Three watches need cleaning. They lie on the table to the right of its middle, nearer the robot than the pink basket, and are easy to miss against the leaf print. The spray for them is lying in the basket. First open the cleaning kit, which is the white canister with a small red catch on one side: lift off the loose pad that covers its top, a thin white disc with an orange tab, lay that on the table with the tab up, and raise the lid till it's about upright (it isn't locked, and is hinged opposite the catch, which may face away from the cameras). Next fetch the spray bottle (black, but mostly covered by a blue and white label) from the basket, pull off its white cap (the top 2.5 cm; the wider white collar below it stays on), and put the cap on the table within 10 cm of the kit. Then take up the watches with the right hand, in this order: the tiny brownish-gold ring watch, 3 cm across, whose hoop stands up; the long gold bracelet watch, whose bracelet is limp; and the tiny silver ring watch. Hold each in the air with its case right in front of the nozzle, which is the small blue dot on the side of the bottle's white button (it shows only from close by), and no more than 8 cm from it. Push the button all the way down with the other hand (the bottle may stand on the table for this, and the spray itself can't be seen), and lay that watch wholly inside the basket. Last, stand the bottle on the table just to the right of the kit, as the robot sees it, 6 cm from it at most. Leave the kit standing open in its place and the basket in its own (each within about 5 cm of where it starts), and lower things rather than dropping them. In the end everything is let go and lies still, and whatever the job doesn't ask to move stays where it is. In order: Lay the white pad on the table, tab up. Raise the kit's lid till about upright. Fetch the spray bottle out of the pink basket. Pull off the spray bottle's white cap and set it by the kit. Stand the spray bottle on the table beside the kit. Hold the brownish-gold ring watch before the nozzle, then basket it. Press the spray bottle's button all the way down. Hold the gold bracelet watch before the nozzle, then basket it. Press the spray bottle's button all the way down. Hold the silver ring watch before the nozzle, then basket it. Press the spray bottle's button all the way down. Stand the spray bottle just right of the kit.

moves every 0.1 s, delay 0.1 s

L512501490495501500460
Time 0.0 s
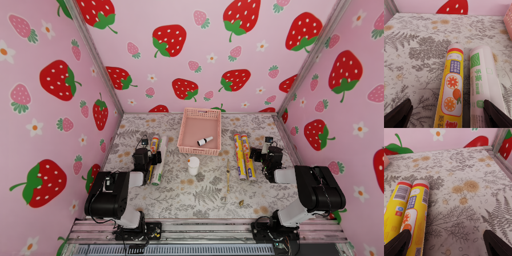C550 R594706382507546588599505489095 L435707376494551586600500507093

L523502480489501500460
L525501478488501500460
L526494478486500500480
L525491480483498500489
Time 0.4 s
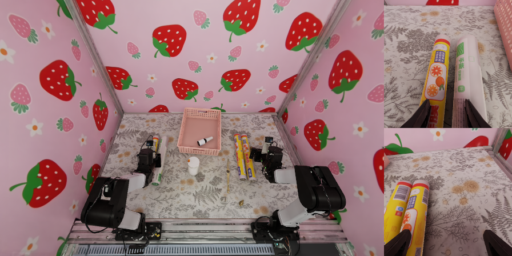C550 R594706382507546588599505489095 L444708370499559581600501501035

L526487481483497500500
L528484480482497500500
L526486478481496501500
L526487477480496502500
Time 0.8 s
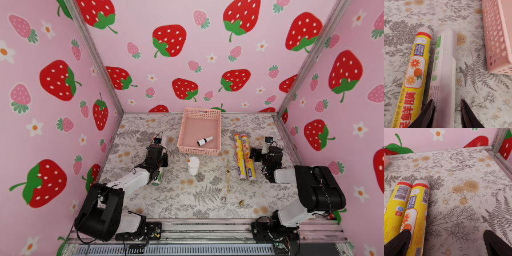C550 R594706382507546588599505489095 L456702367501570571600500499034

L526485477481496502500
L526487477480496502500
L525490477479496503500
L526490477479496504500
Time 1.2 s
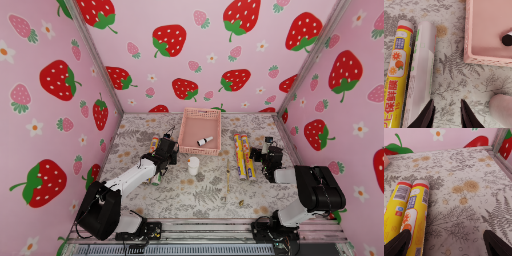C550 R594706382507546588599505489095 L468695363503581559600498497034

L527489476479497504500
L526488477480497504500
L523490478481497503500
L519493478482497503500
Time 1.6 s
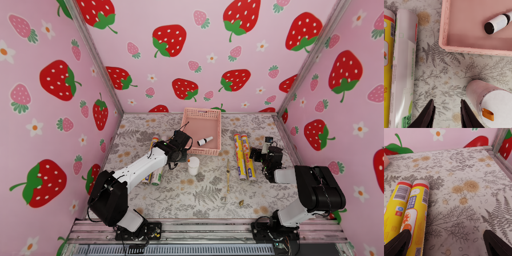C550 R594706382507546588599505489095 L480690359502589545600499496034

L516496479483498503500
L513496481485498502500
L510497484488498502500
L507497486490498502500
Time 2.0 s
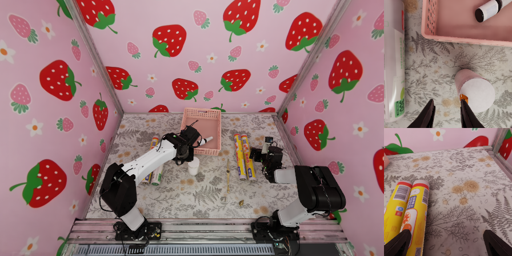C550 R594706382507546588599505489095 L486688356502594534600500496034

L506500489492499502500
L505502492493499502500
L505504494494499501500
L506504495494499501500
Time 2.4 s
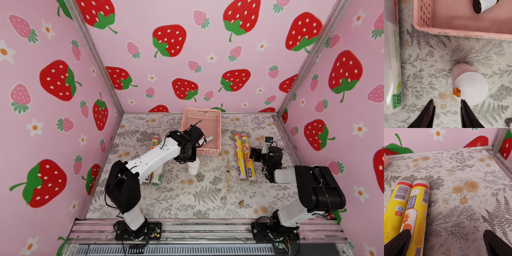C550 R594706382507546588599505489095 L489688354501596529600500497034

L508503496495499501500
L506501497496499501500
L503500497497499501500
L500499496
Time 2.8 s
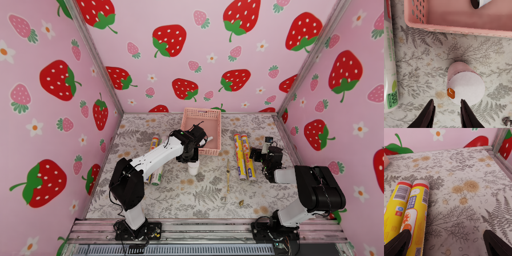C550 R594706382507546588599505489095 L491690354500596526600500497034

L500498497
L500498497
L500499498
L499500498
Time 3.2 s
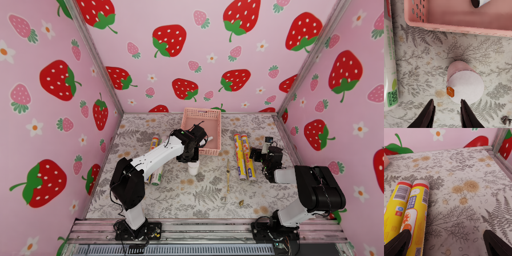C550 R594706382507546588599505489095 L491689353500597526600501497034

L499501498
hold
hold
hold
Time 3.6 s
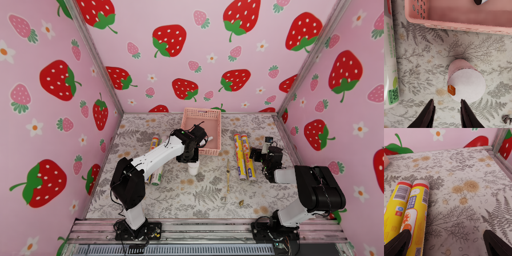C550 R594706382507546588599505489095 L491689353499597524600501498034

hold
L502505503
L503508504
L504511505
L504512505
L503512504
L502513502
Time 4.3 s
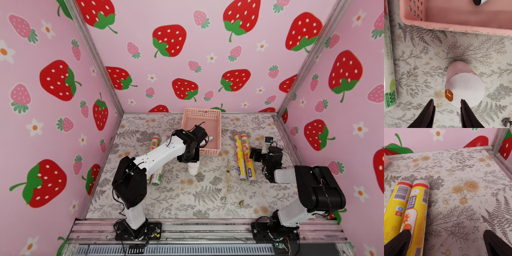C550 R594706382507546588599505489095 L492691355500597525600501498034

L500515501
L499516500
L499513500
L499510500
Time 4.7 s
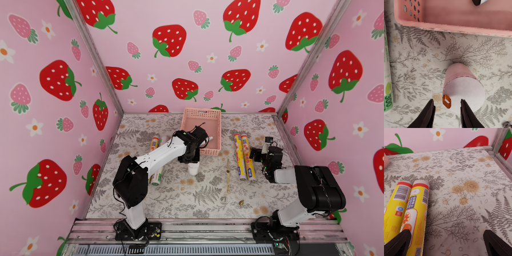C550 R594706382507546588599505489095 L492694355500597525600501498034

L499507499
L498507499
L498507498
L498506499
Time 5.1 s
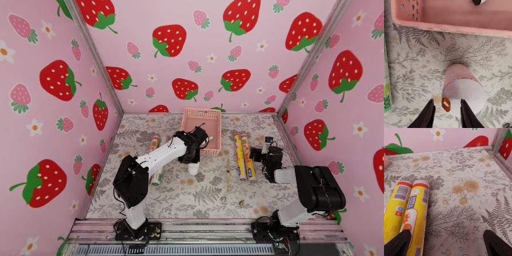C550 R594706382507546588599505489095 L492695355500597525600501498034

L499503500
hold
hold
hold
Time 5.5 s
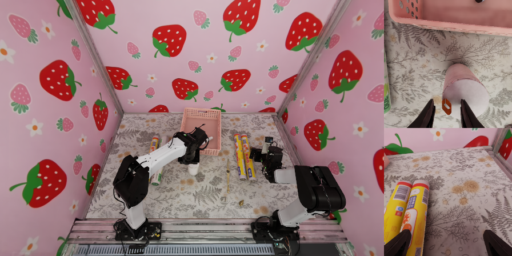C550 R594706382507546588599505489095 L492695355500597525600501498034

hold
L499500499500500500466
L499500498500500500466
L494488493500500500486
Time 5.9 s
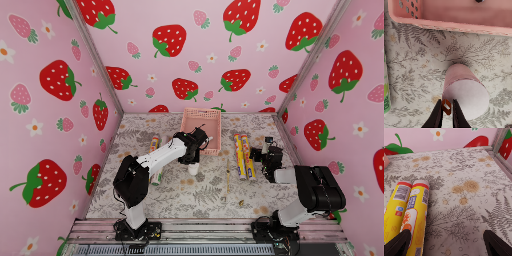C550 R594706382507546588599505489095 L492696355500597525600501498010

L490476489500500500491
L480477478500500500491
L473478469501500499491
L475483471
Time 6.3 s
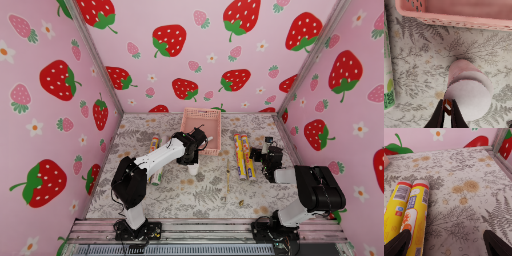C550 R594706382507546588599505489095 L488693350499597524600502498010

L477495472
L479506473
L482509477
L491515488502500498491
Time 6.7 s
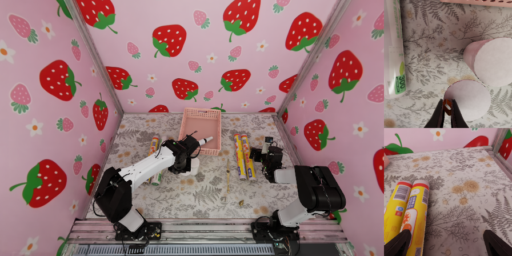C550 R594706382507546588599505489095 L479696339496598521600504497010

L501522500504500496491
L504528503504500496491
L505528504504500496491
L507524508505500496491
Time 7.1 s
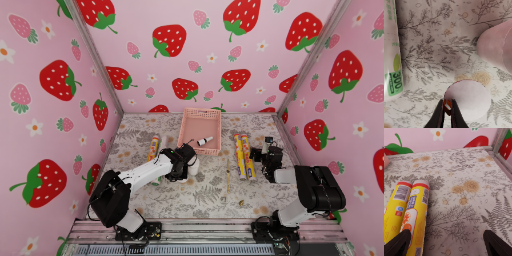C550 R594706382507546588599505489095 L477706337497598521600504497010

L507522508504500496491
L506520507503500497491
L506513506503500497491
L505509505503500497491
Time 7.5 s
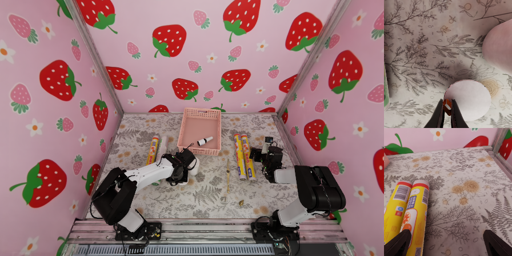C550 R594706382507546588599505489095 L478713337498597522600503497010

L504507504503500498491
L502508503
L501508502
L501507502
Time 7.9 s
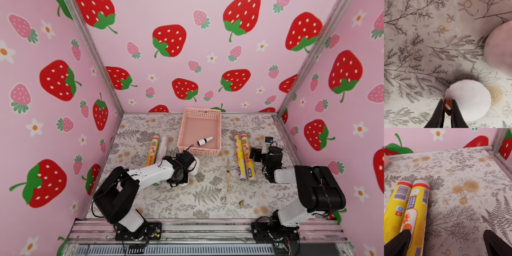C550 R594706382507546588599505489095 L478717338499597523600502498010

L501507501
L501506502
L501504502
L501501502
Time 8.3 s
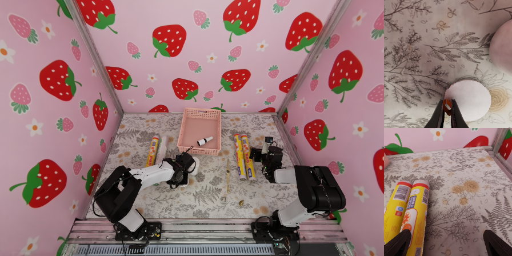C550 R594706382507546588599505489095 L478719337499597523600501498010

L502499502
L501498502
L501498501
hold
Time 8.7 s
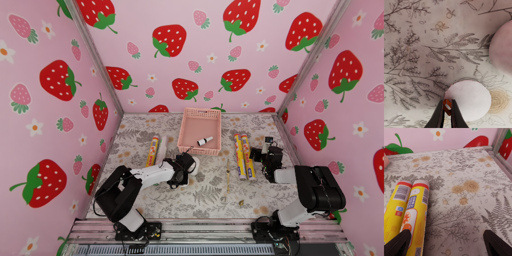C550 R594706382507546588599505489095 L478719338500597524600501497010

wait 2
L500499501
hold
L500499501
L500499501
hold
L499499501500500500540
L498499500500500500540
L495484497500502500540
L493469493500504500540
L495460496498511502539
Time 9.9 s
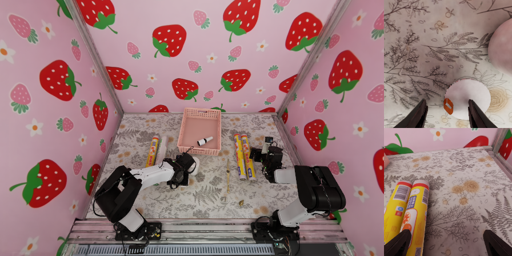C550 R594706382507546588599505489095 L477717336500597524600501496073

L499457502497518503520
L502465507494524504500
L500473506492527506500
L502479504491529506500
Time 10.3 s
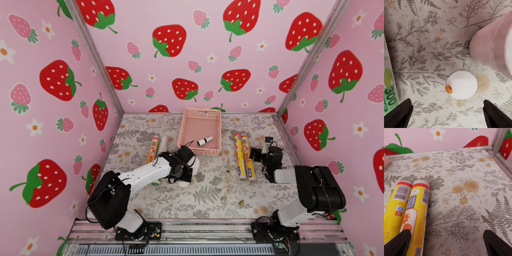C550 R594706382507546588599505489095 L479704340502597525598503479093

L505484504490530507500
L508486504491530506500
L510486505491530506500
L512487505492530505500
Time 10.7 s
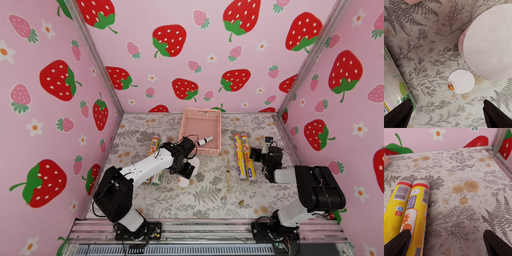C550 R594706382507546588599505489095 L481699344501598519588508453093

L513488505492530505500
L514489505492530504500
L516489505492530504500
L518489505493530504500
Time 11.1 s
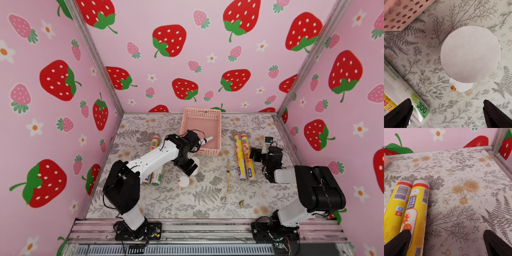C550 R594706382507546588599505489095 L486695348501599514572509431093

L519489504493530504500
L519490504492530505500
L519491502492529505500
L513495499492522503500
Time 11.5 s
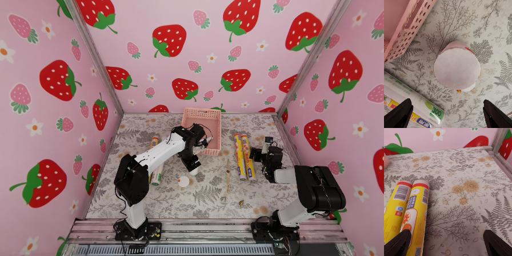C550 R594706382507546588599505489095 L492691353500599512551510414093

L510497496492520503500
L508497496492519503500
L511497498492518503500
L509498497493514502500
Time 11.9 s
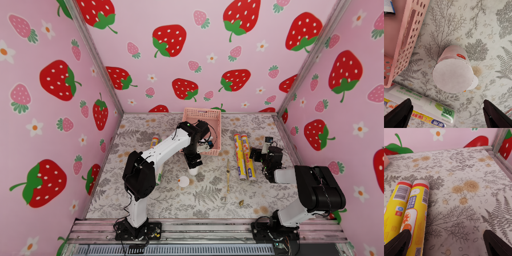C550 R594706382507546588599505489095 L495689355498600509535509407093

L507502496492511502500
L506504496491509503500
L507506497490508504500
L508506498490508504500
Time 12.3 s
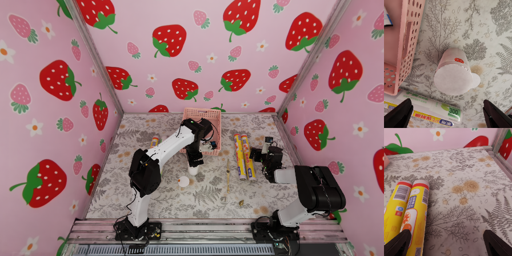C550 R594706382507546588599505489095 L497689356495600506526507404093

L506506495490507503500
L503503493492505502500
L501502491493503501500
L501501491494502500500
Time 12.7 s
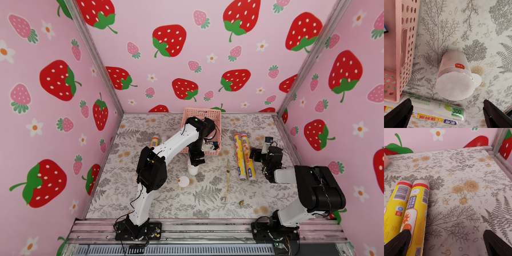C550 R594706382507546588599505489095 L498690357492600502522504402093

L502501493495502499500
L503501494495502499500
L503501494495501499500
L503502495496501499500
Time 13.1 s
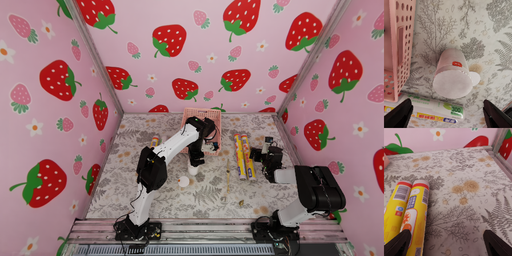C550 R594706382507546588599505489095 L498690356492600500521502402093

L501502496497501499500
L500502497
hold
hold
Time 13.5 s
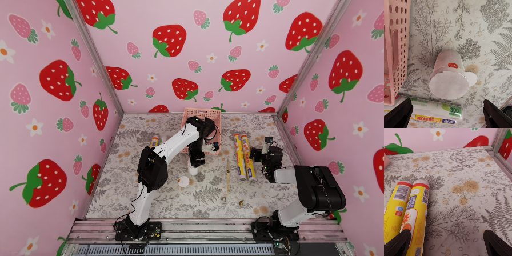C550 R594706382507546588599505489095 L499690355493600498520499402093

hold
hold
L499508500
L500513501
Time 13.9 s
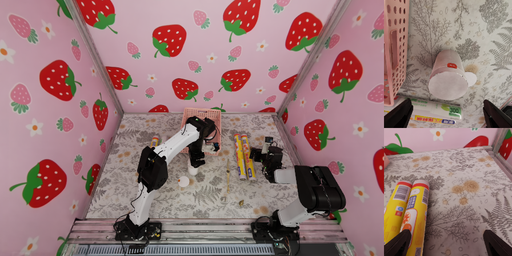C550 R594706382507546588599505489095 L499691354493600497520499402093

L501515502
L503511504
L503508504503501498500
L503506504503501498500
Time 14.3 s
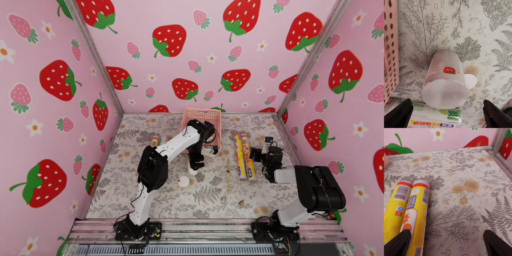C550 R594706382507546588599505489095 L498697354491599495520497402093

L501505503503501498500
L501503503503501498500
L501502502503501498500
L502498503504500497500
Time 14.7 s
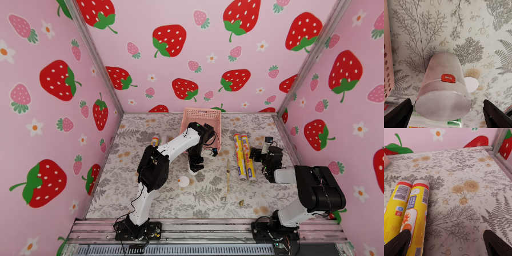C550 R594706382507546588599505489095 L497701353490599494519496402093

L502495504504500497500
L502492504504500497500
L503490504504500497500
L502490503504500497500
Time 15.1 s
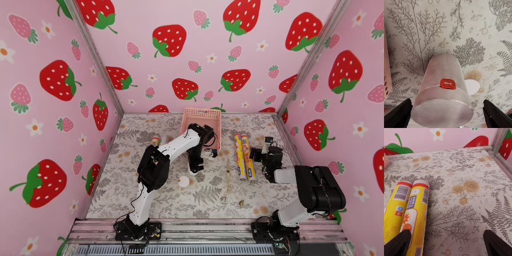C550 R594706382507546588599505489095 L497702353490599494518496402093

L502490503504500497500
L501490503504500498500
L501491502503500498500
L500496502
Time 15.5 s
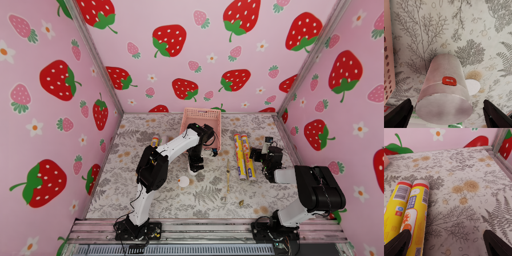C550 R594706382507546588599505489095 L498700354493600497518498402093

hold
hold
hold
hold
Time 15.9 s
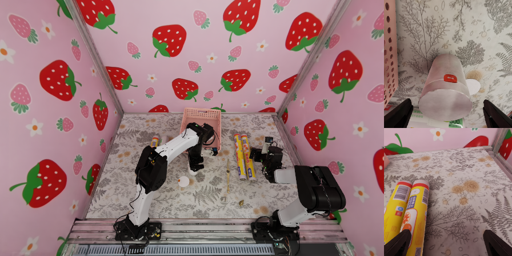C550 R594706382507546588599505489095 L498699354493600498518499402093

L500501500500500501463
L500501500500500501463
L502499501500500497480
L504498502500500493493
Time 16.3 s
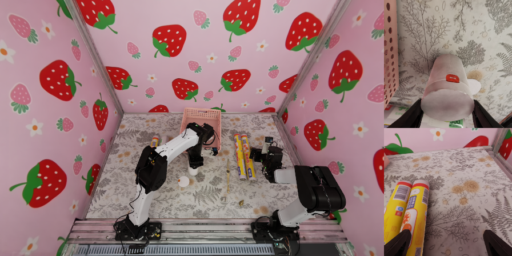C550 R594706382507546588599505489095 L498699354493600498518499402063

L506495502500500487493
L509492502500500481493
L510489503500500475490
L511488503500500471490
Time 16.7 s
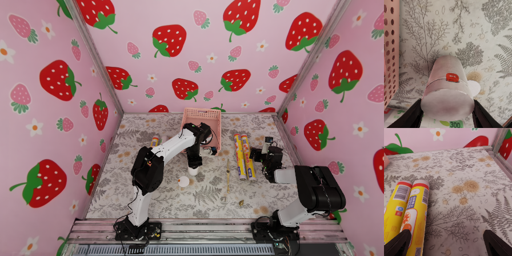C550 R594706382507546588599505489095 L498698354504600499519498402063

L510486503501501468490
L510485503502501467490
L510484503502502466490
L510484504503503466490
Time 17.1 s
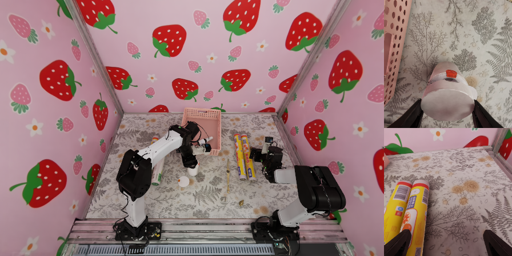C550 R594706382507546588599505489095 L496697353530595499520492402063

L510483504503503465490
L509483504504503465490
L509483504504503465490
L508482504504503465490
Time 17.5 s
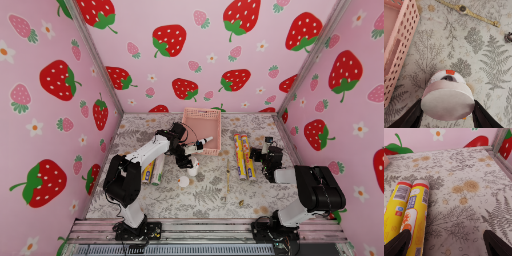C550 R594706382507546588599505489095 L494695353556583500518488402063

L507482504504503465490
L506482504505504464490
L505482504505504464490
L503482504505504464490
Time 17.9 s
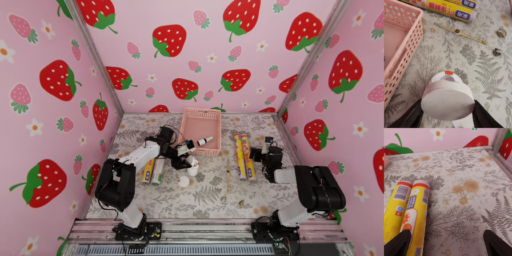C550 R594706382507546588599505489095 L493694353577564502516484403063

L502483504506504466490
L501484503506504467490
L501485504506503470490
L500486504505503473490
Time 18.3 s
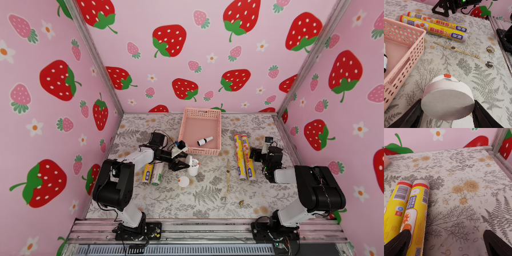C550 R594706382507546588599505489095 L491694353591541504512483402063

L501488505505504476490
L500489505505504479490
L500492503504504482490
L499495501504503485490
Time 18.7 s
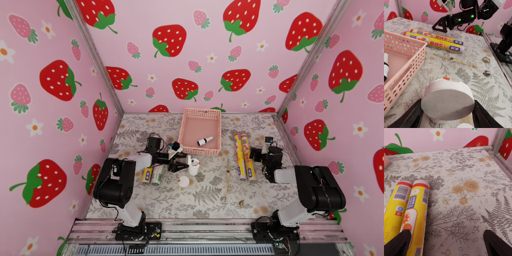C550 R594706382507546588599505489095 L490693353597525505510483402063

L499497500503503488490
L499499499503503490490
L500498500502503492490
L499498500502503494490
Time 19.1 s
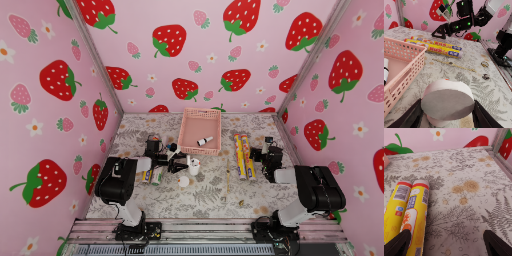C550 R594706382507546588599505489095 L490694353598518505508484402063

L500498501501503495490
L499498500501502496490
L499498500501502496490
L499498500501502496490
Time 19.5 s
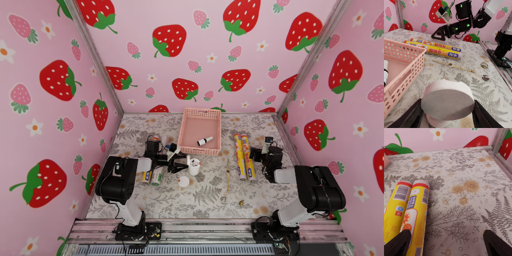C550 R594706382507546588599505489095 L490694353598517505508484402063

L499498500500502497490
hold
hold
L501498500
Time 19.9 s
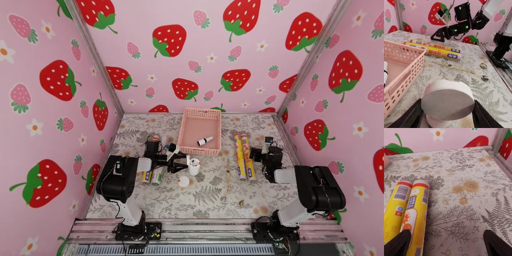C550 R594706382507546588599505489095 L490694353599515504506484401063

hold
hold
hold
R500502499500500500460 L500500500500500500527
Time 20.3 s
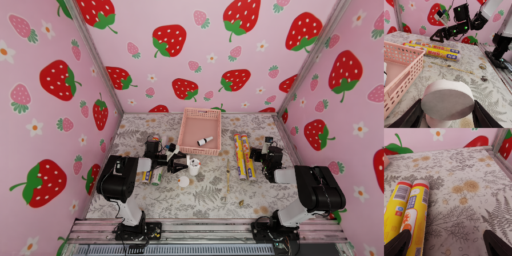C550 R594706382507546588599505489095 L490693353599514503506484401063

R500504498500500500460 L500500500500500500527
R492506491494499505468 L500485501500500500519
R484508483489498510489 L499471502
R486506484489499509494 L499472502
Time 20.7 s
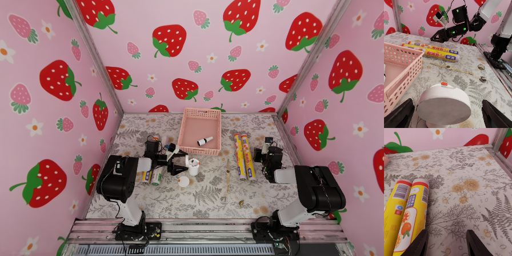C550 R594708380507550586599506488046 L490691353599513502504483402089

R480493486488498512500 L499465503501499503500
R477486487484497515500 L499466503498498505500
R474475489481497518500 L504475514496495513500
R473470489479497519500 L508485522495493520500
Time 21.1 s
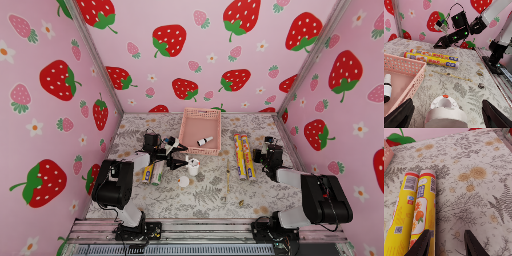C550 R589702378499558581598517489046 L490679356599514502504486401089

R471477484476496520500 L511501528493491526500
R470484478473496520500 L512515528491490529500
R470486475472496520500 L508530528488488531500
R470482475472496520500 L505537528488487533500
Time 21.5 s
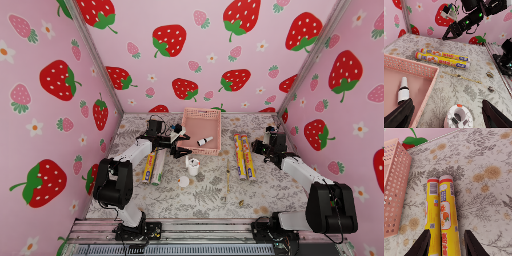C550 R583690378486570570594531487046 L495674367594533508513486402089

R470480477473496520500 L502537529490488533500
R470482477472495520500 L501536529491488533500
R470483477472495520500 L500537528491488533500
R470481477472495520500 L499538526491488533500
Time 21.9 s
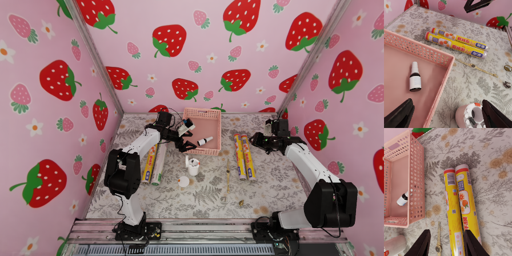C550 R576680377471578555588544483046 L499680377581557512525485404089

R471479478472496521500 L498538525491488533500
R471477478472496521500 L496538525492488533500
R473476483473496521500 L496539525492488534500
R476475487473496521500 L496540524492488534500
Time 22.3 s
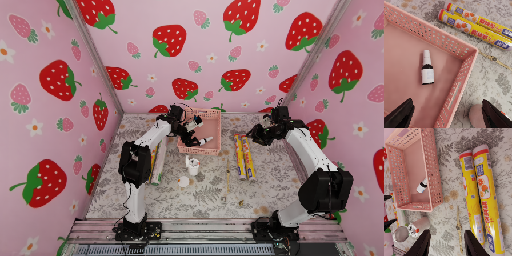C550 R569671377455581537580555476046 L503688388563576515536488407089

R482484486478497516500 L497541520492489531500
R488494483484498511500 L495540514493490527500
R493501480488499507500 L492536508493492523500
R495500485492499505500 L491530505494493520500
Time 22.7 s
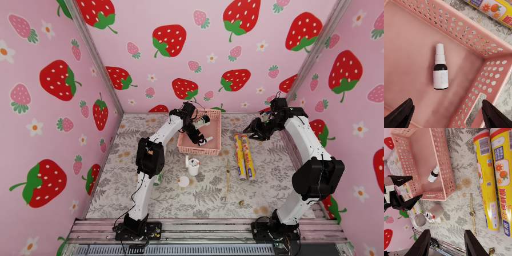C550 R565668376446580525575559470046 L507698396545588514544492410089

R496499489494500504500 L491521502496495515500
R497499492495500503500 L492518498497496512500
R498499494496500502500 L493517496497497510500
R498499497 L496517499498497508500
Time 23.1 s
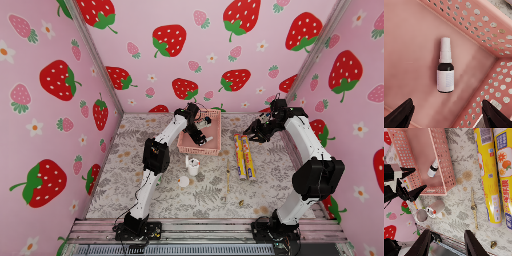C550 R564668373444580521573560467046 L507702397539591513547493412089

L498518500499498507500
L498517499499498507500
L499516501500498507500
L500516502500499507500
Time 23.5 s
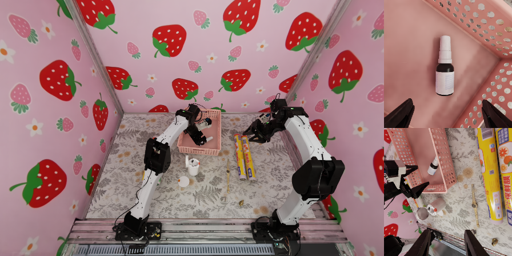C550 R564667373443580520573560466046 L508705397538592512547492412089

L499515502501499506500
L497511501501499506500
L495508500501498506500
L494508499500498506500
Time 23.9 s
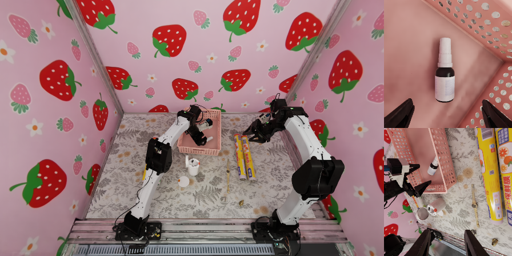C550 R564668373443580520573560466046 L509706398537592512547493412089

L494508498500498506500
L494508498500499506500
L495507498500499506500
L496504498500499504500
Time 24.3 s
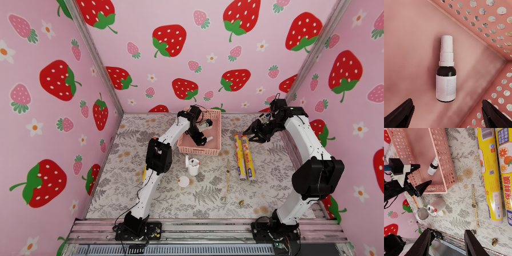C550 R564668373443580520573560466046 L508707398534593513548495413089

L497503498
L498503498
L499500499
hold
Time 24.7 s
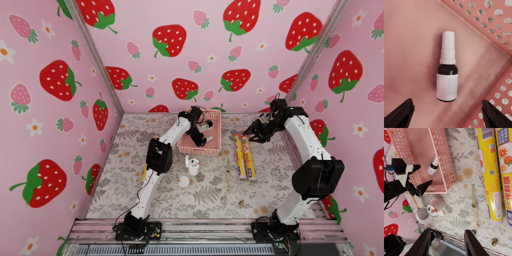C550 R564668373443580520573560466046 L507708398532594514549496413089

hold
hold
hold
hold
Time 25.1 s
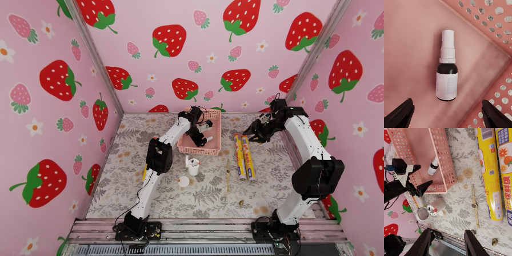C550 R564667373443580520573560467046 L507709397532594513549496413089

hold
L504506503500501499465
L507513504500501500465
L509517506500501499480
L509517505
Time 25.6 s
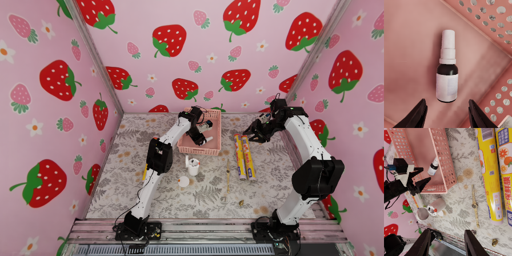C550 R564667373443580520573560467046 L508711398531594512549495413054

L509515505
L509510506
L508509507502501498500
L508511506
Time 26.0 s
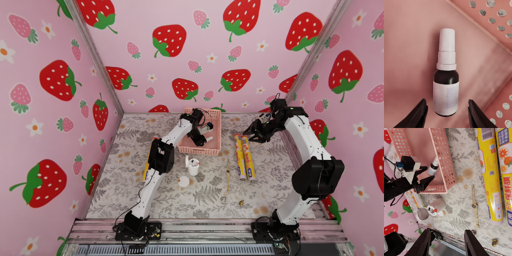C550 R564667373443580520573560467046 L509714398531594512549495413054

L508512505
L508511505
L508507505502501498500
L507504505
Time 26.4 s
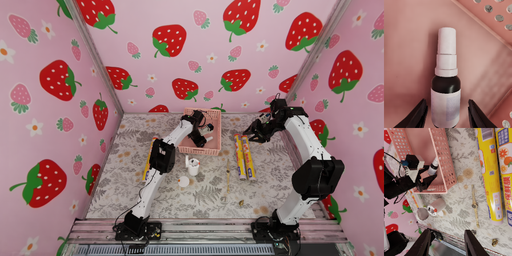C550 R564668373443580520573560467045 L510717398531594511548495413054

L506504504
L505504503
L504504503
L504504503
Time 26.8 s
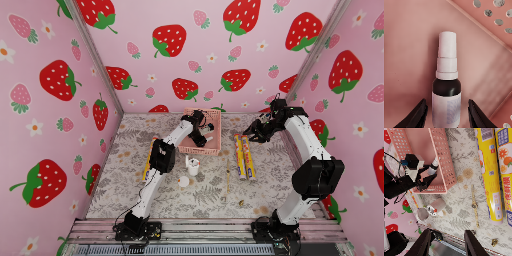C550 R564668373444580520573560467045 L510717399532594512548495412054

L504504502
L503501502
L503498501
L502497501
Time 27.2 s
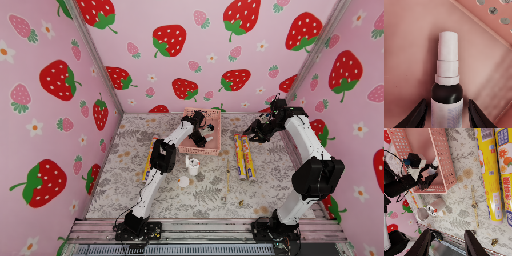C550 R564668373444580520573560467045 L511719399532594512548495412054

L501497500
L501497500
L500498500
L500498500
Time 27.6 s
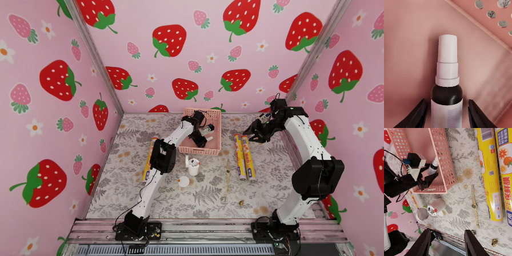C550 R564668373444580520573560467045 L511719400533594513548495412054

hold
hold
L500499499500500501461
L500499499500500501461
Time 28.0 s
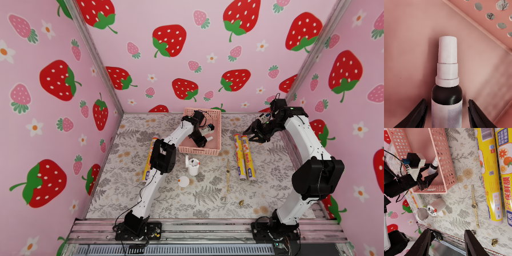C550 R564668373444580520573560467045 L511719400533594513548495412036

L500499499500500501479
L499500500500500501484
L498500500500500501484
L498500501500500501484
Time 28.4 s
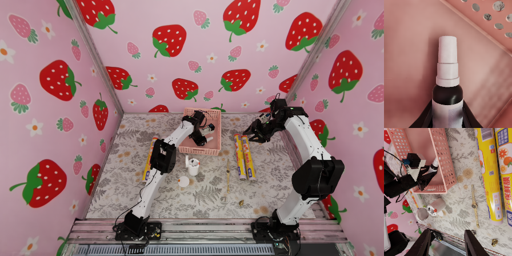C550 R564668373444580520573560467045 L512718399533594512547495412032

L496486500502500500490
R501500500 L494471499504500498490
L495471498504500498490
R486498501 L492456497506501496490
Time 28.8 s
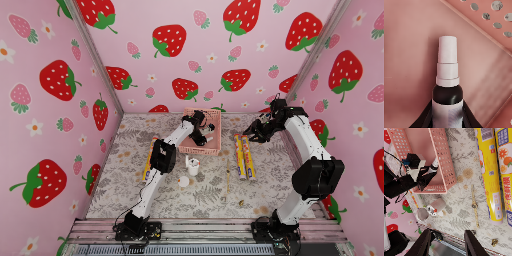C550 R564668373444580520573560467045 L511718398532594511547494412032

R471496502 L490443499508502493490
R462495503 L487437499509502491490
R455495503 L481439499508503487490
R457495504 L476446498507505485490
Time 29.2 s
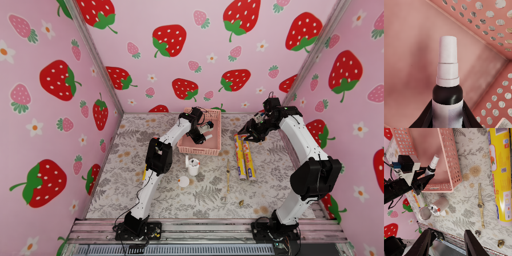C550 R554666373443580519574560469045 L508705396537592515546496412032

R457496505500503500500 L473453496505506483490
R470497505500503500500 L482464497505506486490
R470497504500504500500 L485467493505507485490
R467497504500504500500 L486468489506508484490
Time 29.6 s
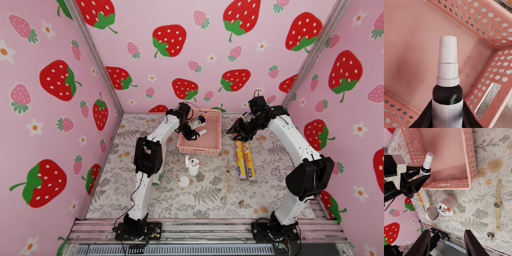C550 R542665373443580519574560468045 L498698396547587515544491411032

R460496504501503500500 L482466484506509482490
R467497503 L485467491507507485490
R468497504 L486466490508507483490
R467496504500504500500 L489469485508508482490
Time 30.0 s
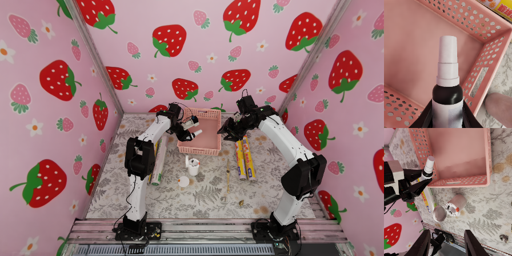C550 R530664373443580519574560468045 L492693392557581513539487409032

R460495505501504500500 L486471476507509481490
R467497502 L490472483508507484490
R468498502 L491471483509507483490
R468497504500503500500 L493472479510508482490
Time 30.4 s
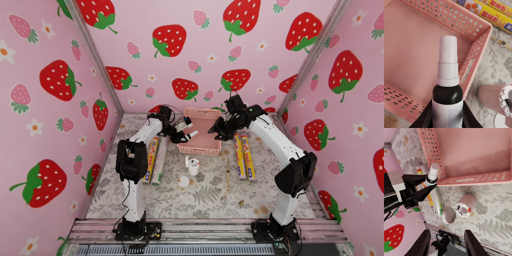C550 R519663372443580519574560468045 L487691387568573512534484407032

R460495504501503500500 L489474471509508481490
R468498500 L491476479508506484490
R469501498 L493474479509506484490
R473501500499503499500 L495476479510507483490
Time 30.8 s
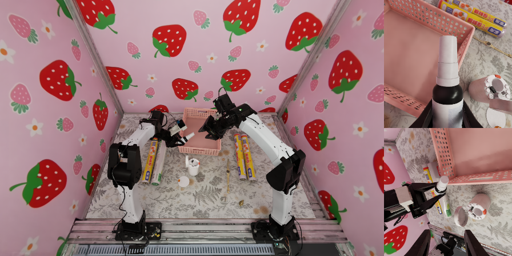C550 R507662372442579519573561469045 L483688380576564511528483406032

R471500502500503499500 L493479474508507483490
R473502499 L493479477508506485490
R481503497498502498500 L496479482508505487490
R487505498498502498500 L497480482508505488490
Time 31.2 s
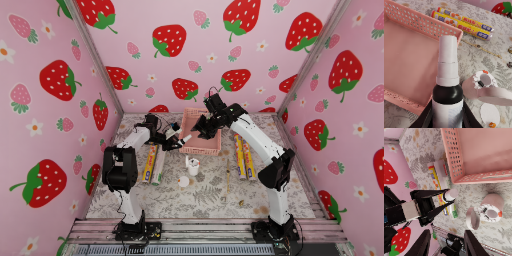C550 R498661374442579521572562469045 L480687374583555510523482404032

R491507498498502498500 L497481483507505488490
R492507498499502498500 L496483484507504489490
R491507497 L496484484506503489490
R490506498 L496484484505503490490
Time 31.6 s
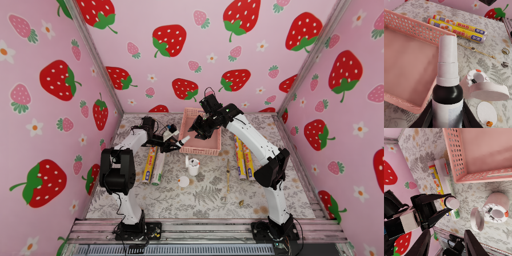C550 R495662373443580521573561468045 L479686371586549509520484403032

R490505499 L496483485505503490490
R490505500 L496484485505503490490
R492504500 L498485484504503491490
R494503501 L499486486503503493490
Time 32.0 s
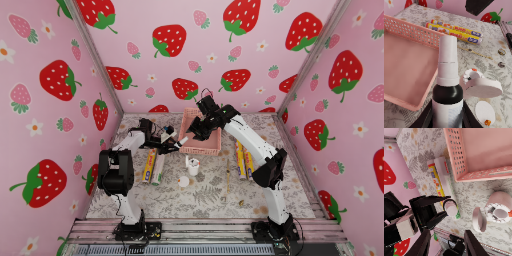C550 R493663373443580520573560467045 L477685369589545509518485403032

R496502501 L501486489503502494490
R497502501 L500486490502501494490
R497502501 L500486491502501494490
R497502501 L500487491502501495490
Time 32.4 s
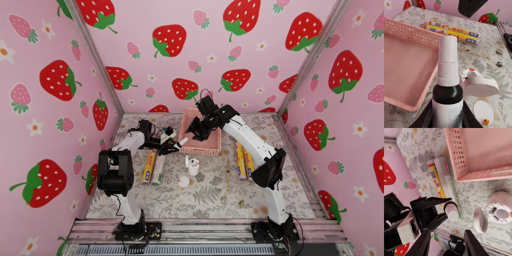C550 R493663373444580521573560467045 L477685368590543508516486402032

R497502500 L500489493502501496490
R498501500 L501493495501501497490
L501498497
hold
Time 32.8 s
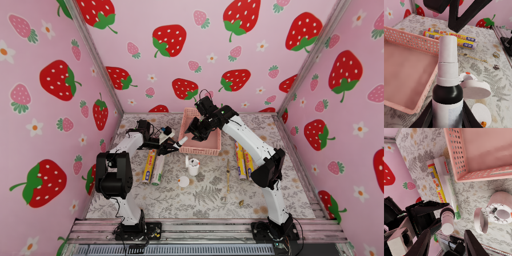C550 R492663373444580521573560467045 L477681367591540509515488402032

hold
hold
hold
hold
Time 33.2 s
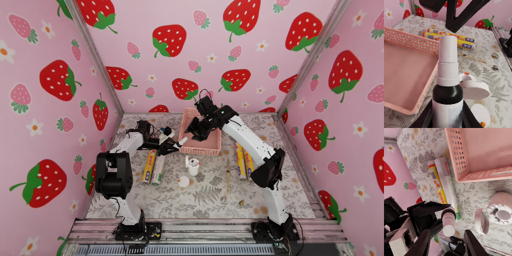C550 R492663373444580521573560467045 L478681366592539509515487402032

hold
hold
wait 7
R495504499
R491507498
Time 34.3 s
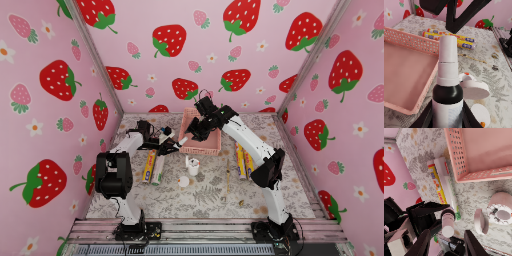C550 R492664373444580521573560467045 L478681366592539509515487402032

R488508497
R489506498
R491506499
R493509499
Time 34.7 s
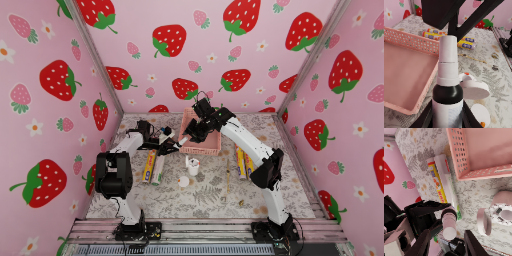C550 R489665371443580521573560468045 L478681366592539509515487402032

R493511499
R493508497
R492503497
R495500499
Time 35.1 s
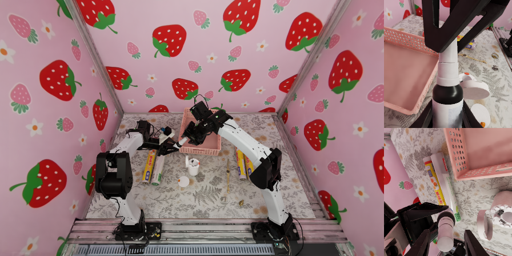C550 R487670370445581520574558466045 L478681366592539509515487402032

R497495500
R498492501
R499493501
R500494500
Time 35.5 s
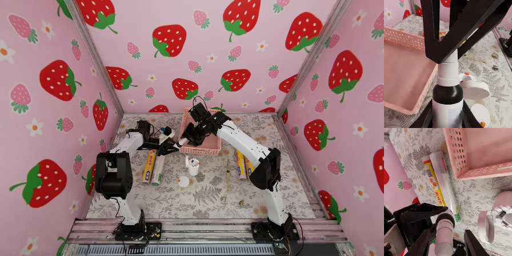C550 R487671370445581520574559466045 L478681366592539509515487402032

R500494500
R500494500
R500494499
R500494499
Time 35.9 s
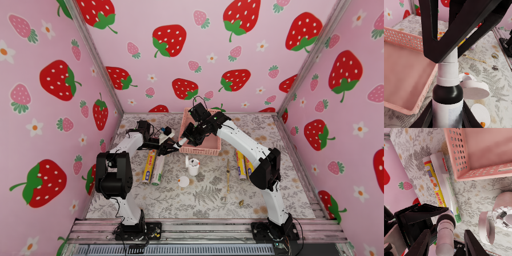C550 R486671371445581521573559466045 L477682366591540509515488402032

R500494499
R500494499
R501495500
R501495499
R500495499
R500497500
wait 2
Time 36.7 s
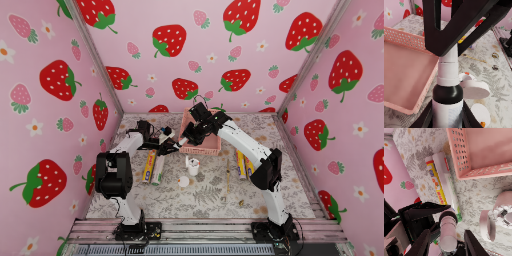C550 R487669370444580521573560467045 L477682366591540509515488402032

hold
hold
R500502500500500500462
R500502500500500500462
R506498500500500499481
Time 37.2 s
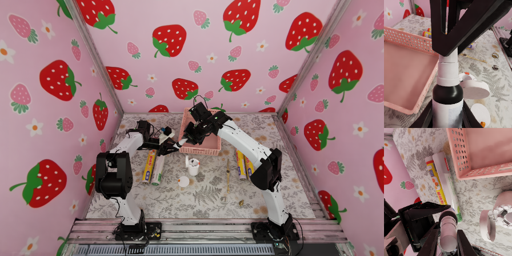C550 R487669370444580522573560467020 L477682367591540509515487402032

R511493500500500500488
R518486500500500500488
R525480500500499500488
R531474501
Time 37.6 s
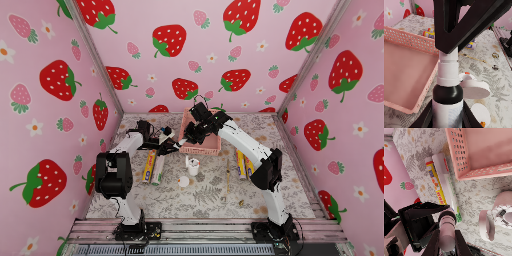C550 R489667371445580522573560467020 L477682366591540509515487402032

R534471503
R528490491500501492490
R521510477499503485490
R516528464498505480490
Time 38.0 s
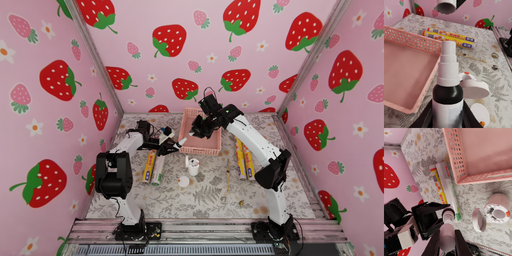C550 R497660372447581526573559466021 L477682366591540508515487402032

R513536460498506479490
R514534467499508481490
R516531473501510482490
R517528475503511483490
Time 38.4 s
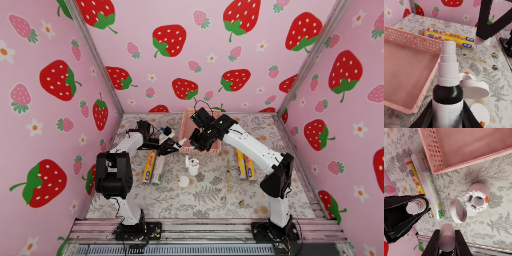C550 R498671358464590525583543463021 L477682366591540508515487402032

R516528474503510483490
R515529474504510483490
R514531476504511483490
R515531478503511483490
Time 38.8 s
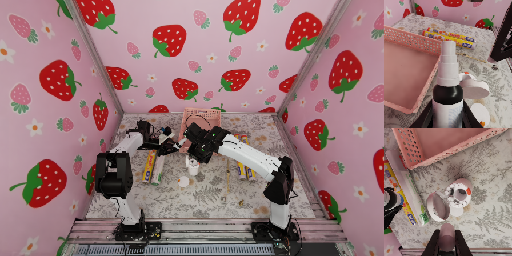C550 R500680347481594528586530459021 L477682366591540508515487402032

R514533479503511482490
R515536479503512481490
R517541480502511479490
R517551481501511477490
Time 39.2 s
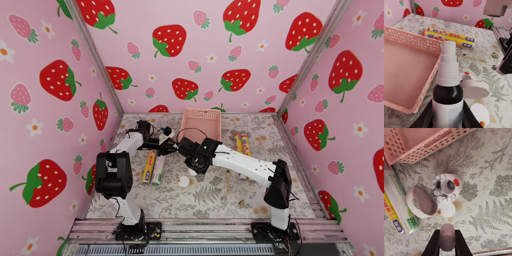C550 R500686340493594533586523454021 L477682366591540508515487402032

R518556483501511476490
R518555485501510477490
R518554488501509479490
R518548491501507482490
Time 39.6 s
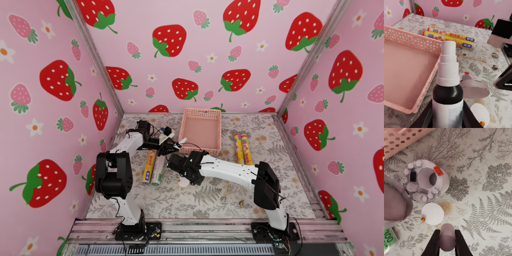C550 R499700334509594534585511448021 L477682366591540508515487402032

R518543494501506485490
R516537496501505487490
R514531497501504488490
R514528498501503490490
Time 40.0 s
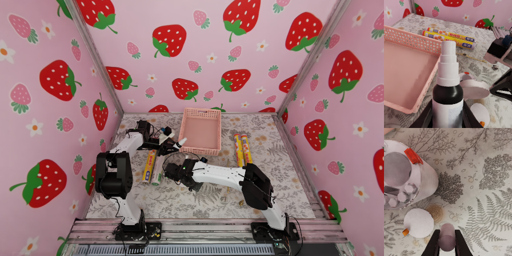C550 R500709333516593534583506444021 L477682366591540508515487402032

R515526498500502490490
R516523499500501491490
R515523499500501491490
R516523498500501490490
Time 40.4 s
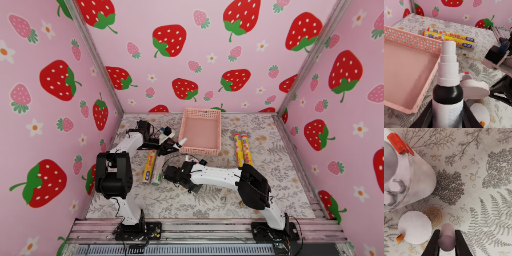C550 R500712332517593534582506443021 L477682366591540508515487402032

R516523498500501490490
R517524498500501490490
R517521498499500490490
R516517498499500490490
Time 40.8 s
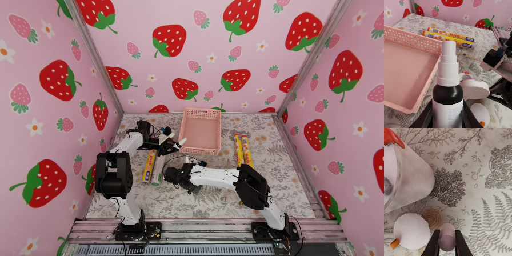C550 R500715332517592534582506443021 L477682366591540508515487402032

R516515499499500491490
R517514498499500490490
R517514498499500490490
R517514498499500490490
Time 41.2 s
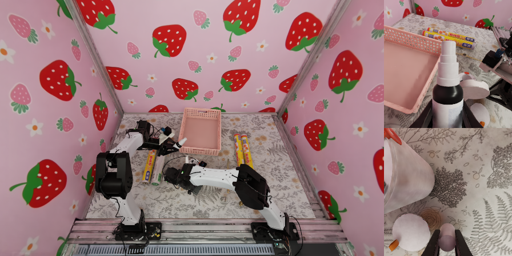C550 R500716333517592534582506443021 L477682366591540508515487402032

R517512498499500491490
R513507498499500493490
R508502499500500496490
R503499500
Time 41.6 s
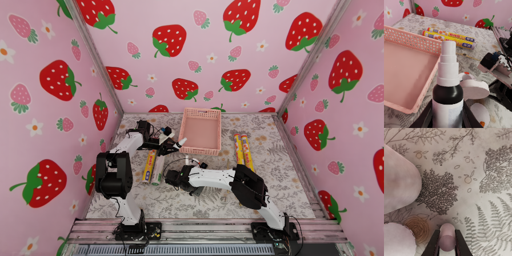C550 R503719332524591533582499443021 L477682366591540508515487402032

hold
hold
hold
hold
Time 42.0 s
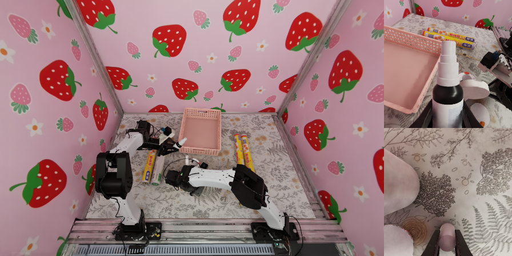C550 R504719332525591534582498443021 L477682366591540508515487402032

R500500500500500501526
R500500500500500501526
R503482498500500501520
R505462497
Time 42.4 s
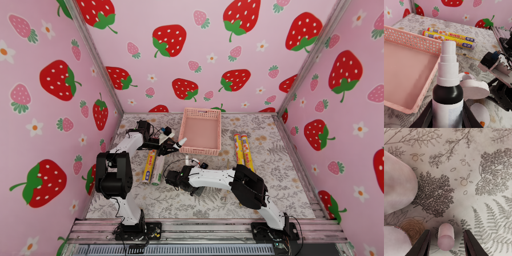C550 R505719332526591533582497443045 L477682366591540508515487402032

R501440497498498508500
R494420498498496516500
R489410498496494524500
R489410496494492526500
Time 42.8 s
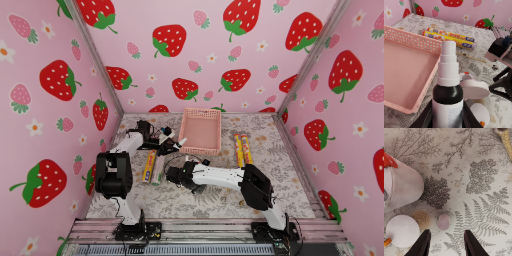C550 R504698331513593534584508446045 L477682366591540508515487402032

R490420503492490526500
R489429509491489526500
R485439520491488526500
R481444528493487527500
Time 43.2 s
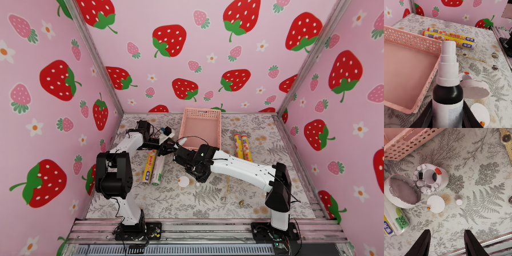C550 R502680335493595529583522449045 L477682366591540508515487402032

R479454534495486527500
R480463535496486526500
R478470536497486525500
R475473538499486525500
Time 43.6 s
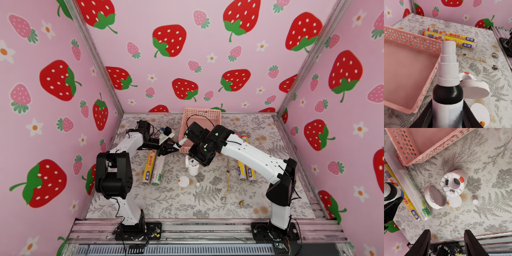C550 R501670348472593523580535451045 L477682366591540508515487402032

R473476541500486525500
R473479542500486525500
R476480530501488520500
R476480530501489520500
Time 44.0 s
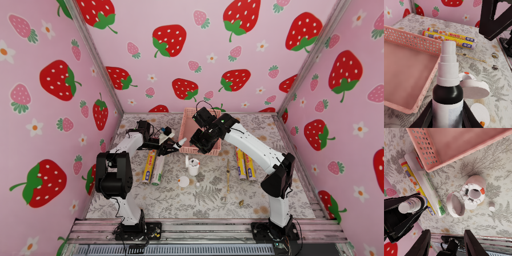C550 R499669361457588518576546454045 L477682366591540508515487402032

R475480531500489520500
R475480532500489520500
R476492522499491514500
R478500506498493508500
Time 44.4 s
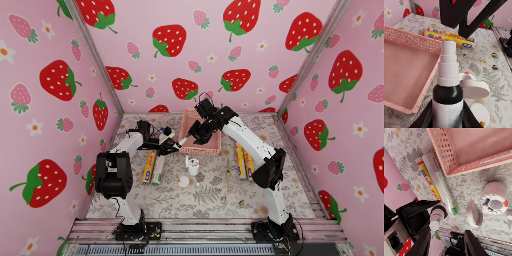C550 R494668372446583514571555456045 L477682366591540508515487402032

R477502496498493505500
R478498493499494505500
R479496495500495506500
R482495497501496506500
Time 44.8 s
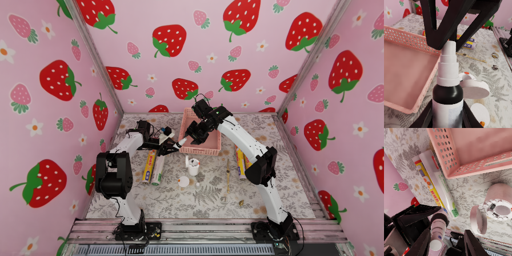C550 R490672370447584510574552456045 L477682366591540508515487402032

R483495499501497507500
R482495499502497507500
R480497499502497507500
R480499499502497507500
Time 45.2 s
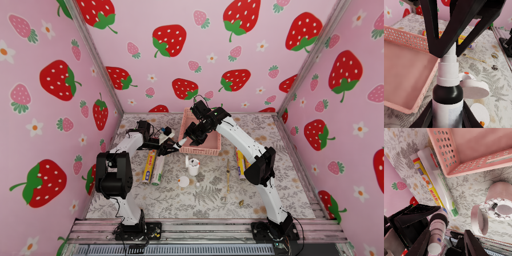C550 R489673370447584509574552457045 L477682366591540508515487402032

R481498501502497507500
R482497501502497507500
R483495499502497506500 L500497501
R484495499502497506500 L500497501
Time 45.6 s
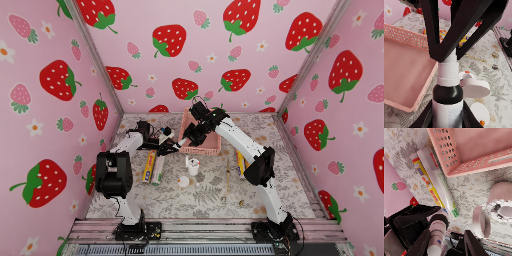C550 R488674370446584510573552456045 L477682366591540508515486402032

R484495499502497506500 L500497501
R484495499502496506500 L500497501
R484495499502496506500 L500497501
R485495499501496506500 L500497500
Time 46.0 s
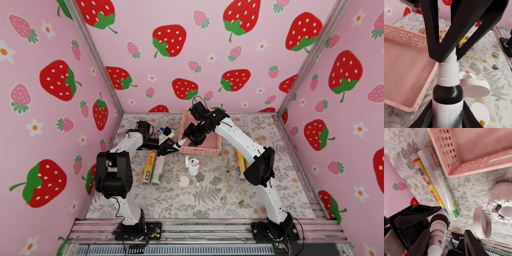C550 R488673370446583510573553456045 L477682367591540509516486402032

R487496498501497505500 L500498500
R488496498500497505500 L501498499
R490496497500497504500 L502498499
R493497497500497503500 L502499499
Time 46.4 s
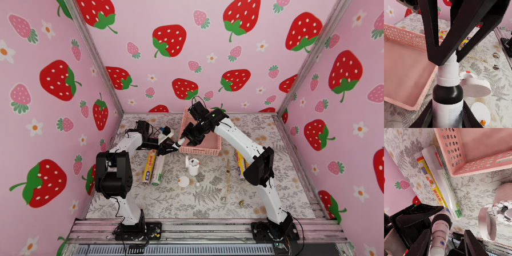C550 R483674369442581508572556459045 L477681367592539509515487402032

R505495503 L499502499
R511492509502503500500 L498503499
R512493510502503499500 L498503499
R511493508502503499500 L499503499
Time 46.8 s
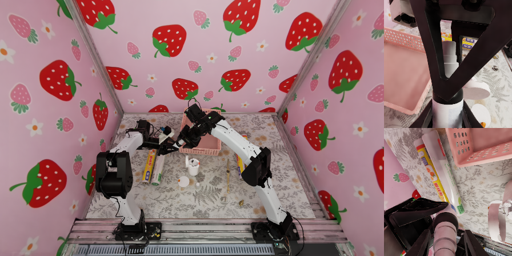C550 R482674368441580506572556459045 L477681367592539509515487402032

R507494504 L499503499
R505498499 L499503499
R504498497 L499503499
R503497497 L499503499
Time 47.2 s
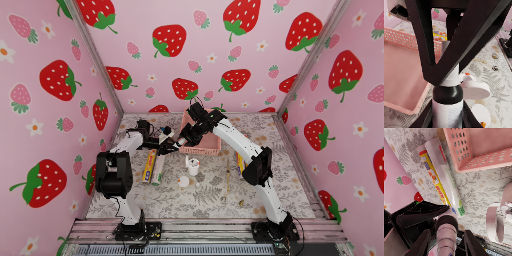C550 R483674370441580508571557459045 L477681367592539509515487402032

R503497497 L499503498
R502497498 L499503498
R501498498 L500502499
R501500499
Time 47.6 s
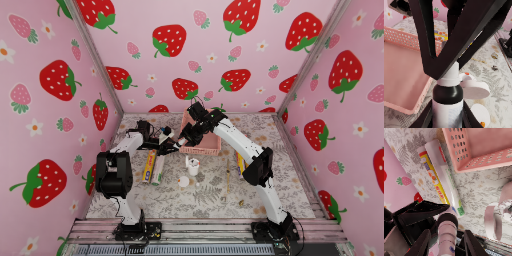C550 R484672370441580509571557459045 L477682367592539508515487402032

hold
hold
hold
hold
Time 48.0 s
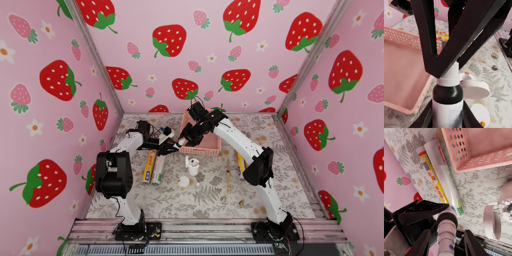C550 R484673369441581509572556459045 L477682367592539508515487402032

hold
hold
hold
R499501500500500500464
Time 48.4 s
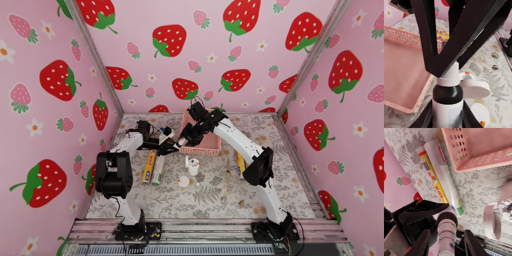C550 R484673369441581509572556459045 L477682367591540508515487402032

R499501500500500500464
R500500500500500500480
R500501501500500500487
R500501500500500500487
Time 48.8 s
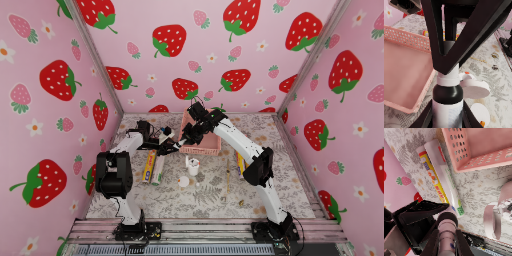C550 R484673369441581509572556459023 L477682367591540508515487402032

R500501500500500500487
hold
hold
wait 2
L500499499500500500526
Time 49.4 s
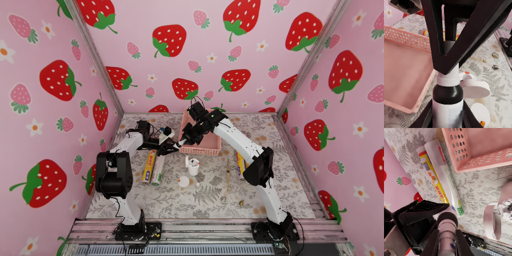C550 R484673369441580509571557459023 L477682367591540508515487402032

L500500499500500500526
L487494494500500500520
R499498500 L474490490
R499498500 L471488489
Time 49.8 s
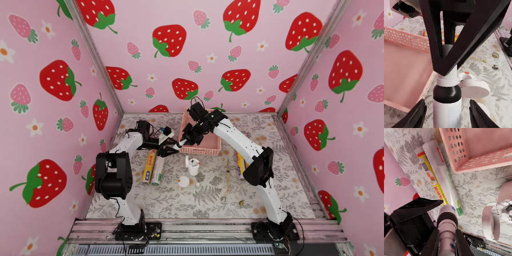C550 R484673369442581509572556458023 L473680366591540510516488402057

R499498500 L472481498495496502500
R500498501 L478478504489494504500
R514492500502502498490 L484479512484491507500
R527486500504503496490 L488485516480489509500
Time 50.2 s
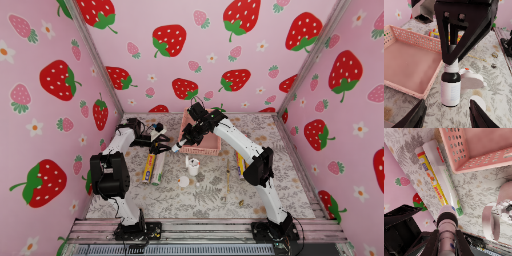C550 R484674369443581509572555458023 L467671368589543514521488403057

R529483499504504495490 L493499512478490508500
R534476499505505494490 L495510505477489507500
R537478497505506492490 L496517499476489507500
R542482493504507490490 L497517497477489508500
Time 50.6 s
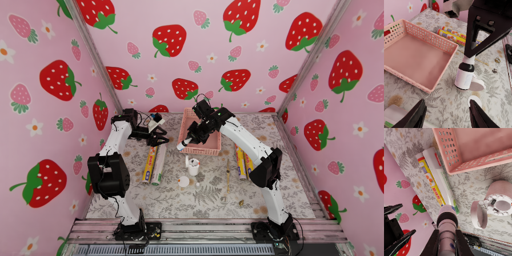C550 R493666368446583515573554458023 L465667372585550517532476408057

R532490493502505491490 L498513498483492507500
R532491489502506490490 L498512495484492507500
R532492484501506488490 L498510492485490508500
R534493480500507486490 L499509489485490509500
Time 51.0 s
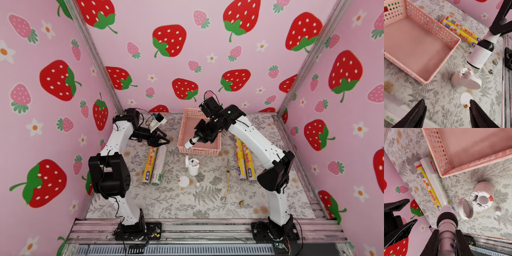C550 R503662365454587520575549456023 L465670371581557515541465416057

R534498474500509484490 L499512482483489510500
R532507467500510482490 L498516478481487511500
R525513471499509483490 L497519481483489509500
R519522474499510483490 L496520480483488510500
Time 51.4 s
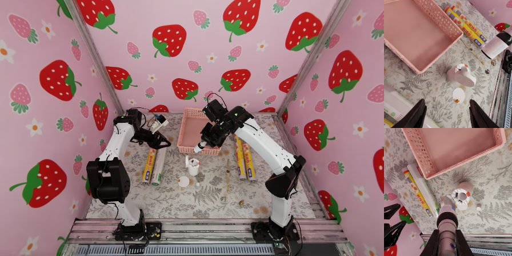C550 R512661355469592523579538453023 L466671365574565514552457426057

R515530480499511482490 L496521480483488510500
R513533481499511483490 L497520480484489509500
R508534482500511484490 L497519480485489509500
R507534483501511484490 L496520480485489510500
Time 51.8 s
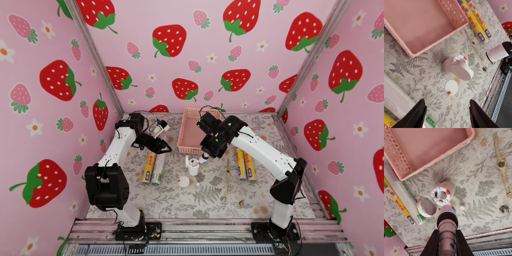C550 R515670348486597521581524447023 L466675359568572511561452438057

R506535483502511485490 L497521479485489510500
R505537483502511485490 L497521479485489510500
R505540484502511485490 L496521478485488510500
R505540485502511484490 L496521479485488511500
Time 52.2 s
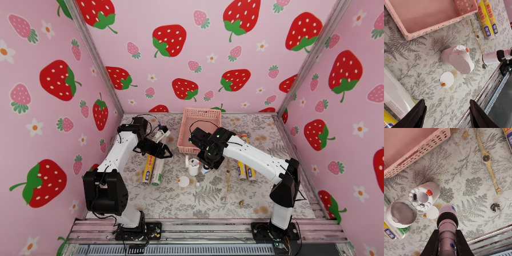C550 R516680340500598521581512442023 L467679352562578507570449451057

R504545487502511484490 L496521478484488511500
R504550488502510484490 L496521478484488511500
R505551489501510484490 L495521477484488511500
R505545493501508488490 L495521474483487511500
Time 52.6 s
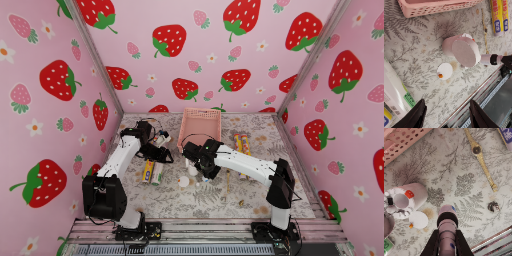C550 R515693335513597521578503437023 L467683345555583503579449465057

R505537498502506492490 L495520474484488511500
R507531500502504494490 L495519476484488511500
R506522501502503494490 L494516483488491509500
R504515501502503495490 L494514485489492508500
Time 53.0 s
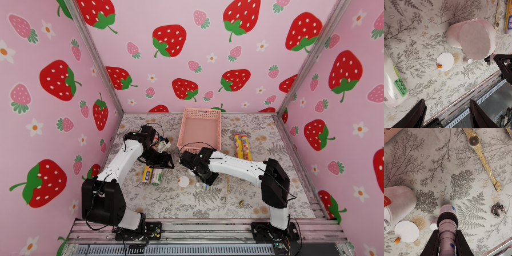C550 R516701334516597521576501435022 L468687339549587498585451479057

R505511501502502494490 L494514485490493508500
R506511500501502493490 L495513485490494508500
R508511499501502493490 L495512485491495507500
R508511499500502493490 L495512486491495507500
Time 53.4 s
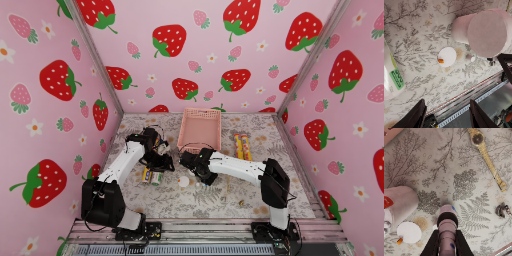C550 R515701335515596522575503434022 L468689337546588495587453487057

R508509498500501493490 L495512485491496507500
R507506499500501495490 L495512485491496507500
R506502499500500497490 L494510488492497506500
R504500499 L494509490494498505500
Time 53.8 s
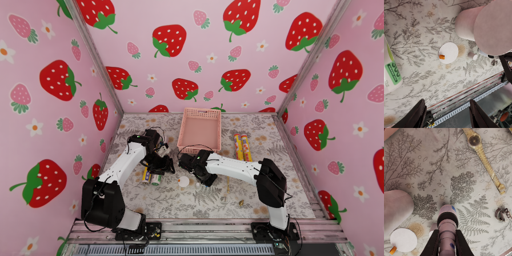C550 R516704334520595522574500433022 L468690334544589492589455492057

R502499499 L494507493495499505500
L494507493496499505500
L494507493496500504500
L494507493496500504500
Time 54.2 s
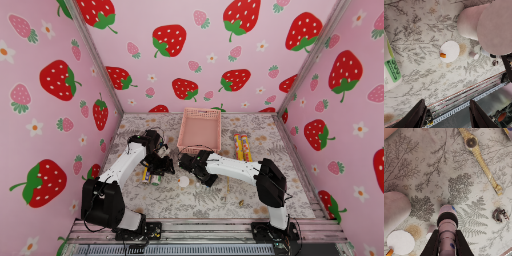C550 R517704334521595522574499433022 L468690334544590492590456494057

L495506494497500503500
L496504496497500503500
L498503498
hold
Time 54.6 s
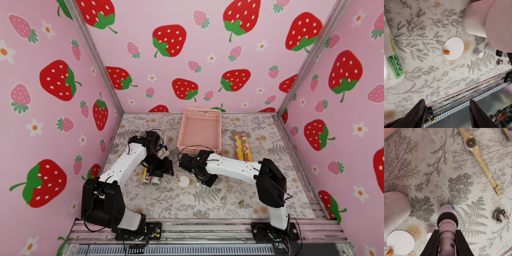C550 R517704334521595522574499433022 L467692332541591489591459495057

hold
hold
hold
hold
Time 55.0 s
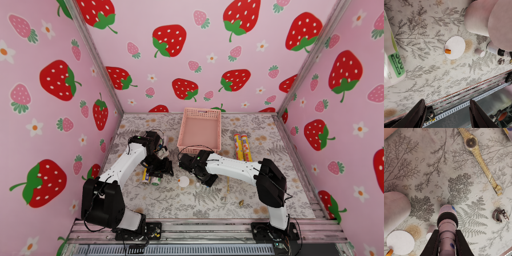C550 R517704334521595522574499433022 L467692332540591489591459495057

hold
hold
hold
hold
R500499500500500500537
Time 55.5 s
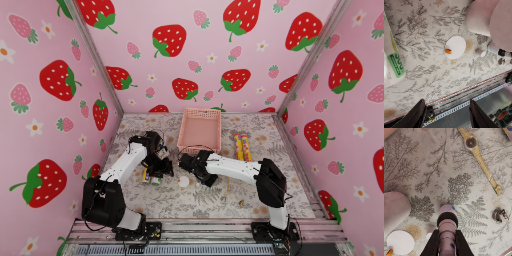C550 R517704334521595522574499433022 L467692332540591488591459495057

R501499499500500500537
R504484497500500500525
R507470496
R507467496
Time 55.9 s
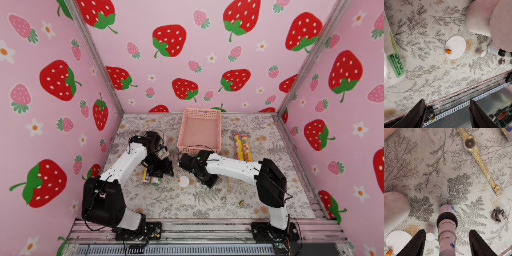C550 R518702334522595522574498433058 L467692332540591488591459495057

R504461493499494501500
R503462489497488499500
R502464486495481498500
R502465485493477498500
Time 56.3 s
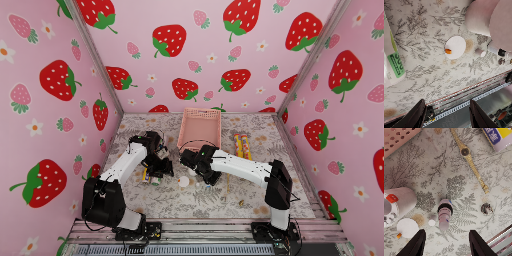C550 R518690332518595524580500439058 L467692332540591488591459495057

R509471488492474498500
R515474491492473498500
R521484494492472498500
R524491496491472498500
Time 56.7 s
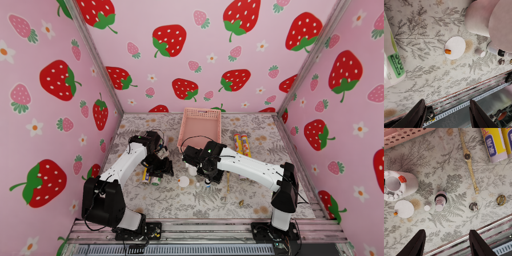C550 R520680329513596523592497461058 L467692332540591489591459495057

R527504495491472498500
R523512493491472499500
R519519490492471500500
R515520490492471502500
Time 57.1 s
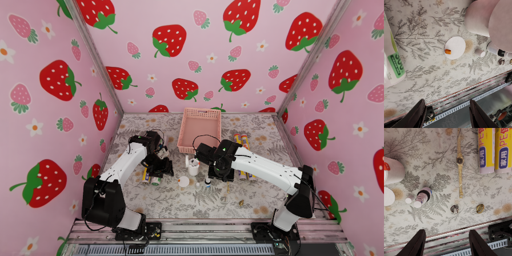C550 R532682327513598518598489486058 L467692332540591489591459495057

R514522490493471503500 L513492500
R513523489493472504500 L525484499
R511523489494474505500 L536480500
R509522490495476505500 L538480499
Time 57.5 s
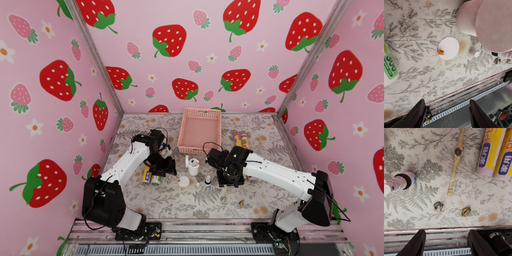C550 R540689322510599513598488513058 L474688333540591490591459491057

R506519493495479505500 L534485499498496500500
R505518493495480505500 L535491499497496501500
R506519493495480504500 L537495501497495501500
R507519491496481504500 L538497503498496501500
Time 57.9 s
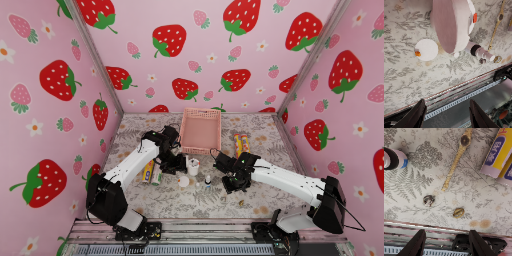C550 R545694318507599510594490532058 L486683332540591488591458491057

R507519491495481504500 L538503504499496501500
R507518491495480504500 L539507506501495501500
R506518492495481504500 L537510506501495501500
R507519491495481504500 L536512507502496501500
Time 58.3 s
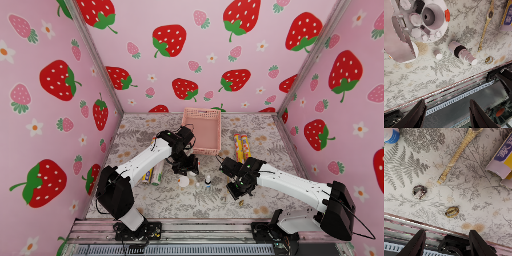C550 R551700315506600506587491548058 L500685331540591485591459493057

R506517492496483505500 L533512509503496500500
R504516493496484505500 L529511510503496500500
R501513495497486505500 L524510509503496500500
R497509497497490504500 L516506509503496500500
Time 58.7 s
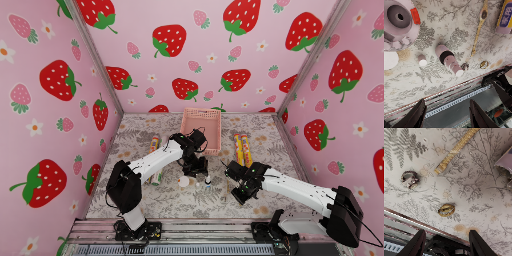C550 R555704312505600504579493561058 L509689331540591485591459494057

R498509497497491504500 L512505508504497500500
R500510496497492504500 L510504508504498500500
R502511495496492503500 L510504507503498500500
R501510495497492503500 L509505507503498501500
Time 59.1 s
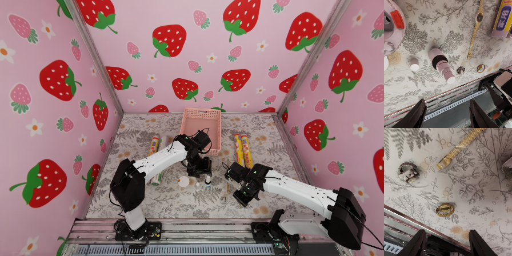C550 R557706311505600503574494567058 L513690331540590486591459495057

R499509496497492504500 L508505506503498501500
R499509496497493504500 L508505506503499501500
R499509496497493504500 L508505506503499500500
R498507497497494504500 L507504507503499500500
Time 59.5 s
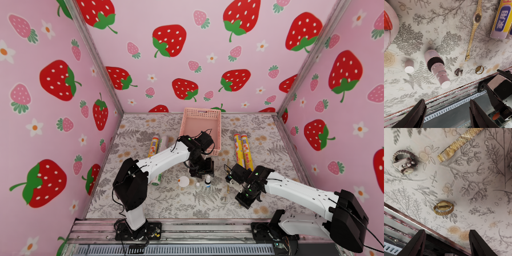C550 R559708310505600502569495572058 L515691331540591486591459495057

R496506497497496504500 L504503506503499500500
R495504499498498504500 L502502506503499501500
R494503499498499504500 L501502506503499501500
R495503499498500503500 L501502506503499501500
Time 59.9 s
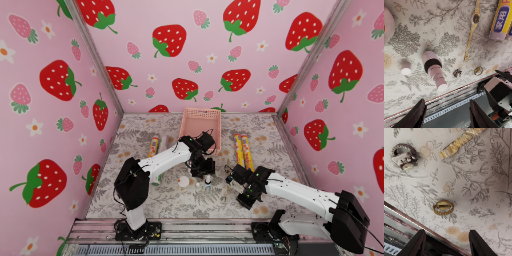C550 R559709309504600502566496575058 L516691331540590486591459495057

R495503499498500503500 L500502506
R495503499498500503500 L500502505
R497503499 L500501503
R498502499 L500500502
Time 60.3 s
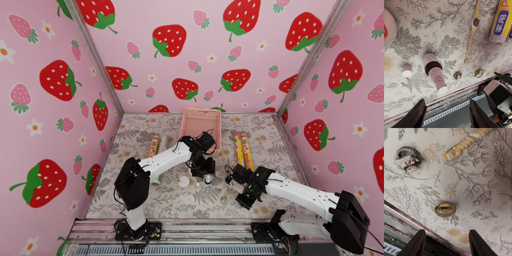C550 R558709309501600500566499575058 L516692332540591488591460495057

hold
hold
hold
hold
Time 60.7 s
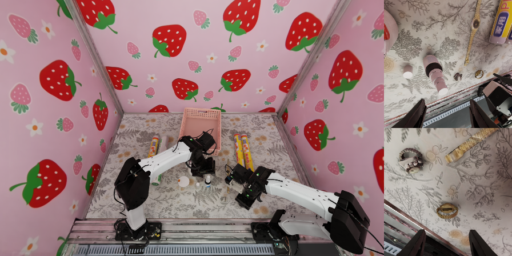C550 R558710309501600500566500575058 L516692333539591489591460495057

hold
hold
R499507501 L500500500500500500460
R498513502 L500500500500500500460
R497516503 L500500500500500500461
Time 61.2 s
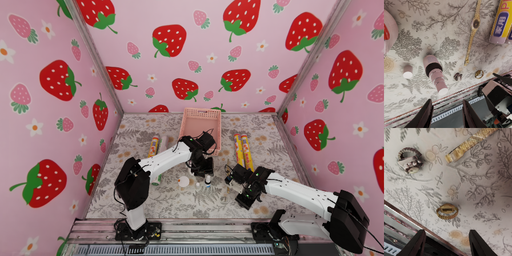C550 R558712309502600499566500575058 L516692333539591489591460495018

R496513504 L500500500500500500482
R496510505 L500500500500500500495
R497509504
R498509502
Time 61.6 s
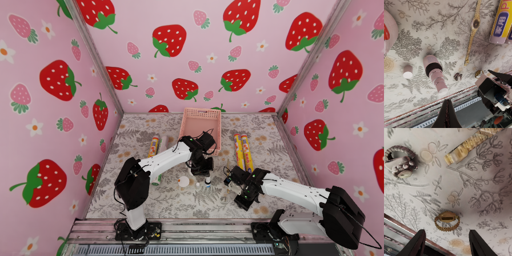C550 R558716309502600499566500575058 L516692333539591489591460495000

R498509502
R499508502
R498507502
R498504502
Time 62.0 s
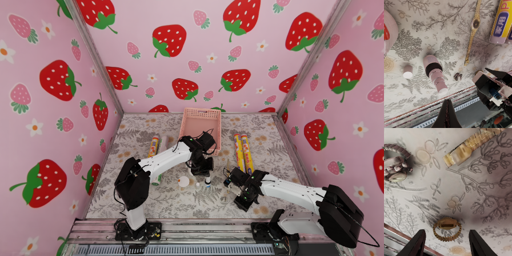C550 R558719309502600499566500575058 L516692333539591489591460495000

R498502502
R499500502
hold
hold
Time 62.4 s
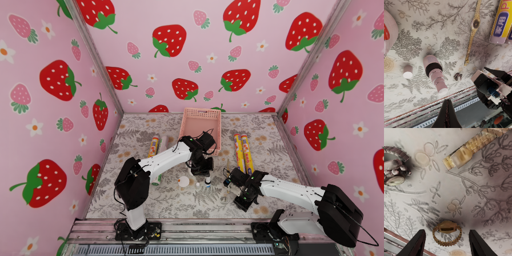C550 R558719309501600499566500575058 L516692333539591489591460495000

hold
R500500500500500500460
R501500499500500500460
R504484496500500500474
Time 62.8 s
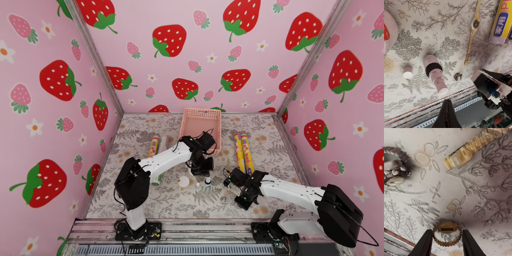C550 R558719309501600499566500575034 L516692333539591489591460495000

R506469494500501500481
R496458505501506505481
R483455517502510509481
R476465526501514512490
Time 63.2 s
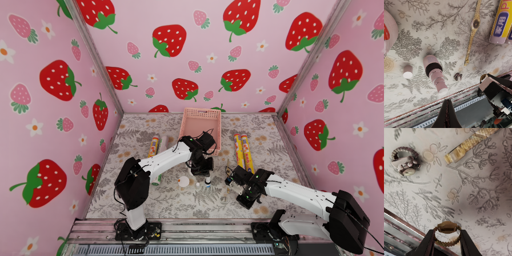C550 R556709311497600502569501573034 L516692333539591489591460495000

R474475529500516513490
R480485521499513510490
R478485523500514512490
R475482527502516515490
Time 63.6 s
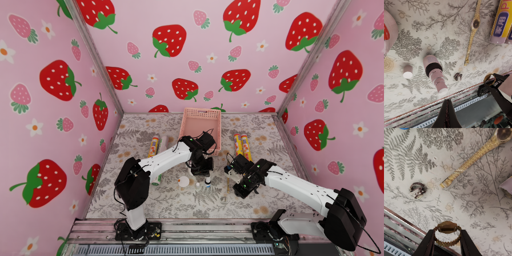C550 R551705318488599502577508563034 L516692333539591489591460495000

R471479533503519518490
R469478535504519519490
R474482527503514515490
R475484524503513514490
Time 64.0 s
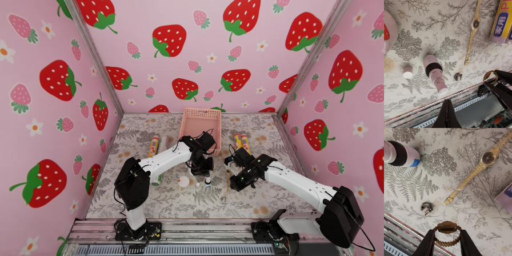C550 R545701326475597507585518550034 L516692333539591489591460495000

R476485523503512513490
R476485523503511512490
R477484523504510512490
R481485519504508510490
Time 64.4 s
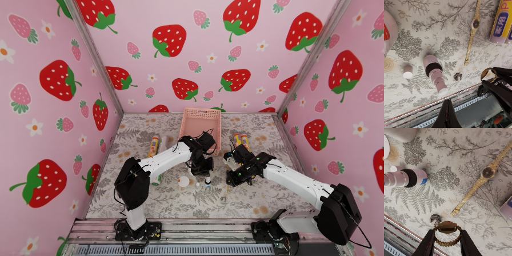C550 R541700330469594510587524542034 L516692333539591489591460495000

R482488514503506508490
R483490511503505506490
R482491510503504505490
R481491509503503505490
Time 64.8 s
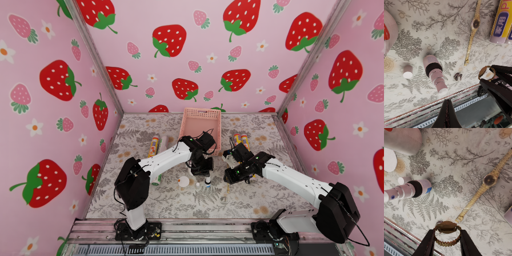C550 R539699332466593512588527538034 L516692333539591489591460495000

R481491509503502505490
R482491509504502505490
R485490509504502504490
R487490509504502504490
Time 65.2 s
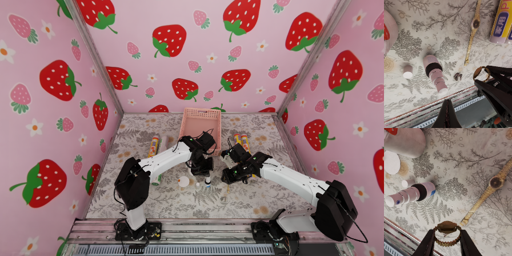C550 R536700332465593512588528538034 L516692333539591489591460495000

R489491509503502503490
R490490509503502503490
R491490509503502503490
R491490508504501503490
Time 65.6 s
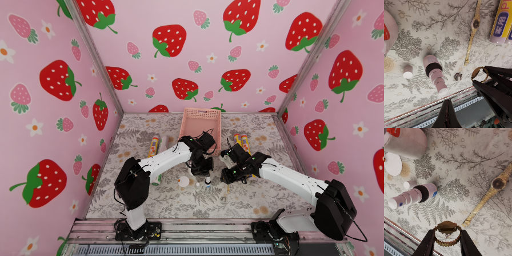C550 R535699332464593512588529537034 L516692333539591489591460495000

R493492507503501503490
R496495505
R498498503
R499499502
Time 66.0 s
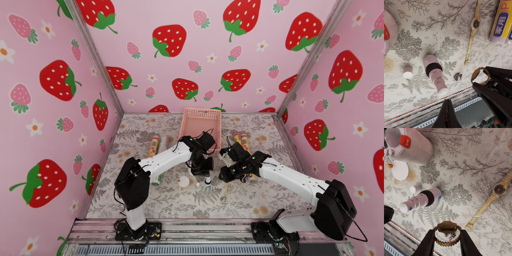C550 R533697334462591515588530537034 L516692333539591489591460495000

hold
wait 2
L502505500
L505509501
L504509501
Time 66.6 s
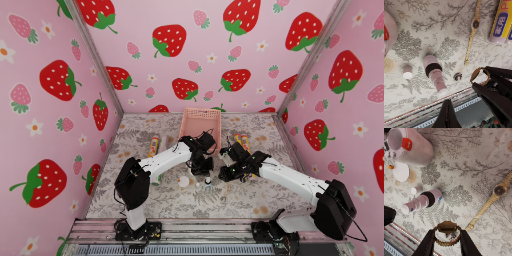C550 R533697334462591515588530537034 L517692333540591489591460495000

L501512500
L498512499
L497512498
L494513496
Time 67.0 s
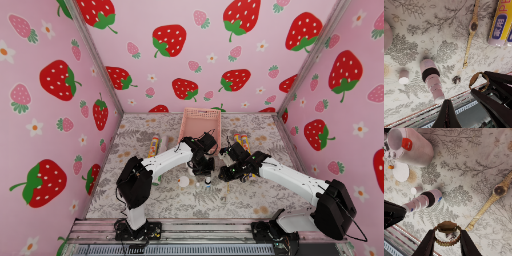C550 R533697334462591515588531537034 L518695334540591490591459494000

L493512496
L491513495
L490512495
L490510493
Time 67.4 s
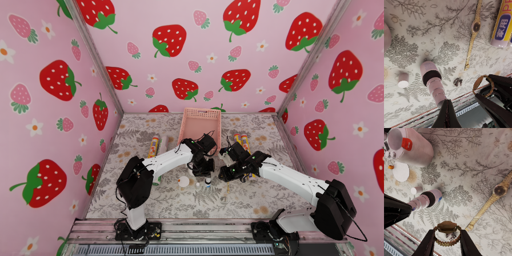C550 R533697334462591515588531537034 L518697334541591490591458494000

L490507492498500502500
L490507492497500503500
L489507492497500503500
L489507492497500503500
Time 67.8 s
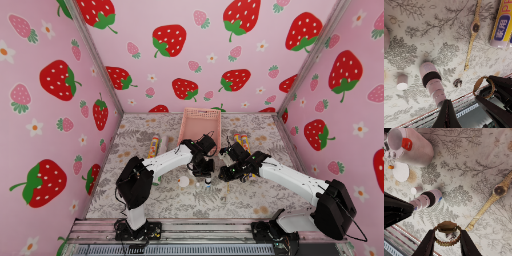C550 R533697334462591515588530537034 L519697334542590491590457494000

L489507492497500503500
L490507492497500503500
L492507494497500503500
L493507495497500503500
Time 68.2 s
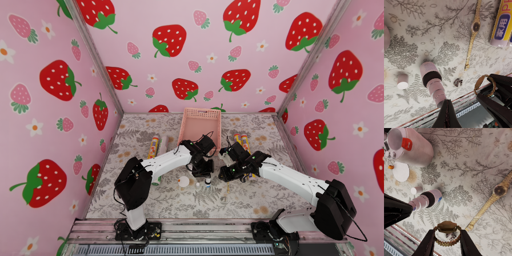C550 R533697334462591515588530537034 L518697333543590491590457494000

L493506495497500503500
L493506496498500503500
L494506496498500503500
L494506497498500504500
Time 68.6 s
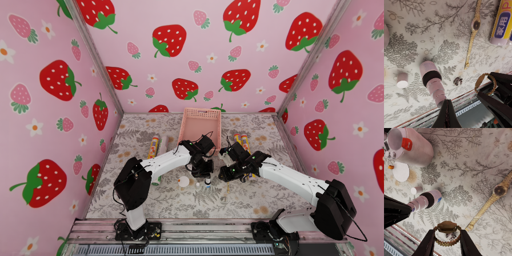C550 R533697334462591515588530537034 L518697333543590490590456494000

L495506497498500504500
L495506497498500504500
L495506497498500504500
L495506497498500503500
L495506497498500504500
L495506497498500504500
L495506497498500504500
L495506498498500504500
L495506498498499504500
R501500499 L495499496498499503500
R501501498 L495492495498499504500
R510489499501499500490 L498486497498499504500
R519476501 L503481501
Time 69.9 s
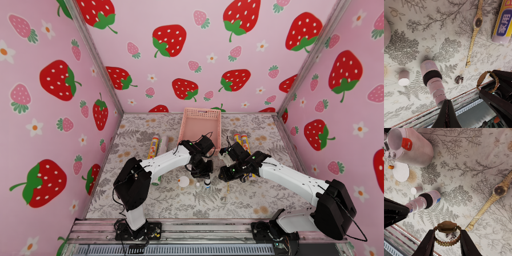C550 R533697334462591515588530537034 L516697331540591487591459495000

R520474500 L508480506
R512469509503495500490 L511484509503500498500
R502472514503491499490 L512486509504500496500
R497471521503489499490 L515485511505500494500
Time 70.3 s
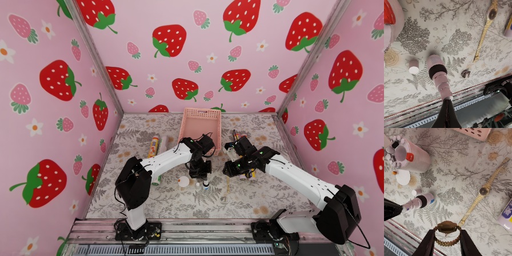C550 R537687339462590520588529538034 L513695330534593484593465496000

R498480517502491499490 L517485512506499493500
R499482515501490498490 L518485512506499493500
R497481516501489498490 L518485512506500492500
R495475523502488499490 L516486512506500493500
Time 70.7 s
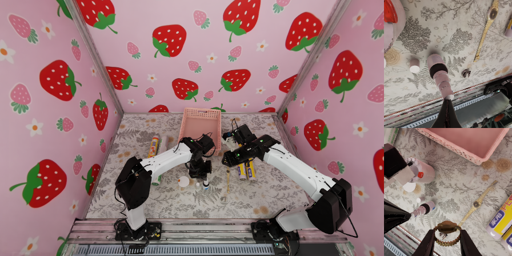C550 R536679348462590522586525545034 L514694330535592485593464496000

R496481517501490500490 L513489509505500494500
R495485516501490499490 L509494505503500496500
R493488518501489499490 L505497502
R490485526502488499490 L502498501
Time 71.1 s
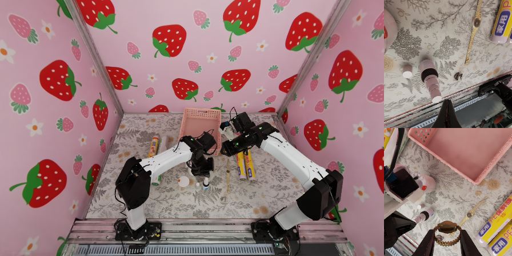C550 R534672357461589523582522552034 L517692333539591489592460495000

R492488522502489500490
R489496522502489499490
R486504522502488499490
R481508529503487499490
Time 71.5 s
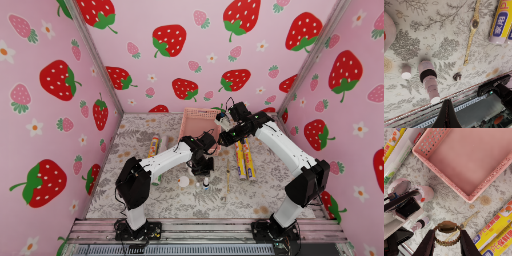C550 R530668368460588525578518560034 L517692333539591489591460495000

R484509523502489500490
R483513522503490500490
R481516522504490501490
R476519528505489502490
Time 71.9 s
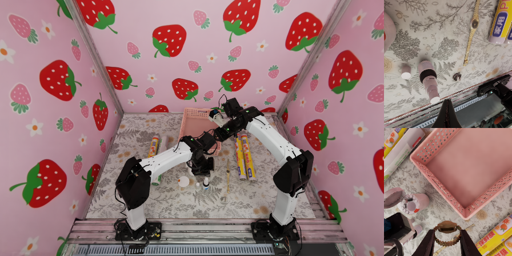C550 R525672376460588524573515567034 L517692333539591489591460495000

R478517525505491502490
R476519524505490502490
R474519524506490502490
R470521527507489502490
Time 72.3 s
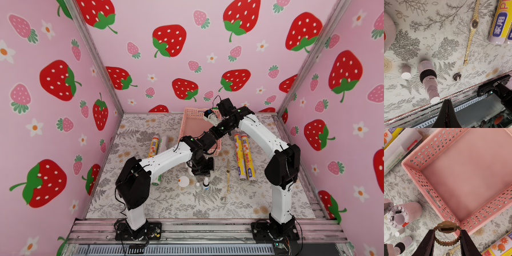C550 R521679385459588525569512572034 L517692333539591489591460495000

R474518520505490502490
R473521517505490502490
R471521518506489502490
R467523522507489503490
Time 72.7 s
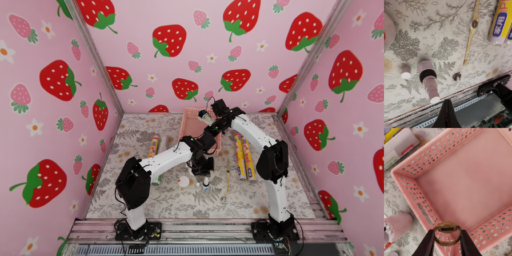C550 R514686392458587526564508576034 L517692333540591489591460495000

R472520517506490502490
R473524515505490502490
R473525515505490502490
R469528520506490503490
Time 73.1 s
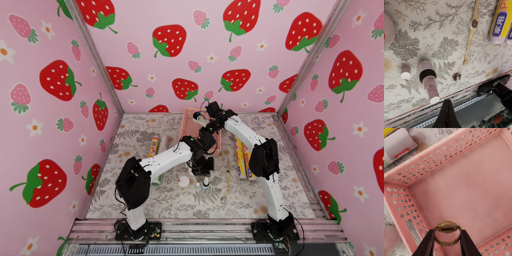C550 R508694399456585528559504581034 L517692333540591489591460495000

R474524514504491502490
R476529510503492502490
R479529507502493502490
R479528507502494503490
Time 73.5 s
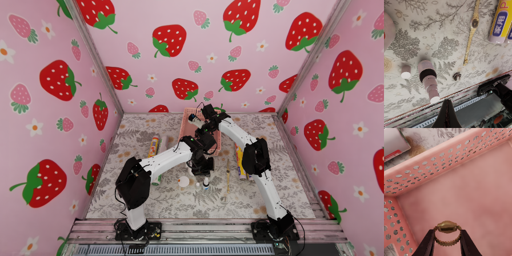C550 R503703404455585528555501584034 L517692333539591489591460495000

R479527506502494502490
R482521503501495502490
R484516501501495503490
R487513500501496503490
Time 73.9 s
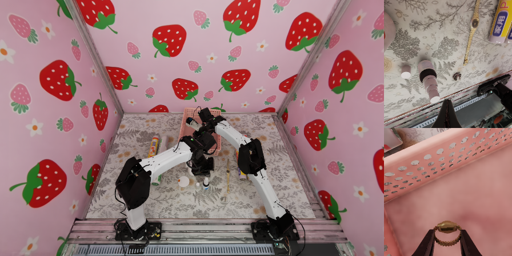C550 R500710406455585528553500585034 L517692333539591489591460495000

R489513500501497503490
R489516498500497502490
R490520496499497501490
R491524494498497501490
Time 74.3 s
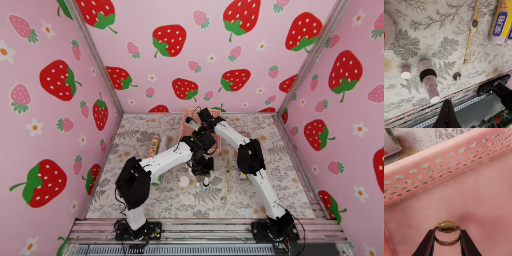C550 R498710408453583531553498585034 L517692333539591489591460495000

R492524493497497500490
R493523493497497500490
R493519494498497501490
R493514494498497501490
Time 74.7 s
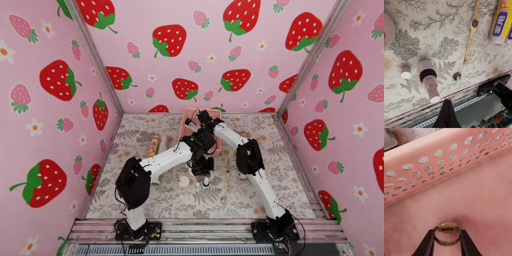C550 R498714407453583530552499585034 L517692333539591489591460495000

R493511494498497501490
R494510494498497501490
R494510494498497501490
R494510494498497501490
R494509494498497501490
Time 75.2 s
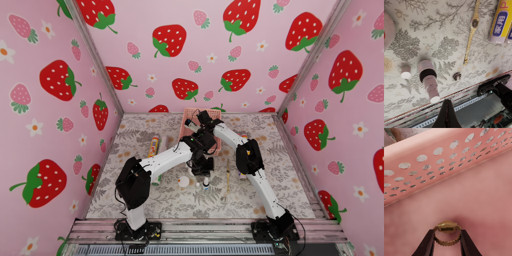C550 R497715407453583530552499585034 L517692333539591489591460495000

R496508495
R498505496
R500502498
hold
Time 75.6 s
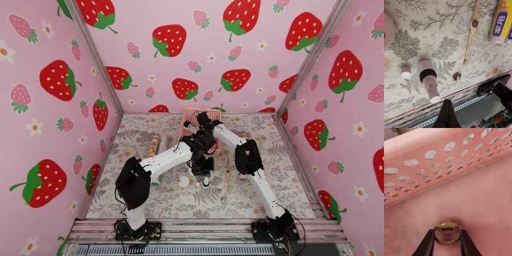C550 R496717406452583527550501587034 L517692333539591489591460495000

hold
hold
hold
R501500500500501500514
R501499500500501500514
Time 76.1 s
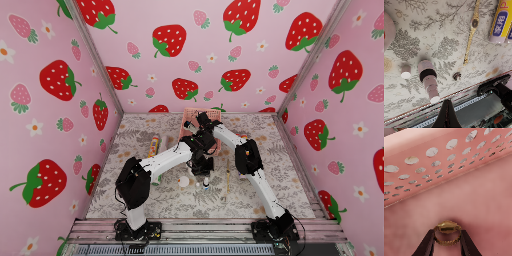C550 R496718406452583527550501587035 L517692333539591489591460495000

R506485496500501500512 L498500498501502500500
R511469493 L495500496502504499500
R511466493 L495500496502504499500
R518452492501504500500 L493501494502505500500
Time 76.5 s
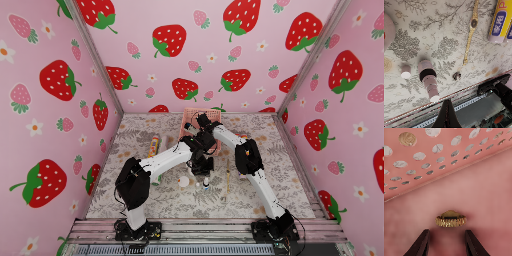C550 R497718403453585525550502587047 L517691332540591489591459493000

R523447490500507500500 L493504493502506500500
R529450487498509499500 L492507492501506501500
R537456485496514497500 L493508493501505501500
R543465483494519496500 L495507495501504501500
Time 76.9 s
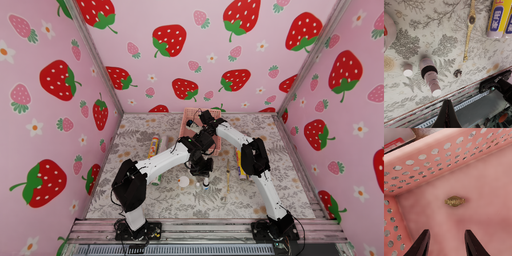C550 R502707399454585525553503585047 L516690331541591489590458489000

R539475484494518495500 L496507496
R538475481493519495500 L497506498
R537473480493520495500 L497506498
R536473479494519495500 L497506498
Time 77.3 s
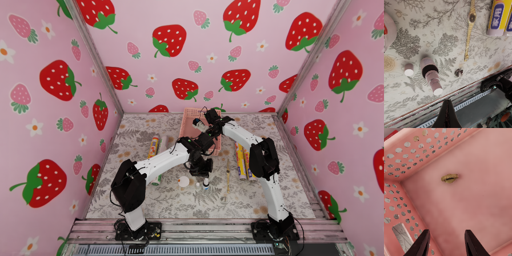C550 R512703392461589524565508576047 L515690331540591489590459487000

R536468478494520495500 L497505498
R537466476494520495500 L499503500
R536468476494519495500
R537468473492521494500
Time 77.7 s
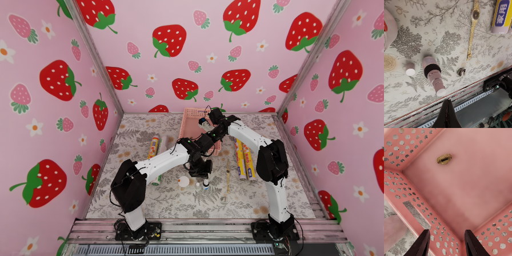C550 R519695385468592524576510564047 L515692330540591488590459486000

R538468472491524493500
R531475477492520493500
R531480475492521493500
R531483474492522493500
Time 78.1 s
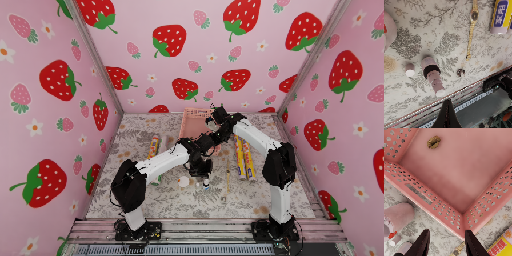C550 R526690379476595520586511550047 L515692330540591489590459486000

R533489470491525492500
R535496466490526492500
R534508464489527491500
R532517464489526491500
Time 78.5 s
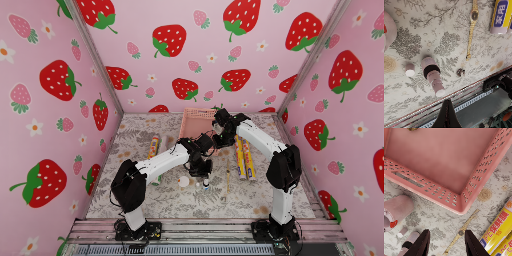C550 R533691370485598514595511529047 L515692330540591489590459486000

R524512474493521493500
R522512476495519493500
R520511476496519494500
R519510478497517494500
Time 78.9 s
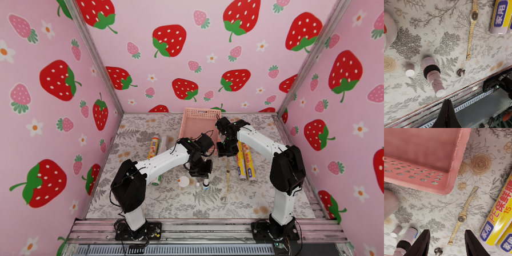C550 R539700361493600504599507510047 L515692330540591489590459486000

R518511480498517494500
R516511484499515495500
R516511485499514495500
R514507488500512495500
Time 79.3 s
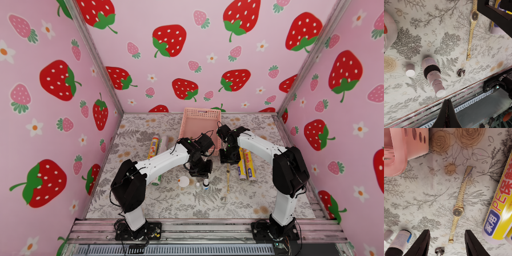C550 R543707354497600498600503497047 L515692330540591489590459486000

R511502493501510496500
R510500496502508497500
R509500497503505497500
R509500497503504497500
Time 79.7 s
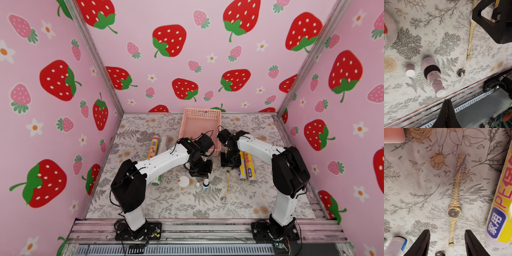C550 R544711352498600496599502490047 L515692330540591489590459486000

R508500498503503497500
R508499499503503497500
R508499499503503497500
R508499499502503497500
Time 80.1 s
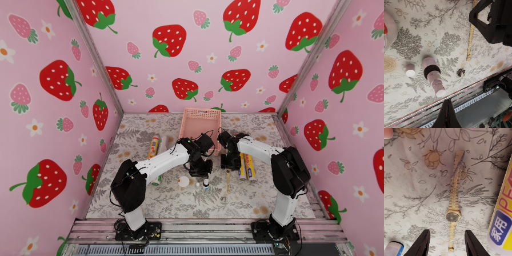C550 R545714351498600496599502489047 L515692330540591489590459486000

R508497499502503497500
R507494499502502497500
R508494499502502496500
R508493499502502496500
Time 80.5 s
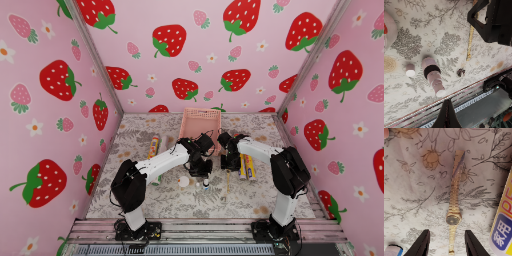C550 R545715351498600497599502488047 L515692330540591489590459486000

R508493498501502496500
R508493498501502496500
R507493498501501497500
R506494498
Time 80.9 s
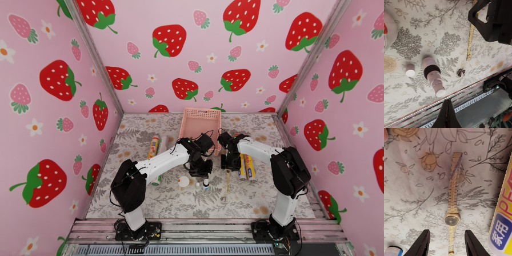C550 R546714352499600498599501487047 L515692330540591489590459486000

R504496498
R503499498
R501501498
R501502499
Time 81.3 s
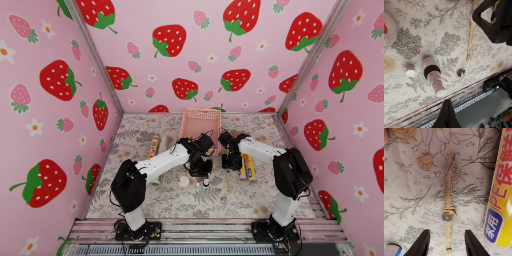C550 R547713351500600499599499487047 L515692330540591489590459486000

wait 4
R499507502
R499512503
R499516503
R499516504
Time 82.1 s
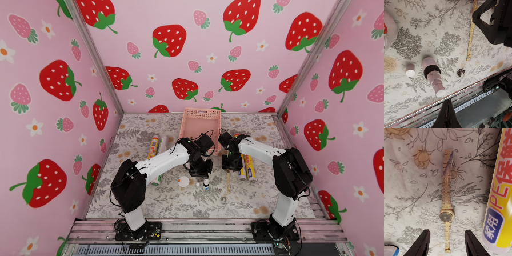C550 R547714351501600499599499487047 L515692330540591489590459486000

R499517504
R500516503
R500516502
R500516502
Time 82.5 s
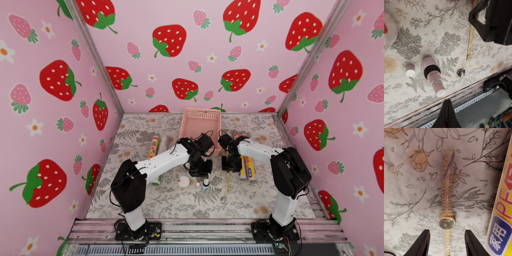C550 R547717351501600499599499487047 L515692330540591489590459486000

R500515502
R500512502
R500509502
R500507503
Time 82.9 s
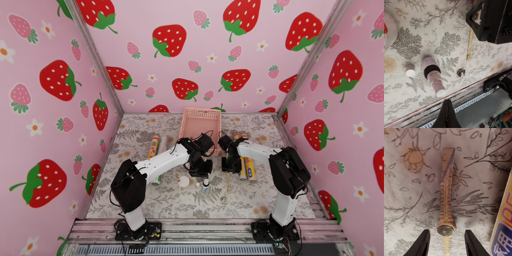C550 R547719351500600499599499487047 L515692330540591489590459486000

R500507502
R500507502
R500506501
R500503501
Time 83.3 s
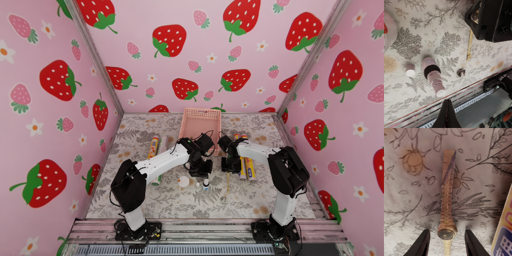C550 R547721351501600498599499487047 L515692330540591489590459486000

hold
hold
hold
hold
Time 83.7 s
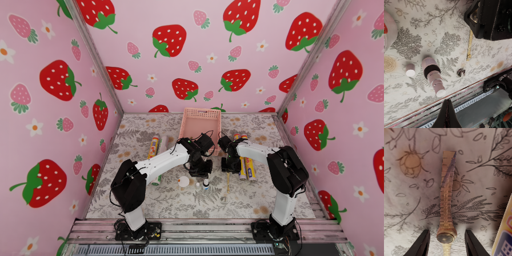C550 R547721351501600498599499487047 L515692330540591489590459486000

R500500499500500500460
R500500499500500500460
R503482494500500500479
R505465490500500500484
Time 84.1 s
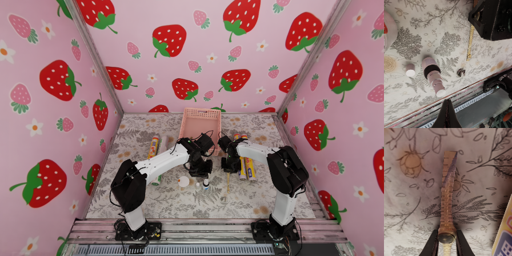C550 R547721351501600498599499487024 L515692330540591489590459486000

R504444489501500502484
R500427491502500504484
R490430494502498511490
R483442491500495516490
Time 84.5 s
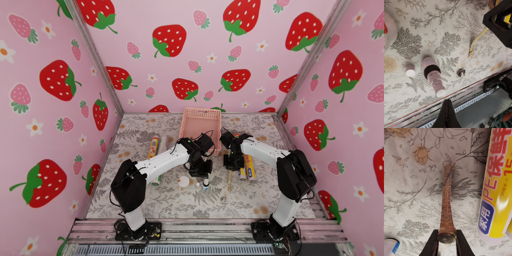C550 R547705351497600502599503487024 L515692330540591489590459486000

R482463486498493520490
R481474485498492523490
R482480485500492526490
R482484485501491528490
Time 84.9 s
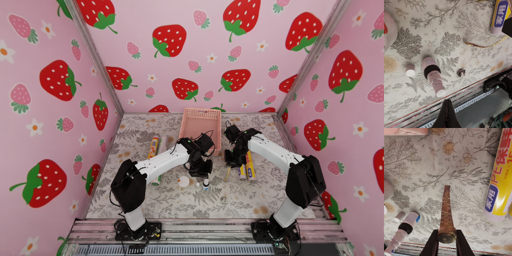C550 R543697347480598498598520492024 L515692330540591489590459486000

R481487485502491529490
R479488487503490530490
R478488487505490531490
R477487488505490532490
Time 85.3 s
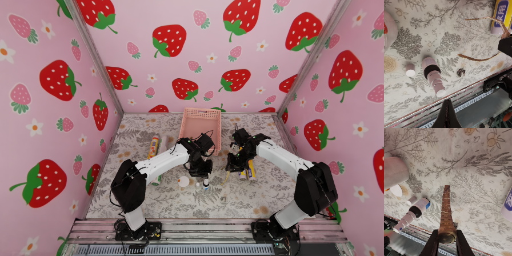C550 R541698341458590493591542497024 L515692330540591489590459486000

R477487488506490533490
R477486489507490533490
R477487488507490533490
R477486489507490531490
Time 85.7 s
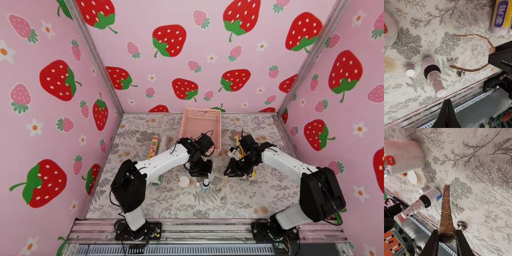C550 R538700336437577490577564502024 L515692330540591489590459486000

R479485493507492526490
R480485497507494520490
R482485499507496516490
R483487499506497512490
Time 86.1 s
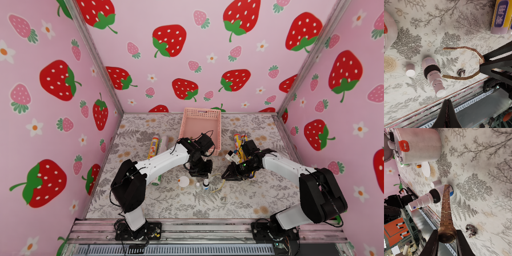C550 R535701334426566488566575506024 L515692330540591489590459486000

R484489498505497510490
R484489497504497509490
R484490496503498509490
R487490496502498508490
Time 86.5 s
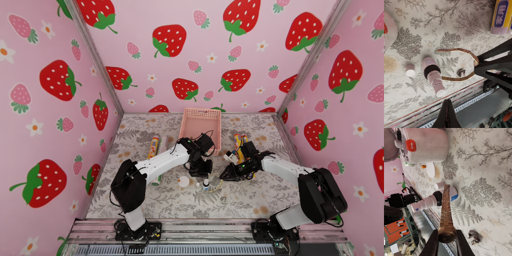C550 R532702333423563489563577509024 L515692330540591489590459486000

R490489497502499507490
R491487499502499507490
R492487498502499506490
R493487498502498506490
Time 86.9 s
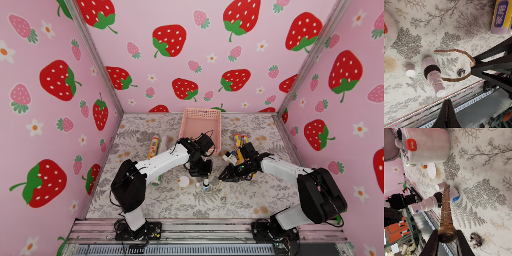C550 R531702333423562489562578509024 L515692330540591489590459486000

R493487497502498506490
R494489498502498505490
R495492499501499504490
R498497499
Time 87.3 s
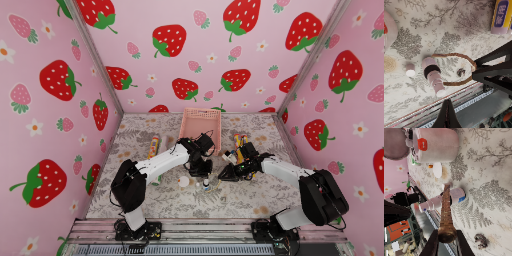C550 R530699333420559489558581512024 L515692330540591489590459486000

hold
hold
hold
hold
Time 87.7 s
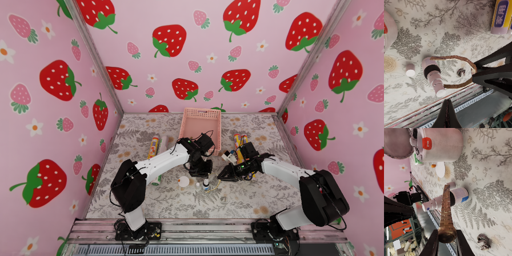C550 R529699332419558489557581511024 L515692330540591489590459486000

hold
L501505500
L501510500
L501511501
L500514500
L500514500
L500513500
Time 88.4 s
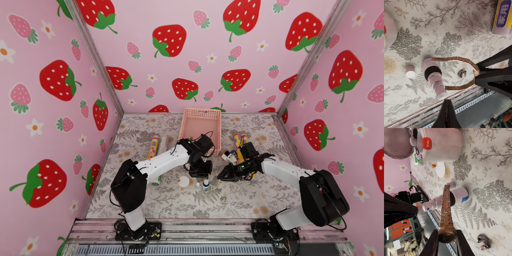C550 R529699332419558489557581511024 L514694330539591489590459486000

L499512500
L498511500
L496511499
L495511498
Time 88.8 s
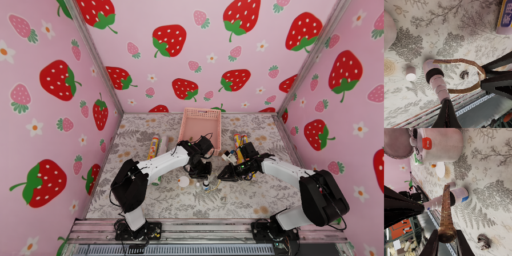C550 R529699332419558489557581511024 L514696330540591489590459486000

L495509497
L496507497
L496507497
L495507497
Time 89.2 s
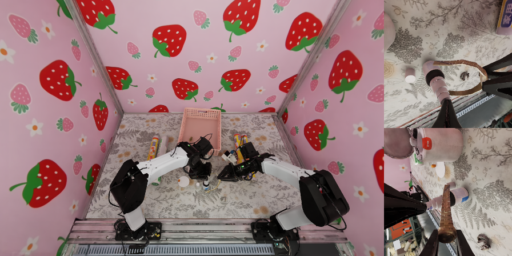C550 R529699332419558489557581511024 L514697330541591490590458486000

L495507496
L495507496
L495507497
L496507497
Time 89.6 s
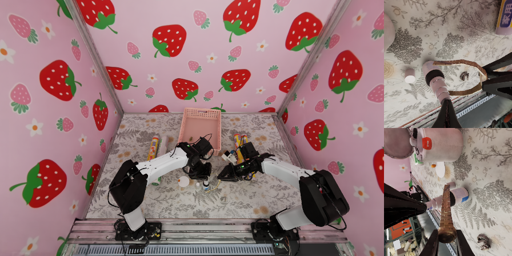C550 R529699332419558489557581511024 L514697330542590490589457485000

L496507497498500502500
L495507497498500502500
L496506498498500502500
L496506498498500503500
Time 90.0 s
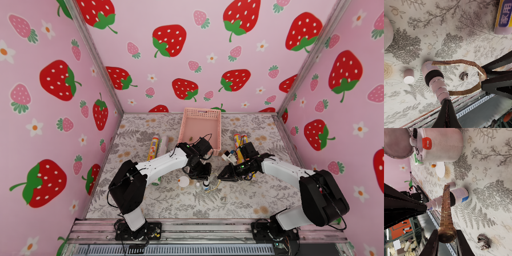C550 R529699332419558489557581511024 L515697330543590490589456485000

L496506498498500503500
L496506498498500503500
L496506498498500503500
L496506498498500503500
L497506498498500503500
L497505498498500503500
L497505498498499503500
L497505498498499503500
L497505498498499503500
L497505498498499503500
L497505498498499503500
L497505498498499503500
L498504498498499503500
L499502498498499503500
R500500499 L500501498498499503500
R500500498 L501499498498499502500
R513493495 L502498499
R526486493 L502496499
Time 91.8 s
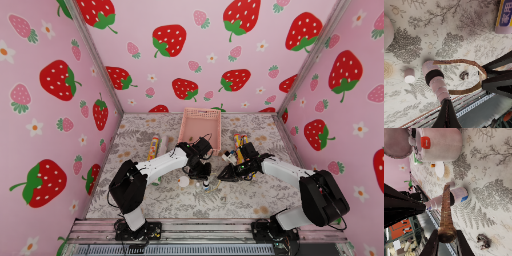C550 R530699332420558489557581511024 L514697330542590489589457485000

R530483492 L502496500
R523477502502497498490 L502495500
R513470512504494496490 L503494500
R509464523506493495490 L504493501
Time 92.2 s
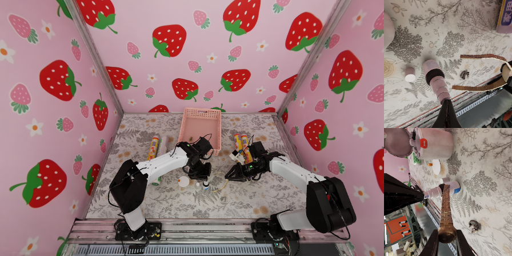C550 R538692333421560492559579514024 L514697329541591488589458486000

R509475518504495495490 L504493501
R508481517502496493490 L504491502
R505482518502496491490 L504490502
R502475527505496490490 L504489502
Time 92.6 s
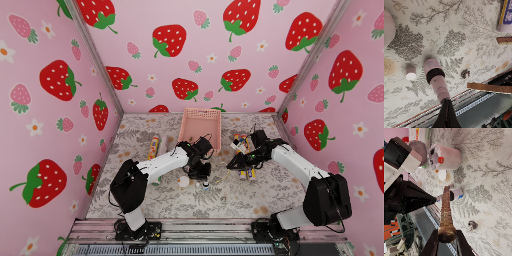C550 R540683341424565494563575522024 L513697329540591487590459486000

R501479523505497491490 L505489503
R500483524506497491490 L506486504
R497487526506496490490 L507483505
R494485534508496490490 L508481506503499498500
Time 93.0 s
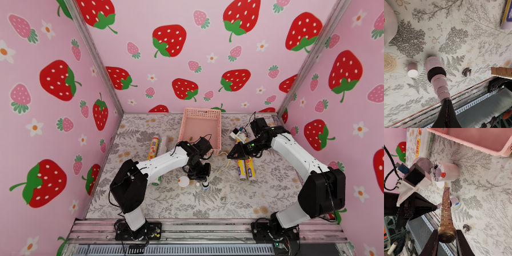C550 R540675351430571499568567530024 L513696328538591486591460487000

R494488528507497492490 L509481507503499497500
R494492528508497492490 L509484507503499497500
R492494531509497491490 L510484508504499496500
R488493540511497491490 L513482510505499494500
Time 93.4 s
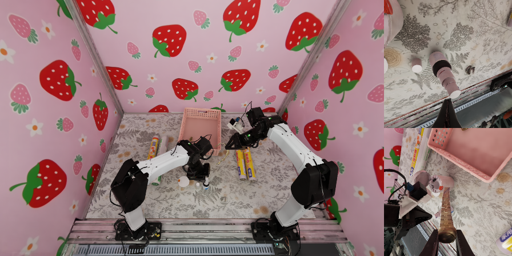C550 R538670361435576505571558539024 L511697327534593484592464488000

R490496532509498493490 L515480511506499493500
R490498532510498493490 L515480511506499493500
R488498534511498493490 L516480511506499493500
R484496544515498492490 L513483509505499493500
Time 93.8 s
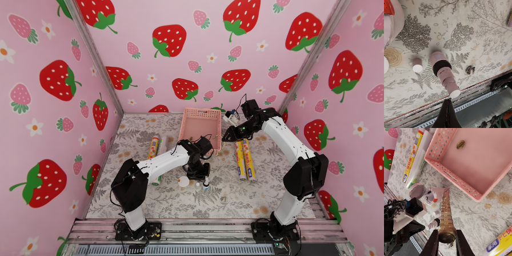C550 R535668372440579512574549546024 L512695329536592486592462488000

R487499534511498494490 L509489506504500495500
R487500536512498494490 L505493503502500497500
R487499540514498493490 L503494501
R484497546517498493490 L503495500
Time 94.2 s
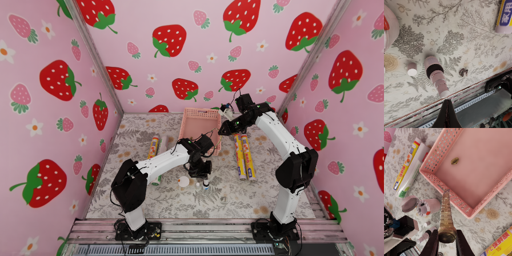C550 R531667382445581520576539553024 L514693330538592488591460487000

R482503547518497490490 L502496500
R482508548518497487490 L501496500
R486508540515498488490 L500497500
R490522523510497484490 L500497499
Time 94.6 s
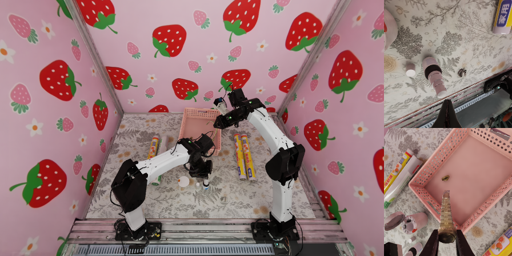C550 R526668394452582531577522560024 L515693330539591488591460487000

R495534507506497480490 L500498499
R496529503504498483490 L499498499
R496538499501498485490
R498543498499499486490
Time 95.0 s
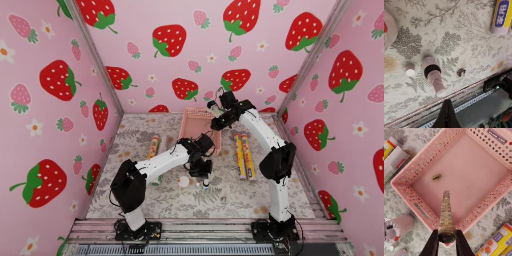C550 R524675394463587533576508564024 L515692330540591489590459486000

R499550496498500486490
R493547504500500490490
R486545513502500495490
R486537518504500498490
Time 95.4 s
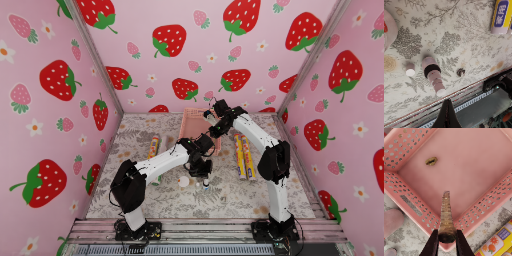C550 R523688391473592528576502565024 L515692330540591489590459486000

R483539523503501499490
R479539526
R474539530
R473536531503501500490
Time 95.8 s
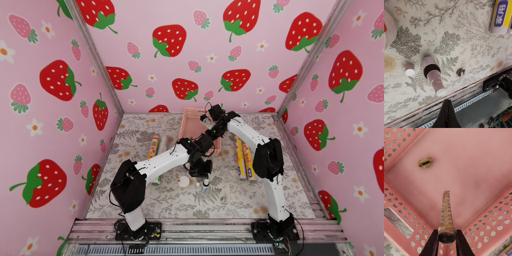C550 R519699397474592530576501565024 L515692330540591489590459486000

R481530521
R487533514
R489528512
R488523514
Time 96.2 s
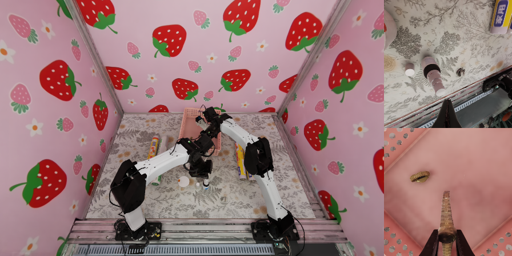C550 R515708402475592529576500565024 L515692330540591489590459486000

R488518513
R491517510
R493516507
R494516505
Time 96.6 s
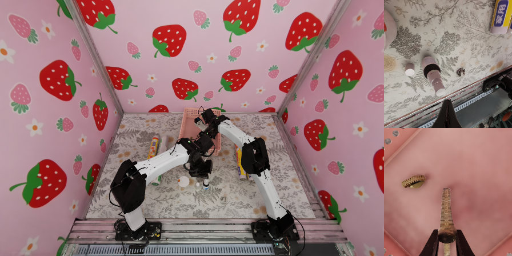C550 R513712404474592530576500565024 L515692330540591489590459487000

R496519503
R497520501
R496518502
R496516503
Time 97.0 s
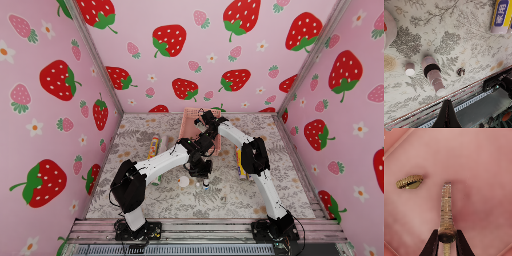C550 R514716404475592529576500565024 L515692330540591489590459487000

R496512503
R496509503
R496507503
R496506503
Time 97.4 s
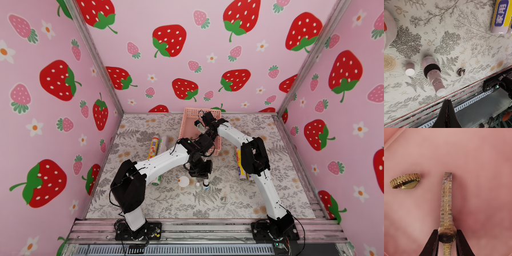C550 R513717404474592530576500565024 L515692330540591489590459487000

R496506503
R496506502
R497506502
R497506501
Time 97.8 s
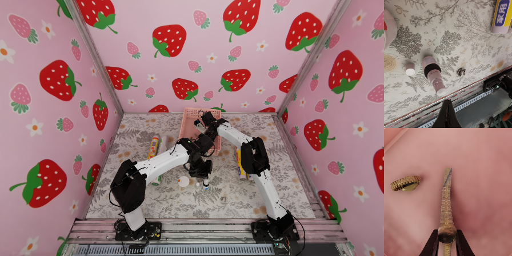C550 R513717404474592531576499565024 L514692330540591488590459487000

R499507501
R500505500
hold
hold
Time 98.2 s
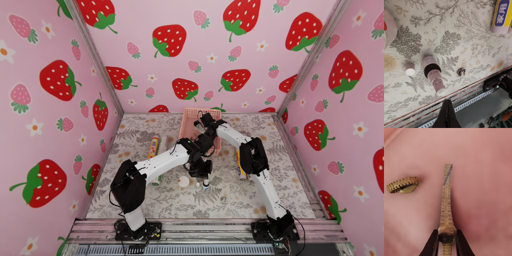C550 R512719404475592530577500564024 L514692330540591488590459487000

R500497501
R500497501
R500497501
R500498501
R500498501
R500498501
R500498501
R500498501
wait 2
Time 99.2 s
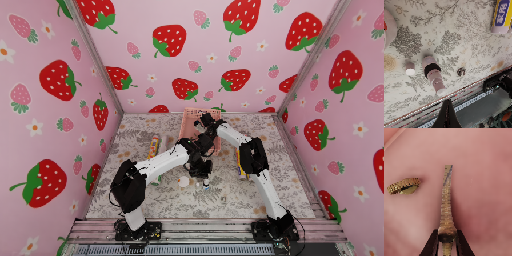C550 R512719404474592531577500564024 L514692330540591488590459487000

hold
hold
R501501499500499500529
R501501498500499500529
R505486493500500500523
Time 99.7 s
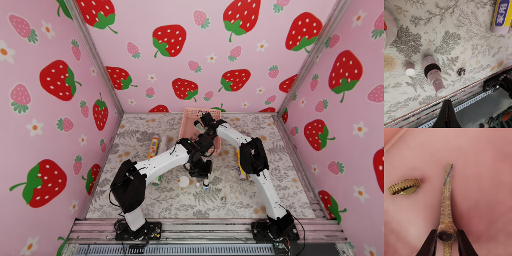C550 R512719404474592531577500564050 L514692330540591488590459487000

R509471488
R514450482500498500500
R516428481502497502500
R519422475503494503500
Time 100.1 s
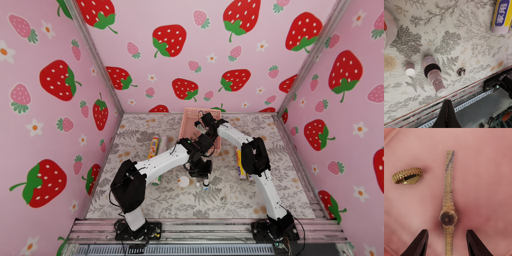C550 R514712401475592530576500565051 L514692330540591488590459487000

R522430467502490503500
R526455458500489502500
R526476454499489502500
R523488456498490502500
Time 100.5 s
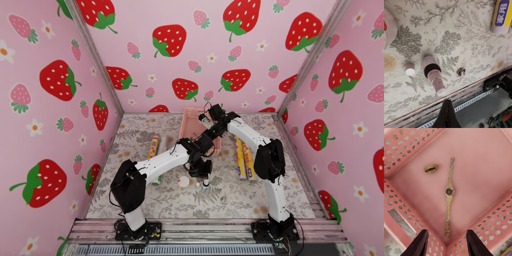C550 R522694390472591530571499570051 L514692330540591488590459487000

R518489460501490503500
R515486464503490505500
R516486461504490505500
R510485474504493506500
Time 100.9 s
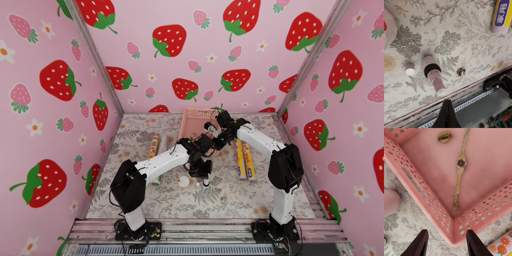C550 R529694376470592525565500576051 L514692330540591488590459487000

R510486474504493506500
R511489472504492506500
R516493461502491505500
R511491471502493504500
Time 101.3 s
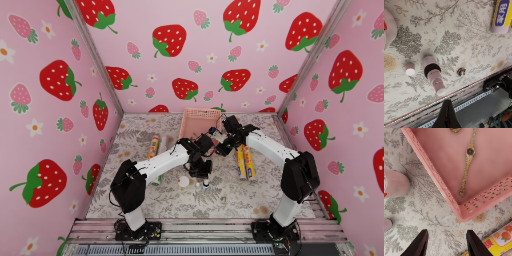C550 R534693367467591525561501580051 L514692330540591488590459487000

R510489471503493505500
R511493468503492505500
R516498457501491504500
R511495468501493504500
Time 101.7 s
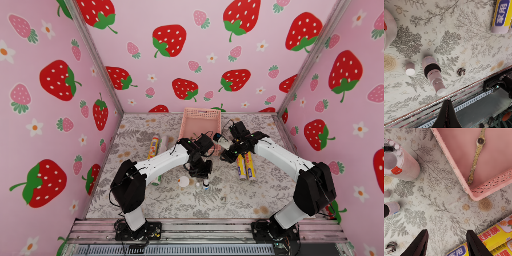C550 R539692357464590524556500583051 L514692330540591488590459487000

R507495469502493504500
R507501464501492504500
R510507454499491504500
R507508452500490504500
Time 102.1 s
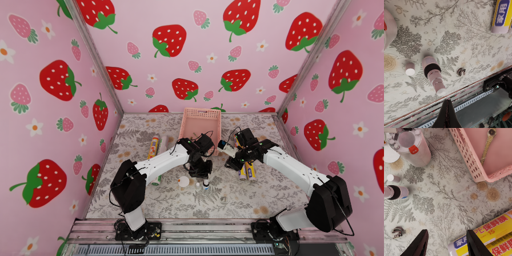C550 R543692347461589524551499586051 L514692330540591488590459487000

R502509453501490505500
R498513453501489504500
R494516455501489504500
R491518458501490505500
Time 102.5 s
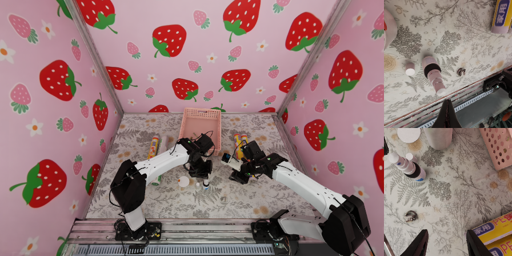C550 R544696332458588521544499590051 L514692330540591488590459487000

R490519460501491505500
R490520463500493505500
R491519469500495505500
R492517475500497504500
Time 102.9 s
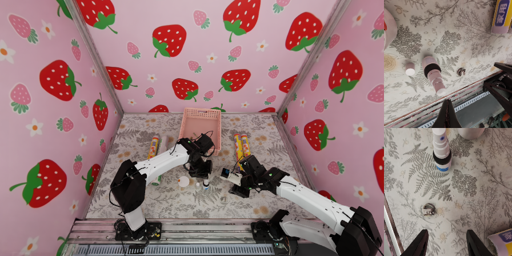C550 R542702320454587517533499594051 L514692330540591488590459487000

R494515480501498504500
R495510486501499503500
R497510492501500503500
R498510496
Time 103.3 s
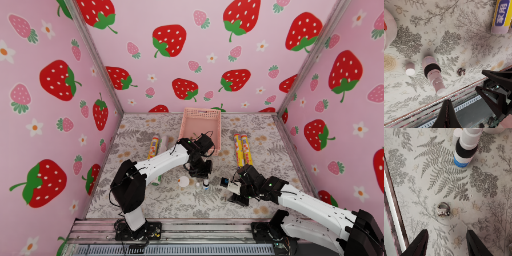C550 R541706314452587515530500595051 L514692330540591488590459487000

R499512496
R499511496
R499510497
R499509497
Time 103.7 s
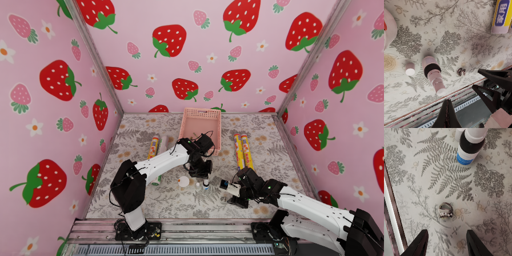C550 R541710313452587515530500595051 L514692330540591488590459487000

R499510496
R499507497
R499504498
R499502499
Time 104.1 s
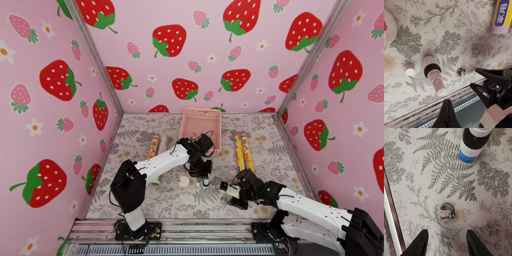C550 R540711313452586516530500595051 L514692330540591488590459487000

R500503498
R501503498
R501503497
R501502498
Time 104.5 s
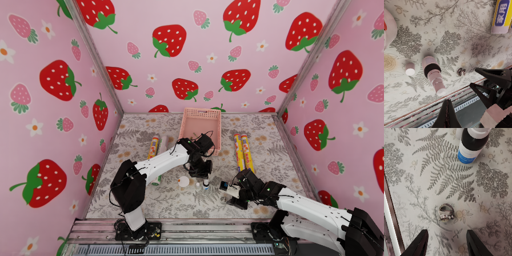C550 R541712313452586516531500595051 L514692330540591488590459487000

hold
hold
hold
hold
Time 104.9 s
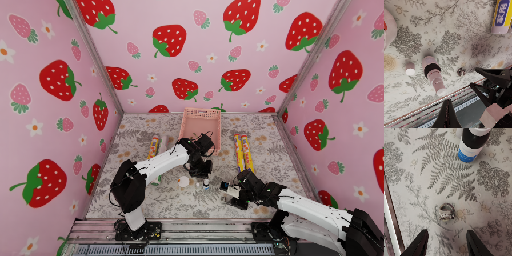C550 R541712313451586516531500595051 L514692330540591488590459487000

R494506501
R490510503
R488513505
R489510506
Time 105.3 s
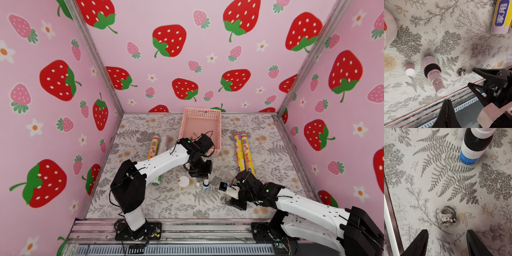C550 R539715313451586515530501595051 L514692330540591488590459487000

R491508506
R492505505503501502500
R495508504
R496509503
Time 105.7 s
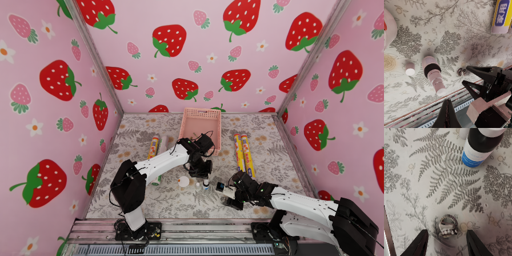C550 R537717313451586515530501595051 L514692330540591488590459487000

R496509503
R495507503
R497505503
R498502503
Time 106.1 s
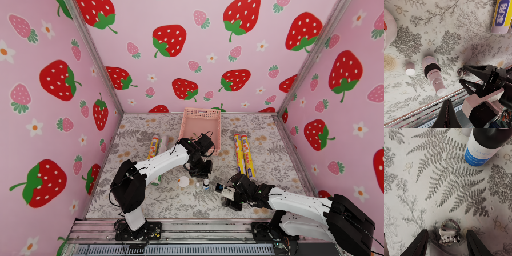C550 R535720313450585516531500595051 L514692330540591488590459487000

R499501503
R500501502
R501502501
R501502501
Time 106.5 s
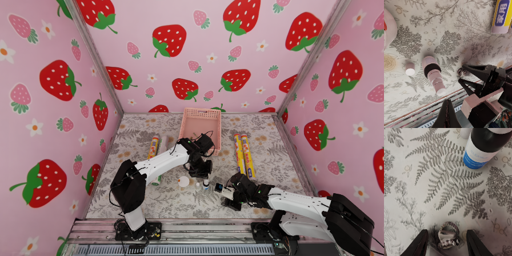C550 R535719314450585516531500595051 L514692330540591488590459487000

R501502501
hold
hold
hold
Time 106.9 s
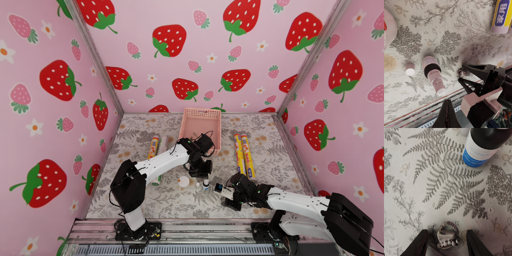C550 R535720314451586517531500595051 L514692330540591488590459487000

hold
R500500499500499500460
R501501498500499500460
R504488495499500500475
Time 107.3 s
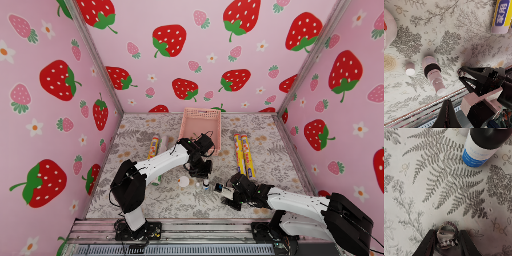C550 R535720314451586517531499595025 L514692330540591488590459487000

R507476492498500500484
R503465496493503504484
R495460503487507507484
R492468509481509508490
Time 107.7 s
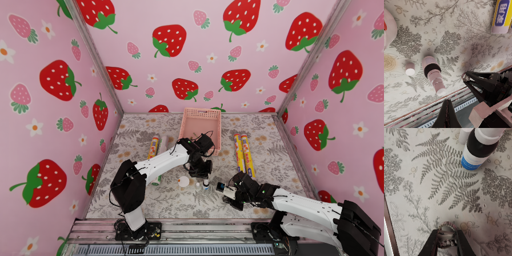C550 R535711314448584517534502594025 L514692330540591488590459487000

R492476511477510509490
R494482510475509510490
R494483509475509512490
R493482509476509514490
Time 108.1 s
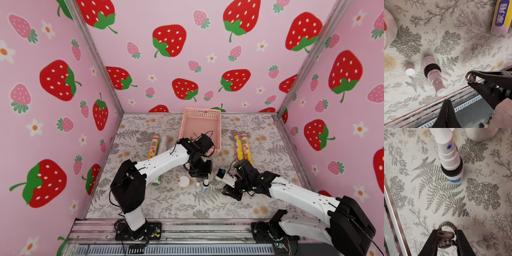C550 R534707321444582507545523586025 L514692330540591488590459487000

R492481509477509515490
R491481509477509516490
R491480510477509516490
R491480511477509516490
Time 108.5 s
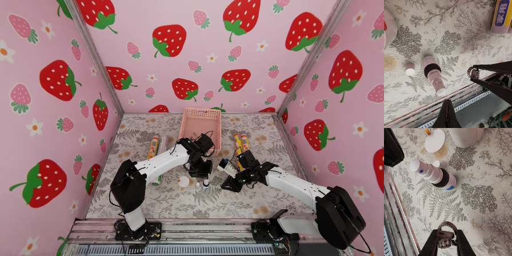C550 R534704327435576499551545573025 L514692330540591488590459487000

R491480512477509516490
R489480512478509516490
R488481510480508515490
R489482508483507513490
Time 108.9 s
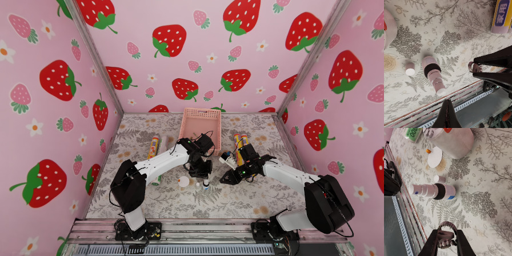C550 R532702332427568492553564556025 L514692330540591488590459487000

R488485505488505511490
R488487503492503509490
R487490502495501507490
R487492502496501506490
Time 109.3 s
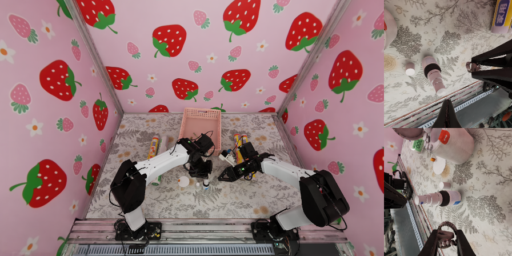C550 R530700333423563491552571547025 L514692330540591488590459487000

R486494501496500505490
R487493500497500505490
R491493500498500505490
R494492500498499505490
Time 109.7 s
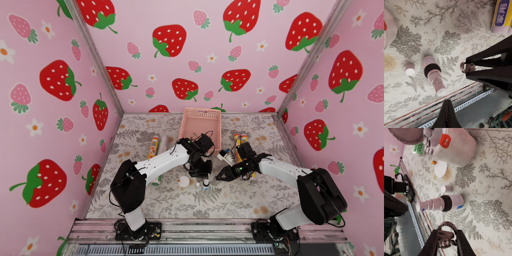C550 R527701334422562491552573545025 L514692330540591488590459487000

R496493499498499504490
R496494498498498504490
R496494498498499504490
R497494498499499503490
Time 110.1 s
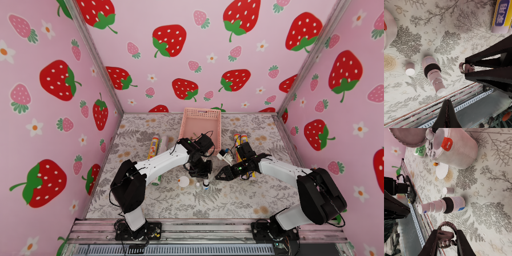C550 R527700333421560490551574544025 L514692330540591488590459487000

R498495500
R499496500
R499497501
R499498501
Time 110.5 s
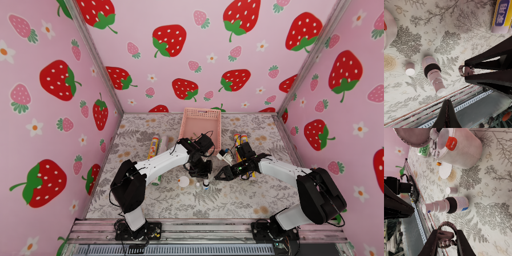C550 R526699333420559489549575544025 L514692330540591488590459487000

hold
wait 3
L502505501
L502510503
L502510503
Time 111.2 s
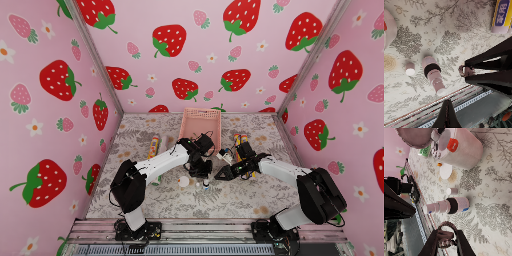C550 R526699333420559489549575544025 L515692330540591489590459486000

L501513502
L501514501
L500514501
L499513500
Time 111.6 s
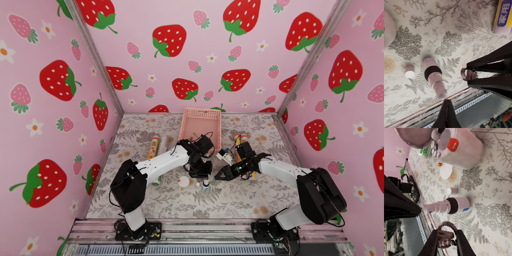C550 R526699333420559489549575544025 L514694330540591489590459487000

L498512500
L497512499
L496511499
L496509499
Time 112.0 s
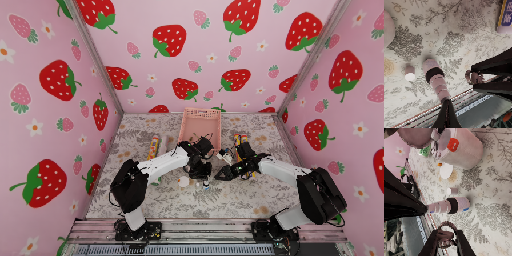C550 R526699333420559489549575544025 L514697329540591489590458486000

L496507499
L496507499
L496507499
L495507499
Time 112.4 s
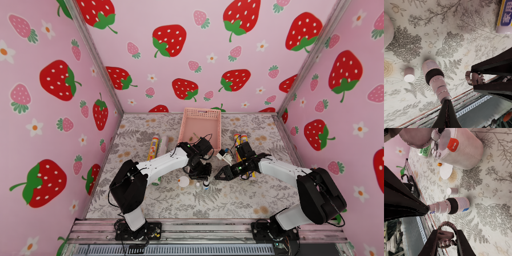C550 R526699333420559489549575544025 L515697329541590489589457486000

L495507499
L495507499
L496506499
L496506498499500503500
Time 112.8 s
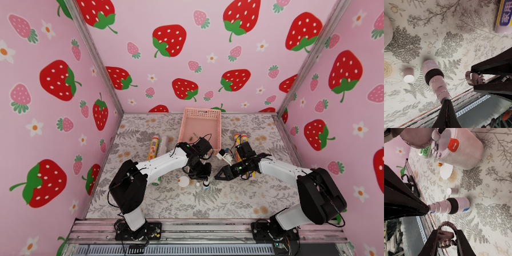C550 R526699333420558489549575544025 L514697329542590489589456486000

L496506498
L497506499
L497505499
L497506499
L497506499
L497506499
L497505499
L497505499
L497506499
L497505499
L497505499
L497506499
L497505499
R501500499 L497506499
R501501498 L497506499
R511490502 L497506499
R520480505500502498490 L497505499
R519481504 L497505499
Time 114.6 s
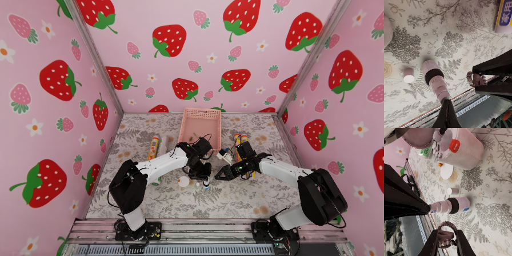C550 R527697334420559491550574545025 L514697330542590489589456485000

R513486515501503495490 L497506499
R507496523501505492490 L497506499
R504501535501508489490 L497505499
R504506530500507490490 L497506499
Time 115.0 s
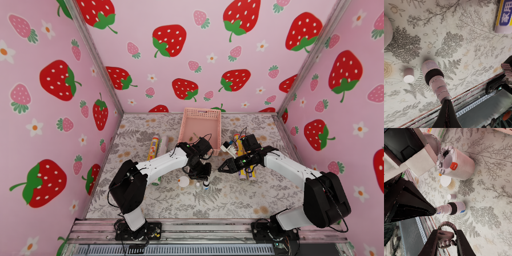C550 R529689343421562499554569547025 L514697330542590489589456485000

R504508532499509489490 L498504499
R505509535499511487490 L498503499
R505508542500512486490 L499502499
R505509531500510489490 L499502499
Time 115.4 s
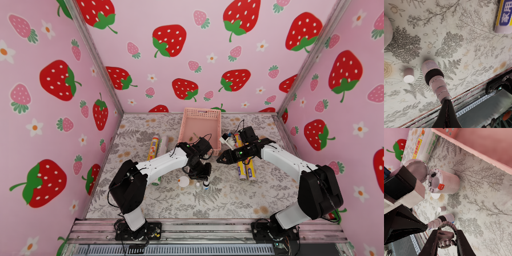C550 R529688355428569509564562545025 L514697330542590489589456485000

R505510530500510489490 L500501500
R504510532500511487490 L501500500
R502507540501512487490 L502499500
R502506544502513486490 L502498500
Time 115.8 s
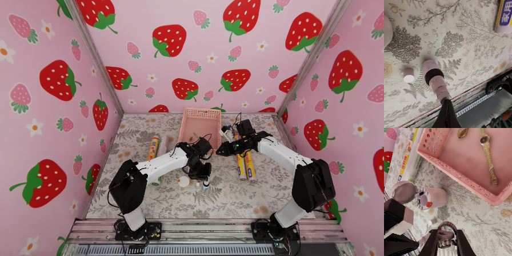C550 R529686366436574519574553541025 L514697329542590489589457485000

R504508543502514485490 L502497501
R505509542501514485490 L503496502
R505510543501514484490 L503495502
R506511543501515484490 L504493502
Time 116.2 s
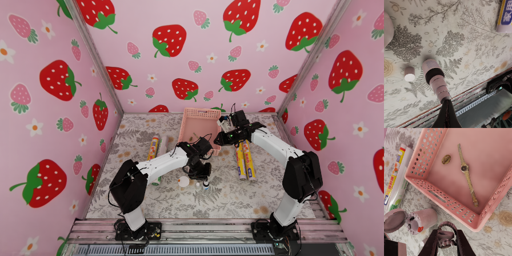C550 R528684381447579531584542535025 L514697329541590488589458486000

R506513540501514484490 L504493502
R505517540502515484490 L504491503
R504520541502516483490 L504489503
R504521536502515484490 L505489503
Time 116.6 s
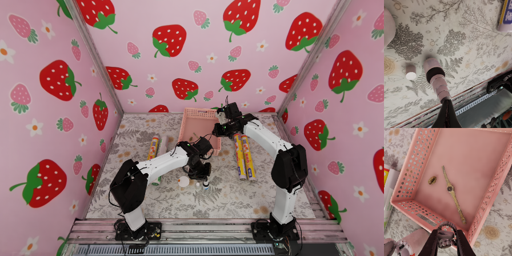C550 R527683395462582542592529527025 L514696329540591487590459486000

R500528534502515484490 L505486504
R498534532502516483490 L505484504
R498534529502515485490 L506483504
R496541525502514485490 L508485504
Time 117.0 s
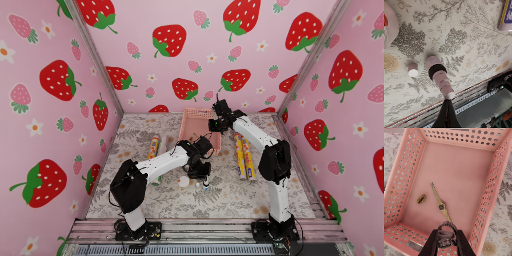C550 R522687406477583550597517517025 L512696328537592486591462487000

R497546520502514485490 L510485506503499496500
R495548522503514486490 L512484507503499495500
R498540515502511489490 L512485507503499495500
R501542514501509491490 L512485507503500495500
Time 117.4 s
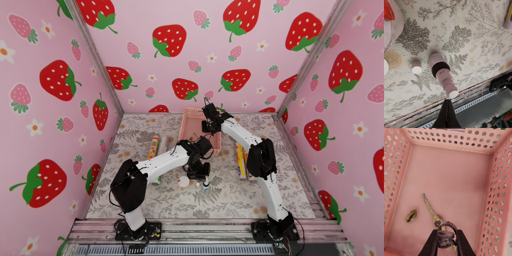C550 R518698411490584554599506508025 L512695329536592486592462487000

R505540514502508493490 L511486506503500495500
R504539518503507494490 L508491503502500497500
R502539516502506495490 L505496500
R502533513501505496490 L503498500
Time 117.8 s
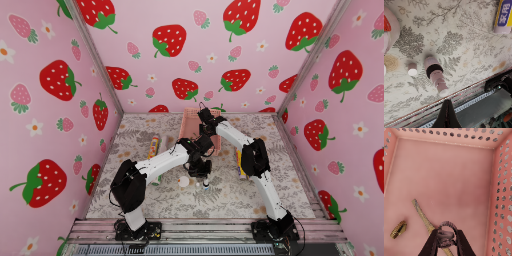C550 R518707414496584555600502504025 L514692330539592489591460486000

R502528510501504497490 L502498501
R503524508501503497490 L502498502
R503523508501503497490 L501499501
R504525507501503497490 L501499501
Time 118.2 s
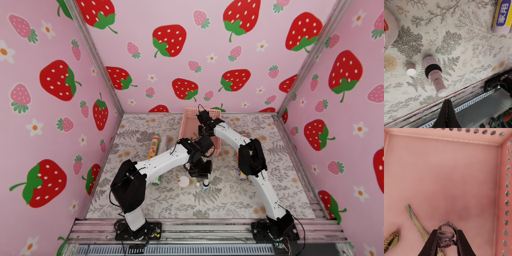C550 R517710415497583555600502503025 L514692330539591489590460486000

R504527506500502497490
R505527505500502497490
R506528504499502497490
R507530503499502496490
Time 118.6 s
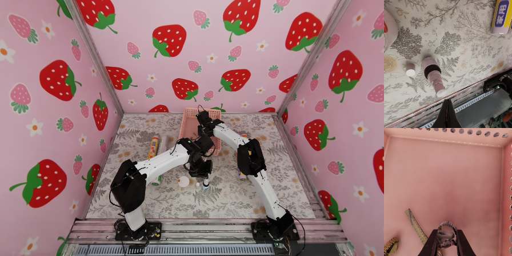C550 R516711417496582557600503502025 L515692330539591489590460486000

R508530501498502496490
R508529500497502495490
R509527499497502495490
R509526500497502495490
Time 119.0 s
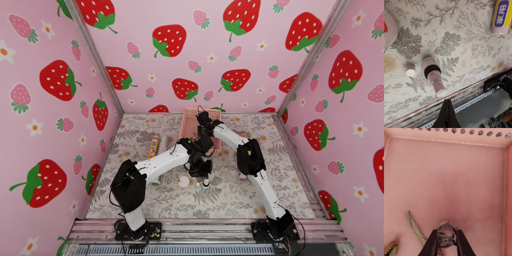C550 R516713417496582557600503502025 L515692330539591489590459486000

R508523500498502496490
R508522500498502496490
R508519500498502496490
R507514500499502497490
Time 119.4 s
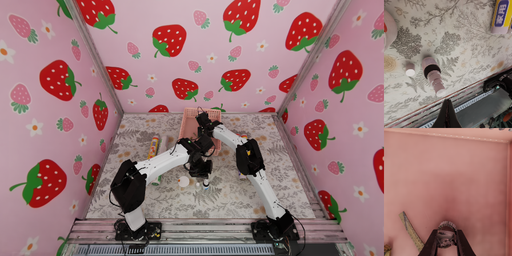C550 R517717417499583556600500502025 L515692330539591489590459486000

R505507499
R502502500
hold
hold
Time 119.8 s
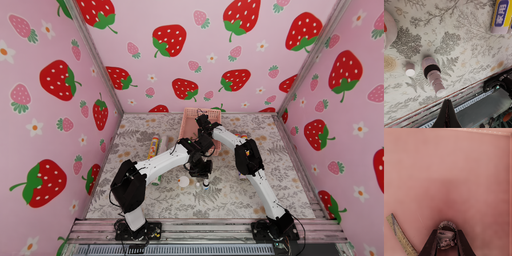C550 R517719417501583556600499501025 L515692330539591489590459486000

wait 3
R501499498
R501499498
R501500498
R500499498
R501500498499500500522 L500500500499500500540
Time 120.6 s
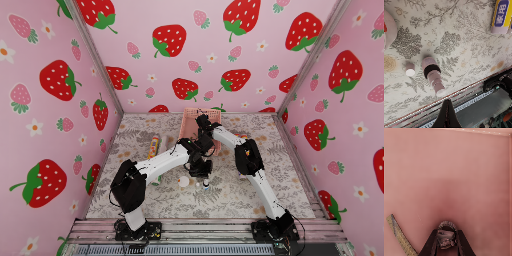C550 R517719417501582557600499500025 L515692330539591489590459486000

R501500497499500500522 L500500500499500500540
R502486491499500500518 L500500499500500500530
R501471486 L500500499500500500505
R502469486
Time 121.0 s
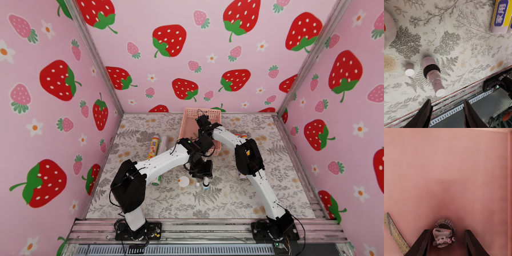C550 R519720415503584554600497500046 L515692330540591489590459486043

R499455487
R495445489503499503500 L499501500
R494439486504499503500
R493451490504499503500
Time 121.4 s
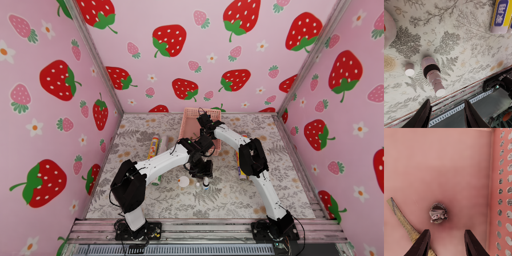C550 R521711410503585553600496500046 L515692330540591489590459486043

R502452491504499503500 L496502500501498505500
R511454491503499502500 L493504500501496510500
R516456490503500501500 L490504501502495513500
R524458490503499502500 L493504502503494515500
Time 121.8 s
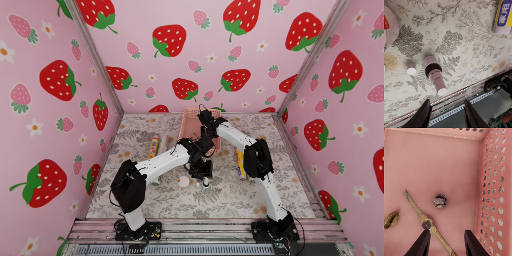C550 R522701406503585553600497500046 L514692329536593490592463488043

R533464492504499502500 L494504503503493517500
R539471493503499502500 L494504504503492518500
R539473497505498503500 L494505504503492518500
R535474498506497504500 L492506503504492519500
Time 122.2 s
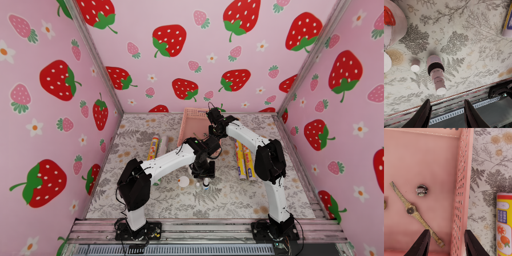C550 R536695401505586551600495497046 L515692329525597493596475491043

R533475497507496504500 L491507503504492519500
R519476502507496504500 L491506503503493516500
R519475502508496504500 L490510504503493515500
R521477502507496504500 L491514504503494514500
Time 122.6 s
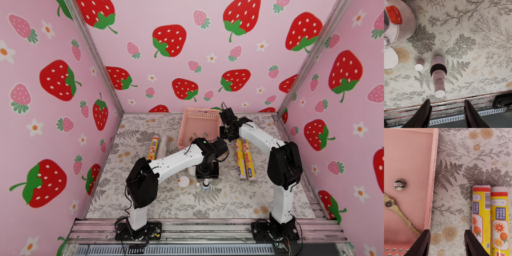C550 R548693397505586551600496497046 L516693329513599496599487496043

R525480498506496503500 L492516504503494514500
R523477501507496503500 L494515503503495513500
R518477504508496503500 L494513504503496510500
R511480504507496503500 L494511504503497507500
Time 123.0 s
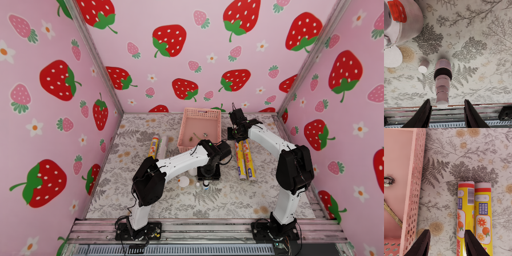C550 R558691394504586551600497497046 L516698329504600497600496499043

R508482505506496503500 L493511504502498506500
R506483506506496503500 L494511504502499505500
R505483506506496502500 L493513503501499505500
R504482506507496502500 L493515502501499505500
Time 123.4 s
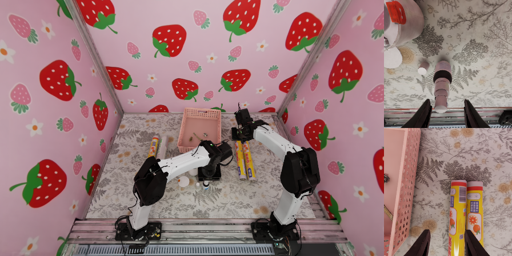C550 R562691392504586551600497498046 L516699330504600498600496500043

R503481506507497502500 L492515502501499506500
R504482506507497503500 L493515502501499505500
R503482507506497503500 L493513502501500505500
R501483508506497502500 L493511502501500505500
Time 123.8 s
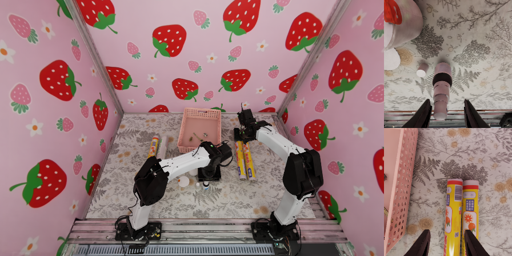C550 R564690391503586551600498498046 L516701330504600498600496501043

R498484509506497502500 L493509502501500505500
R496484508506497502500 L493509502501500505500
R496484508506497502500 L492509501501500506500
R496484508506498502500 L492509501501500506500
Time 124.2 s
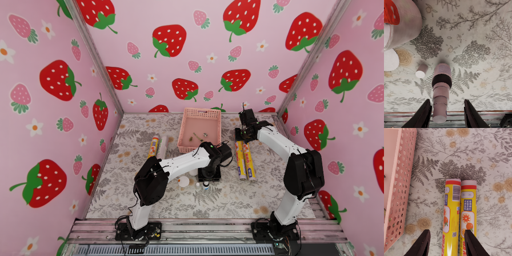C550 R565690392503586551600497499046 L516701330504600498600496501043

R496484508506498502500 L493508501501500505500
R496485508506498502500 L494505500501500504500
R497487507505498502500 L496501500
R498491506504499501500 L498499500
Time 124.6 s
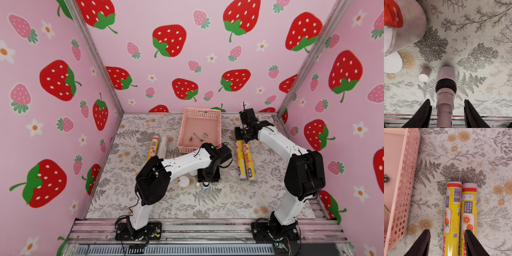C550 R564687393501584554600498500046 L515703330500600500600500500043

R499495504
R500497503
R500498502
hold
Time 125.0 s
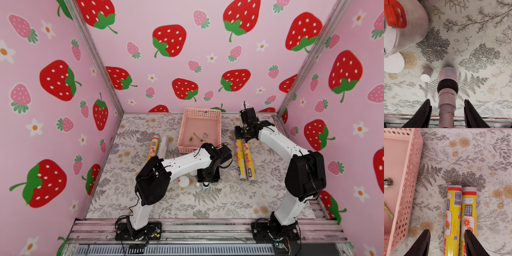C550 R564686394501583556600499501046 L514703330499600500600501500043

hold
hold
hold
hold
L501499500500500499465
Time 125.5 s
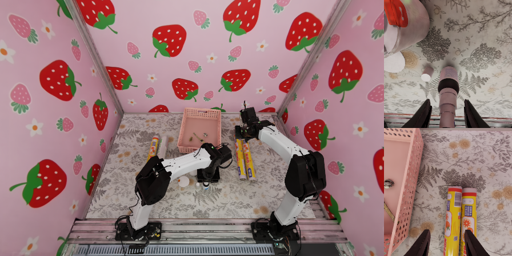C550 R564686394500583556600499501046 L514703330498600499600502501043

L500499499500500499465
L499488503500500499482
L497477507500500499488
L502477521500500499488
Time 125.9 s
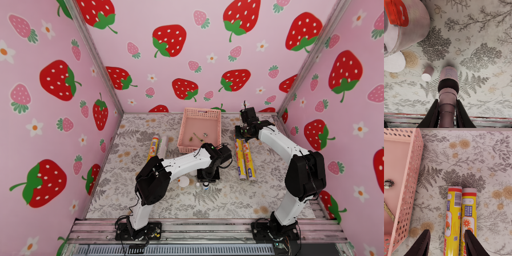C550 R564686394500583556600499501046 L514702330498600499600502501022

L507482534500500499488
L508493542
L505502539
L503502531498502501490
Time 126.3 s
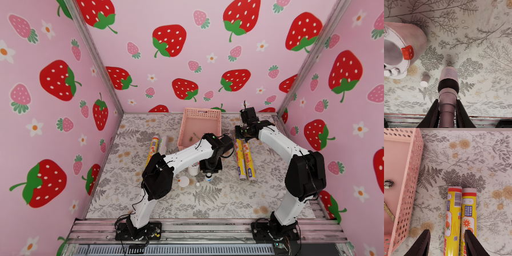C550 R564686394500583556600499501046 L518698343500600500600500503022

L501499525499503500490
L501497521
L501497518
L500498512
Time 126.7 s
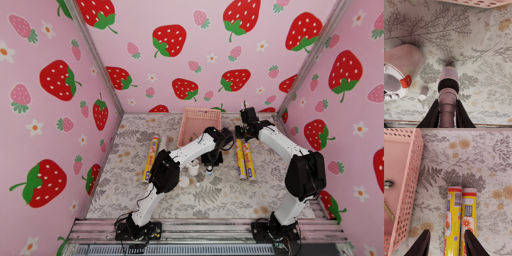C550 R564686394500583556600499501046 L520699350499600500600501502022

L499502508
L499504505
L500506506
L501507507
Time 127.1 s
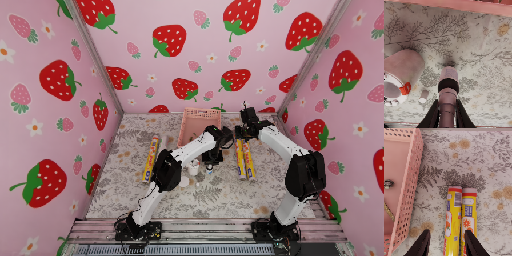C550 R564686394500583556600499501046 L520700351498600499600502501022

L501508508
L502509509
L501507508
L500506506
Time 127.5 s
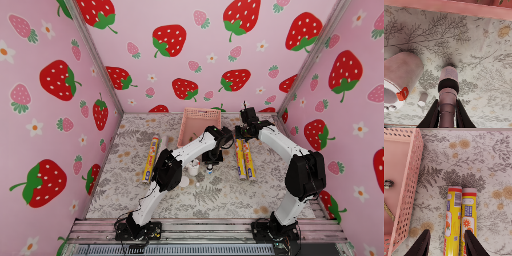C550 R564686394500583556600499501046 L520702352498600499600502501022

L500504505
L500503505
L499503504
L499503504
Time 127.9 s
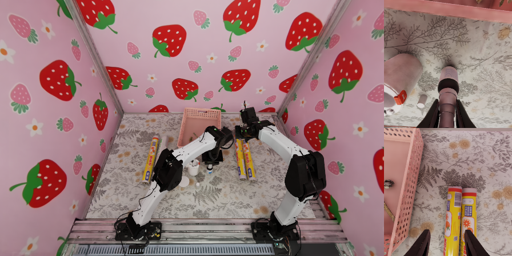C550 R564686394500583556600499501046 L520702352499600500600501501022

L499503503
L500501502
hold
hold
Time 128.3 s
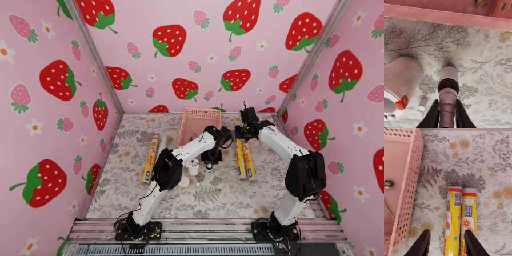C550 R564686394500583556600499501046 L520703353499600500600501500022

hold
hold
hold
hold
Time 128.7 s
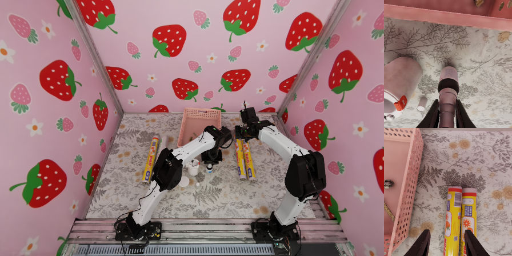C550 R564686394500583556600499501046 L520703353500600499600500500022

L500500499499500501523
L500500499499500501523
L499485499501500499517
L499470499504500496500
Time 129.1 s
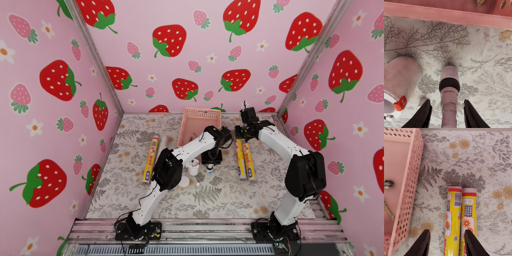C550 R564686394500583556600499501046 L520703353499600499600501500043

L501453503507500492500
L502438507511500489500
L505429516516500484500
L505429523518500482500
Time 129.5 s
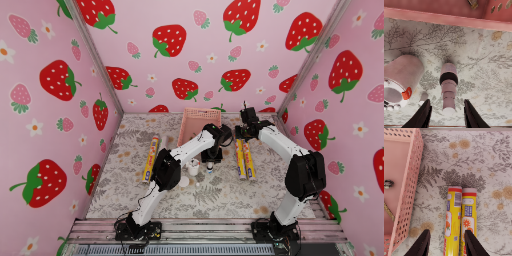C550 R564686394500583556600499501046 L521694354505600504600495500043

L499441521518499482500
L495451517518500483500
L497465510514500487500
L502473508511501491500
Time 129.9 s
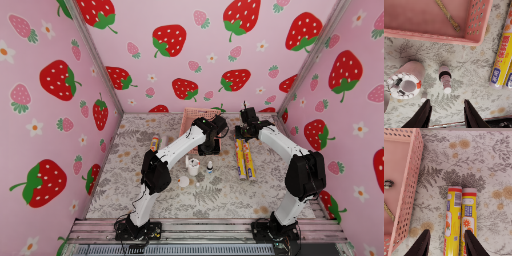C550 R564686394500583556600499501046 L517682358517597516599483500043

L508479509509501493500
L506486506506501495500
L504487504505500496500
L503487503505500496500
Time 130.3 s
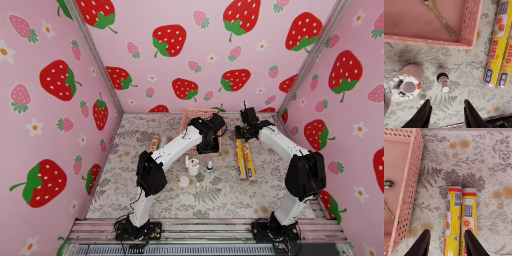C550 R564686394500583556600499501046 L519680359520596519598479499043

L502488502504500497500
L501489501504500498500
L500491501503500499500
L500495501
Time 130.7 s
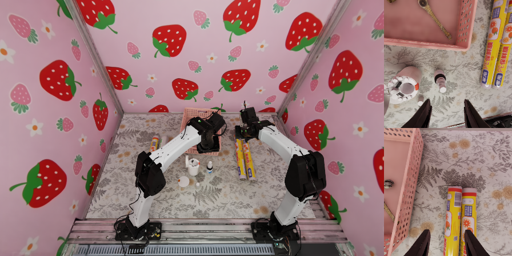C550 R564686394500583556600499501046 L519678360523595522597477498043

hold
hold
hold
hold
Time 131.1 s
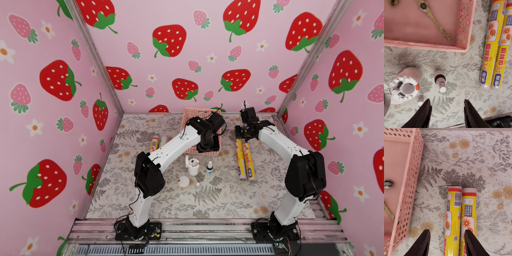C550 R564686394500583556600499501046 L519677360523595523597477498043

hold
hold
hold
hold
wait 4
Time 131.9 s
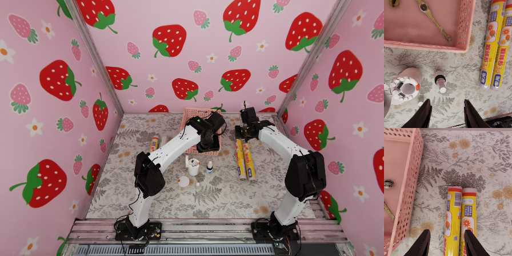C550 R564686394500583556600499501046 L519677360523594524597477498043

L500502499
L500502499
hold
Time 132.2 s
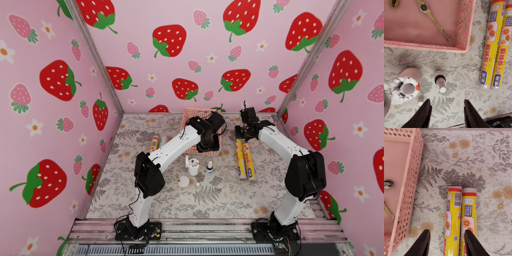C550 R564686394500583556600499501046 L519677360523594524597477498043

done
